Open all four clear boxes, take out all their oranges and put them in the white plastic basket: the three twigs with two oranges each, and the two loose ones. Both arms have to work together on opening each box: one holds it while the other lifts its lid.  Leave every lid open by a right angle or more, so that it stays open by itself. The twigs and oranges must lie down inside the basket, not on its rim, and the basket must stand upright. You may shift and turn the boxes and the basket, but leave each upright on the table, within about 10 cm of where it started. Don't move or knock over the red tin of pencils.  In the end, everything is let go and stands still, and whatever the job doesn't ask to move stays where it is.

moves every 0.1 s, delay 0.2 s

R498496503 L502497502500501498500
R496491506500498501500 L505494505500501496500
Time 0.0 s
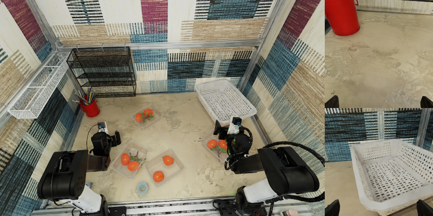C548 R578670379505508600600505494094 L416690375481543588598501521093

R484484525498493503500 L518491515496505484500
R472473544497487506500 L531486526493509473500
R455473560493480510489 L544482529488511462500
R443486564486475513489 L553487523482512455500
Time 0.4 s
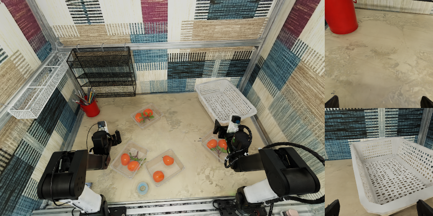C548 R577669383503511599600505496094 L418689378485545588598495520093

R433507562477471515473 L558494511475512451492
R428519557472470516478 L559499502469511449492
R422523549468469518468 L559502494464510449491
R418525543466468519478 L559501488461509450495
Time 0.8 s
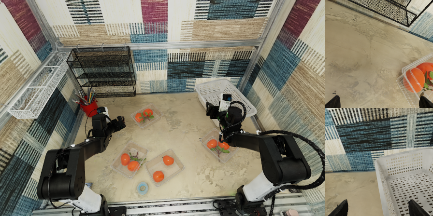C548 R562659405480516597597517517068 L430678390513551585590458511088

R415529533463468520468 L556500484461508455500
R414533524461469521478 L552498483462507459500
R415541510457470521468 L542504484468505469500
R416545500455471521478 L533509486474504477500
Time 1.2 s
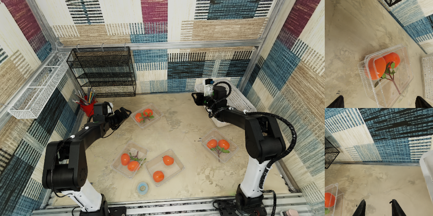C548 R538662424449534579584540537027 L444674392545558568565426521081

R422551489455473520493 L523511488482503485500
R427554481456475519500 L515508491488502491500
R444552477463481514500 L510502494493502494500
R459545478471486510500 L507500496495502496500
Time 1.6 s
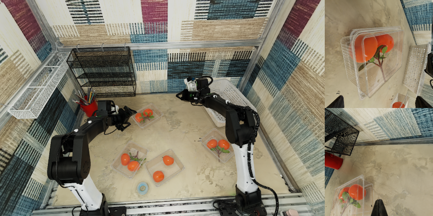C548 R516672430427545551566565537000 L452676391558560555549420534081

R476528481482491506500 L507500496496502497500
R486511489490494505500 L506500496496502497500
R491500493496496504500 L505501497497502498500
R492496497498497503500 L503501498498501498500
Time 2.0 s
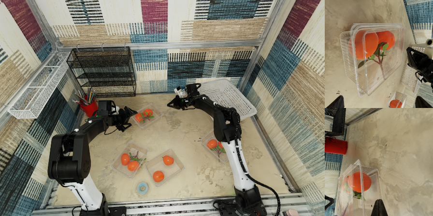C548 R502689425416549524554581522000 L454676390560560553547420537081

R493498497499497503500 L502502499
R494498497499497502500
R494499497499497502500
R494499497499497502500
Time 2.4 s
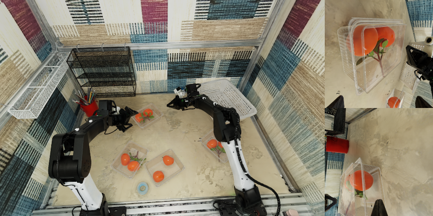C548 R501689425415548523553583521000 L455676389562559551545420538081

R494500497
R495503497
R497503497
R498502498
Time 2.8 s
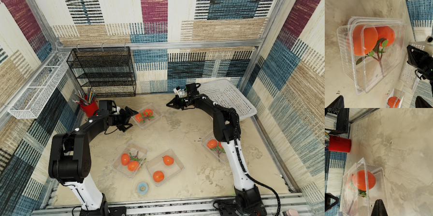C548 R500688425414547521551583521000 L455676389562559551545419538081

hold
hold
hold
hold
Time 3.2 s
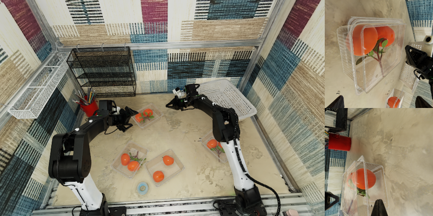C548 R500689424414547519550584521000 L455676389562559551545419538081

hold
L499502499
R499501500 L502503499499501501500
R498502498 L504504500
R493508492 L510509502499503501500
R488514486 L515512505500505501500
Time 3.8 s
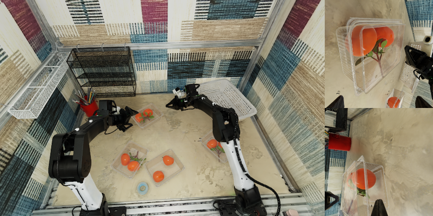C548 R500689424414547519550584521000 L455676390563559551545419538081

R484516482 L514511508501504501500
R481506486503502500500 L511507510503503501500
R486490496507503501500 L505498511504501500500
R492480504509504501500 L501492511505500500500
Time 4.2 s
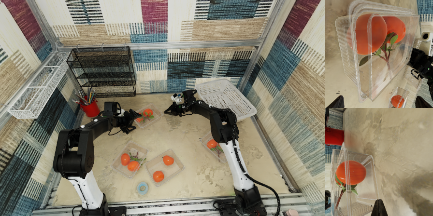C548 R496699417414549515551584517000 L460683389564561546547421540081

R499473509509504501500 L500491509505500500500
R502471511509504501500 L500491508504500500500
R503472509507503501500 L499492507503500501500
R503474507506503501500 L499492506
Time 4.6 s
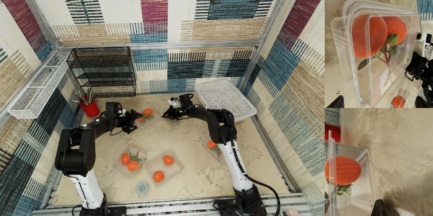C548 R493703415414549515551584517000 L460684390565560546547420538081

R503476507506503501500 L499494505
R503476507506503501500 L499498502
R503477507505502501500
R502484505504502501500
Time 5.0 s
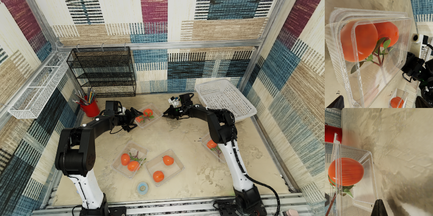C548 R493701415414548517551584518000 L461681392565559548547419536081

R502494503
R502503501
R502507500
R502507499
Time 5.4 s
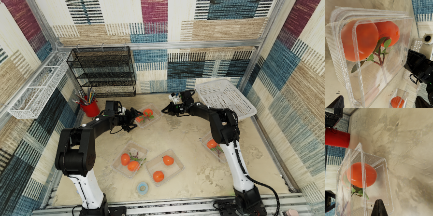C548 R493694417414546521550584522000 L460682392565560547547420536081

R501506498
R500506498
R500505499
R500504499
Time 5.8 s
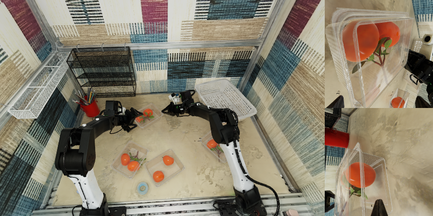C548 R493695417414546521550584522000 L460682392564560548548420536081

R500504500
R500504499
R500503500
R498503498
R496503497
R494502495
R492501493
R489499492 L501499500
R485494491 L502499501
R486490493 L504500502
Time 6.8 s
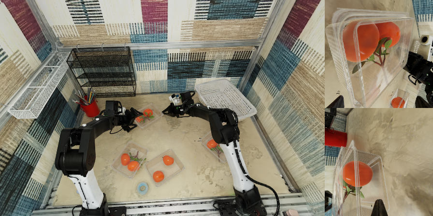C548 R493697416414547521551584519000 L460682392564560547548420536081

R489488496503499500500 L506500503
R493486499503499501500 L507501500505505503500
R495485501503500501500 L508500497511509507500
R495484500503499501500 L508501492522519514500
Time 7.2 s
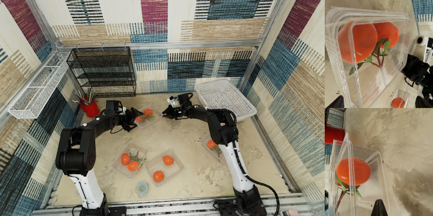C548 R490699413415548520552584518000 L461682392564560547549420536081

R495485500504499501500 L509502487532527521500
R495485500503499501500 L509505483537532525500
R495485499503499501500 L509507480539535527500
R495488498502498501500 L508504484531527521500
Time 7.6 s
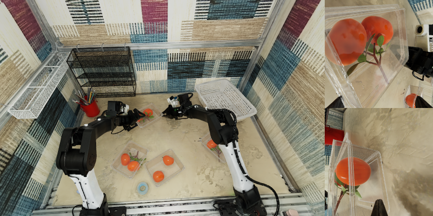C548 R491698414415549521552583518000 L463683391564560548563423512081

R494491497502498502500 L507501488522520514500
R494496496 L506498492514512508500
R495499496 L506496493509507504500
R495500496 L506490496501501498500
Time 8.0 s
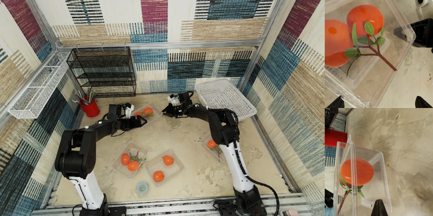C548 R491695415415548523552583520000 L463685388563561548576439478081

R495501496 L506484498495495493500
R495502495 L506482501489490489500
R495504494 L506481504485486486500
R495505494 L507481505486487486500
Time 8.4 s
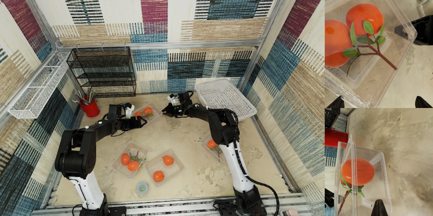C548 R490695415415547523552583521000 L463685388562562548577439478081

R496506494 L508482505490490488500
R497506494 L508485504495494491500
R497506495 L508487503498498493500
R497506495 L508488502501500495500
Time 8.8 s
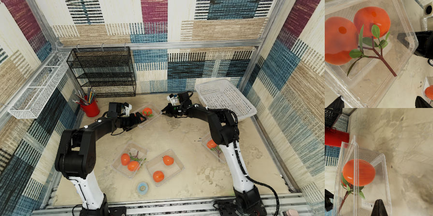C548 R489694415415547523551583522000 L463683389562563547572431498081

R497506495 L508488502502501496500
R497506495 L508488502503501496500
R498506495 L508488502503502496500
R498505495 L508488502504502497500
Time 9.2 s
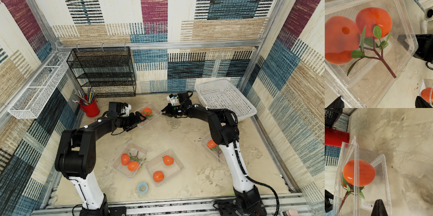C548 R489694415415547523551583522000 L463683389562563547571429503081

R498504496 L507489502504502497500
R497503497 L507489502504503497500
R497502497 L507489502504503497500
R498502497 L507489502504503498500
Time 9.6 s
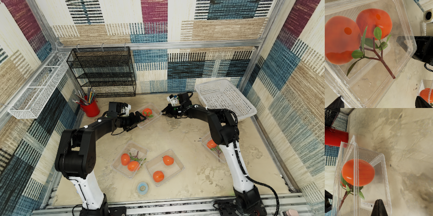C548 R489695414415547523551583521000 L463683389562563547570429504081

R498502497 L507490502504503498500
R498502497 L506490502504503498500
R498502497 L506490502504503498500
R498502497 L506490502504502498500
R497502497 L506490502504502498500
R497502497 L506491502504502498500
R497502497 L505491502503502498500
R497502497 L506491501503502498500
R497502497 L505491501503502498500
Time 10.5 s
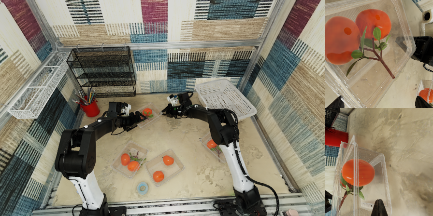C548 R490695414415547523551583521000 L463683390562562547570428503081

R497502497 L505492501503502498500
R497502497 L505492501503502498500
R497502497 L505491501503502498500
R497502497 L505492501503502498500
R497502497 L505492501503502498500
R497502497 L505492501503502498500
R497502497 L505492501503502498500
R497502497 L504493503498498495500
R497502497 L502493505493493492500
R497502497 L499495508485486486500
R496502496 L495498510477480481500
R495501496 L494503508478481483500
R505503505500503498500 L487519503476482489500
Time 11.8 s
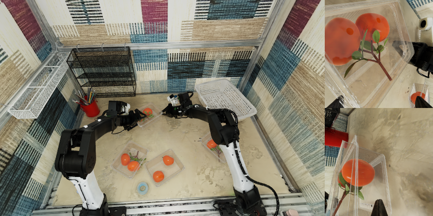C548 R488695413414546521550584522000 L464679392565559549562422511081

R520504517500507497500 L482533496478486496500
R526505523501509496500 L481537495480489501500
R527505524501510496500 L482536493490495508500
R527505525501510496500 L483536491497500513500
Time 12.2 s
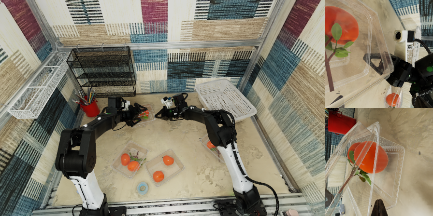C548 R481694407411544513546586524000 L467673394570551550547414521081

R527505525501510495500 L486538486510510522500
R524505522501509496500 L488541480521518529500
R519504519502508496500 L488544476527523534500
R509502512502505497500 L485541476531524536500
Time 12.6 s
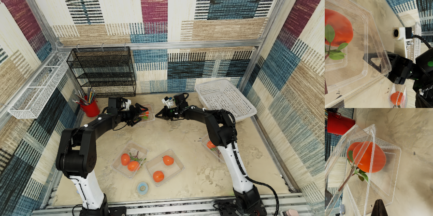C548 R484694408412545514547585523000 L469673394571550549554416508081

R501500505502502498500 L481532484524517530500
R496499500 L478527489515509523500
R495498499 L476526493505501517500
R495499498 L476528492497496513500
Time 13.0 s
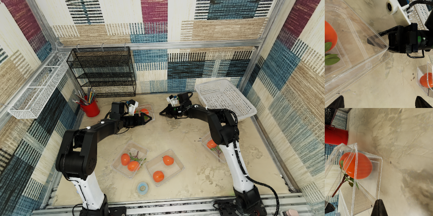C548 R489696413414547521551584520000 L472678389572551546568435466081

R495499498 L474524493488489507500
R497500498 L472519494480483502500
R499502499 L476515498474479497500
R500503499 L477514503469475494500
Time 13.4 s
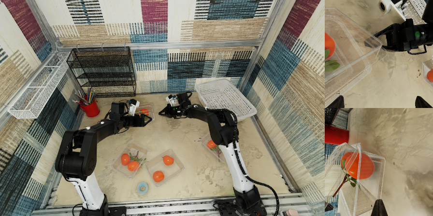C548 R488695413414547521551583521000 L471677389572551547569441459081

R500503499 L479513506472476495500
R499503499 L479514507475479496500
R499503499 L479520503480483500500
R499503499 L479523501483486502500
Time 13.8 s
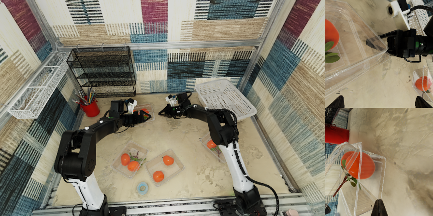C548 R488695413414547521551583521000 L471675389571552547566429478081

R499503499 L479525500486488504500
R500503499 L479525500487489505500
R500503499 L479525500488490505500
R500503499 L479525500489491506500
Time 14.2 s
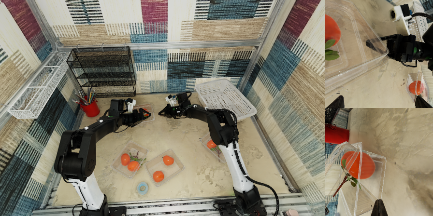C548 R488695413414547521551583521000 L471674390571552547564425485081

R500503499 L482523500490492505500
R500503499 L487520499492494505500
R500504499 L494514498494497503500
R500504498 L497507499497499502500
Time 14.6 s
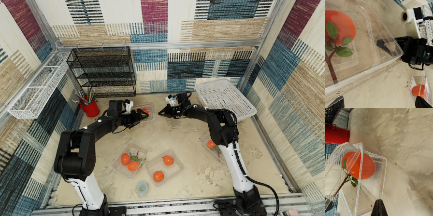C548 R488695413414547521551583522000 L467677390567557548567426494081

R501505498 L499502500
R501504498
R500503499 L501498501
L501498501
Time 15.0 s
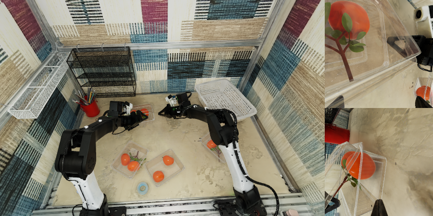C548 R488695413414547521551583522000 L465681389564561547569427500081

L501498501
L501498501
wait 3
R497501500 L498498500
R493500501 L495498500502500499500
R487499503 L483495499503500497500
R482496506 L473493497505501495500
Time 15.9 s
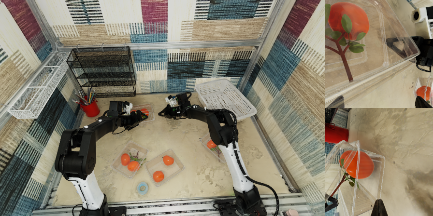C548 R487696412414547520551583521000 L465680390564560547569428499081

R481494507 L467490503508503492500
R484493507 L468488508512506491500
R491494506 L481482518514510493500
R497496506 L493480527514512496500
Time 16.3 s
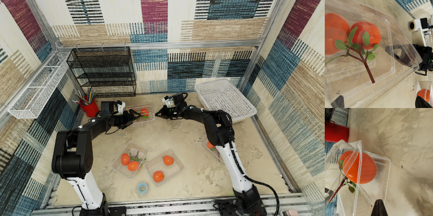C548 R482697412414547519550583523000 L454679392565555552566425497081

R501496506499503499500 L503473524517515503500
R501496505 L507468515518517508500
R500495505 L506472509518518512500
R500495505 L504479510517519514500
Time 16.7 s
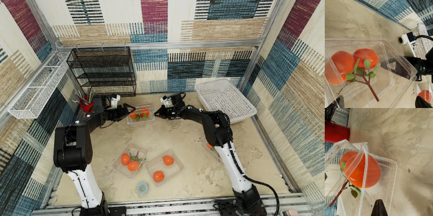C548 R480697413414547519550583522000 L449674401569547555565426483081

R499496504 L502490512516519515500
R499497502 L501498512515518515500
R499498502 L500504514514518515500
R498498501 L498505517515518514500
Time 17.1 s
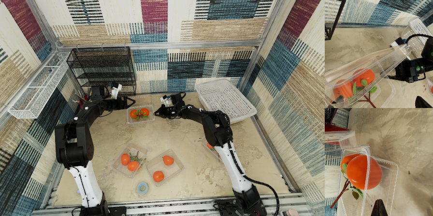C548 R480696413414547520551583522000 L448662410570546554571446454081

R498498501 L496509519515518514500
R498499500 L496514519515518514500
L497517516511516511500
R500499500 L499518514508514509500
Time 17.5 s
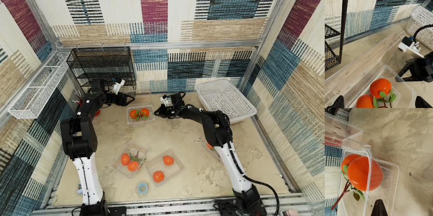C548 R479696414414547521551583521000 L446662419570548552570468436081

R515486503 L501514506503510505500
R530473505502500500500 L502510500500507502500
R526451505513496497514 L500498492498504499500
R518426504525492495511 L497487489497502498500
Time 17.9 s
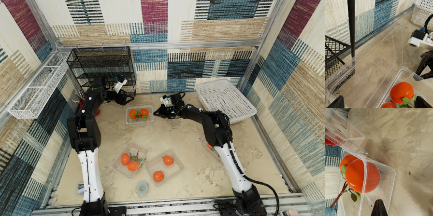C548 R480696413415549520552583520000 L445666426570551550564484425081

R497417500539486491532 L489465477495498496500
R479417498550482487523 L483444465494496494500
R469435495553480484537 L479427446491492492500
R467456492552480481525 L479416431490489490500
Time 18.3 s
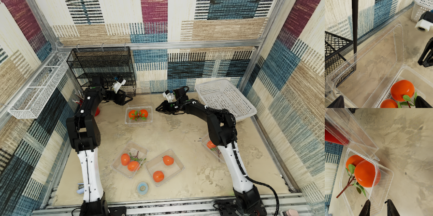C548 R484686416417550524556574537027 L442665424570553549565482426081

R476477494544484482520 L483424417485487487500
R485488500538488484507 L488440411481486485500
R496492505527493489500 L494463406476485483500
R501492508519496493500 L497479403472483482500
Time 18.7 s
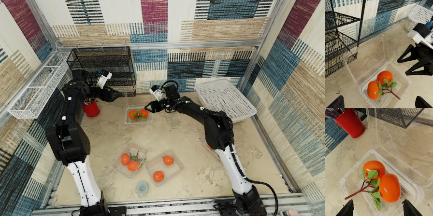C548 R472677412419551529552541575062 L433641406566551555573475436081

R503491508513498497500 L503492400471482481500
R503490506509499499500 L507497399472481480500
R502490505507499500500 L514509399472481479500
R502490504505499501500 L518517402472480479500
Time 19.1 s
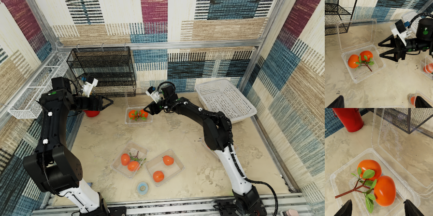C548 R471678412422553533551525582064 L429633378562555556578454459081

R502490503505499501500 L522531408472480478500
R501490503505499501500 L524539412472480478500
R502491503504500501500 L526550419472480477500
R502492502 L528556425472480477500
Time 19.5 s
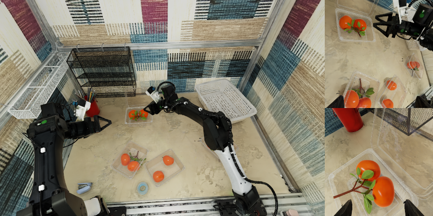C548 R471677413422552533550522583064 L433639348559558557575435488081

R502494501 L528562435474481478500
R503495501 L527563443475482478500
R503495500 L522555459480485481500
R502494500 L519546470484489484500
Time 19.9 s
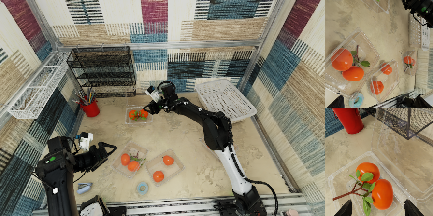C548 R470677413421551534550520584064 L440657326557560555562424519081

R501494499 L514530483489493488500
R501493500 L510518491493496491500
R501493500 L507507495497498493500
R500494500 L507505496498499494500
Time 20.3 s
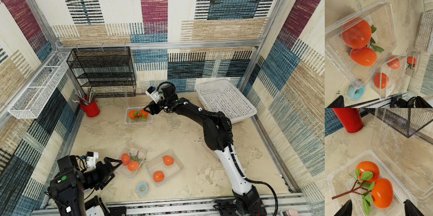C548 R471677413421551534550521584064 L444671317558561554550421536081

R500497499 L508504494498500495500
L507504494497500495500
L508504494497500495500
L508504494497500495500
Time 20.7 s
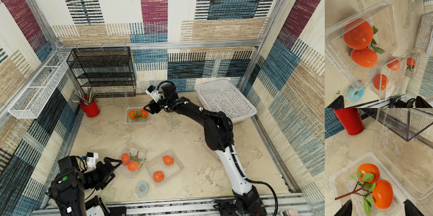C548 R471675413421550535550520584064 L444672318558561554549421537081

L507503495498500495500
L505501496499500497500
L503500498
L502500498
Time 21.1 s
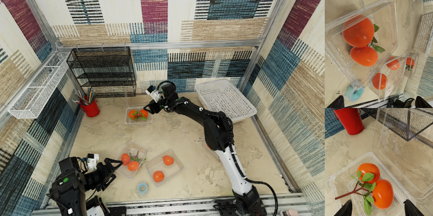C548 R471675413421551535550520584064 L445672317559560554546420538081

L501501498
hold
hold
hold
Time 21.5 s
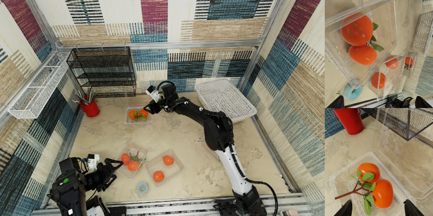C548 R471675413421551535550520584064 L446672316560559554545419538081

hold
hold
R498501499500503500495
R496501497501505499495
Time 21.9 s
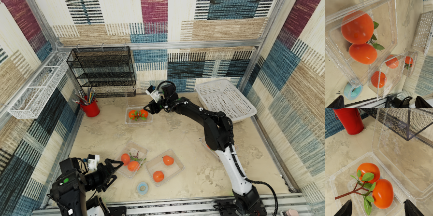C548 R471675413421551535550520584064 L446672316560559554545419539081

R492500491502515498494
R484496484504523497494
R476492479507529497494
R473488481509533497494
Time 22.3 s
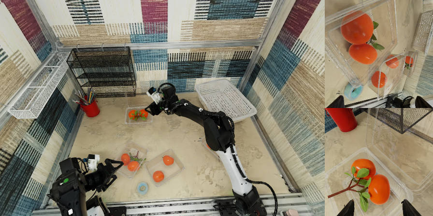C548 R472679412426554541558519579057 L446672316560559554545419538081

R479489486510537497495
R489494491509541497500
R496497492508543496500
R497500491508543495500
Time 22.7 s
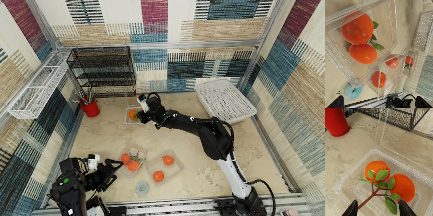C548 R461678401443554562577510563050 L446672316560559554545419538081

R498510494506537496500
R502530495503530494500
R510553505499521492500
R510560516498515491500
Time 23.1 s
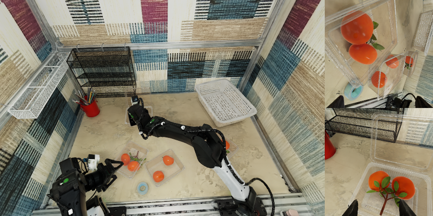C548 R455669396466546582594507535050 L446672316560559554545419538081

R506551523498509493500
R502540526499506495500
R503529521499504496500
R503523515499503497500
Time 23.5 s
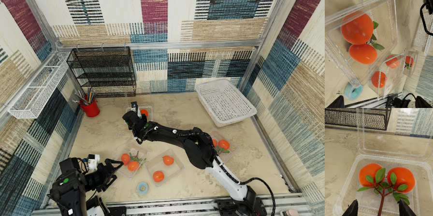C548 R455681399478547585597502523050 L446672316560559554545419538081

R503523506498502496500
R502524503498501495500
R500526500498501495495
R500526500498501495495
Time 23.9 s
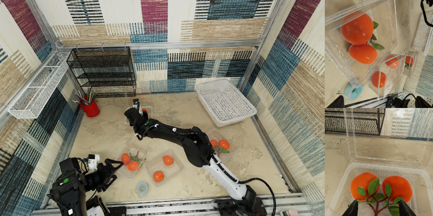C548 R457681404480546587598504520050 L446672316560559554545419538081

R499526500498501495494
R500526500498501495494
R500524499497501495494
R501517498498500496494
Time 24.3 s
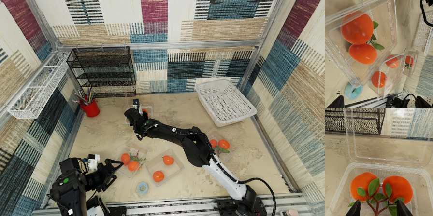C548 R457682404481546587598503520043 L446672316560559554545419538081

R500505499499500498494
R499496499501500500494
R499494500501500501494
R499495500501500501494
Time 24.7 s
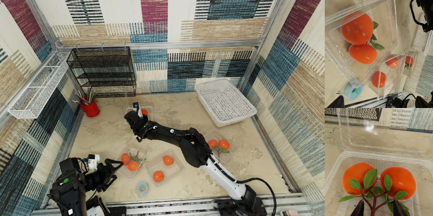C548 R457689404483549585598499519035 L446672316560559554545419538081

R498495499501500501494
R498495499501500501494
R498495499501499501494
R498496499501499501494
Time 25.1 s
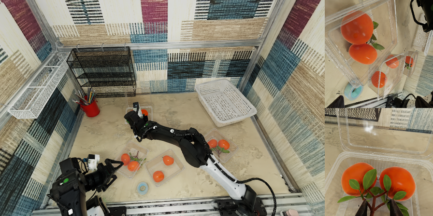C548 R458689404484549586598499519027 L446672316560559554545419538081

R499496500500500501494
R499496500500500501494
R500497500500500501494
R500497500500500501494
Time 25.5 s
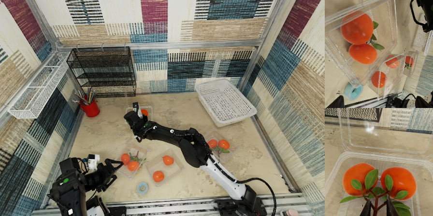C548 R457688404484549586598499519018 L446672316560559554545419538081

R500497500500500501494
R500497500500500501495
R500497500500500501495
R500497500500500501495
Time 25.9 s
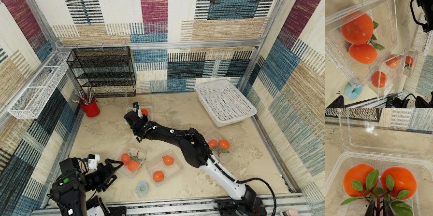C548 R457688404484549586598499519010 L446672316560559554545419538081

R500497500500500500495
R500497500
R500497500
R499497500
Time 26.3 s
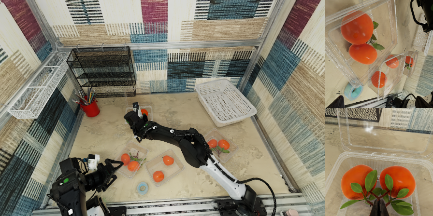C548 R457688404484549586598499519002 L446672316560559554545419538081

R500497500
R500497500500500500507
R500497500
R499497500
R499495500
R499493500
R500478500
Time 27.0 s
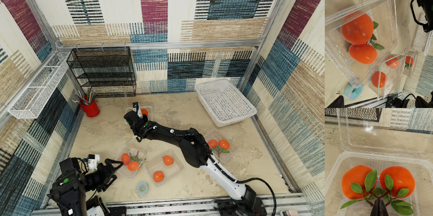C548 R457688404484549586598499519001 L446672316560559554545419538081

R500463500
R499445500502500503500
R500435500503500504500
R502447498503500504500
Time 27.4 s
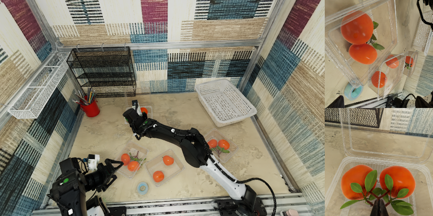C548 R457682404484549586598499519001 L446672316560559554545419538081

R502462497503500503500
R503485497
R501499498
R501505499
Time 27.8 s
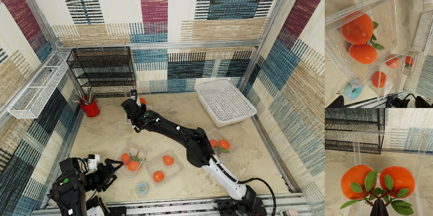C548 R456664405481544588598504519001 L446672316560559554545419538081

R501505499
R500504500
R500503500
R500504500
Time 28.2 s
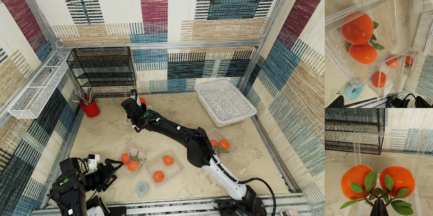C548 R457664404481544588598504519002 L446672316560559554545419538081

R500503500
R500503500
R501503500
R501503500
R501503500
R501503500
R500503500
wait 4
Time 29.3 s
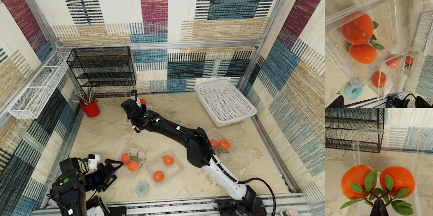C548 R457665404482545588598503519002 L446672316560559554545419538081

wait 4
R501494501
R503488501501499500500
R513467507502499501500
R524447512503499501500
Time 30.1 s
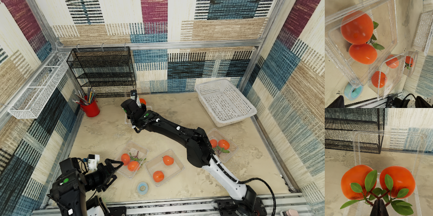C548 R457665404481544588598503519002 L446672316560559554545419538081

R544434525503499502500
R561427536502500503500
R576436545501501502500
R580453546
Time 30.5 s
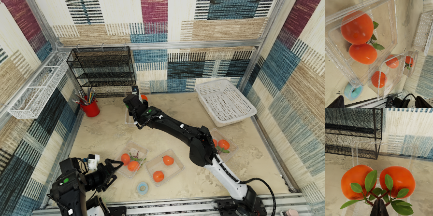C548 R462655407481543588598502520002 L446672316560559554545419538081

R577474540497499498500
R573490534495497496500
R572500530494497496500
R572501526495496496500
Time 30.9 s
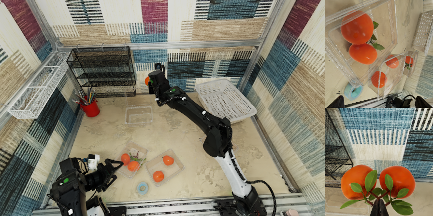C548 R490638425487539591599504513002 L446672316560559554545419538081

R575499523496497498500
R577495521497497499500
R579492518499498501500
R579494515
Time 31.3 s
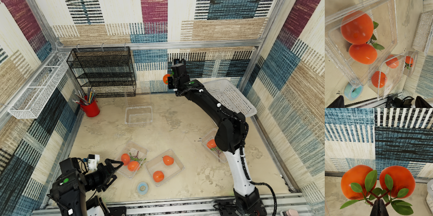C548 R515641435491547588599499511002 L446672316560559554545419538081

R577499509500497502500
R576501506501497502500
R574505502501497502500
R574508498501497502500
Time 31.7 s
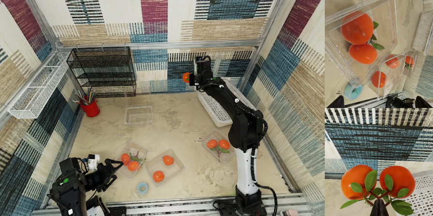C548 R545644440496550586600498506002 L446672316560559554545419538081

R568511494502497502500
R563514492502497502500
R544514493503496502500
R529513496503495502500
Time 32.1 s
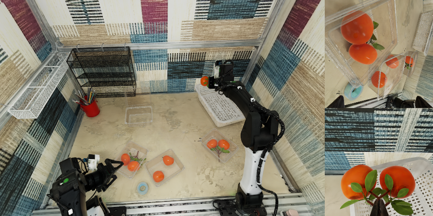C548 R573652439500554584600498501002 L446672316560559554545419538081

R509505500504494502500
R498497501505494502500
R496490502505495502500
R497490502504496502500
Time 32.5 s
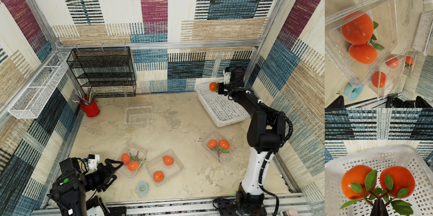C548 R585660437501556583600498500002 L446672316560559554545419538081

R498489501503496502500
R498490500503497502500
R499490500503497502500
R499490500503497502500
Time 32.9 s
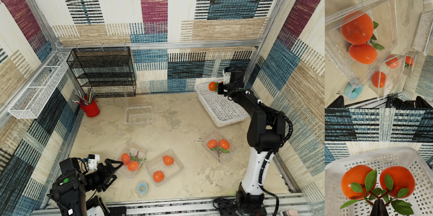C548 R584660438499554584600498502002 L446672316560559554545419538081

R499491500502498502500
R499493500
R501496500
R502498500
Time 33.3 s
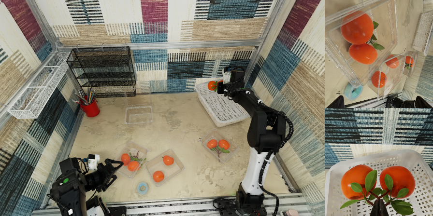C548 R583658438496552585600499505002 L446672316560559554545419538081

R502499500
hold
hold
hold
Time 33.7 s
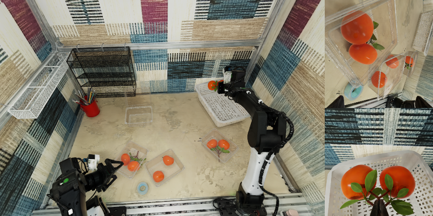C548 R583658438495552585600500506002 L446672316560559554545419538081

R501503501
R502507501
R507523501
R511541502
R513560501
R513569503
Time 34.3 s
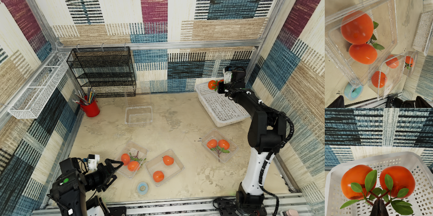C548 R584659438495551586600500505002 L446672316560559554545419538081

R508571506
R505574507
R501561506
R500546505
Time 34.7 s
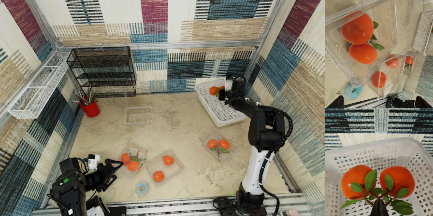C548 R588673438496550586600501504002 L446672316560559554545419538081

R499531504499498500540
R499525502499499500540
R500528500497499500527
R500532498495499500500
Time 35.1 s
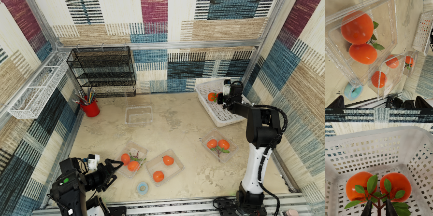C548 R588679439496548587600501505029 L446672316560559554545419538081

R499535496493499500500
R499536496493499500500
R499534495493499500500
R499524496495500500500
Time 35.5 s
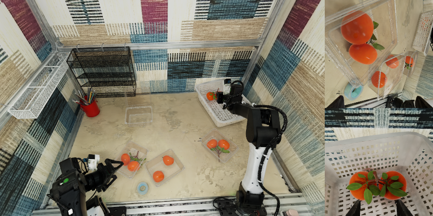C548 R588679440495547588600500505044 L446672316560559554545419538081

R500509498
R500498501
R500496501
R500496501
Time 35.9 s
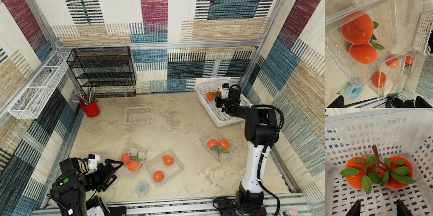C548 R588688439495552585600501505044 L446672316560559554545420538081

R500496501
R500496501
R500496501
R501496501
R501496501
R501496501
R501496501
R500490500
R498484498
R491463492500496500500
R484442485499494500500
R462428479498486499500
R440425477496478499500
R416449473492470499495
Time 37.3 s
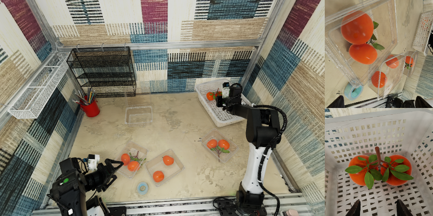C548 R587682436494554584600501507044 L446672316560559554545420538081

R404477468486465500495
R403504461481463500494
R407513457479462500494
R410517455480462500494
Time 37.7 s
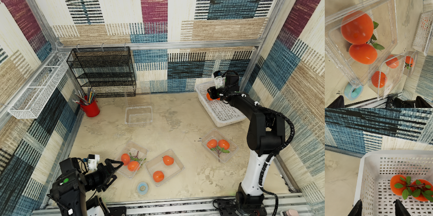C548 R568662433476554581596498529040 L446672316560559554545420538081

R411522453480462501494
R412532448479462501494
R414535444478462502494
R418533439479462503494
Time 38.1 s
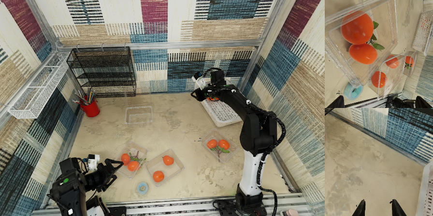C548 R536661421449564557576504565031 L446672316560559554545420538081

R421529437480463504494
R425527432480463505494
R427527429480464506494
R430528425479465507494
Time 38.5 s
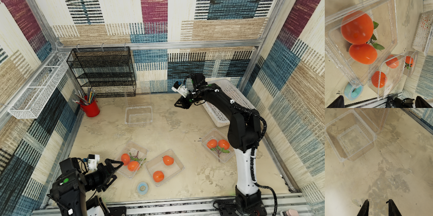C548 R510668406433570524548516586023 L446672316560559554545420538081

R434528422478466507494
R440527424478468507494
R446527426479471507494
R460524436481477506495
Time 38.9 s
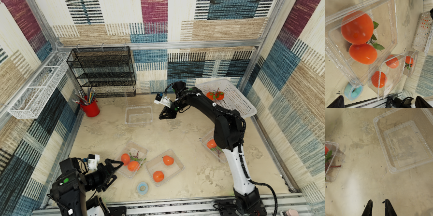C548 R487676388427568490515529594015 L446672316560559554545420538081

R471522447483482504495
R484514465487489503495
R493508478489494502495
R499504484491496502500
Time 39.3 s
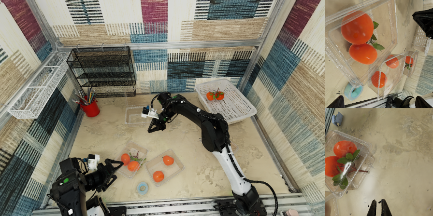C548 R474684371430563466492541591005 L446672316560559554545420538081

R500503486491497501500
R500504487491498500500
R500504487491498500500
R500505487491498500500
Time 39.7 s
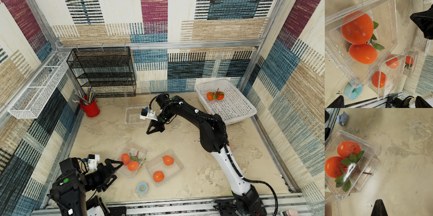C548 R473684370430561463489541590000 L446672316560559554545420538081

R500505489493498500500
R500503492495499500500
R499500495
R499499497
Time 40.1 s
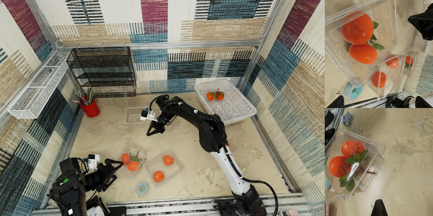C548 R473685367430559459488547588000 L446672316560559554545420538081

R499499498
hold
hold
hold
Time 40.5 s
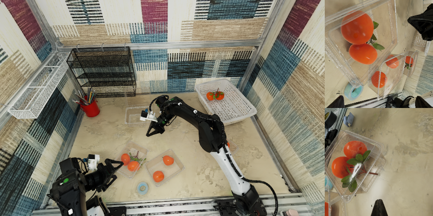C548 R472685367430558458487548587000 L446672316560559554545420538081

hold
R500502498 L501502501
R499504497 L501503501
R493508491 L502511502
R488510487 L504517503500501500500
R483512482503500501500 L505521504
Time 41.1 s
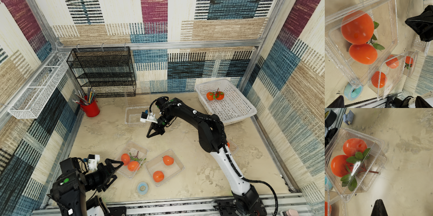C548 R473688365431558457488550586000 L446673316560559553545419539081

R478506482505500503500 L504520507
R478497488508501504500 L502515510
R480493492508502505500 L500511512502498501500
R485489501508503505500 L499505511502498501500
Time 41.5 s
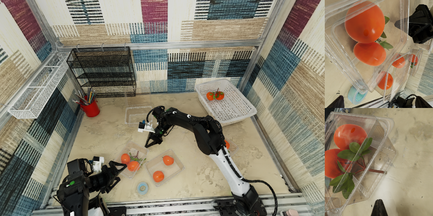C548 R469699356434558452488555583000 L449680316562560550545420539081

R490487507508503504500 L498502509502498501500
R493484511508503503500 L498501506
R496483510507502503500 L498501504
R497483509506502502500 L499501502
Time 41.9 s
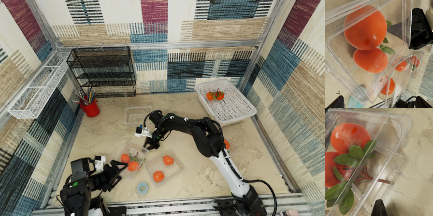C548 R466701352433557453487553583000 L449682318562559552545419538081

R498483508506502502500 L500501502
R498483508506502502500 L500501501
R498484507506502501500
R498485507505501501500
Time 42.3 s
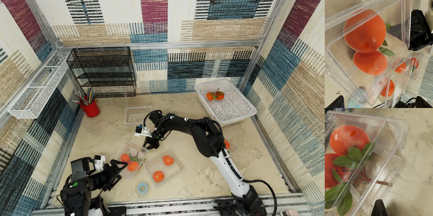C548 R465701352432557453487553584000 L449682319561559552545419538081

R498490505504501501500
R499498503
R499501502
hold
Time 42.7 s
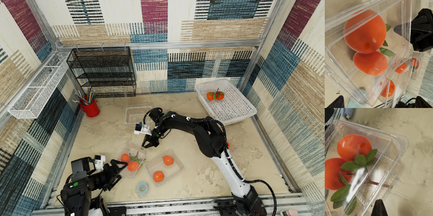C548 R465696354431558457487549586000 L449682319561559552545420538081

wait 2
R499500498
R498500496
R496499492
R495499489
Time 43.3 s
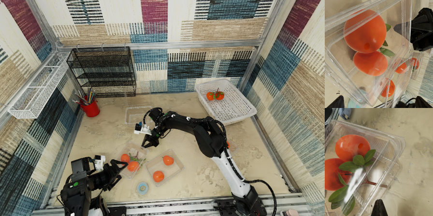C548 R465697354431558458487548587000 L449682319561559552545420538081

R494497487 L500500501
R493496487 L501501501
R494496490 L502500504
R494496489 L504500506
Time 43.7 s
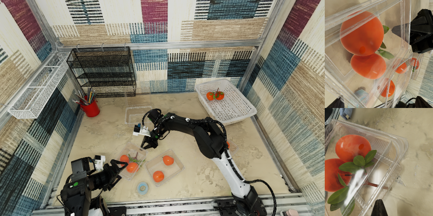C548 R464697352431559458488548587000 L449682319561559552545420539081

R495497489 L505500504506505504500
R495497487498497501500 L505500502512509508500
R496497486497497501500 L506501497523518516500
R496497486497497501500 L507502493532527524500
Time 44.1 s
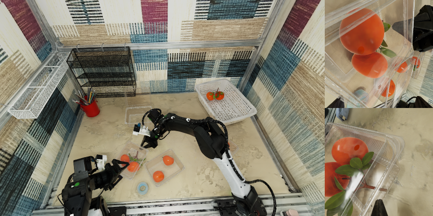C548 R463697353430560461490546588000 L450682319562560551547420537081

R496496485497497502500 L507505491537532528500
R496496485497497502500 L506506490538535530500
R496496486497496502500 L504505495530527523500
R495497487496496501500 L502503499522520516500
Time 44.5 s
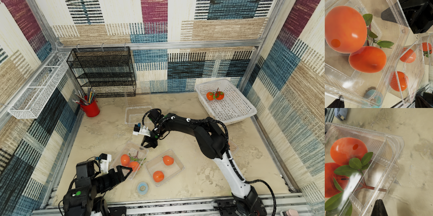C548 R463697353430561462491545589000 L452684316561560552568427504081

R496498487496496501500 L500502502514511510500
R495498489497497502500 L500500504510507506500
R495498488497497502500 L499495506503500500500
R495498489497497502500 L498490509497494495500
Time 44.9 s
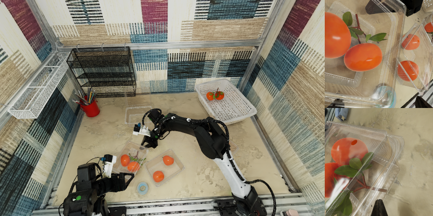C548 R463696353430561462491545589000 L453684314561560552577439480081

R495500487497497501500 L498488512491489491500
R496501487496497501500 L499487515487485487500
R497502487496497501500 L499487516489486489500
R498503488496497500500 L499488516493489491500
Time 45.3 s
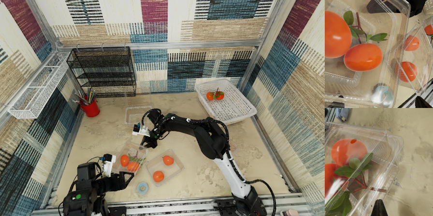C548 R463696353430560462490544589000 L453684314561561550575435488081

R498503488496497500500 L498489513498493495500
R498503488496497500500 L499490512501496497500
R498503488496497501500 L499491510503498499500
R498503488496497501500 L499491510504499500500
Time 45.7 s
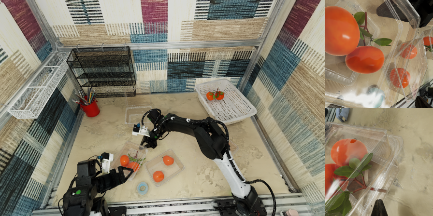C548 R462696353430560462490544589000 L453683316561561550569428504081

R498503488496497500500 L499491509505499500500
R498503487495497500500 L499491509505500500500
R498502488496497500500 L499491509505500501500
R498502488496497500500 L499491509505500501500
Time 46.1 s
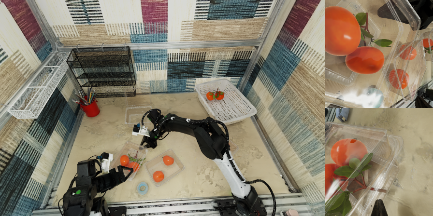C548 R462696353430560462490544589000 L453683316561561550568427506081

R498502488496497501500 L499491509505500501500
R498502488496497500500 L499491509506501501500
R498502488496497500500 L499491509506501501500
R498502488496497500500 L499491509506501501500
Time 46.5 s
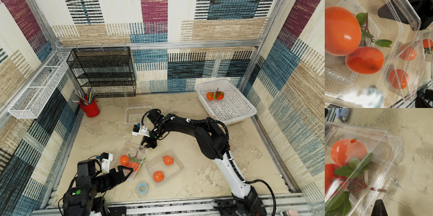C548 R462696353430560462490544589000 L453683316561561550568427507081

R498502489496497501500 L499491509506501501500
R498502489496497501500 L499491509506501501500
R499502491496497500500 L498492507506501501500
R501502493496497500500 L497493505506501501500
R503502497496497500500 L496494503506501501500
R504502501496497501500 L496496500506502501500
R503502502497498501500 L498493502505502502500
R502504503497499501500 L500491504505502502500
R502507504 L503490509505502502500
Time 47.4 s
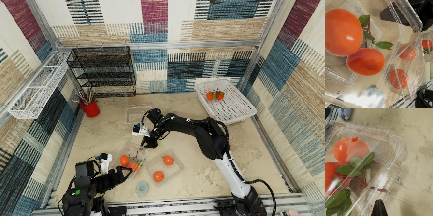C548 R463695352431560460489546588000 L452683316561560551567426507081

R502507504 L504489513505501502500
R502507505 L505489514505500501500
R501506504 L504488516506499500500
R500506503 L504484517507496499500
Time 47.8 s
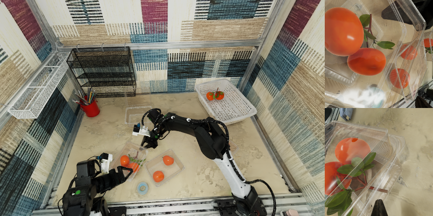C548 R464695352431560460489546588000 L453683316561562550568427507081

R499506502 L504481518509494498500
R498506500 L498467520511495497500
R498506500 L490454522513496495500
R497506500 L484446525514498495500
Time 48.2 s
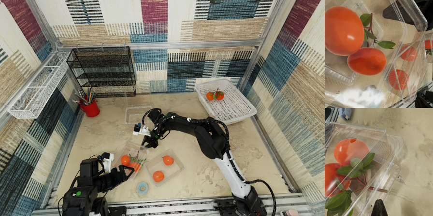C548 R464695352431560460489547588000 L454683316559563550568428510081

R498507501 L485444522516503495500
R500509506 L489455515514509495500
R505512517502504499500 L490466509511510495500
R510514526504506498500 L489473507509509495500
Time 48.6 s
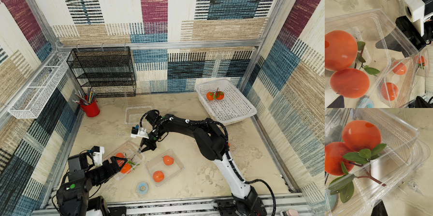C548 R461693345432556453483550585000 L446672323555558560565425513081

R511516529504507497500 L489474507510509495500
R512517530505507496500 L485477509510508496500
R511518530505508496500 L482480511510507496500
R512518530506508496500 L477486514509506497500
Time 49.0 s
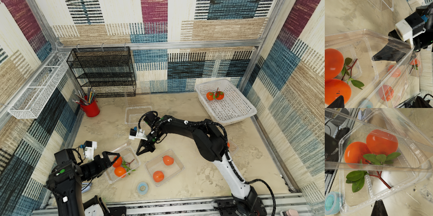C548 R460692343432554450480552583000 L439667327558554560563423509081

R512517531506508496500 L473491516509505498500
R518506543506508495500 L479492513509505499500
R525494557506508496500 L486492510508504500500
R522472554509510492510 L496488499507503502500
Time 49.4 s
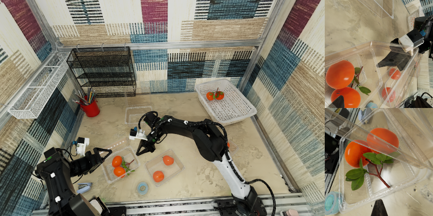C548 R460692343432553450480552583000 L431667330561552559560421507081

R520461544511511487510 L499486491505501503500
R506472512516517475538 L494490478499499515500
R491479487524521466531 L490494467494499528500
R481489475530528465540 L477497464490497540500
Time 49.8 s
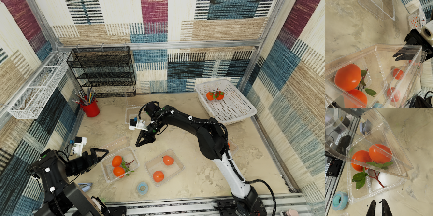C548 R460679350431556454482548586016 L427667330560552560564423503081

R476495482536535469531 L467501465486495545500
R483505508536540477533 L456498470484490545500
R489514532536544485518 L449493474485485544500
R498517553529539491508 L452486480489484538500
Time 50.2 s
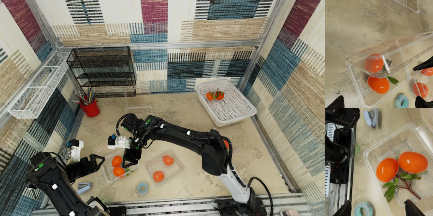C548 R451673326446578469495534594065 L422665323537572559586450508081

R503513562524533496500 L456482485494484532500
R504501564519526500500 L468484491497488522500
R504498561516521502500 L477488495498491514500
R505496557513517502500 L486490498499494508500
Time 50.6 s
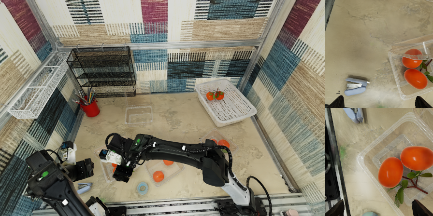C548 R447679319455589498518511598083 L409663315494585552596492525081

R505496554512516502500 L491490501501496505500
R506496552512515502500 L493489502502498504500
R506496551512514502500 L494489503502499503500
R506496546511513501500 L495489503502499503500
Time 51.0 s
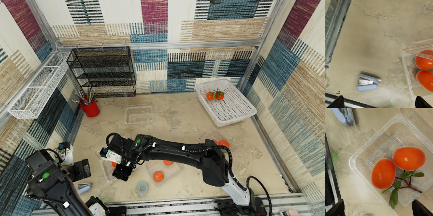C548 R446679321455589502523509597083 L406662313486586548595499530081

R505495535509510500500 L496492502502499503500
R502495520507506500500 L498497501
R500496508505502500500
R498496501504500500500
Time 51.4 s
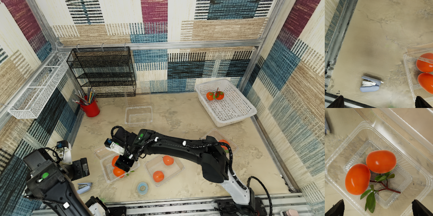C548 R448680332455588513533503594083 L405660314483585550595501531081

R499496499
R499497497
R499497497
R499497498
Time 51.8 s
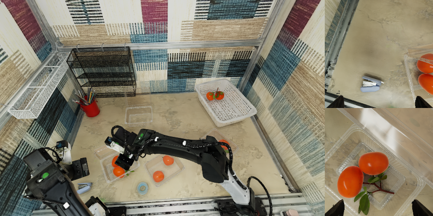C548 R448679334455588517535500594083 L405660314482585550595501532081

R500497500
R500497500
R500497500
R500498500
R500498500
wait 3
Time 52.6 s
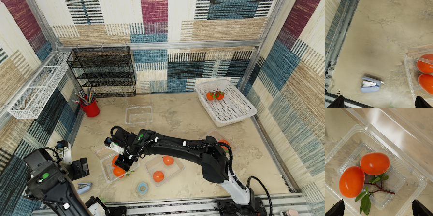C548 R447679334455588517534499594083 L405660314482585550595501532081

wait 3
R501499499499503500500
R501497499498506501500
R499489497497516504495
R498481495495524507495
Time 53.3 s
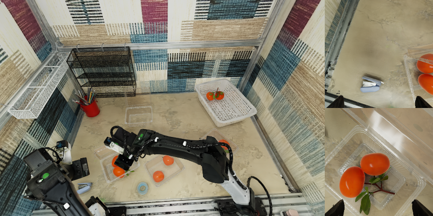C548 R447678334455588517534499594083 L405660314482585550595501532081

R497475492495532510500
R496472493494537511500
R491474502494540512500
R486478512494542513500
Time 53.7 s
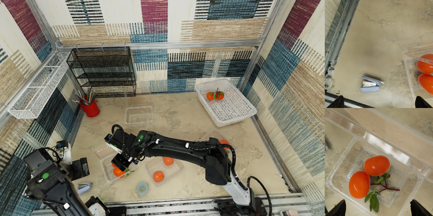C548 R447673331453585523552505585079 L405660314482585550595501532081

R484488520494539512500
R484509522493535508500
R486531524494526503500
R487539526495519500500
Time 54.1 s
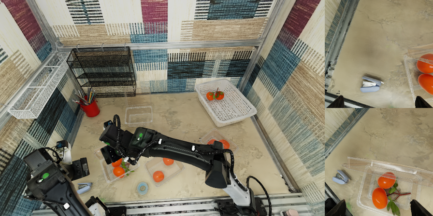C548 R440654333446575537574523563079 L405660314482585550595501532081

R487538530498513501500
R485532535501509503500
R486531538503507504500
R482531539504505505500
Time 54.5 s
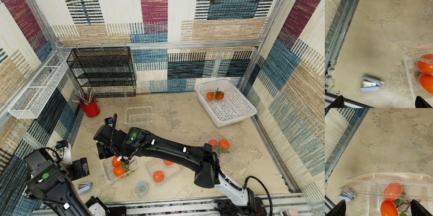C548 R436657338447574542581530550079 L405660314482585550595501532081

R480537536504504505500
R479545532504502503500
R479552530503501501500
R479555530502500500500
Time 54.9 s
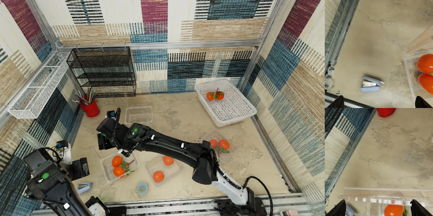C548 R432656348443567547581536547079 L405660314482585550595501532081

R481554526501500500500
R484549523
R488536515
R490527509
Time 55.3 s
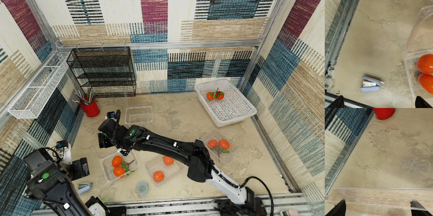C548 R428666355442565549580536547079 L405660314482585550595501532081

R498520493499500497500
R505518477496500493500
R514519457493500487500
R523515441491500483500
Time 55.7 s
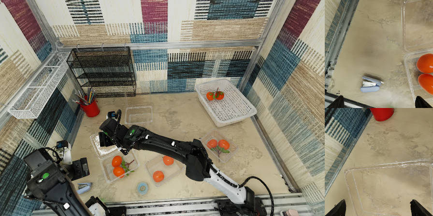C548 R428669357442565549580536547079 L405660314482585550595501532081

R526514441492502484500
R528519449494503485500
R524524470496505487500
R519526487497506489500
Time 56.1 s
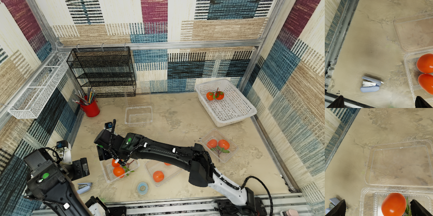C548 R432670339449575542582529549079 L405660314482585550595501532081

R513522500499506493500
R510519503500505494500
R507518504500504496500
R506516503500503496500
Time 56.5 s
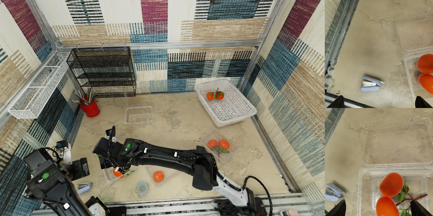C548 R436672333455580540585525547079 L405660314482585550595501532081

R505515503500503496500
R505514503501503497500
R504513503500503497500
R503512503500502497500
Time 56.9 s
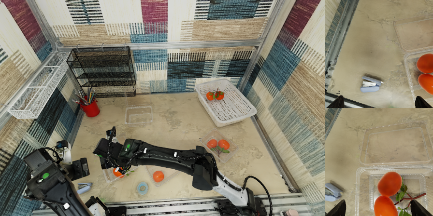C548 R436673333456580540585524546079 L405660314482585550595501532081

R500504502
R499504502
R499504501
R499504501
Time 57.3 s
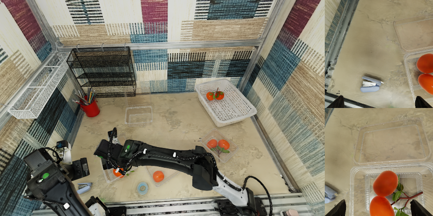C548 R437675333458581541587522545079 L405660314482585550595501532081

R499504501
R499504501
R499505501
R500506500
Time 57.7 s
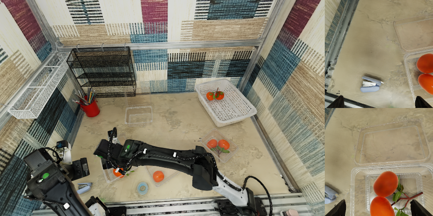C548 R437675333458581542587522544079 L405660314482585550595501532081

R501505500
R501502500
hold
hold
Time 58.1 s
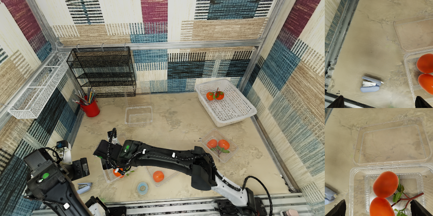C548 R437676333459581541587521544079 L405660314482585550595501532081

R500504500
R500507500
R500519502
R500529503500501501500
R498535506
R494531508501501504500
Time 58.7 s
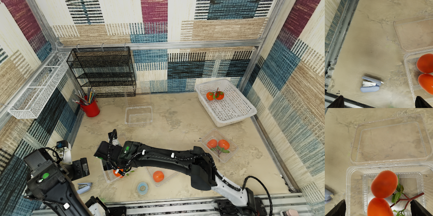C548 R438681333461582541587520544079 L405660314482585550595501532081

R486522514502501506500
R480522517502500506500
R482522514501500504500
R484517511501499503500
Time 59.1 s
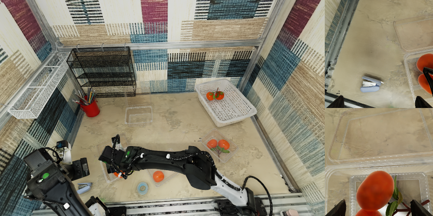C548 R438692335462582542588519543079 L405660314482585550595501532081

R487504506501498504500
R488494504501498505500
R489490502501498505495
R491491501501498504495
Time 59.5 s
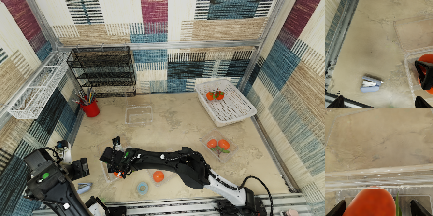C548 R436700339463583542589519542079 L405660314482585550595501532081

R492493500501497503494
R493494500500498503494
R494495500500498502494
R495496499500498502494
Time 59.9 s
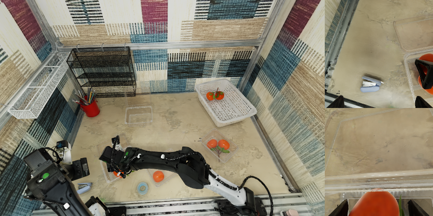C548 R435699339461582543588520542072 L405660314482585550595501532081

R497499499500499501494
R500502499500499500494
R501503499500500499494
R502503500499500499494
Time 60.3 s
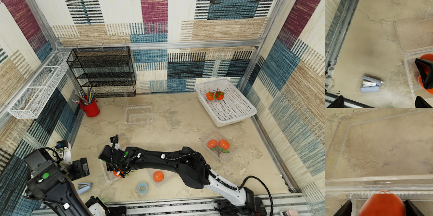C548 R433697339458581542587522544064 L405660314482585550595501532081

R502503500499500499494
R502503500499500499494
R502503499500500499494
R502503499500500499494
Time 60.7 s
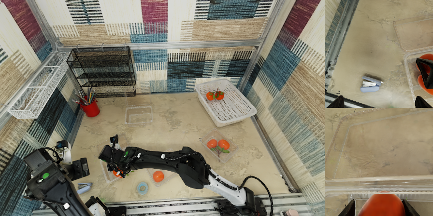C548 R433697339458580542587523544055 L405660314482585550595501532081

R502503499500500499494
R502503500500500499494
R502503500500500499494
R502503500500500499494
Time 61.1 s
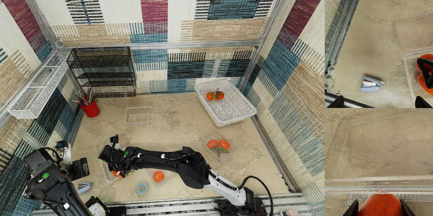C548 R433697339458580542587523544048 L405660314482585550595501532081

R502503499500500499494
R501502500500500499495
R501501500500500499495
R502501500500500499507
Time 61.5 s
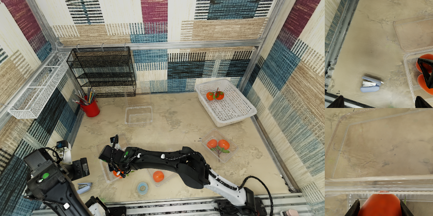C548 R433697339458581542587522544046 L405660314482585550595501532081

hold
hold
hold
R500496499
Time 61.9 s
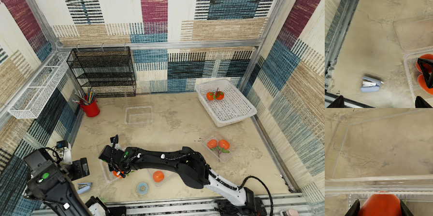C548 R433697339458581542587522544046 L405660314482585550595501532081

R499490499
R496475497
R492462497501501502500
R491444498502501506500
R493433497503501509500
R495443496503501508500
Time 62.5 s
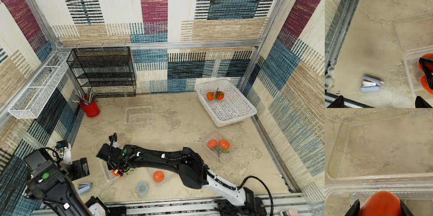C548 R432693339460582541587521544046 L405660314482585550595501532081

R497450496503501508500
R497458496503501507500
R496461496503501507500
R495460497503501508500
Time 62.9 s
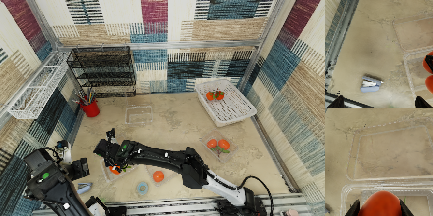C548 R432685339458581542587522544046 L405660314482585550595501532081

R493459497503501509500
R493461498503501509500
R493461498503501509500
R493463498503501509500
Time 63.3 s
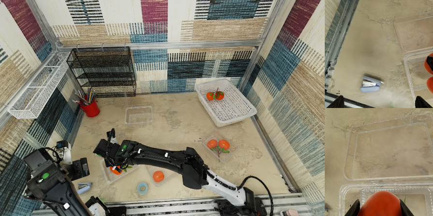C548 R432685339459581542587521544046 L405660314482585550595501532081

R495469499502501507500
R497478501502501506500
R498492502501501503500
R500505502
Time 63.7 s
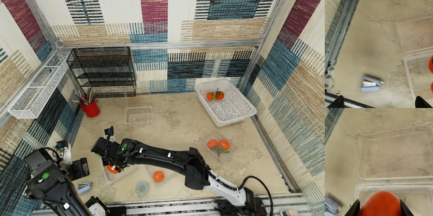C548 R431676338454577543586526545046 L405660314482585550595501532081

R500513501
R501514500
R501514500
R500511500
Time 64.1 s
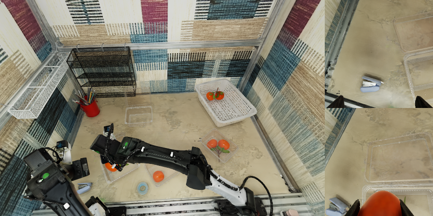C548 R430672338452575545585528544046 L405660314482585550595501532081

R499506501
R499504501
R499504501
R499504501
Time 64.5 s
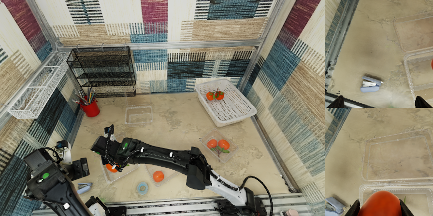C548 R431674338453576544585527544046 L405660314482585550595501532081

R499504501
R500504500
R502498501 L500496506501503499500
R505491501 L501492512502505498500
R522476509499502497500 L505480535505512496500
R539463516499503494500 L508467556508519494500
R557457533499508492500 L515458575512523492500
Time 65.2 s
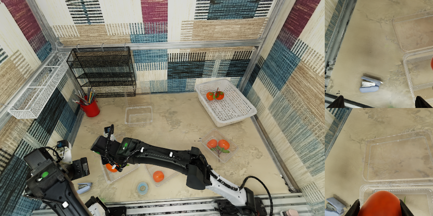C548 R431674338453576544585527544046 L405660315485586550596500529081

R570449551499512493500 L519458582513524490500
R574447564500516496500 L531462584513524489500
R574453567501518498500 L538466583512524488500
R571464564501518498500 L548470580511524487488
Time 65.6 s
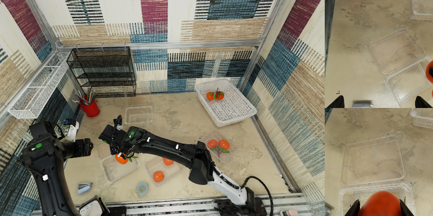C548 R444669349464581546591521535046 L409651337506583555600491503081

R569473560501519498500 L552474577510523486488
R569477559501520499500 L560481572508523486482
R568476558502520501500 L565486567507522486488
R569474557504521503500 L572490560506522486483
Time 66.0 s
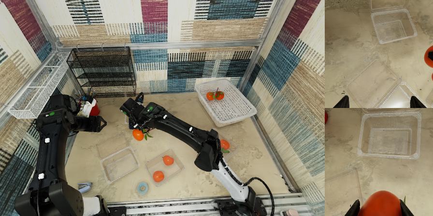C548 R465663375477582553597518514045 L423645363531577556595480474067

R571474556505521503500 L575494556505522486488
R574474554505522504500 L579498548504521486482
R575475552506522504500 L581502543504521486488
R576476549507522504500 L584506534502521486483
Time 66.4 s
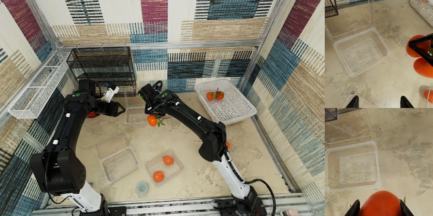C548 R486662395489581558598518492045 L446646382553571547582471451044

R576477547508522504500 L585508529502520487489
R578478544508522504500 L587512522501520487483
R579479541508522504500 L587515516500520488488
R582482537508522504500 L587519508499519488486
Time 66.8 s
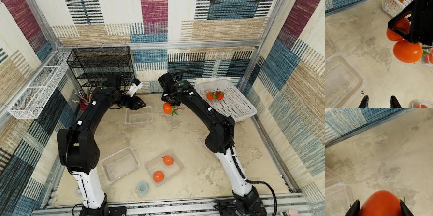C548 R510661414502579562593521469045 L473652393569564533566464434023

R583483536508522504500 L586522503499519488492
R584486532509522503500 L584525494498518489492
R584488529509522503500 L584527491498518489500
R583497524507522502500 L581530485497518490500
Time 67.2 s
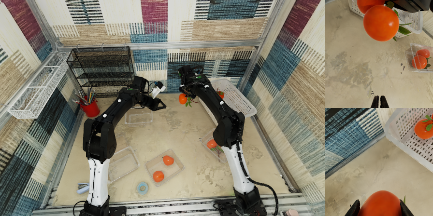C548 R537659428515575564582527449045 L501661396580558517547458423001

R583505520505521501500 L579532481497517490500
R576517513502519500500 L572535477497516491500
R569528509499517500500 L567536475497514492500
R550530504497513500500 L552531481497511493500
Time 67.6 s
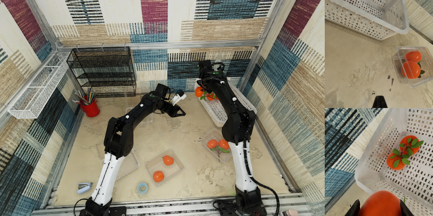C548 R565657436528571564567533434045 L528673390585553499529452417000

R535525503497510500500 L540526487498508494500
R516516501498505499500 L523514495499505495500
R505510500 L513506499500503496500
R502504499 L506499503500501496500
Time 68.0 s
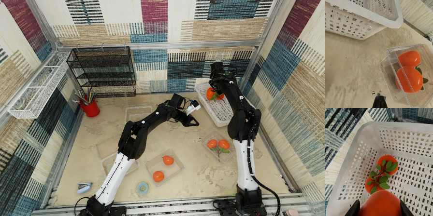C548 R583665439537572558556532424045 L545685382586550487517449416000

R502503499 L504498504500501496500
R502502498 L502500504499501497500
R502501498 L501501503
R502501498 L501501502
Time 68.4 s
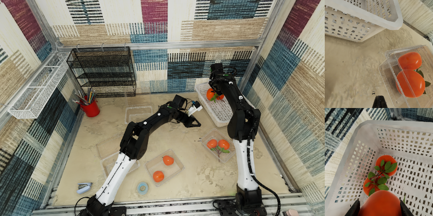C548 R583666439538572558556532424045 L547685382586549487516450415000

R501501498 L501503501
L501504501
L500503501
hold
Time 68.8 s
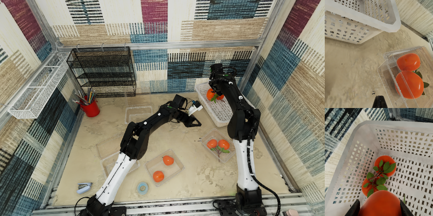C548 R584666439539572557556531423045 L548685383587547486514449415000

L499498501
L499498502
L499498502
L499499502
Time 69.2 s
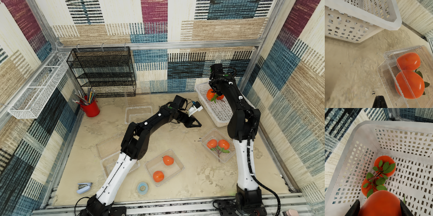C548 R584667439539572557556531423045 L548686382587547485513448416000

L499500502
hold
hold
hold
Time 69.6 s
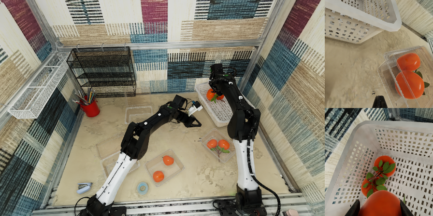C548 R584667439539572557556531423045 L548685383587546485513448416000

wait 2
R501496498
R502492496
R508498493496499500500
R513502491493498500500
R513521498493498501500
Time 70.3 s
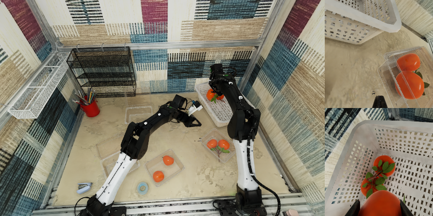C548 R584667438539573557556530423045 L548685383587546486513448415000

R511539506493498501500
R506558512493498501500
R501576515492498501500
R499578513492498502500
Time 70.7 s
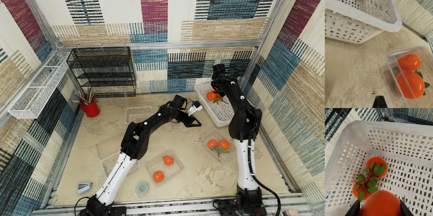C548 R588670437540575553555527421045 L548685383587546486514448416000

R499568511494498502500
R498545510498498502500
R498528510
R498517509501498502522
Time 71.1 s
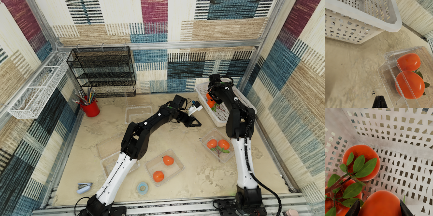C548 R588691439540579545555519418045 L548685383587546486514448416000

R498515507501498502522
R498516505499498502513
R498516503
R498516502498498502500
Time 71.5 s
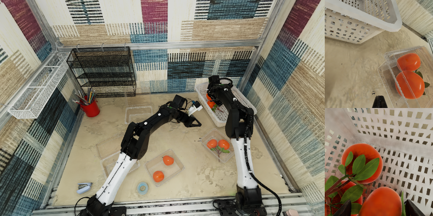C548 R588692440540578547555521419066 L548685383587546485514448416000

R498516502
R498515502
R499511501
R500505501
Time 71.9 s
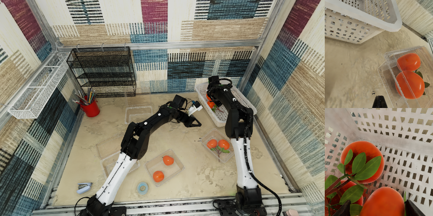C548 R588694441539579547555521419066 L548685383587546485514448416000

hold
R501496501
R501496501
R501496501
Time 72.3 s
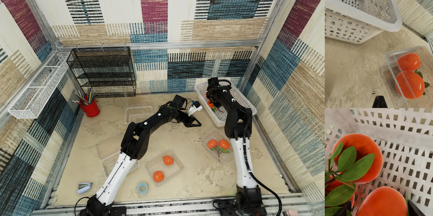C548 R587697441537580546556520420066 L548685383587546485514448416000

R501496500
R501496500
R500496501
R500497500
R500496500
R500497500
R500497500
R500490499
R500484497
R502461488500499500500
R505439479499497501500
R514420461496494503500
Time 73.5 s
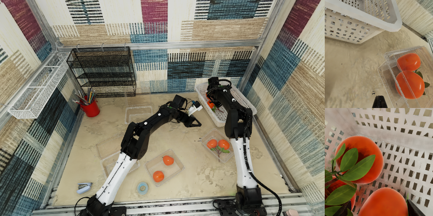C548 R587697441537580546556520420066 L548685383587546485514448416000

R523410447494492506500
R530425429490489510500
R531448417485486513500
R524477407481482517506
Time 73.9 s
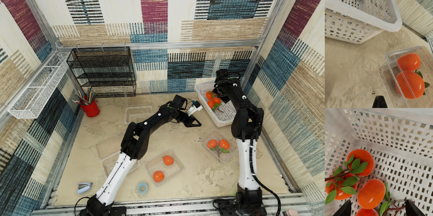C548 R593675431533582546559521422066 L548685383587546485514448416000

R514492405480480520506
R501502402483478524507
R492502402488477527500
R480502402495478531505
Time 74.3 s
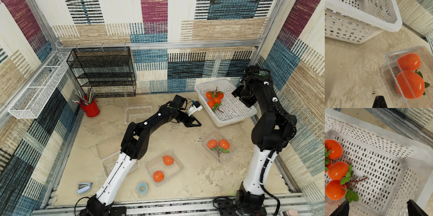C548 R607664405516592535564518425072 L548685383587547486514448416000

R472501405501479534500
R459504410509481536500
R449506415515482538500
R440508427523486538500
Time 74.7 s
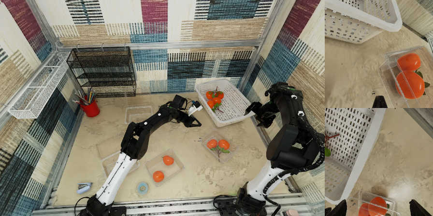C548 R609666376490596527567527431077 L548685383587547486514448416000

R438507440530490537500
R444506461530493530500
R453504479529496523500
R468498496523496514500
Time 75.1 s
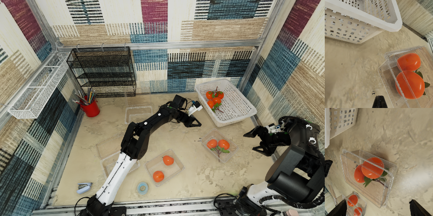C548 R596673345452579538554561442077 L548685383587547486514448416000

R479496503517497509500
R488492505511498506500
R491493503507499505500
R490494500505500506500
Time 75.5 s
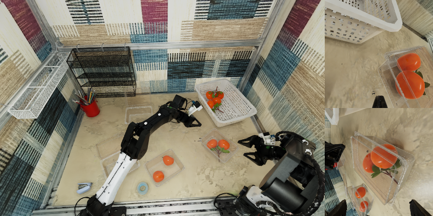C548 R588676342442566549548576455077 L548685383587547486514448416000

R490495499504500506500
R490496499503500506500
R490496498502500506500
R491496498502500505500
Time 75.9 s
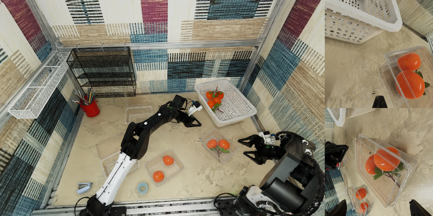C548 R588675343442563551548578459077 L548685383587547486514448416000

R493496498501500503500
R495497498
R497499499
hold
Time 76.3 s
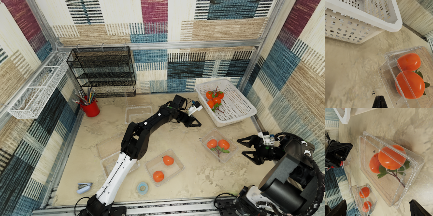C548 R586674343440560553545580461077 L548685383587547486514448416000

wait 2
R501503500 L502501498
R501504501 L503503497
R501510504 L510510492500501500500
R501515508 L516517488500502500500
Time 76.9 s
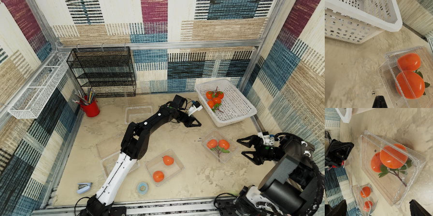C548 R586674342439559553545581461077 L548685383587547486514448416000

R501520511500502500500 L521524482
R501522514 L524530476499503501500
R502519514 L520528477498502501500
R502515515 L515522483
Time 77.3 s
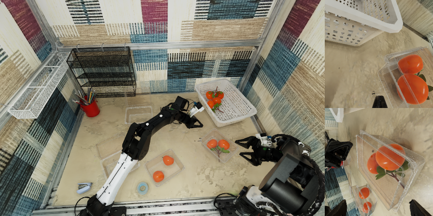C548 R585678343439559552543580460077 L551688381588546486513450415000

R503509513 L507514491
R503506511 L503509497
R503504508 L501508498
R502503506 L501506498
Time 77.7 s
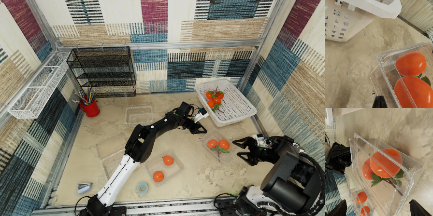C548 R584682345440559553543580459077 L556693376587546483511449415000

R501503504 L500507497
R501503504 L500507496
R501503504 L500507497
R501502503 L501503497
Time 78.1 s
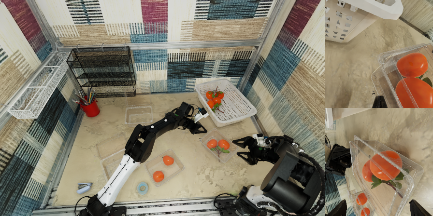C548 R584682346440559554543580459077 L556693376587546484511449415000

R501501502 L502500498
L501501498
hold
hold
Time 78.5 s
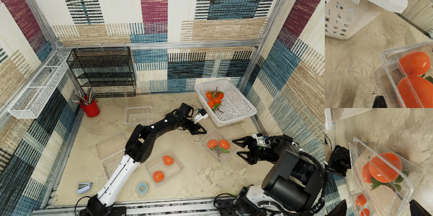C548 R585683347440559554543580459077 L556694376587546484512448415000

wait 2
L502499498
L503499496
L506498492
L508496489
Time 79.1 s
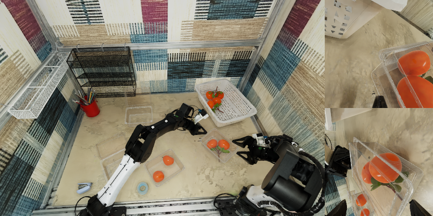C548 R585683347440559554543580459077 L556695376587547484512448415000

R499500500 L510492488
R499500501 L510487490
R498500502 L508482496503500498500
R498500503 L505479501503499497500
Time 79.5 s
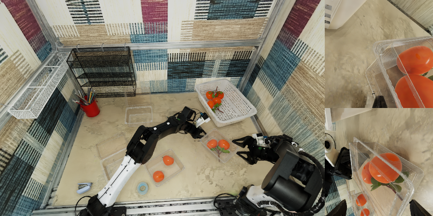C548 R585683347440559554543580459077 L558699371586548482512446417000

R496500501505495495500 L504476501503500496500
R495501498509490490500 L504476500503501496500
R492502493520480481500 L504476499503501496500
R489504488528472473500 L504475498503502496500
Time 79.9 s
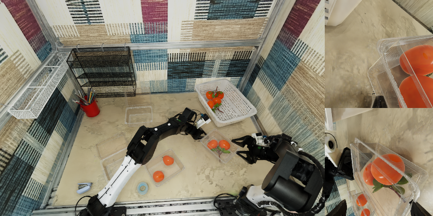C548 R584683348440559554544581461077 L559700371585549483515447417000

R488506486534467468500 L504476498502502496500
R489508485535465466500 L504476497502502496500
R493507489527472473500 L504479496502502496500
R496506493519480481500 L504484495501503497500
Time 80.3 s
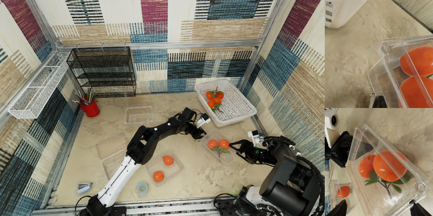C548 R581683345440559554567574493077 L559699372586549485515448416000

R498504495511489489500 L504493494500502498500
R499502496506494494500 L503503494
R500497499499501501500 L503504494
R502491500493507506500 L503504494
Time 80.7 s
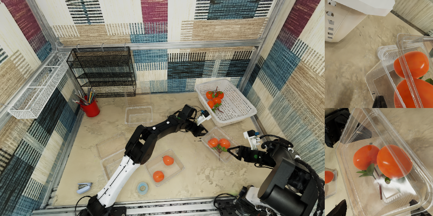C548 R580685343440559554577561518077 L559693373587548486514450415000

R502490504489512511500 L504505493
R503489508485515514500 L504507492
R502490508487514513500 L503508494
R500492507489511511500 L502510495
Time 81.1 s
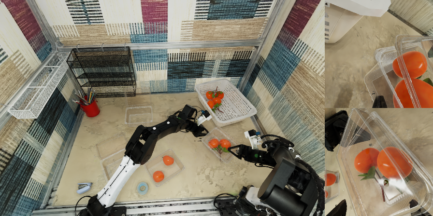C548 R581684343440560554575565511077 L560692372587547485513449415000

R500494504493507507500 L499510501
R501495504496505504500 L493511512500496503500
R502495504499503502500 L489511520500494503500
R502495503 L489511520500494503500
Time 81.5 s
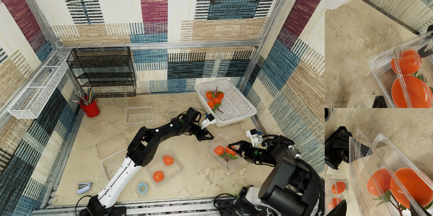C548 R581682345440560553569573496077 L564692365587544479506448415000

R502496503 L489511520500494503500
R502496503 L491511517500494503500
R502496503 L491510516500495503500
R501497502 L493510513501495503500
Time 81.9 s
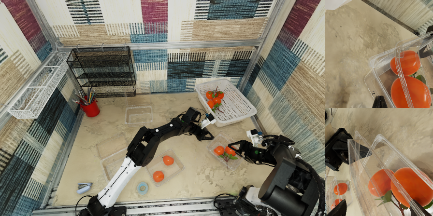C548 R581682345440560553567574494077 L564692365587544479506448415000

R501498501 L496510508501497503500
L499509503500498503500
L500508499
L500507498
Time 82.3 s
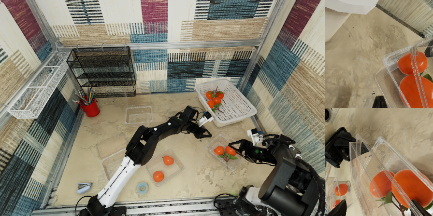C548 R581681345440559554567574494077 L561692369588545483510448415000

L501507497
L500506497
L500505498
L500504499
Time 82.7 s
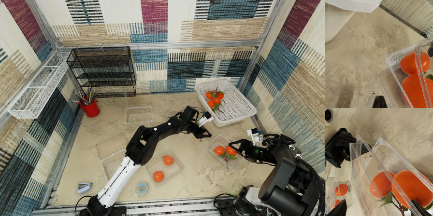C548 R581681346440559554568574494077 L561693370587546484511449415000

L500502499
hold
L501498500
L501498500
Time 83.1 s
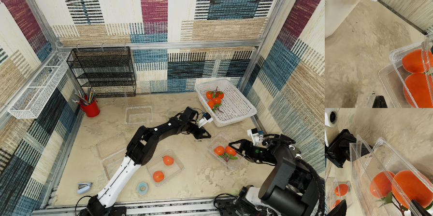C548 R581681346440559554568574494077 L561695369587547483512448415000

L501497500
L500498501
L500498501
L501498500
L501498500
L501498500
L502498498
L504498494501498499500
R500500499500499500500 L506498489501496499500
R500499498499498500500 L508499482500494500500
R499495495499495500500 L510489482501495499500
R500500500500500500500 L500500500500500500500
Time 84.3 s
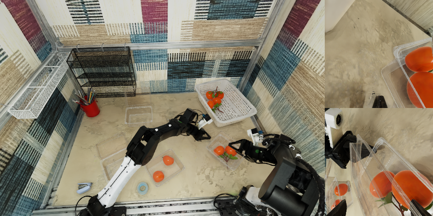C548 R581681346440559554568573495077 L561699368586548484514447416000

R500500500500500500500 L500500500
R499502500 L499499502
R499502498
R499502498 L499502498
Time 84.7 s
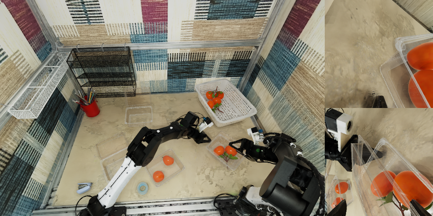C548 R581680346439559553568573497077 L562701366586549485516447417000

R499502498 L499503498
R499502498 L499503498
R498502498 L499502498
R498502498
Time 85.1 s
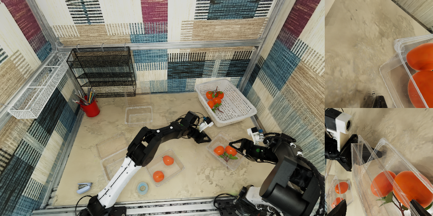C548 R581680346439559553568573497077 L562701366586549485516447417000

R498502498
R499501499
hold
hold
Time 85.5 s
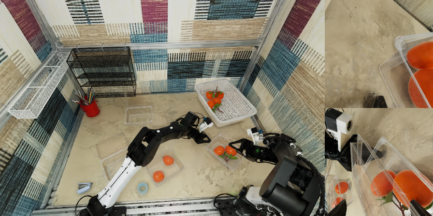C548 R581680346439559552568573496077 L562701366586549484515447417000

hold
L500497500
L500494501501499499500
L501488501
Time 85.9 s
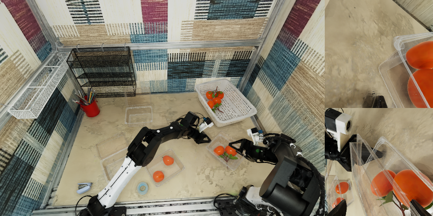C548 R581681345439559552568574495077 L562701366586549484515446417000

L501481502502499498500
L503480501503499497500
L504479499503499497500
R500500498 L506479497503499497500
R499500497499499500500 L507479495502499497500
R499496492499497501500 L506480496502499498500
R499492488498495501500 L507480495502499498500
R498478484498496501500 L507480494502499498500
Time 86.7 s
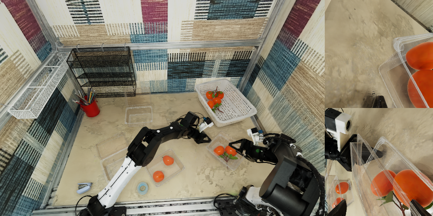C548 R581681345439559552568574496077 L562701366586548484515446417000

R496466482498496501500 L508480494502499498500
R488459477497497502500 L507480495503499498500
R480457472497497502500 L506480496503498498500
R470463467495497503500 L506480498503498498500
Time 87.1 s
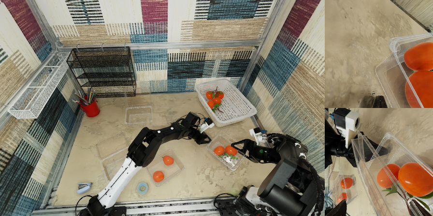C548 R581674342438559551567574496077 L563701364586548483514446417000

R464468465494498504500 L505480498503498498500
R459478463493499505500 L505479499503498498500
R457485462492499505500 L505479499503498498500
R458496463491499505500 L506479498503498498500
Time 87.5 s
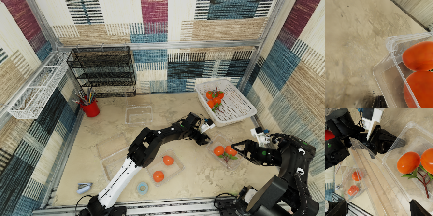C548 R574663333437559551568574497077 L563701363586548483514446417000

R460506464491500506500 L506479498503498498500
R471510473492501506500 L494472510503498498500
R481508481494502505500 L481466523503498499500
R495504491492503503500 L455465532500498503500
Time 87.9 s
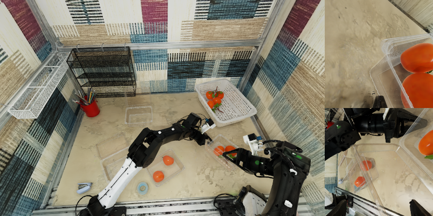C548 R561661322436559549568574499077 L564700363586548483514446417000

R503501495492503501500 L433465539498499507500
R518504500482505496500 L416471531495500509500
R531508504471508491500 L409478516492502511500
R545515515463513485500 L408485493487505510500
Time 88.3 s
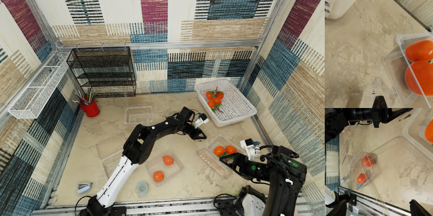C548 R559663319436560548566575493077 L551696371584552484519445419000

R552524522458517480500 L409492477483506510500
R555529534461523474500 L410492464479506508500
R558530545466529469500 L412487459477505506500
R552526553476533467500 L417477455477504501500
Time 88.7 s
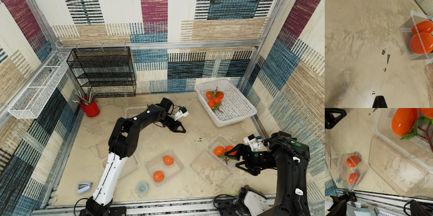C548 R568666324446579527570561463077 L522692376578559480526440425000

R547521557485534466500 L423469453476502498500
R537513550493530471500 L441470452478502495500
R530508543497526476500 L456473455479501494500
R524503530501519483500 L477480464484502494500
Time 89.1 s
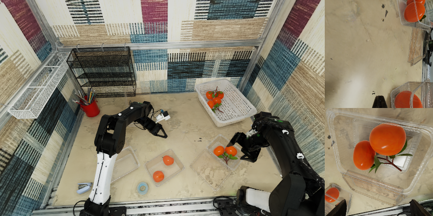C548 R578675338473596511570527434077 L496690366576556468528427438000

R519500520501513487500 L490484473489501496500
R515498512501508491500 L498485482493501496500
R512498509501504493500 L499486486494500497500
R510498508501502494500 L500486489495500498500
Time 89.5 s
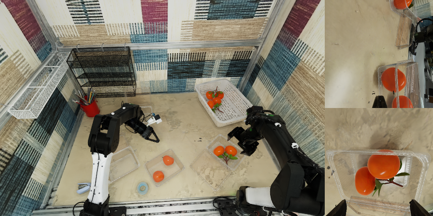C548 R582677345487598513561518423077 L488688359577550461525419447000

R509498507501502494500 L500486489495500498500
R507498506500501495500 L499486490495500499500
R505499504500500496500 L499486490495499499500
R503500501 L499488491495499499500
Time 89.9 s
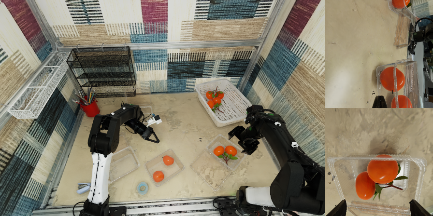C548 R584677346491599514559517421077 L488688358578549460524419447000

R501500499 L500491493496500499500
L500496496
hold
hold
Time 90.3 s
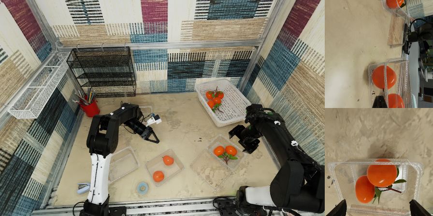C548 R585677347494599514559515421077 L488684356579546459523416450000

L500502501
L500502502
L500502502
L500502502
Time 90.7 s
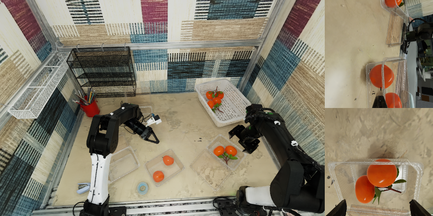C548 R585677347494599514559515421077 L488684355579546458523416451000

L500502502
L500502502
L500503501
L500503501
L500503500
L500503500
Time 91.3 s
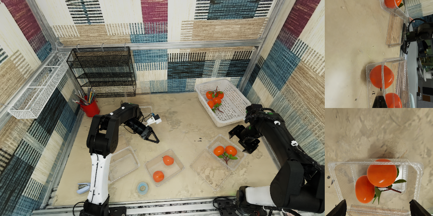C548 R585677347494599514559515421077 L488684356579546458522416450000

R499503500 L500503500
R499506500 L500503500
R499518500 L500503500
R499530500 L500502500
R499539501
R499541505
R499540510
R499540513
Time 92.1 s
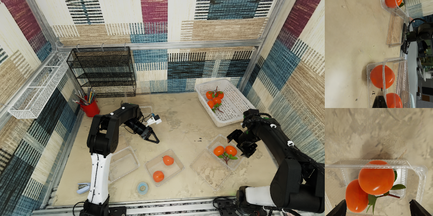C548 R585685345494599512560513421077 L488684356579546458523416451000

R500531513503500500500
R500524512503501500500
R500514510503501500500
R500510506
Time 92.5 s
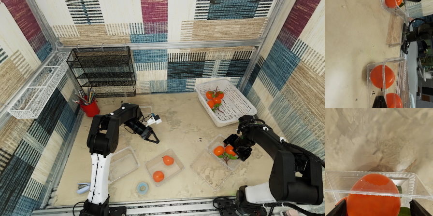C548 R584696346494599512560513421077 L488684356579546458523416451000

R500508503501501501495
R500508500500501501495
R500507499499501501494
R500507498498501501494
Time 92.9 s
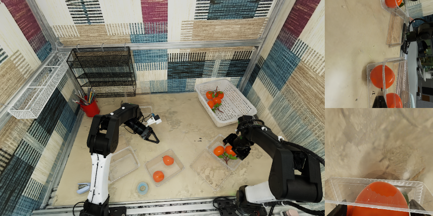C548 R584697349494599515561516422075 L488684356579546458523416451000

R500506498498501500494
R500504498499501500494
R501502499500501500494
R501500500500500500494
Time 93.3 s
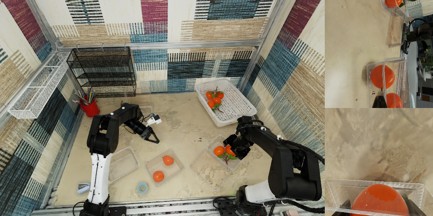C548 R584698348494599514560515422067 L488684356579546458523416451000

R500499501500500500494
R500500500500500500494
R500500500500500500494
R500499500500500500494
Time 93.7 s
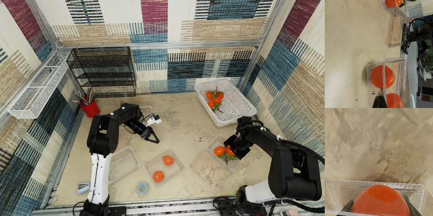C548 R584699348494599514560515421060 L488684356579546458523416451000

R500499500500500500494
R501500500500500500494
R501500500500500500494
R500499500500500500494
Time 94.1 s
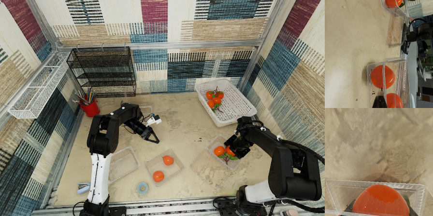C548 R584699348494599514560515421053 L488684356579546458523416451000

R500499500500500500495
R500500500500500500495
R500500500500500500507
hold
hold
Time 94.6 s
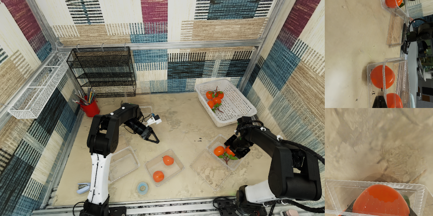C548 R584699348494599514560515421051 L488684356579546458523416451000

hold
R499493501
R499487502
R497468505
R496451508
R496438507
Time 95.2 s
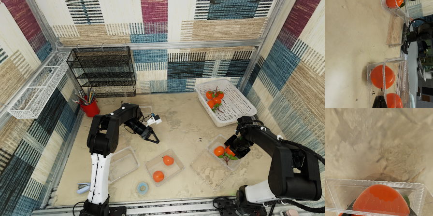C548 R584698348494599513560514421051 L488684356579546458523416451000

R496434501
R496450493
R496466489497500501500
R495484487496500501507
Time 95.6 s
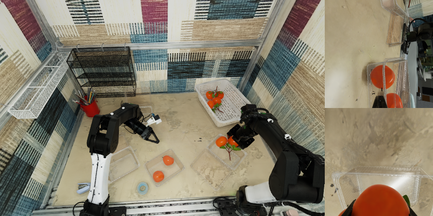C548 R584680353494598517560517422052 L488684356579546458523416451000

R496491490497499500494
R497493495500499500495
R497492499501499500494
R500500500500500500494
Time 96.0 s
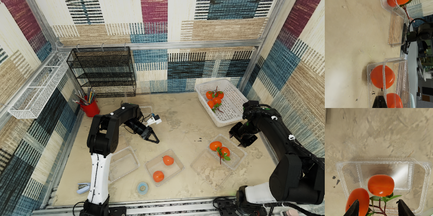C548 R583676350493599512559514421046 L488684356579546458523416451000

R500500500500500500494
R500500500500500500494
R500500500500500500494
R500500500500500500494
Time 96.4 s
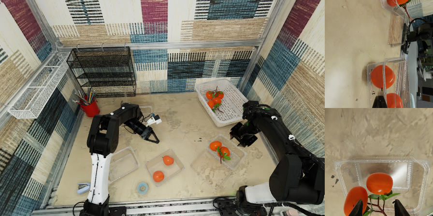C548 R583676350493599512559513421038 L488684356579546458523416451000

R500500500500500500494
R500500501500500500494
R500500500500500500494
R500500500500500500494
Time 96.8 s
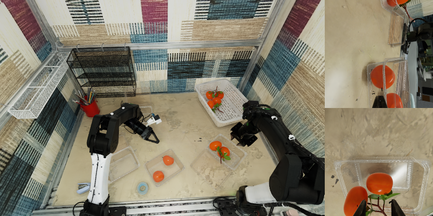C548 R583676350493599512559513421030 L488684356579546458523416451000

R500500501500500500494
R500500500500500500494
R500500500500500500494
R500500500500500500494
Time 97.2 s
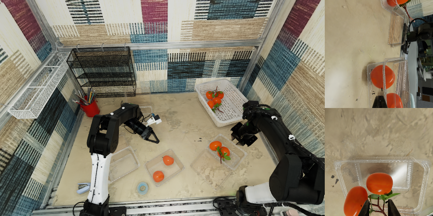C548 R583676350493599512559513421021 L488684356579546458523416451000

R500500500500500500494
R500500500500500500494
R500500501500500500494
R500500501500500500495
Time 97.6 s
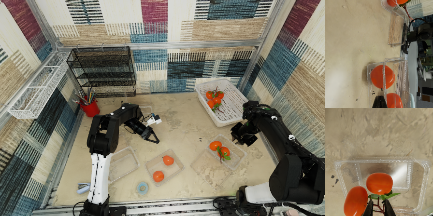C548 R583676350493599512559513421013 L488684356579546458523416451000

R500500500500500500495
R500500500500500500495
hold
hold
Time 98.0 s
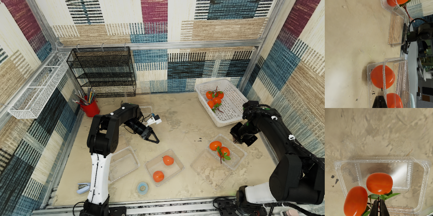C548 R583676350493599512559513421002 L488684356579546458523416451000

hold
R498500498500498499518
R496501496501496499518
R487502488501487496529
R480503479502479493518
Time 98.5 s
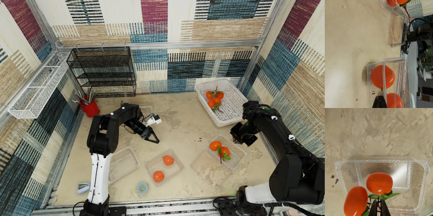C548 R583676350493599512559513421011 L488684356579546458523416451000

R474503471503471490525
R475502468504468488516
R477503468504467487508
R478505468503467486500
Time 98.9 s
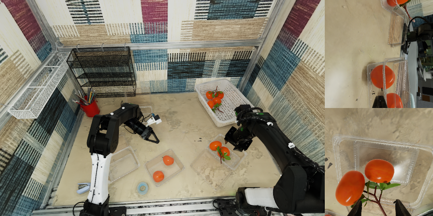C548 R575676344495599512575512435045 L488684356579546458523416451000

R483506472502471487500
R488506476502475488500
R497505484502484490500
R502504489502490492500
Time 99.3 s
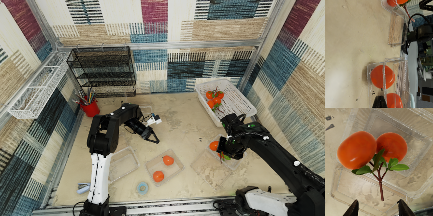C548 R565677335499599515594506465049 L488684356579546458523416451000

R506503494501495494500
R506503496501497495500
R506503497500498496500
R505503497500498496500
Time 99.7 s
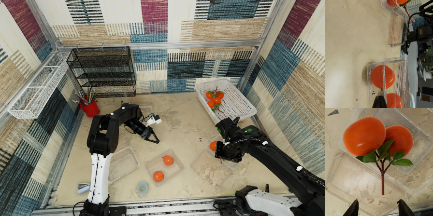C548 R564677332502599517597502475049 L488684356579546458523416451000

R506503497500499497500
R505503497500499497500
R504502497
R503501498
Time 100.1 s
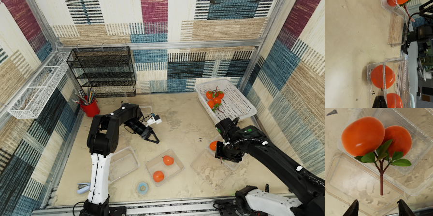C548 R564677332504598517597501476049 L488684356579546458523416451000

hold
hold
hold
hold
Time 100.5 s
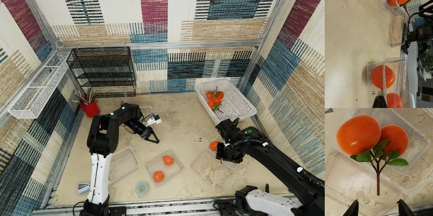C548 R565678331505598517597499476049 L488684356579546458523416451000

hold
R500503502500500500495
R499506503500500500495
R500516506500500500494
R500525510501500500494
R500529512501500501494
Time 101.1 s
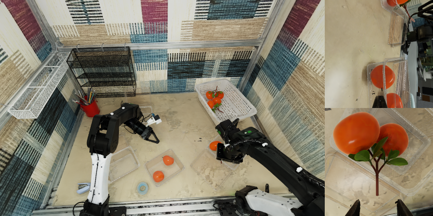C548 R565679331506598517597498477044 L488684356579546458523416451000

R499527514502500501495
R498516515503501502500
R497508513504501502500
R498503511503501502495
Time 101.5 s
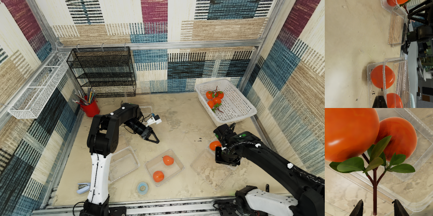C548 R566688331507599515598497478037 L488684356579546458523416451000

R499502508502501502495
R499502506501501501494
R499502504501501501494
R499502504500501501494
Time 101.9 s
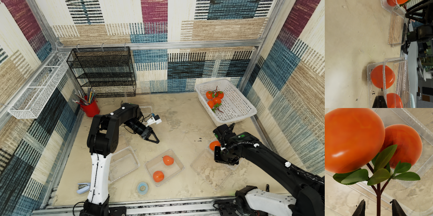C548 R565689333506598517598498478032 L488684356579546458523416451000

R500502503500501501494
R500501502500501501494
R499500501500500501494
R498500500500500501494
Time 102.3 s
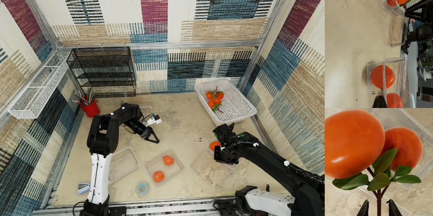C548 R565689334506598517597498477024 L488684356579546458523416451000

R499500500500500501494
R499500500500500501494
R499500499500500500494
R500500499500500500494
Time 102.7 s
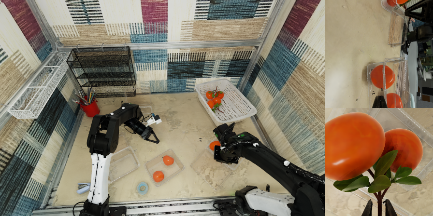C548 R565689334505598518597499477015 L488684356579546458523416451000

R500500499500500500495
R500500499500500500495
R500500499500500500495
hold
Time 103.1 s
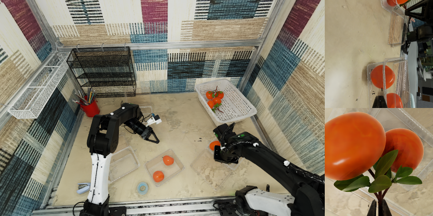C548 R565689334505598518597499477005 L488684356579546458523416451000

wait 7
R500496500
R500493500
R500477500
R500461501
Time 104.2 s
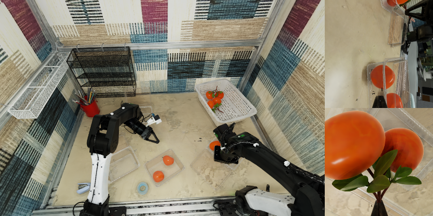C548 R565689334505598518597499477000 L488684356579546458523416451000

R499443503
R500436501
R502451496
R503468492496500498500
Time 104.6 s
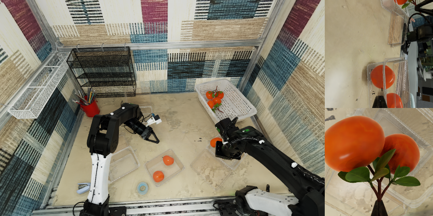C548 R565680335504598519597500477000 L488684356579546458523416451000

R504487490495500498500
R503494493496500498500
R501496498
R500496501
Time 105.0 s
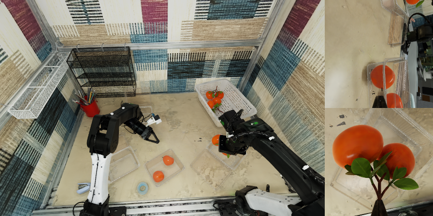C548 R565668334504598519597500477000 L488684356579546458523416451000

R499495503
R499495504
R499496504
R499498502
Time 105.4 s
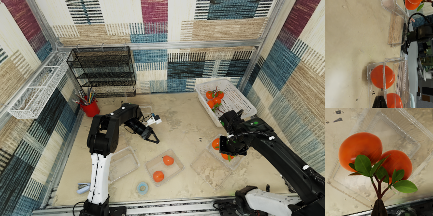C548 R566667333505598517597499477000 L488684356579546458523416451000

hold
hold
hold
hold
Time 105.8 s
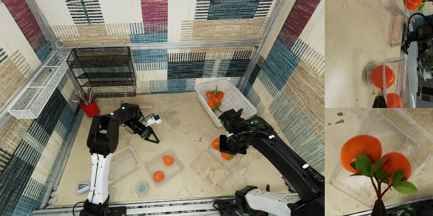C548 R565667334505598518597499477000 L488684356579546458523416451000

hold
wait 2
R501496503
R501491506500501500500
R502478522502504501500
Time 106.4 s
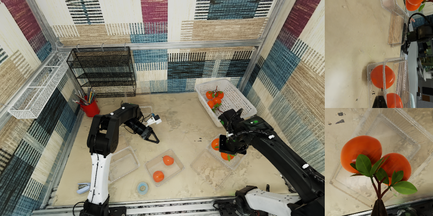C548 R565667334505598518597499477000 L488684356579546458523416451000

R504468536503507501500
R509462553505510501500
R513462561505512501500
R520468565505512500500
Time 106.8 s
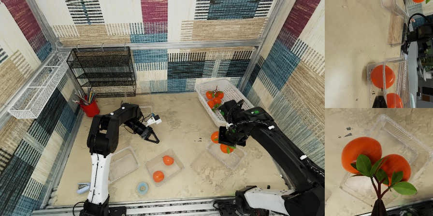C548 R565658343505598521596501473000 L488684356579546458523416451000

R525473566505512500500
R533481566504512500500
R538485566504512499500
R545493564504512499500
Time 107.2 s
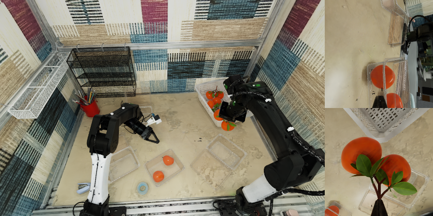C548 R569647367507596528591506459000 L488684356579546458523416451000

R549500562504512499500
R552508554503511498500
R552513548503510498500
R542517535501507498500
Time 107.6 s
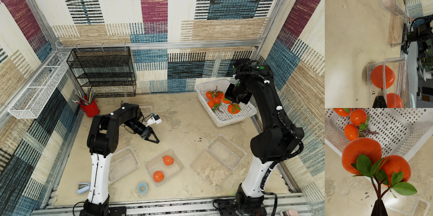C548 R583643390512594533583509445000 L488684356579546458523416451000

R534517526501505499500
R521513515
R513508510
R506503508
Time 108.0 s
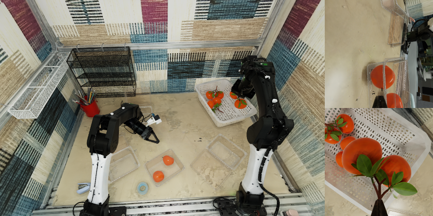C548 R596648401516593532577509437000 L488684356579546458523416451000

R505502507
R504503506
R505503506
R504503506
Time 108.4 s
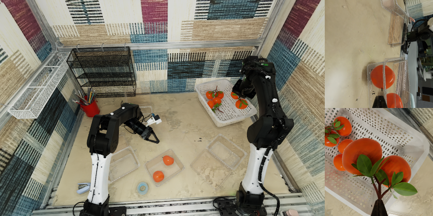C548 R597649402516593532576509436000 L488684356579546458523416451000

R503504505
R502504503
R502505501
R501505500
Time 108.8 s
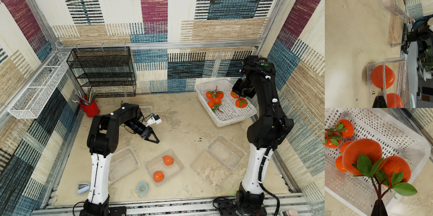C548 R597649403516593534577509437000 L488684356579546458523416451000

R500503500
hold
hold
hold
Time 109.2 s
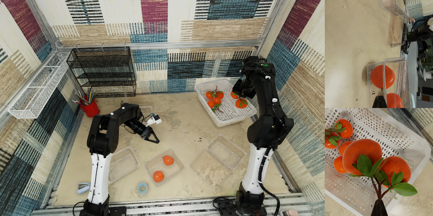C548 R598650403517593534578509437000 L488684356579546458523416451000

R499498499
R499498499
R499498499
R500498499
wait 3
R500502500498501500500
R501506501497500500500
R502524504493500501500
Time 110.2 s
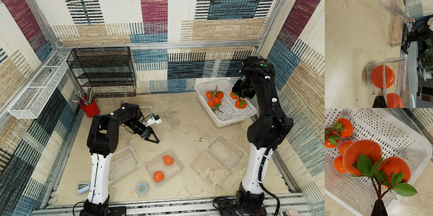C548 R598650403516593533578509438000 L488684356579546458523416451000

R504543505487500502500
R505559506484500503500
R506566507483500503500
R504559503485500502500
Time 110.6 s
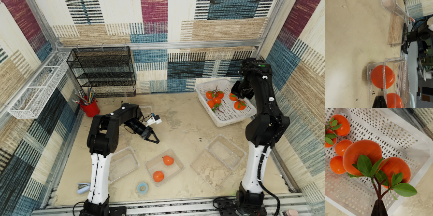C548 R598657405515595528577506437000 L488684356579546458523416451000

R503551503488500502500
R501535502492499501500
R501524501495499501500
R501513501498499500540
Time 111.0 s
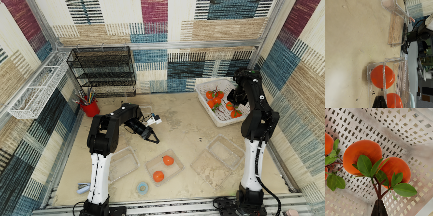C548 R600675407513598513577498436000 L488684356579546458523416451000

R501508500499500500540
R501508498498500500529
R501506497498500500506
R501506497
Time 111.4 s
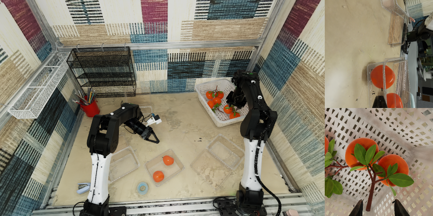C548 R600678408513598512577497436040 L488684356579546458523416451000

R501506497
R501504497
R501502498
R500502499
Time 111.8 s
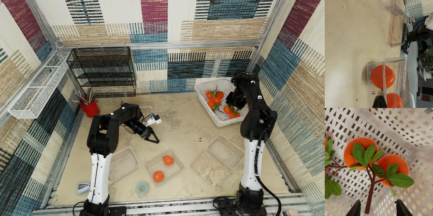C548 R600679408513599511577497436043 L488684356579546458523416451000

R500502499
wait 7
R498495498500499500500
R495489498501498499500
R477474497503489497500
R460459496506480495500
R438446492508469492500
R423434490512461490500
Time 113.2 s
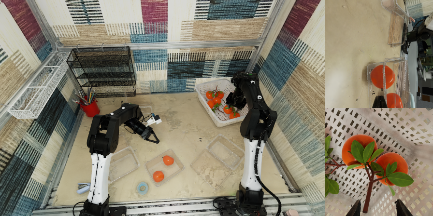C548 R598680407513599509580495440043 L488684356579546458523416451000

R419432486515457488500
R423439483516456488500
R428450477516455487509
R430457475516454487509
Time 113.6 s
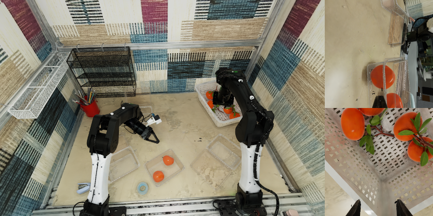C548 R573667401514597519597491475043 L488684356579546458523416451000

R431461468517453486511
R431461465518453487507
R436464459520452487509
R440467456521452488506
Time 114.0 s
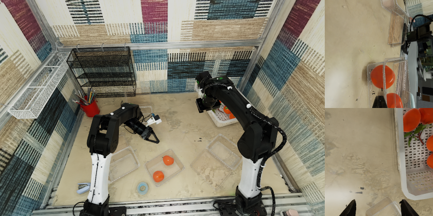C548 R552660390513594531597481518054 L488684356579546458523416451000

R447473451521453489509
R450476449522453490507
R456482447523453490509
R460486445524453491506
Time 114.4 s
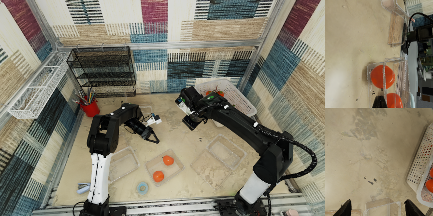C548 R530656369502588548566463565067 L488684356579546458523416451000

R467491445525454492508
R470495445526454494506
R475501446526455495500
R478504446527455496500
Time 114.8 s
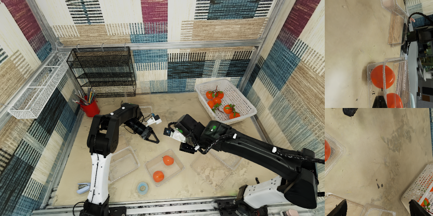C548 R520660346486581557520446582077 L488684356579546458523416451000

R482509450527458497500
R484512454526460499500
R486510467522468502500
R486506478519475504500
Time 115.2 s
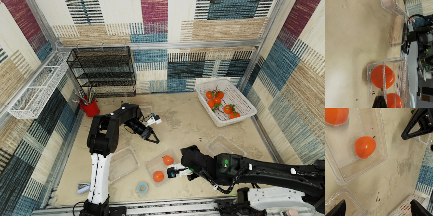C548 R517668327467573559478433571079 L488684356579546458523416451000

R485495491514486507500
R485488497509492509500
R486482501506497510500
R489483501504499510500
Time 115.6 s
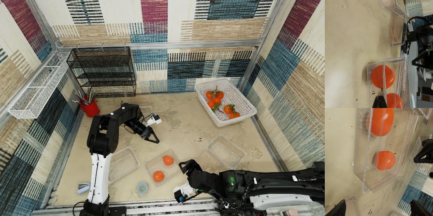C548 R517678317453567558452426547079 L488684356579546458523416451000

R491485501503499509500
R493487500502500508500
R493487500502500508500
R494487500501500508500
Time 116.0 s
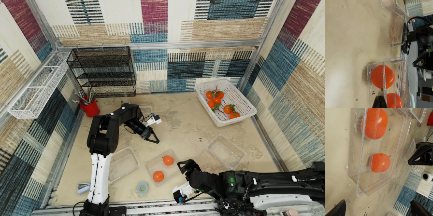C548 R515677317450564559453423544079 L488684356579546458523416451000

R495489499501500507500
R496492499501500505500
R498497499
hold
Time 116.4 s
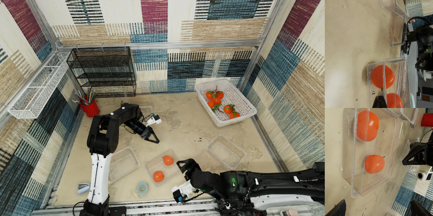C548 R514674317447560559457420543079 L488684356579546458523416451000

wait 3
R499501501 L501502499
R498503501 L502504497
R495509503 L506511492
R492515505 L510517487
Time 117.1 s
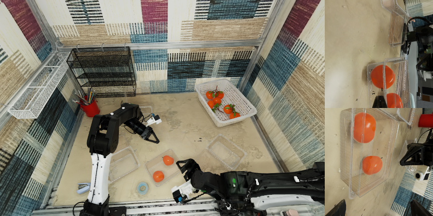C548 R513674317446559560458419542079 L488685356579546458523416451000

R489520507499501499500 L514520484502501500500
R487519507 L516518486504501499500
R488514507 L515510491506500497500
R489510507 L514504495507499497500
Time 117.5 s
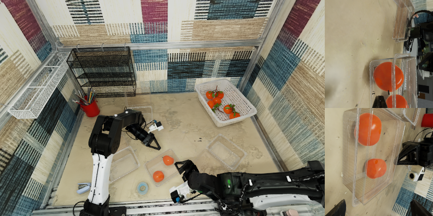C548 R511678318447560560458420543079 L490693349577545454524414455000

R492505505 L510497500507498496500
R494503503 L509492504506498496500
R496502500 L507490506505498496500
R497503500 L505489506504498496500
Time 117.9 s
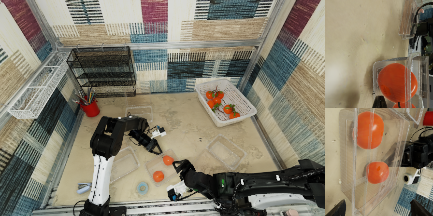C548 R509681320447559561460419543079 L493698345576547454524415453000

R498504500 L504488504503498496500
R498504500 L504488504503499496500
R499504500 L504487504503499496500
R499502499 L504489504503499497500
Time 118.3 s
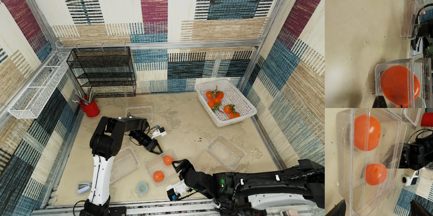C548 R509681320446559561460419543079 L493698346576547456524416452000

L503492503502499498500
L502496501
hold
hold
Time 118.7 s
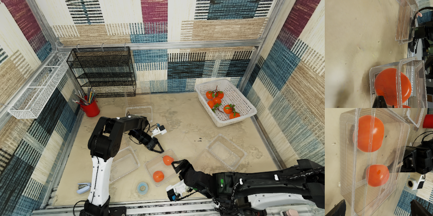C548 R508682320446560559458420543079 L494695347578547458523417450000

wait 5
L501501498
L502500496
L504499493
L506496491
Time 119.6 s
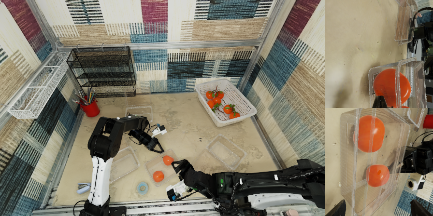C548 R508682320446560559458420543079 L495695346578546458523416450000

R500499501 L507495491
R499499502 L508495492
R497499505 L506496496
R495498508 L504497499
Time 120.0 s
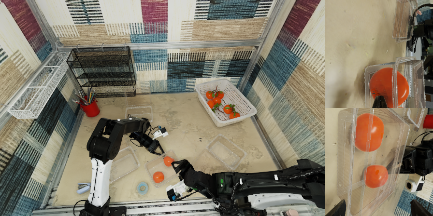C548 R508682320446560559458420543079 L496695342577547457523416451000

R496497510498503504500 L503498499
R497497510496505506500 L502498496
R502498512488515516500 L501498494
R507499514481524525500 L501498493496501500500
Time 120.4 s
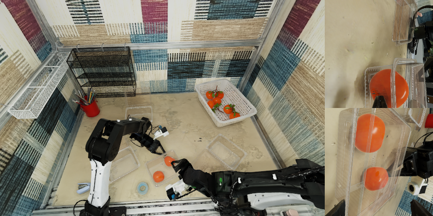C548 R508683321447561559458421545079 L497695343578547459523418448000

R511501514474532533500 L500498492496501501500
R514505513471535536500 L500498492496501501500
R514508507474530531500 L500498494497501500500
R508505502478523527500 L499499503
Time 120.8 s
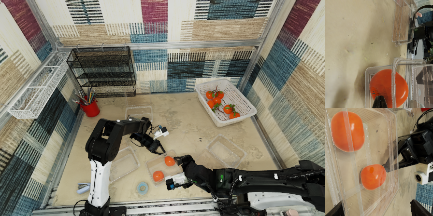C548 R510682325447561560486425564079 L498694342578547458523417449000

R503502499486514519500 L498500508503499499500
R501501499491508513500 L499501508504499499500
R501500497496504507500 L499501509504499499500
R501498496498501504500 L498502510503499499500
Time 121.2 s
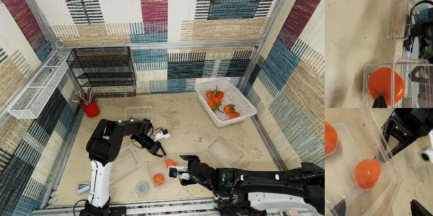C548 R513684327448561560516438577079 L498694339577545455523415453000

R502497495500500502500 L497502511503499499500
R503497495501499501500 L497502511503500499500
R502495495504496497500 L498502509
R500493495507492493500 L499504507
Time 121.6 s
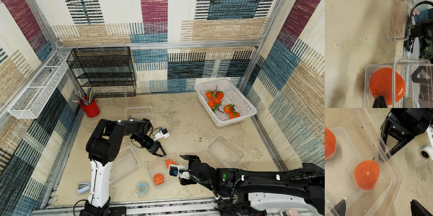C548 R513683327447560560521441578079 L498694340578545456522415452000

R498493497510489488500 L499506504
R494491498513486486500 L500506502
R492489500513487487500 L501507500
R493491500512488488500 L503507498
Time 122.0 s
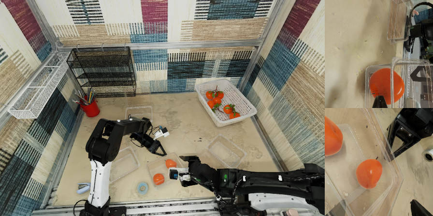C548 R513683325447561559511436576079 L497693341578546457521416450000

R496495500508492491500 L503508497
R498496500506495495500 L503508496
R498496499504498497500 L502506496
R498496499503499499500 L502505497
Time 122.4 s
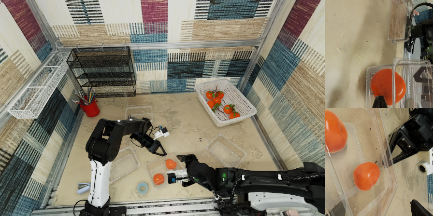C548 R511681325447560559497429570079 L498694341578546457521416450000

R498496499 L502504498
R499496500 L502503498
R499496500 L502503498
R499496500 L502503498
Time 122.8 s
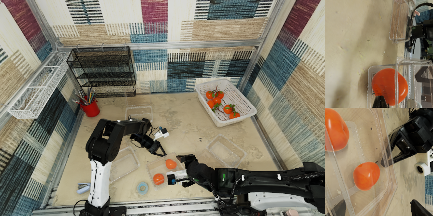C548 R511681325447560560494427568079 L497694341578546457522416450000

R499497500 L502502498
R499498500 L501502498
hold
hold
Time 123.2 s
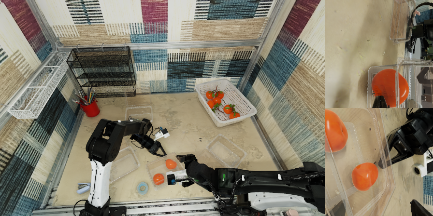C548 R511681325447560560494427568079 L498695341578546457522416450000

hold
hold
R500499500499501500500 L501500498
R500499499499502500500 L502500496
R500496496500508501500 L503499494
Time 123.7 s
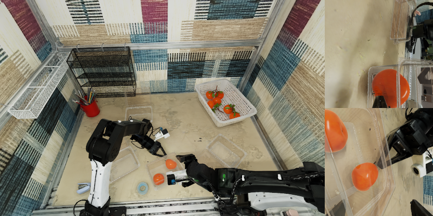C548 R511680325447560560494426568079 L498695341578546457522416450000

R501496494500513501500 L504497493
R501485500501514501500 L501494499503499499500
R503475509502515502500 L497493504504499498500
R502465521504512502500 L481484525509499496500
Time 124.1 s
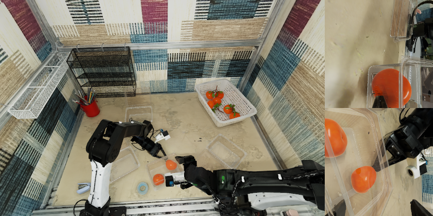C548 R509678323449559563497426567079 L499696338577546457523416451000

R498462527504508502500 L465477542513500493500
R495467535504504501500 L451468561518500491500
R492473542504502499500 L442469565519501491500
R485485544504499498500 L445479549515504493500
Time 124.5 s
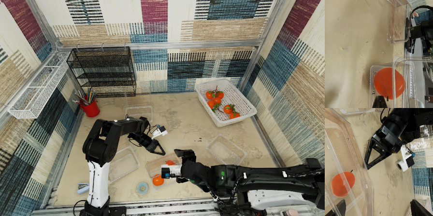C548 R507665328452553570509424564079 L494690347581546463519420443000

R478491545504497500500 L451485535511506495500
R474500546504496501500 L467493515505506497500
R473504547503495503500 L480497503501506499500
R474509542503495504500 L489502493498505501500
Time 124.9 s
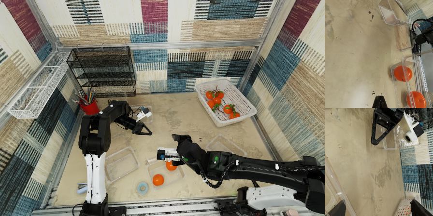C548 R504660343457551574510421561079 L477680368586545475514433427000

R475511537503495504500 L493505494497504502500
R480506524502495504500 L487496494498501504500
R485500515502495505500 L481486494500498505500
R492490497499496505500 L461468488505492508514
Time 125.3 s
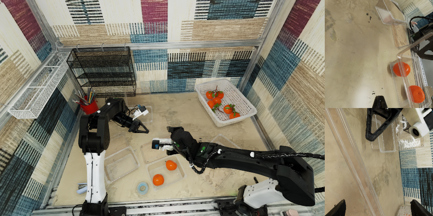C548 R499665356457551574509421560079 L474678368586544474510434425000

R498486485497498505500 L444450481509487512508
R503500467482502503495 L432443471513481516524
R507514451469506503495 L429447465515478518517
R512533444458513499494 L432465451512474521532
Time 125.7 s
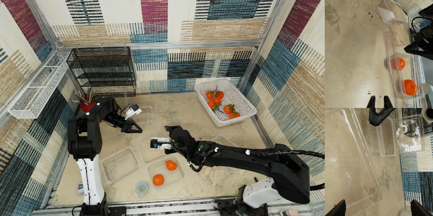C548 R497665357455551573509421561079 L467671365585548480518437424010

R521552440450518494494 L434479447511471523522
R528558443451523490494 L439495441510467526533
R532559446453525486494 L443504441511464527522
R530548456463522487494 L450519445510462527522
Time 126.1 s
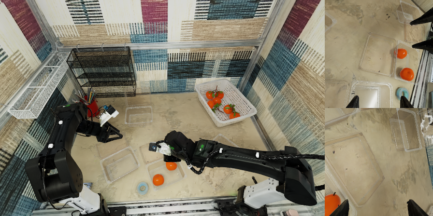C548 R497668341459572556518446583070 L443653346574564519553460426052

R526535465471519489494 L453527451509461526511
R519521476481513493494 L461530465505466522506
R512514484488508495500 L465527476503471518500
R508510489492504496500 L473518489501481513500
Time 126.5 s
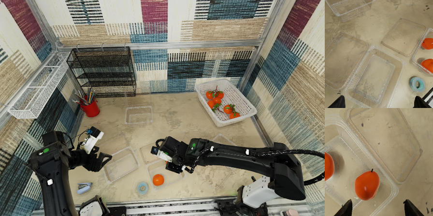C548 R504680331477591535530472591062 L431656325542574552586487450079

R505509492494502497500 L478513496500487509500
R503508493495501497500 L484506501499493506500
R503509494495501497500 L487503502499495505500
R502507495496500498500 L488501502499496504500
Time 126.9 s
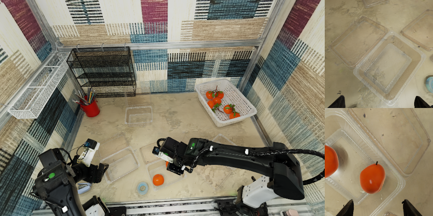C548 R506681329480593532534476591060 L427661319524576560594497466079

R502504497 L489501502499496504500
R501501498 L489501502500496504500
L490501502500496504500
L492501502500497503500
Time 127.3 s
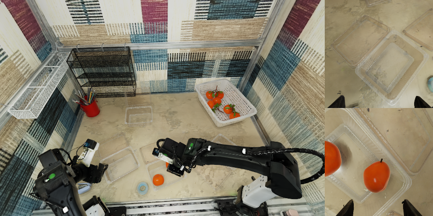C548 R506682327482594528534479592060 L426662319522576561595498467079

L494501501
L497501501
hold
hold
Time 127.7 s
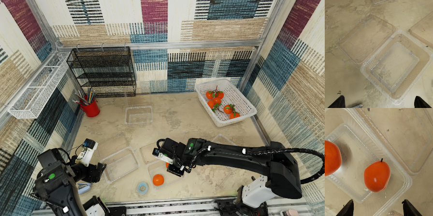C548 R506682327482594528534479592060 L424662320518577561595501470079

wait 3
R500503501
R499506501
R495518503
R492529504
R491539507
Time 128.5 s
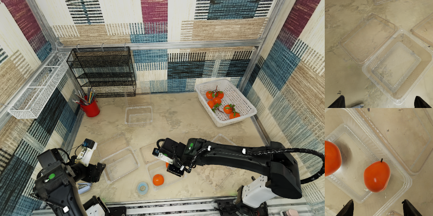C548 R506683327482594528534479592060 L423662320517577561596501471079

R490541510
R489533512
R489525511502499502500
R491515509502498503500
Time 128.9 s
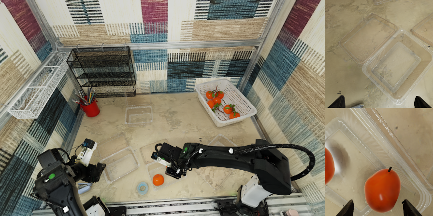C548 R505694328485595527534480592060 L423662320517577561596501471079

R495509507
R498506505501499501495
R499505504501499500495
R501506502500499499494
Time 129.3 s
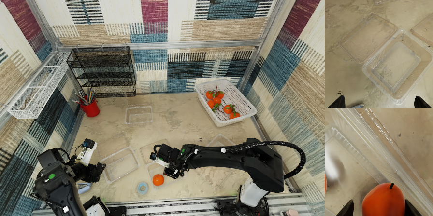C548 R502698330482594528534479592059 L423662320517577561596501471079

R501506502500499499494
R502506501500499499494
R502504501500500499494
R501502500500500499494
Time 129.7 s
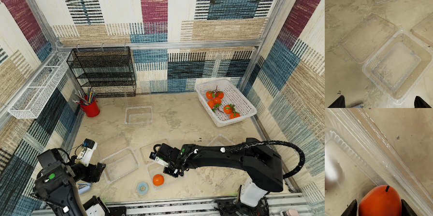C548 R502698330482594528534479592051 L423662320517577561596501471079

R501501500500500499494
R501501500500500499494
R501500499500500500494
R501500499499500500494
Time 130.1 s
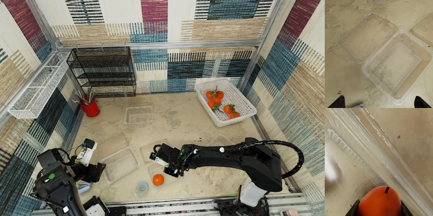C548 R502699331482594528533479592044 L423662320517577561596501471079

R500500499499500500494
R501500499500500500495
R501500500500500499495
R501500500500500499507
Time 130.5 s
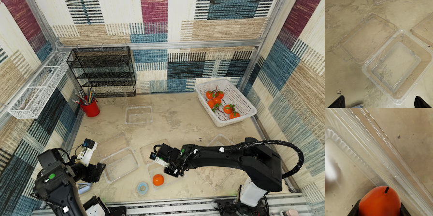C548 R502699331482594528533479592041 L423662320517577561596501471079

hold
hold
hold
R501496499
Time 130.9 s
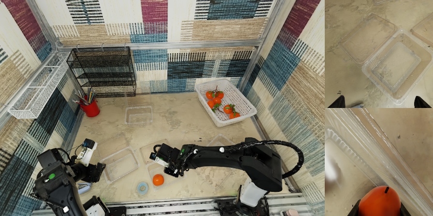C548 R502699331482594528533479592041 L423662320517577561596501471079

R500491499
R500474499
R500457500
R497439502
R498428501501500504500
R500438500501500504500
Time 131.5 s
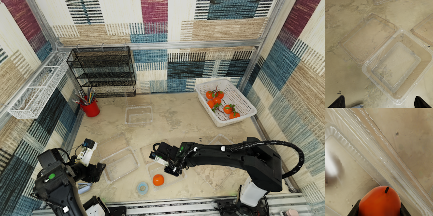C548 R503694330485595527532479592041 L423662320517577561596501471079

R504455497
R506476496
R505486497
R501486499
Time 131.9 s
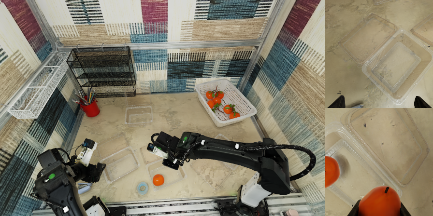C548 R501679331483595528533479592041 L423662320517577561596501471079

R498485501502501504500
R496485502503501504500
R495484502503501505500
R495485502502501505500
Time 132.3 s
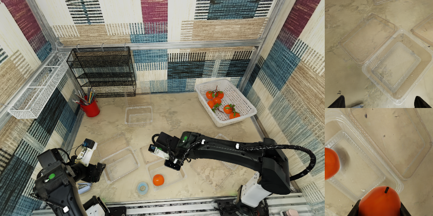C548 R504679330486596526532480593041 L423662320517577561596501471079

R497489502502501504500
R498494501
hold
hold
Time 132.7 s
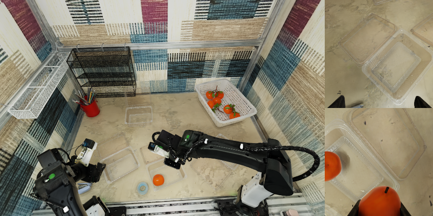C548 R502675331483595528533479592041 L423662320517577561596501471079

hold
R500497505
R500493509500502500500
R505483531499507500500
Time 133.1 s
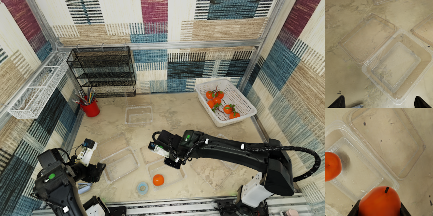C548 R502675331482594528534479592041 L423662320518577561596501471079

R511478550498512500500
R523480568497517499500
R531488571495518496500
R540495568493517495500
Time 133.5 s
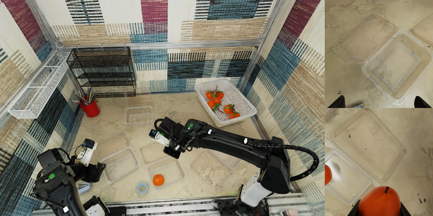C548 R503666343480593532545480587041 L423662320518577561596501471079

R544497565492516496500
R552501559491515497500
R556502556491514497500
R561506550491514498500
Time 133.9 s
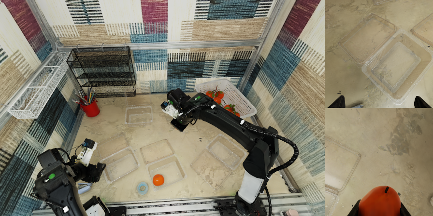C548 R515658369488593535566481573041 L423662320518577561596501471079

R564508547491514499500
R568512541491514499500
R571514538491514500500
R573518531491513501500
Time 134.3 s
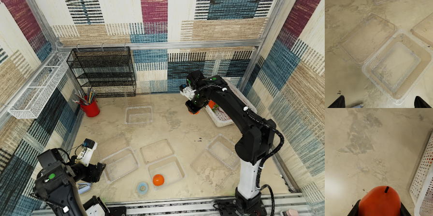C548 R537655390494594535581484557041 L423662320518577561596501471079

R575520527490513501500
R573524520490512502500
R570527517491511502500
R554532508490508503500
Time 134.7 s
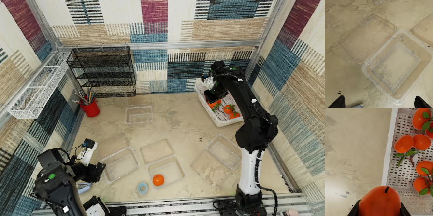C548 R560655402499594533590486541041 L423662320518577561596501471079

R540533505491505503500
R519530502492500502500
R504525502493497502500
R497520501494496502500
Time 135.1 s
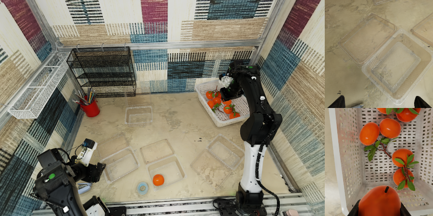C548 R584660407503596528596489525041 L423662320518577561596501471079

R496519501495496502500
R497517500495497501500
R497517499495497501500
R497517499495497501500
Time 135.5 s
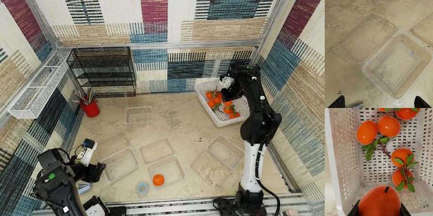C548 R585661408502596527596490526041 L423662320518577561596501471079

R497517499495497501500
R497516499495498501500
R498514499496498501500
R499508498
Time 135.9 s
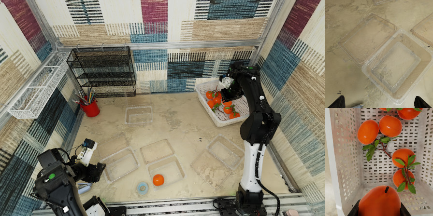C548 R584663408502597526596491527041 L423662320518577561596501471079

R499503498
hold
hold
R500497501
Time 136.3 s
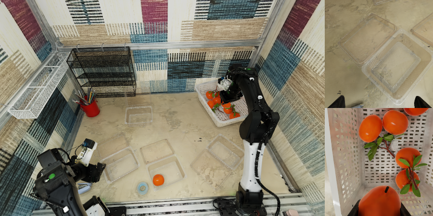C548 R584666408500597523595493529041 L423662320518577561596501471079

R500497501
R500497501
R501500502
R502504503
R505520506
R509535510
R510545511
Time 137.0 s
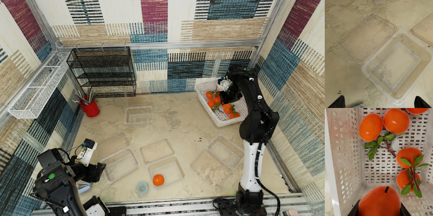C548 R584668407500598521595493529041 L423662320518577561596501471079

R512544515506501499500
R512538517507501499500
R510529519509501499500
R507517519509500499500
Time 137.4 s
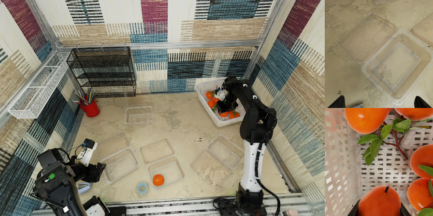C548 R585688406500599514595496530041 L423662320518577561596501471079

R505515514506500499500
R504507511505500500522
R504504508503500500522
R504504504501500500513
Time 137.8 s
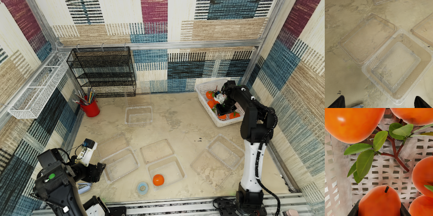C548 R586694409500598519595494530045 L423662320518577561596501471079

R504504502
R504504502
R504504502
R503504502
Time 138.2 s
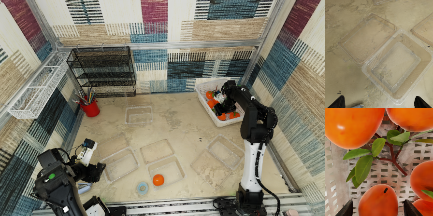C548 R586694410500598521595493530061 L423662320518577561596501471079

R502504501
hold
hold
hold
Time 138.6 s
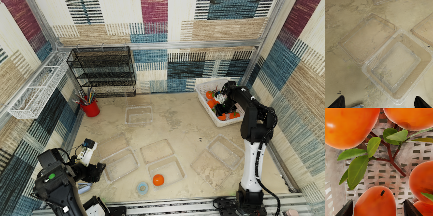C548 R587695411500598521595494530061 L423662320518577561596501471079

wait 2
R499492500
R499486499501500500500
R497462495502500500500
R496440490503500500500
R491416482505500500500
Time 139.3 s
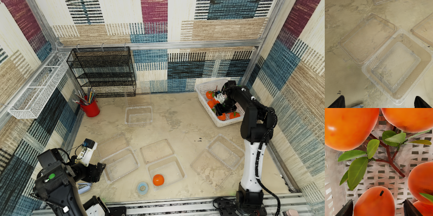C548 R587695411500598521595493530061 L423662320518577561596501471079

R487399474507499500500
R480392463508498501500
R472396456507497501500
R461410447505495502500
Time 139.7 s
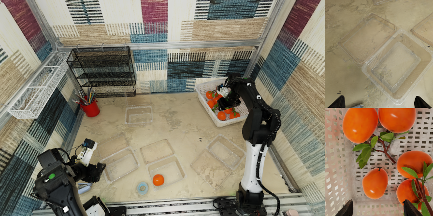C548 R587676409500597525595492530061 L423662320518577561596501471079

R455422442502494503500
R447432442503493505500
R443435445506492506500
R435447445506490507500
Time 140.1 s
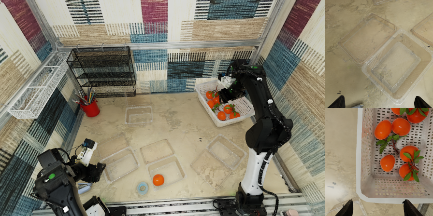C548 R576649397497595532593490536061 L423662320518577561596501471079

R430455445506489508500
R428475442501488508500
R430493439495487507500
R432510442491487506500
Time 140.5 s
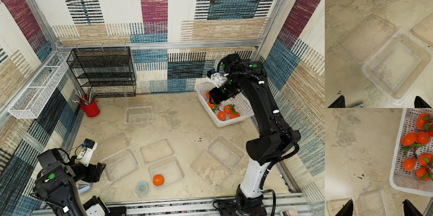C548 R554634382486592537587493549061 L423662320518577561596501471079

R432517447491487506500
R433522450493488506500
R433522454496488507500
R436524455498489508505
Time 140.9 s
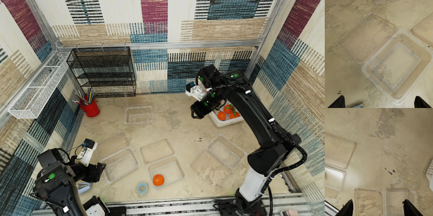C548 R531640364478595523576502565061 L423662320518577561596501471079

R438526456499490509505
R443530454499490508500
R446532452498490508500
R452534450498491508500
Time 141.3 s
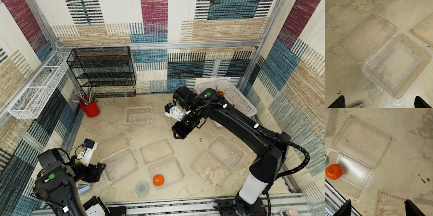C548 R511653347474596510564509577066 L423662320518577561596501471079

R456536448498491508500
R464537449498492508500
R468535450498493508500
R476527462499495508500
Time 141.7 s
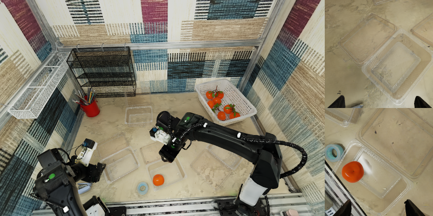C548 R498671329474596500552514584066 L423662320518577561596501471079

R481519472500497507500
R486508486501500507500
R490502493501501506500
R494498497501502505500
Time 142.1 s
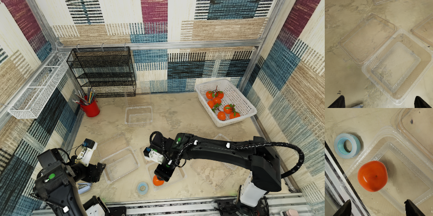C548 R493683316472596494545518588066 L423662320518577561596501471079

R497496497500501503500
R499496496
R499495496
R499495496
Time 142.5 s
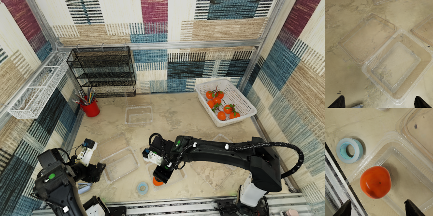C548 R491684316470595495544519588066 L423662320518577561596501471079

R500495496
R500495496
R500495497
R500496498
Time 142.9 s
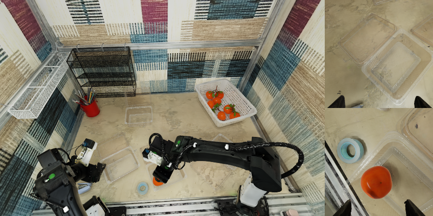C548 R491684315469595495545519587066 L423662320518577561596501471079

R501496499
R501498500
hold
hold
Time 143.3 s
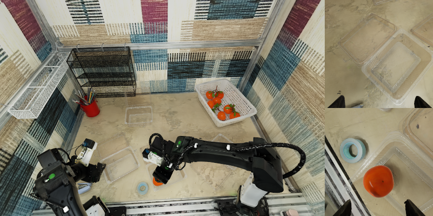C548 R491683315468595495545520587066 L423662320518577561596501471079

hold
R499503500501498500500
R499505500502497500500
R498512500504490501500
R497519501506484501500
R493527501507483501500
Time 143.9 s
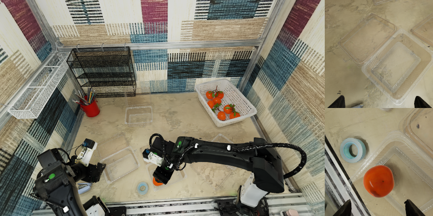C548 R491684314468595495544520588066 L423662320518577561596501471079

R489532501506484501500
R487536501504489500500
R487538501503493499500
R490529502502496499500
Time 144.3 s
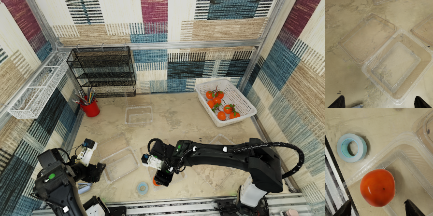C548 R490690314467594495532516594066 L423662320518577561596501471079

R491520502502497500500
R494512503
R497511503
R500512502501498497495
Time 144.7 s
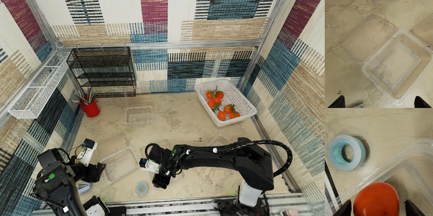C548 R487696314466594495528515595066 L423662320518577561596501471079

R501512501501498497495
R502512501500498497494
R502512501500498497494
R502511501500499497494
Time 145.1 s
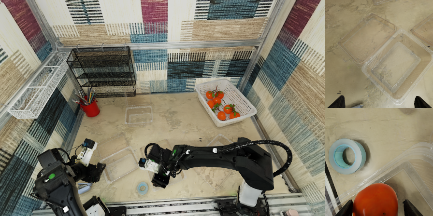C548 R486696314465594495528515595061 L423662320518577561596501471079

R502507501500500498494
R501502501501500499494
R501500501501500499494
R501500501501500499494
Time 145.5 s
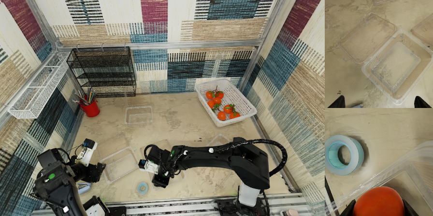C548 R487699314467594495527515595053 L423662320518577561596501471079

R500500501500500500494
R500500500500500500494
R500500500500500500494
R500500500500500500494
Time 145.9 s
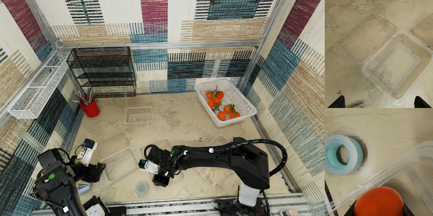C548 R487699314468594495527514595046 L423662320518577561596501471079

R500500500500500500495
R500500500500500500495
R500500500500500500507
hold
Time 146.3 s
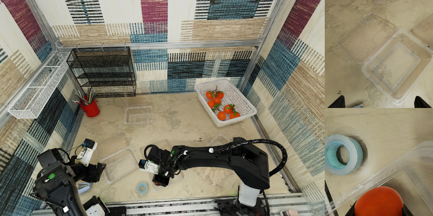C548 R487699314468594495526514595045 L423662320518577561596501471079

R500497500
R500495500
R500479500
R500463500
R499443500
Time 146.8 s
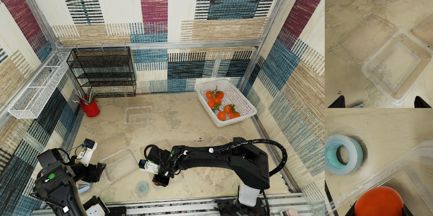C548 R487699314468595495527514595045 L423662320518577561596501471079

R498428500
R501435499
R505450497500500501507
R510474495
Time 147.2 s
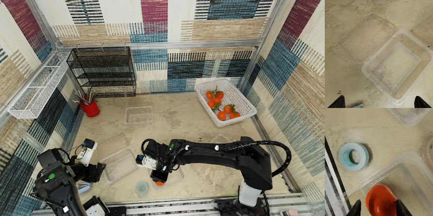C548 R485686315468594495526514595043 L423662320518577561596501471079

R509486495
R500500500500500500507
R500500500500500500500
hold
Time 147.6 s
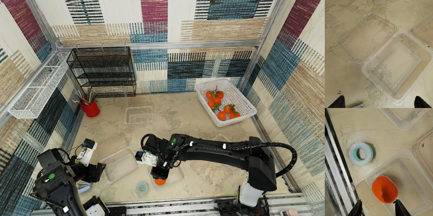C548 R486680315469595495527514595041 L423662320518577561596501471079

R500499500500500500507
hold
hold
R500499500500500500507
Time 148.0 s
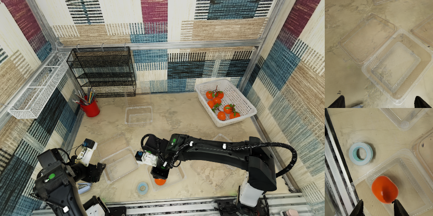C548 R486680315469595495527514595037 L423662320518577561596501471079

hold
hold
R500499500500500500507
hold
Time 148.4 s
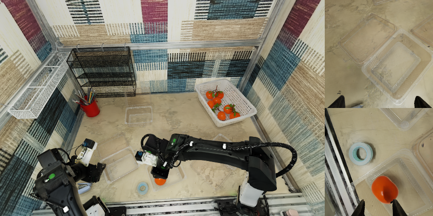C548 R486680315469595495527514595034 L423662320518577561596501471079

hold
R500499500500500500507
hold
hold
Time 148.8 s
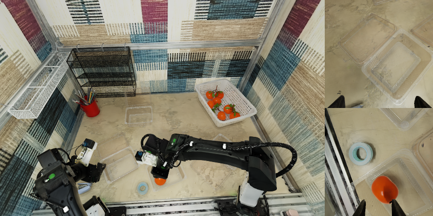C548 R486680315469595495527514595031 L423662320518577561596501471079

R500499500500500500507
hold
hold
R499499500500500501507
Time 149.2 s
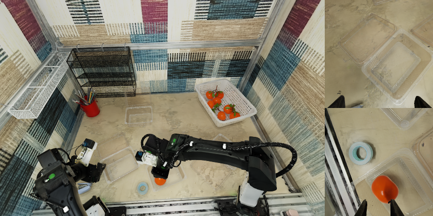C548 R486680315470595495527514595028 L423662320518577561596501471079

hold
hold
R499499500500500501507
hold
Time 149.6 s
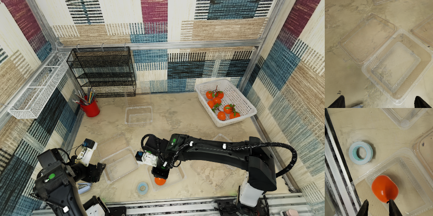C548 R486680315470595495527514595025 L423662320518577561596501471079

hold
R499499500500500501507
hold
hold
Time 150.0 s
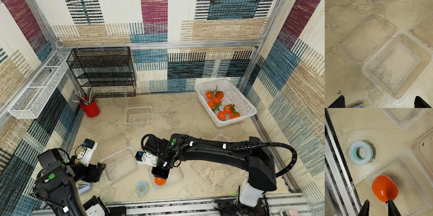C548 R486680315470595495527514595023 L423662320518577561596501471079

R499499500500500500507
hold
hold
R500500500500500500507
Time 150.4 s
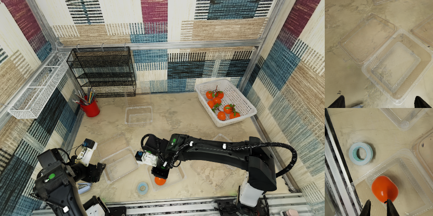C548 R486680315469595495527514595019 L423662320518577561596501471079

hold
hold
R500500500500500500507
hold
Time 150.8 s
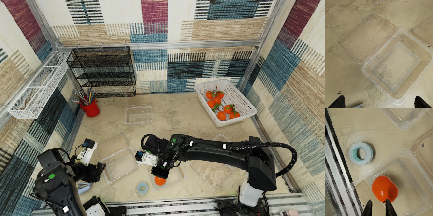C548 R486680315469595495527514595017 L423662320518577561596501471079

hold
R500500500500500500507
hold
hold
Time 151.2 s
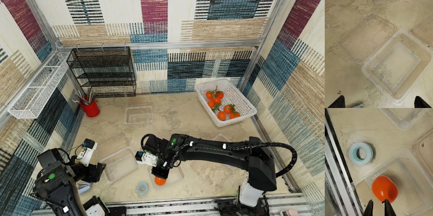C548 R486680315469595495527514595014 L423662320518577561596501471079

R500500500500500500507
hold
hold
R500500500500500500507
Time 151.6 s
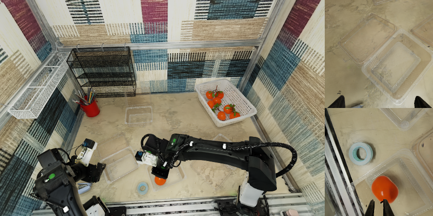C548 R486680315469595495527514595011 L423662320518577561596501471079

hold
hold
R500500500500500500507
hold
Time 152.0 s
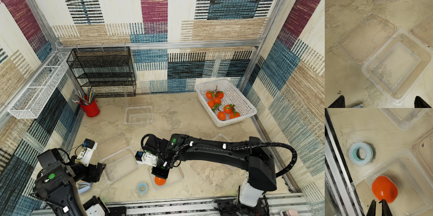C548 R486680315469595495527514595008 L423662320518577561596501471079

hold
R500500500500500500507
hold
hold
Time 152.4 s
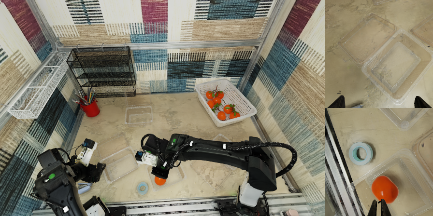C548 R486680315469595495527514595005 L423662320518577561596501471079

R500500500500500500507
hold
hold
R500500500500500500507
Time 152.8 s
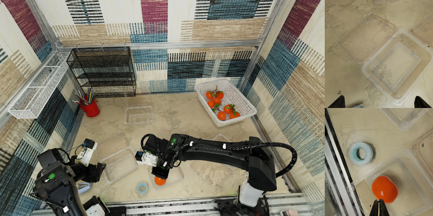C548 R486680315469595495527514595002 L423662320518577561596501471079

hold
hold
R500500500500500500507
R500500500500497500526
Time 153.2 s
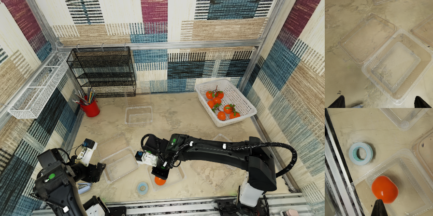C548 R486680315469595495527514595000 L423662320518577561596501471079

R501501501499495500526
R503503503498485499540
R504504504496477498527
R506507505495470496531
R510510504493465495518
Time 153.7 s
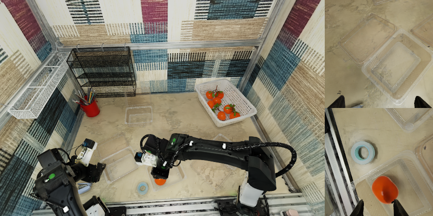C548 R486679315469595493519514597043 L423662320518577561596501471079

R513511501492461495509
R515511499492460495500
R516509497492462495500
R516508495492465495500
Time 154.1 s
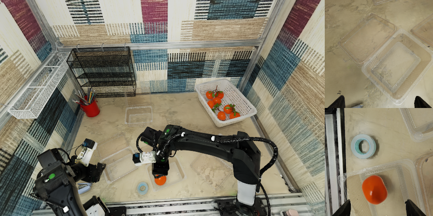C548 R486681319476595481488516598067 L423662320518577561596501471079

R515506493492474495500
R514504492493483495500
R513503492493490496500
R511502493494495497500
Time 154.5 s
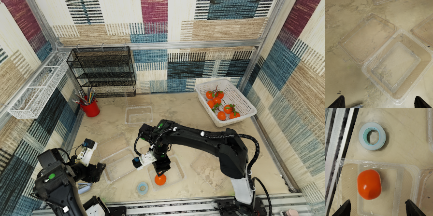C548 R486683320484595473461519590067 L423662320518577561596501471079

R509503494494498497500
R508503495495499497500
R508503495495500496500
R506503496496500497500
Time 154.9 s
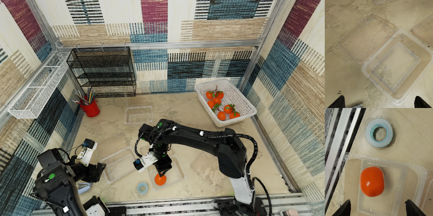C548 R488683320488595471454521586067 L423662320518577561596501471079

R504503497497501497500
R502501498
hold
hold
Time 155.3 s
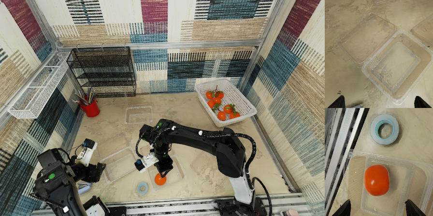C548 R489684319491594467454525585067 L423662320518577561596501471079

hold
hold
R499502500501500501495
R499504499502499501495
R499512495505497501495
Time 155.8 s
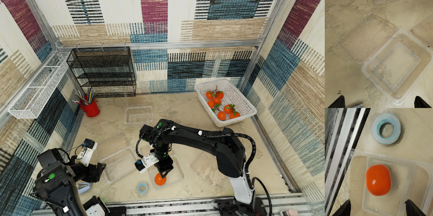C548 R490684318491594467454526585067 L423662320518577561596501471079

R499520492508495501500
R499526490509495501500
R495525491510495503500
R492522496509498504500
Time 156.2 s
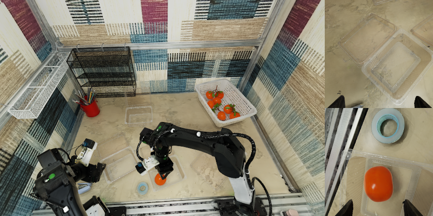C548 R491689317493594467453526584062 L423662320518577561596501471079

R491519499508499505500
R492514501507500505500
R494512501506500504500
R495507501505500503500
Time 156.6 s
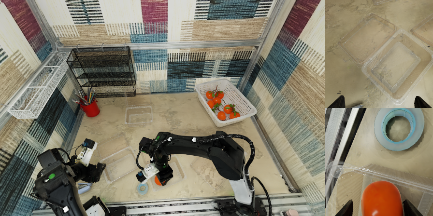C548 R490697313494595470450523584062 L423662320518577561596501471079

R496503501505500502500
R498501501504500501500
R500501500504499500500
R501501500504499500495
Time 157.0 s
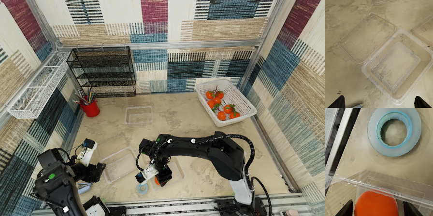C548 R489700313491595472450520584062 L423662320518577561596501471079

R501501500503499500495
R501501500503500500495
R500499500502500501495
R499497501502500501495
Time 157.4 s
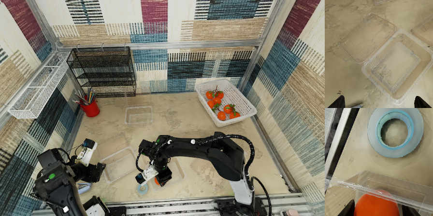C548 R489700313492596473450519584057 L423662320518577561596501471079

R499496501501500501495
R499495501501500501495
R499495501500500501495
R499496500500500501495
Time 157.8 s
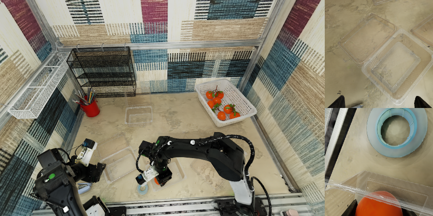C548 R489701313492596474450519584050 L423662320518577561596501471079

R499498500500500501495
R499499500500500500495
R499499500500500500495
R499500500500500500495
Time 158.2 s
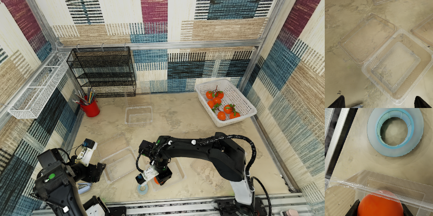C548 R489700313491596475450518585044 L423662320518577561596501471079

R499500500500500500495
R500500500500500500495
R500500500500500500495
R499500500500500500495
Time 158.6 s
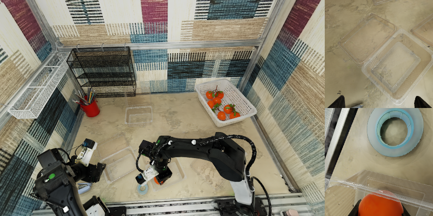C548 R489700313491596475450518585040 L423662320518577561596501471079

R499500500500500500508
hold
hold
hold
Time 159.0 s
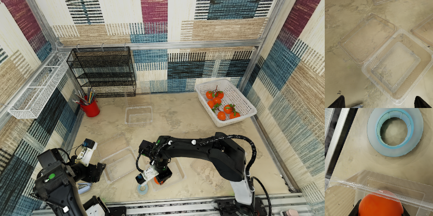C548 R489700313491596475450518585039 L423662320518577561596501471079

hold
R500496500
R500492500
R501476500
R502461499
R503446499
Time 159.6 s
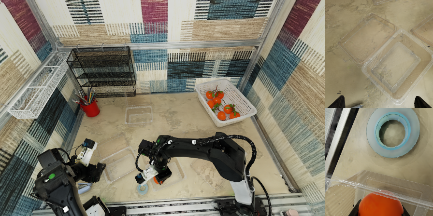C548 R488699314491596475450517585039 L423662320518577561596501471079

R505439497
R509452496
R512469494498500496500
R514488493497500494500
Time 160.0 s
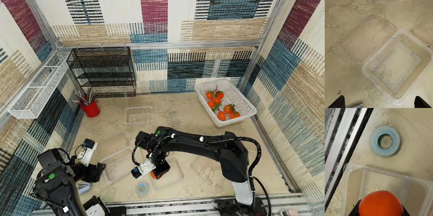C548 R485682315487596477449513585039 L423662320518577561596501471079

R512498494497500495500
R508500497498500497500
R504501498
R503501499
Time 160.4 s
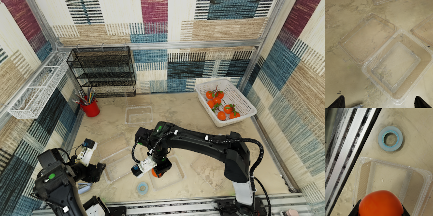C548 R487677314490596476449516585039 L423662320518577561596501471079

R503500499
R503500499
R502500499
hold
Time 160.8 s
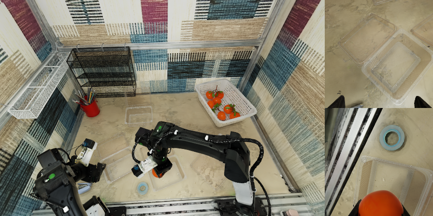C548 R488677314491596475449517585039 L423662320518577561596501471079

hold
R501497505500502500500
R501494510500503501500
R502487533501510503500
R502481556502517506500
R507480577503523507500
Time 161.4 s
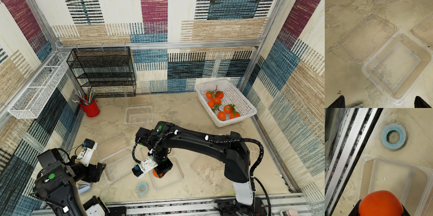C548 R489676314491596475450517585039 L423662320518577561596501471079

R513485584503525506500
R520493581502525504500
R524499579500524503500
R531502576500523503500
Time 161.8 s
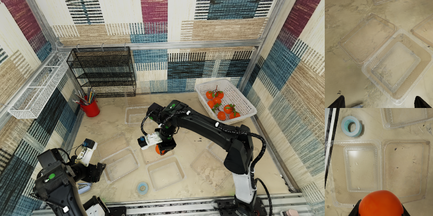C548 R492666339476596485472508596039 L423662320518577561596501471079

R535501576501523504500
R541501573502523504500
R544501572502523505500
R549503568502523504500
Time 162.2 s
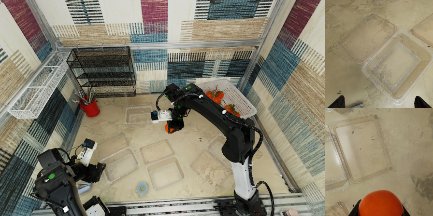C548 R504663365469595496498504600039 L423662320518577561596501471079

R553504566502522504500
R558505562503522504500
R561506559503522504500
R565508555503521504500
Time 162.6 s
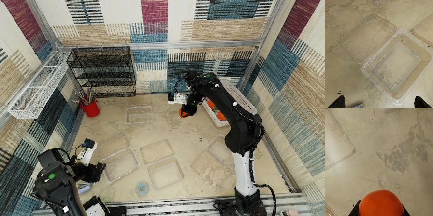C548 R522660386466594509524499597039 L423662320518577561596501471079

R567508555504521504500
R571511550504521503500
R574512546505520503500
R572516541504519503500
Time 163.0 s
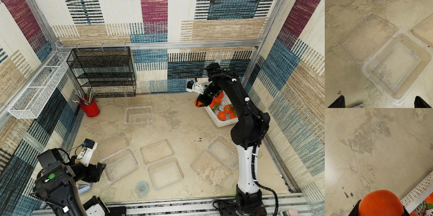C548 R546659402467592521548496588039 L423662320518577561596501471079

R570518538504518502500
R555523533503513502500
R541527527502510502500
R522525521501505502500
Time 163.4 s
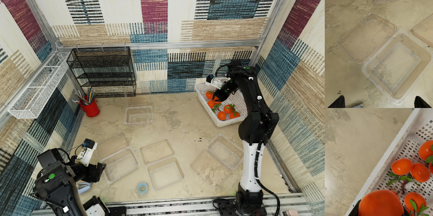C548 R571660412472591531566494575039 L423662320518577561596501471079

R507521517
R500519514
R500517512
R500518511
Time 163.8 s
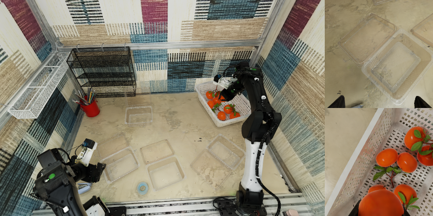C548 R579663415474590534571494570039 L423662320518577561596501471079

R500518510
R500518510
R501517508
R501511506
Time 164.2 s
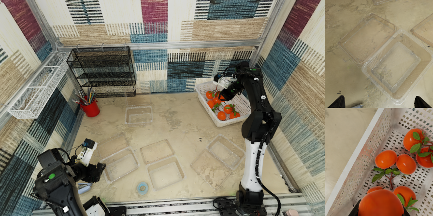C548 R579664417474590535571494570039 L423662320518577561596501471079

R501503503
R500497501
R500495501
R500495500
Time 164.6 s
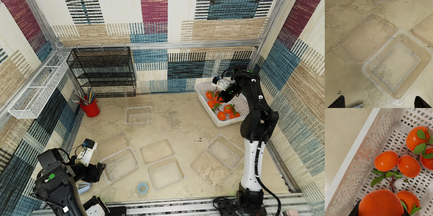C548 R579669418473590533571496571039 L423662320518577561596501471079

R501496500
R501496500
R500496500
R500496500
R500496500
R500497499
R500498499
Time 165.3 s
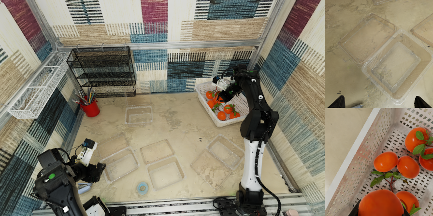C548 R579668419473590534571495570039 L423662320518577561596501471079

hold
hold
hold
hold
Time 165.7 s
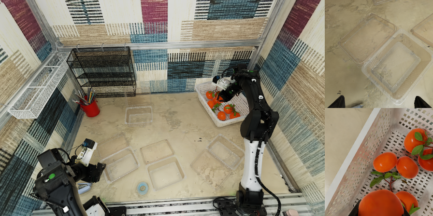C548 R579668419473590534571495570039 L423662320518577561596501471079

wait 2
R501503500
R502507501499500500500
R505524503496500500500
R507540506494500500500
R509560508491500500500
R511574510489500500500
R509574508490500500500
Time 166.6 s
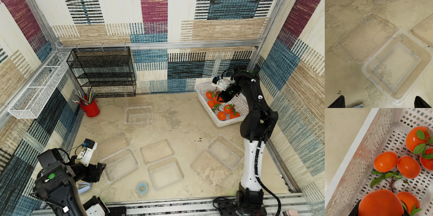C548 R579671419473591532571497570039 L423662320518577561596501471079

R507567506492499499500
R504547504496498499500
R503533504498498498500
R503523503499498498522
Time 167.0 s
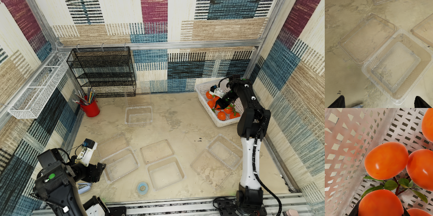C548 R581690421472593523572505569039 L423662320518577561596501471079

R503520501498499498522
R503520499497499499513
R503520498497499499500
R503519498497499499500
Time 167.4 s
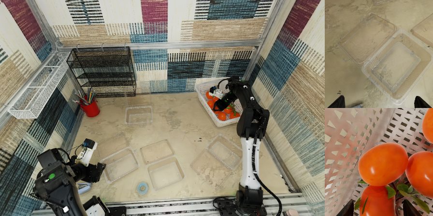C548 R581693422472593524572504570060 L423662320518577561596501471079

R502517498497499499500
R502516497497499499500
R502512497
R502506498
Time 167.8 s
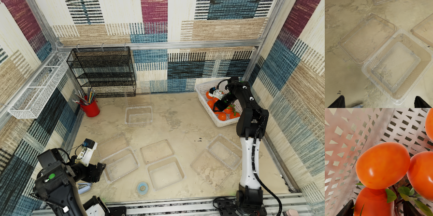C548 R581695422472593523571504570060 L423662320518577561596501471079

R502501499
hold
hold
hold
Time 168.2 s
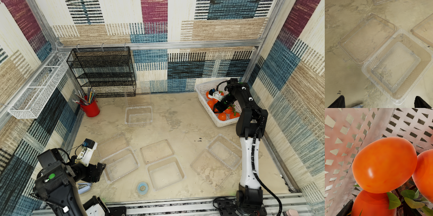C548 R582698422472594521571505571060 L423662320518577561596501471079

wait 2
R500494500
R500490499
R501470495502500500500
R501451492504501500500
R501427485506501499500
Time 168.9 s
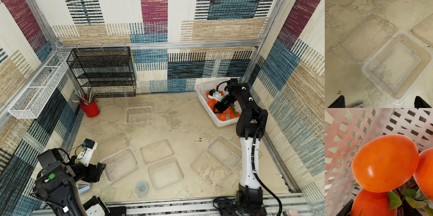C548 R582698421473594520571506570060 L423662320518577561596501471079

R500403480509501499500
R498395473509501499500
R497399467508500499500
R496426463504500500500
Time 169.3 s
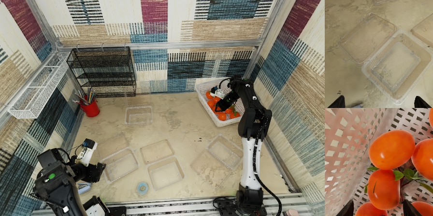C548 R582685417473594521571505570060 L423662320518577561596501471079

R496449463500499501500
R497470471
R497482480
R496487487
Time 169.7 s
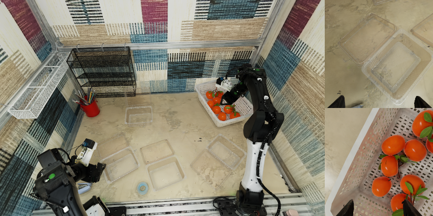C548 R582664409474593526571500570060 L423662320518577561596501471079

R496485491
R497481494
R496480494503499500500
R496480495503499500500
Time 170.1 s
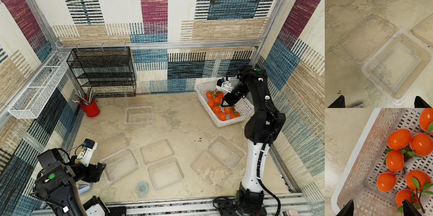C548 R583665406474594522571503570060 L423662320518577561596501471079

R497481496503499500500
R498484498504500500500
R498490499
R498497500
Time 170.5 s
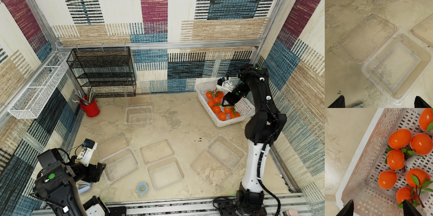C548 R582662405474594523571502570060 L423662320518577561596501471079

R499505502
R500509503
R500509503
R499507503
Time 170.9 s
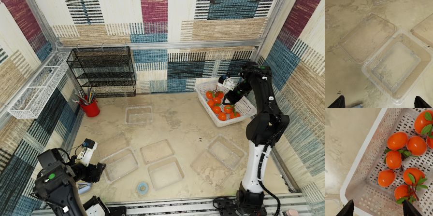C548 R582658404474593526571500571060 L423662320518577561596501471079

R499507502
R500506502
R500505501
R500504501
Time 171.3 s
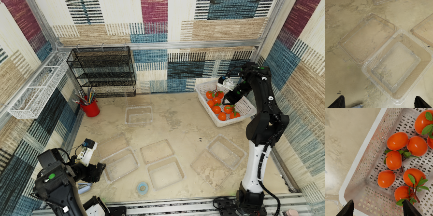C548 R582659405474593526571500571060 L423662320518577561596501471079

R500504501
R500504501
R500503501
R500502500
hold
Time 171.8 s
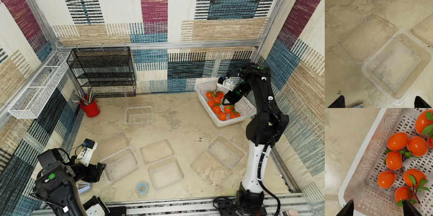C548 R582660405474593526571501571060 L423662320518577561596501471079

R500497500
R500497500
R500497500
R500498499
hold
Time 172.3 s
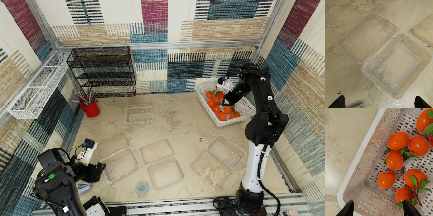C548 R582661405473593525571501570060 L423662320518577561596501471079

hold
hold
hold
hold
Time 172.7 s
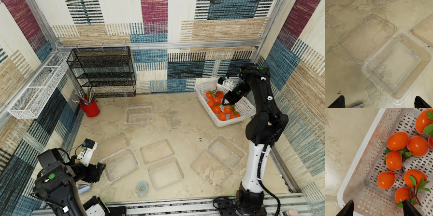C548 R582660405473593525571501570060 L423662320518577561596501471079

hold
hold
hold
hold
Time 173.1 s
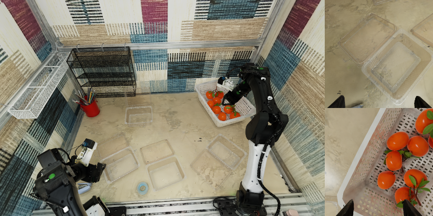C548 R582660405473593525571501570060 L423662320518577561596501471079

done
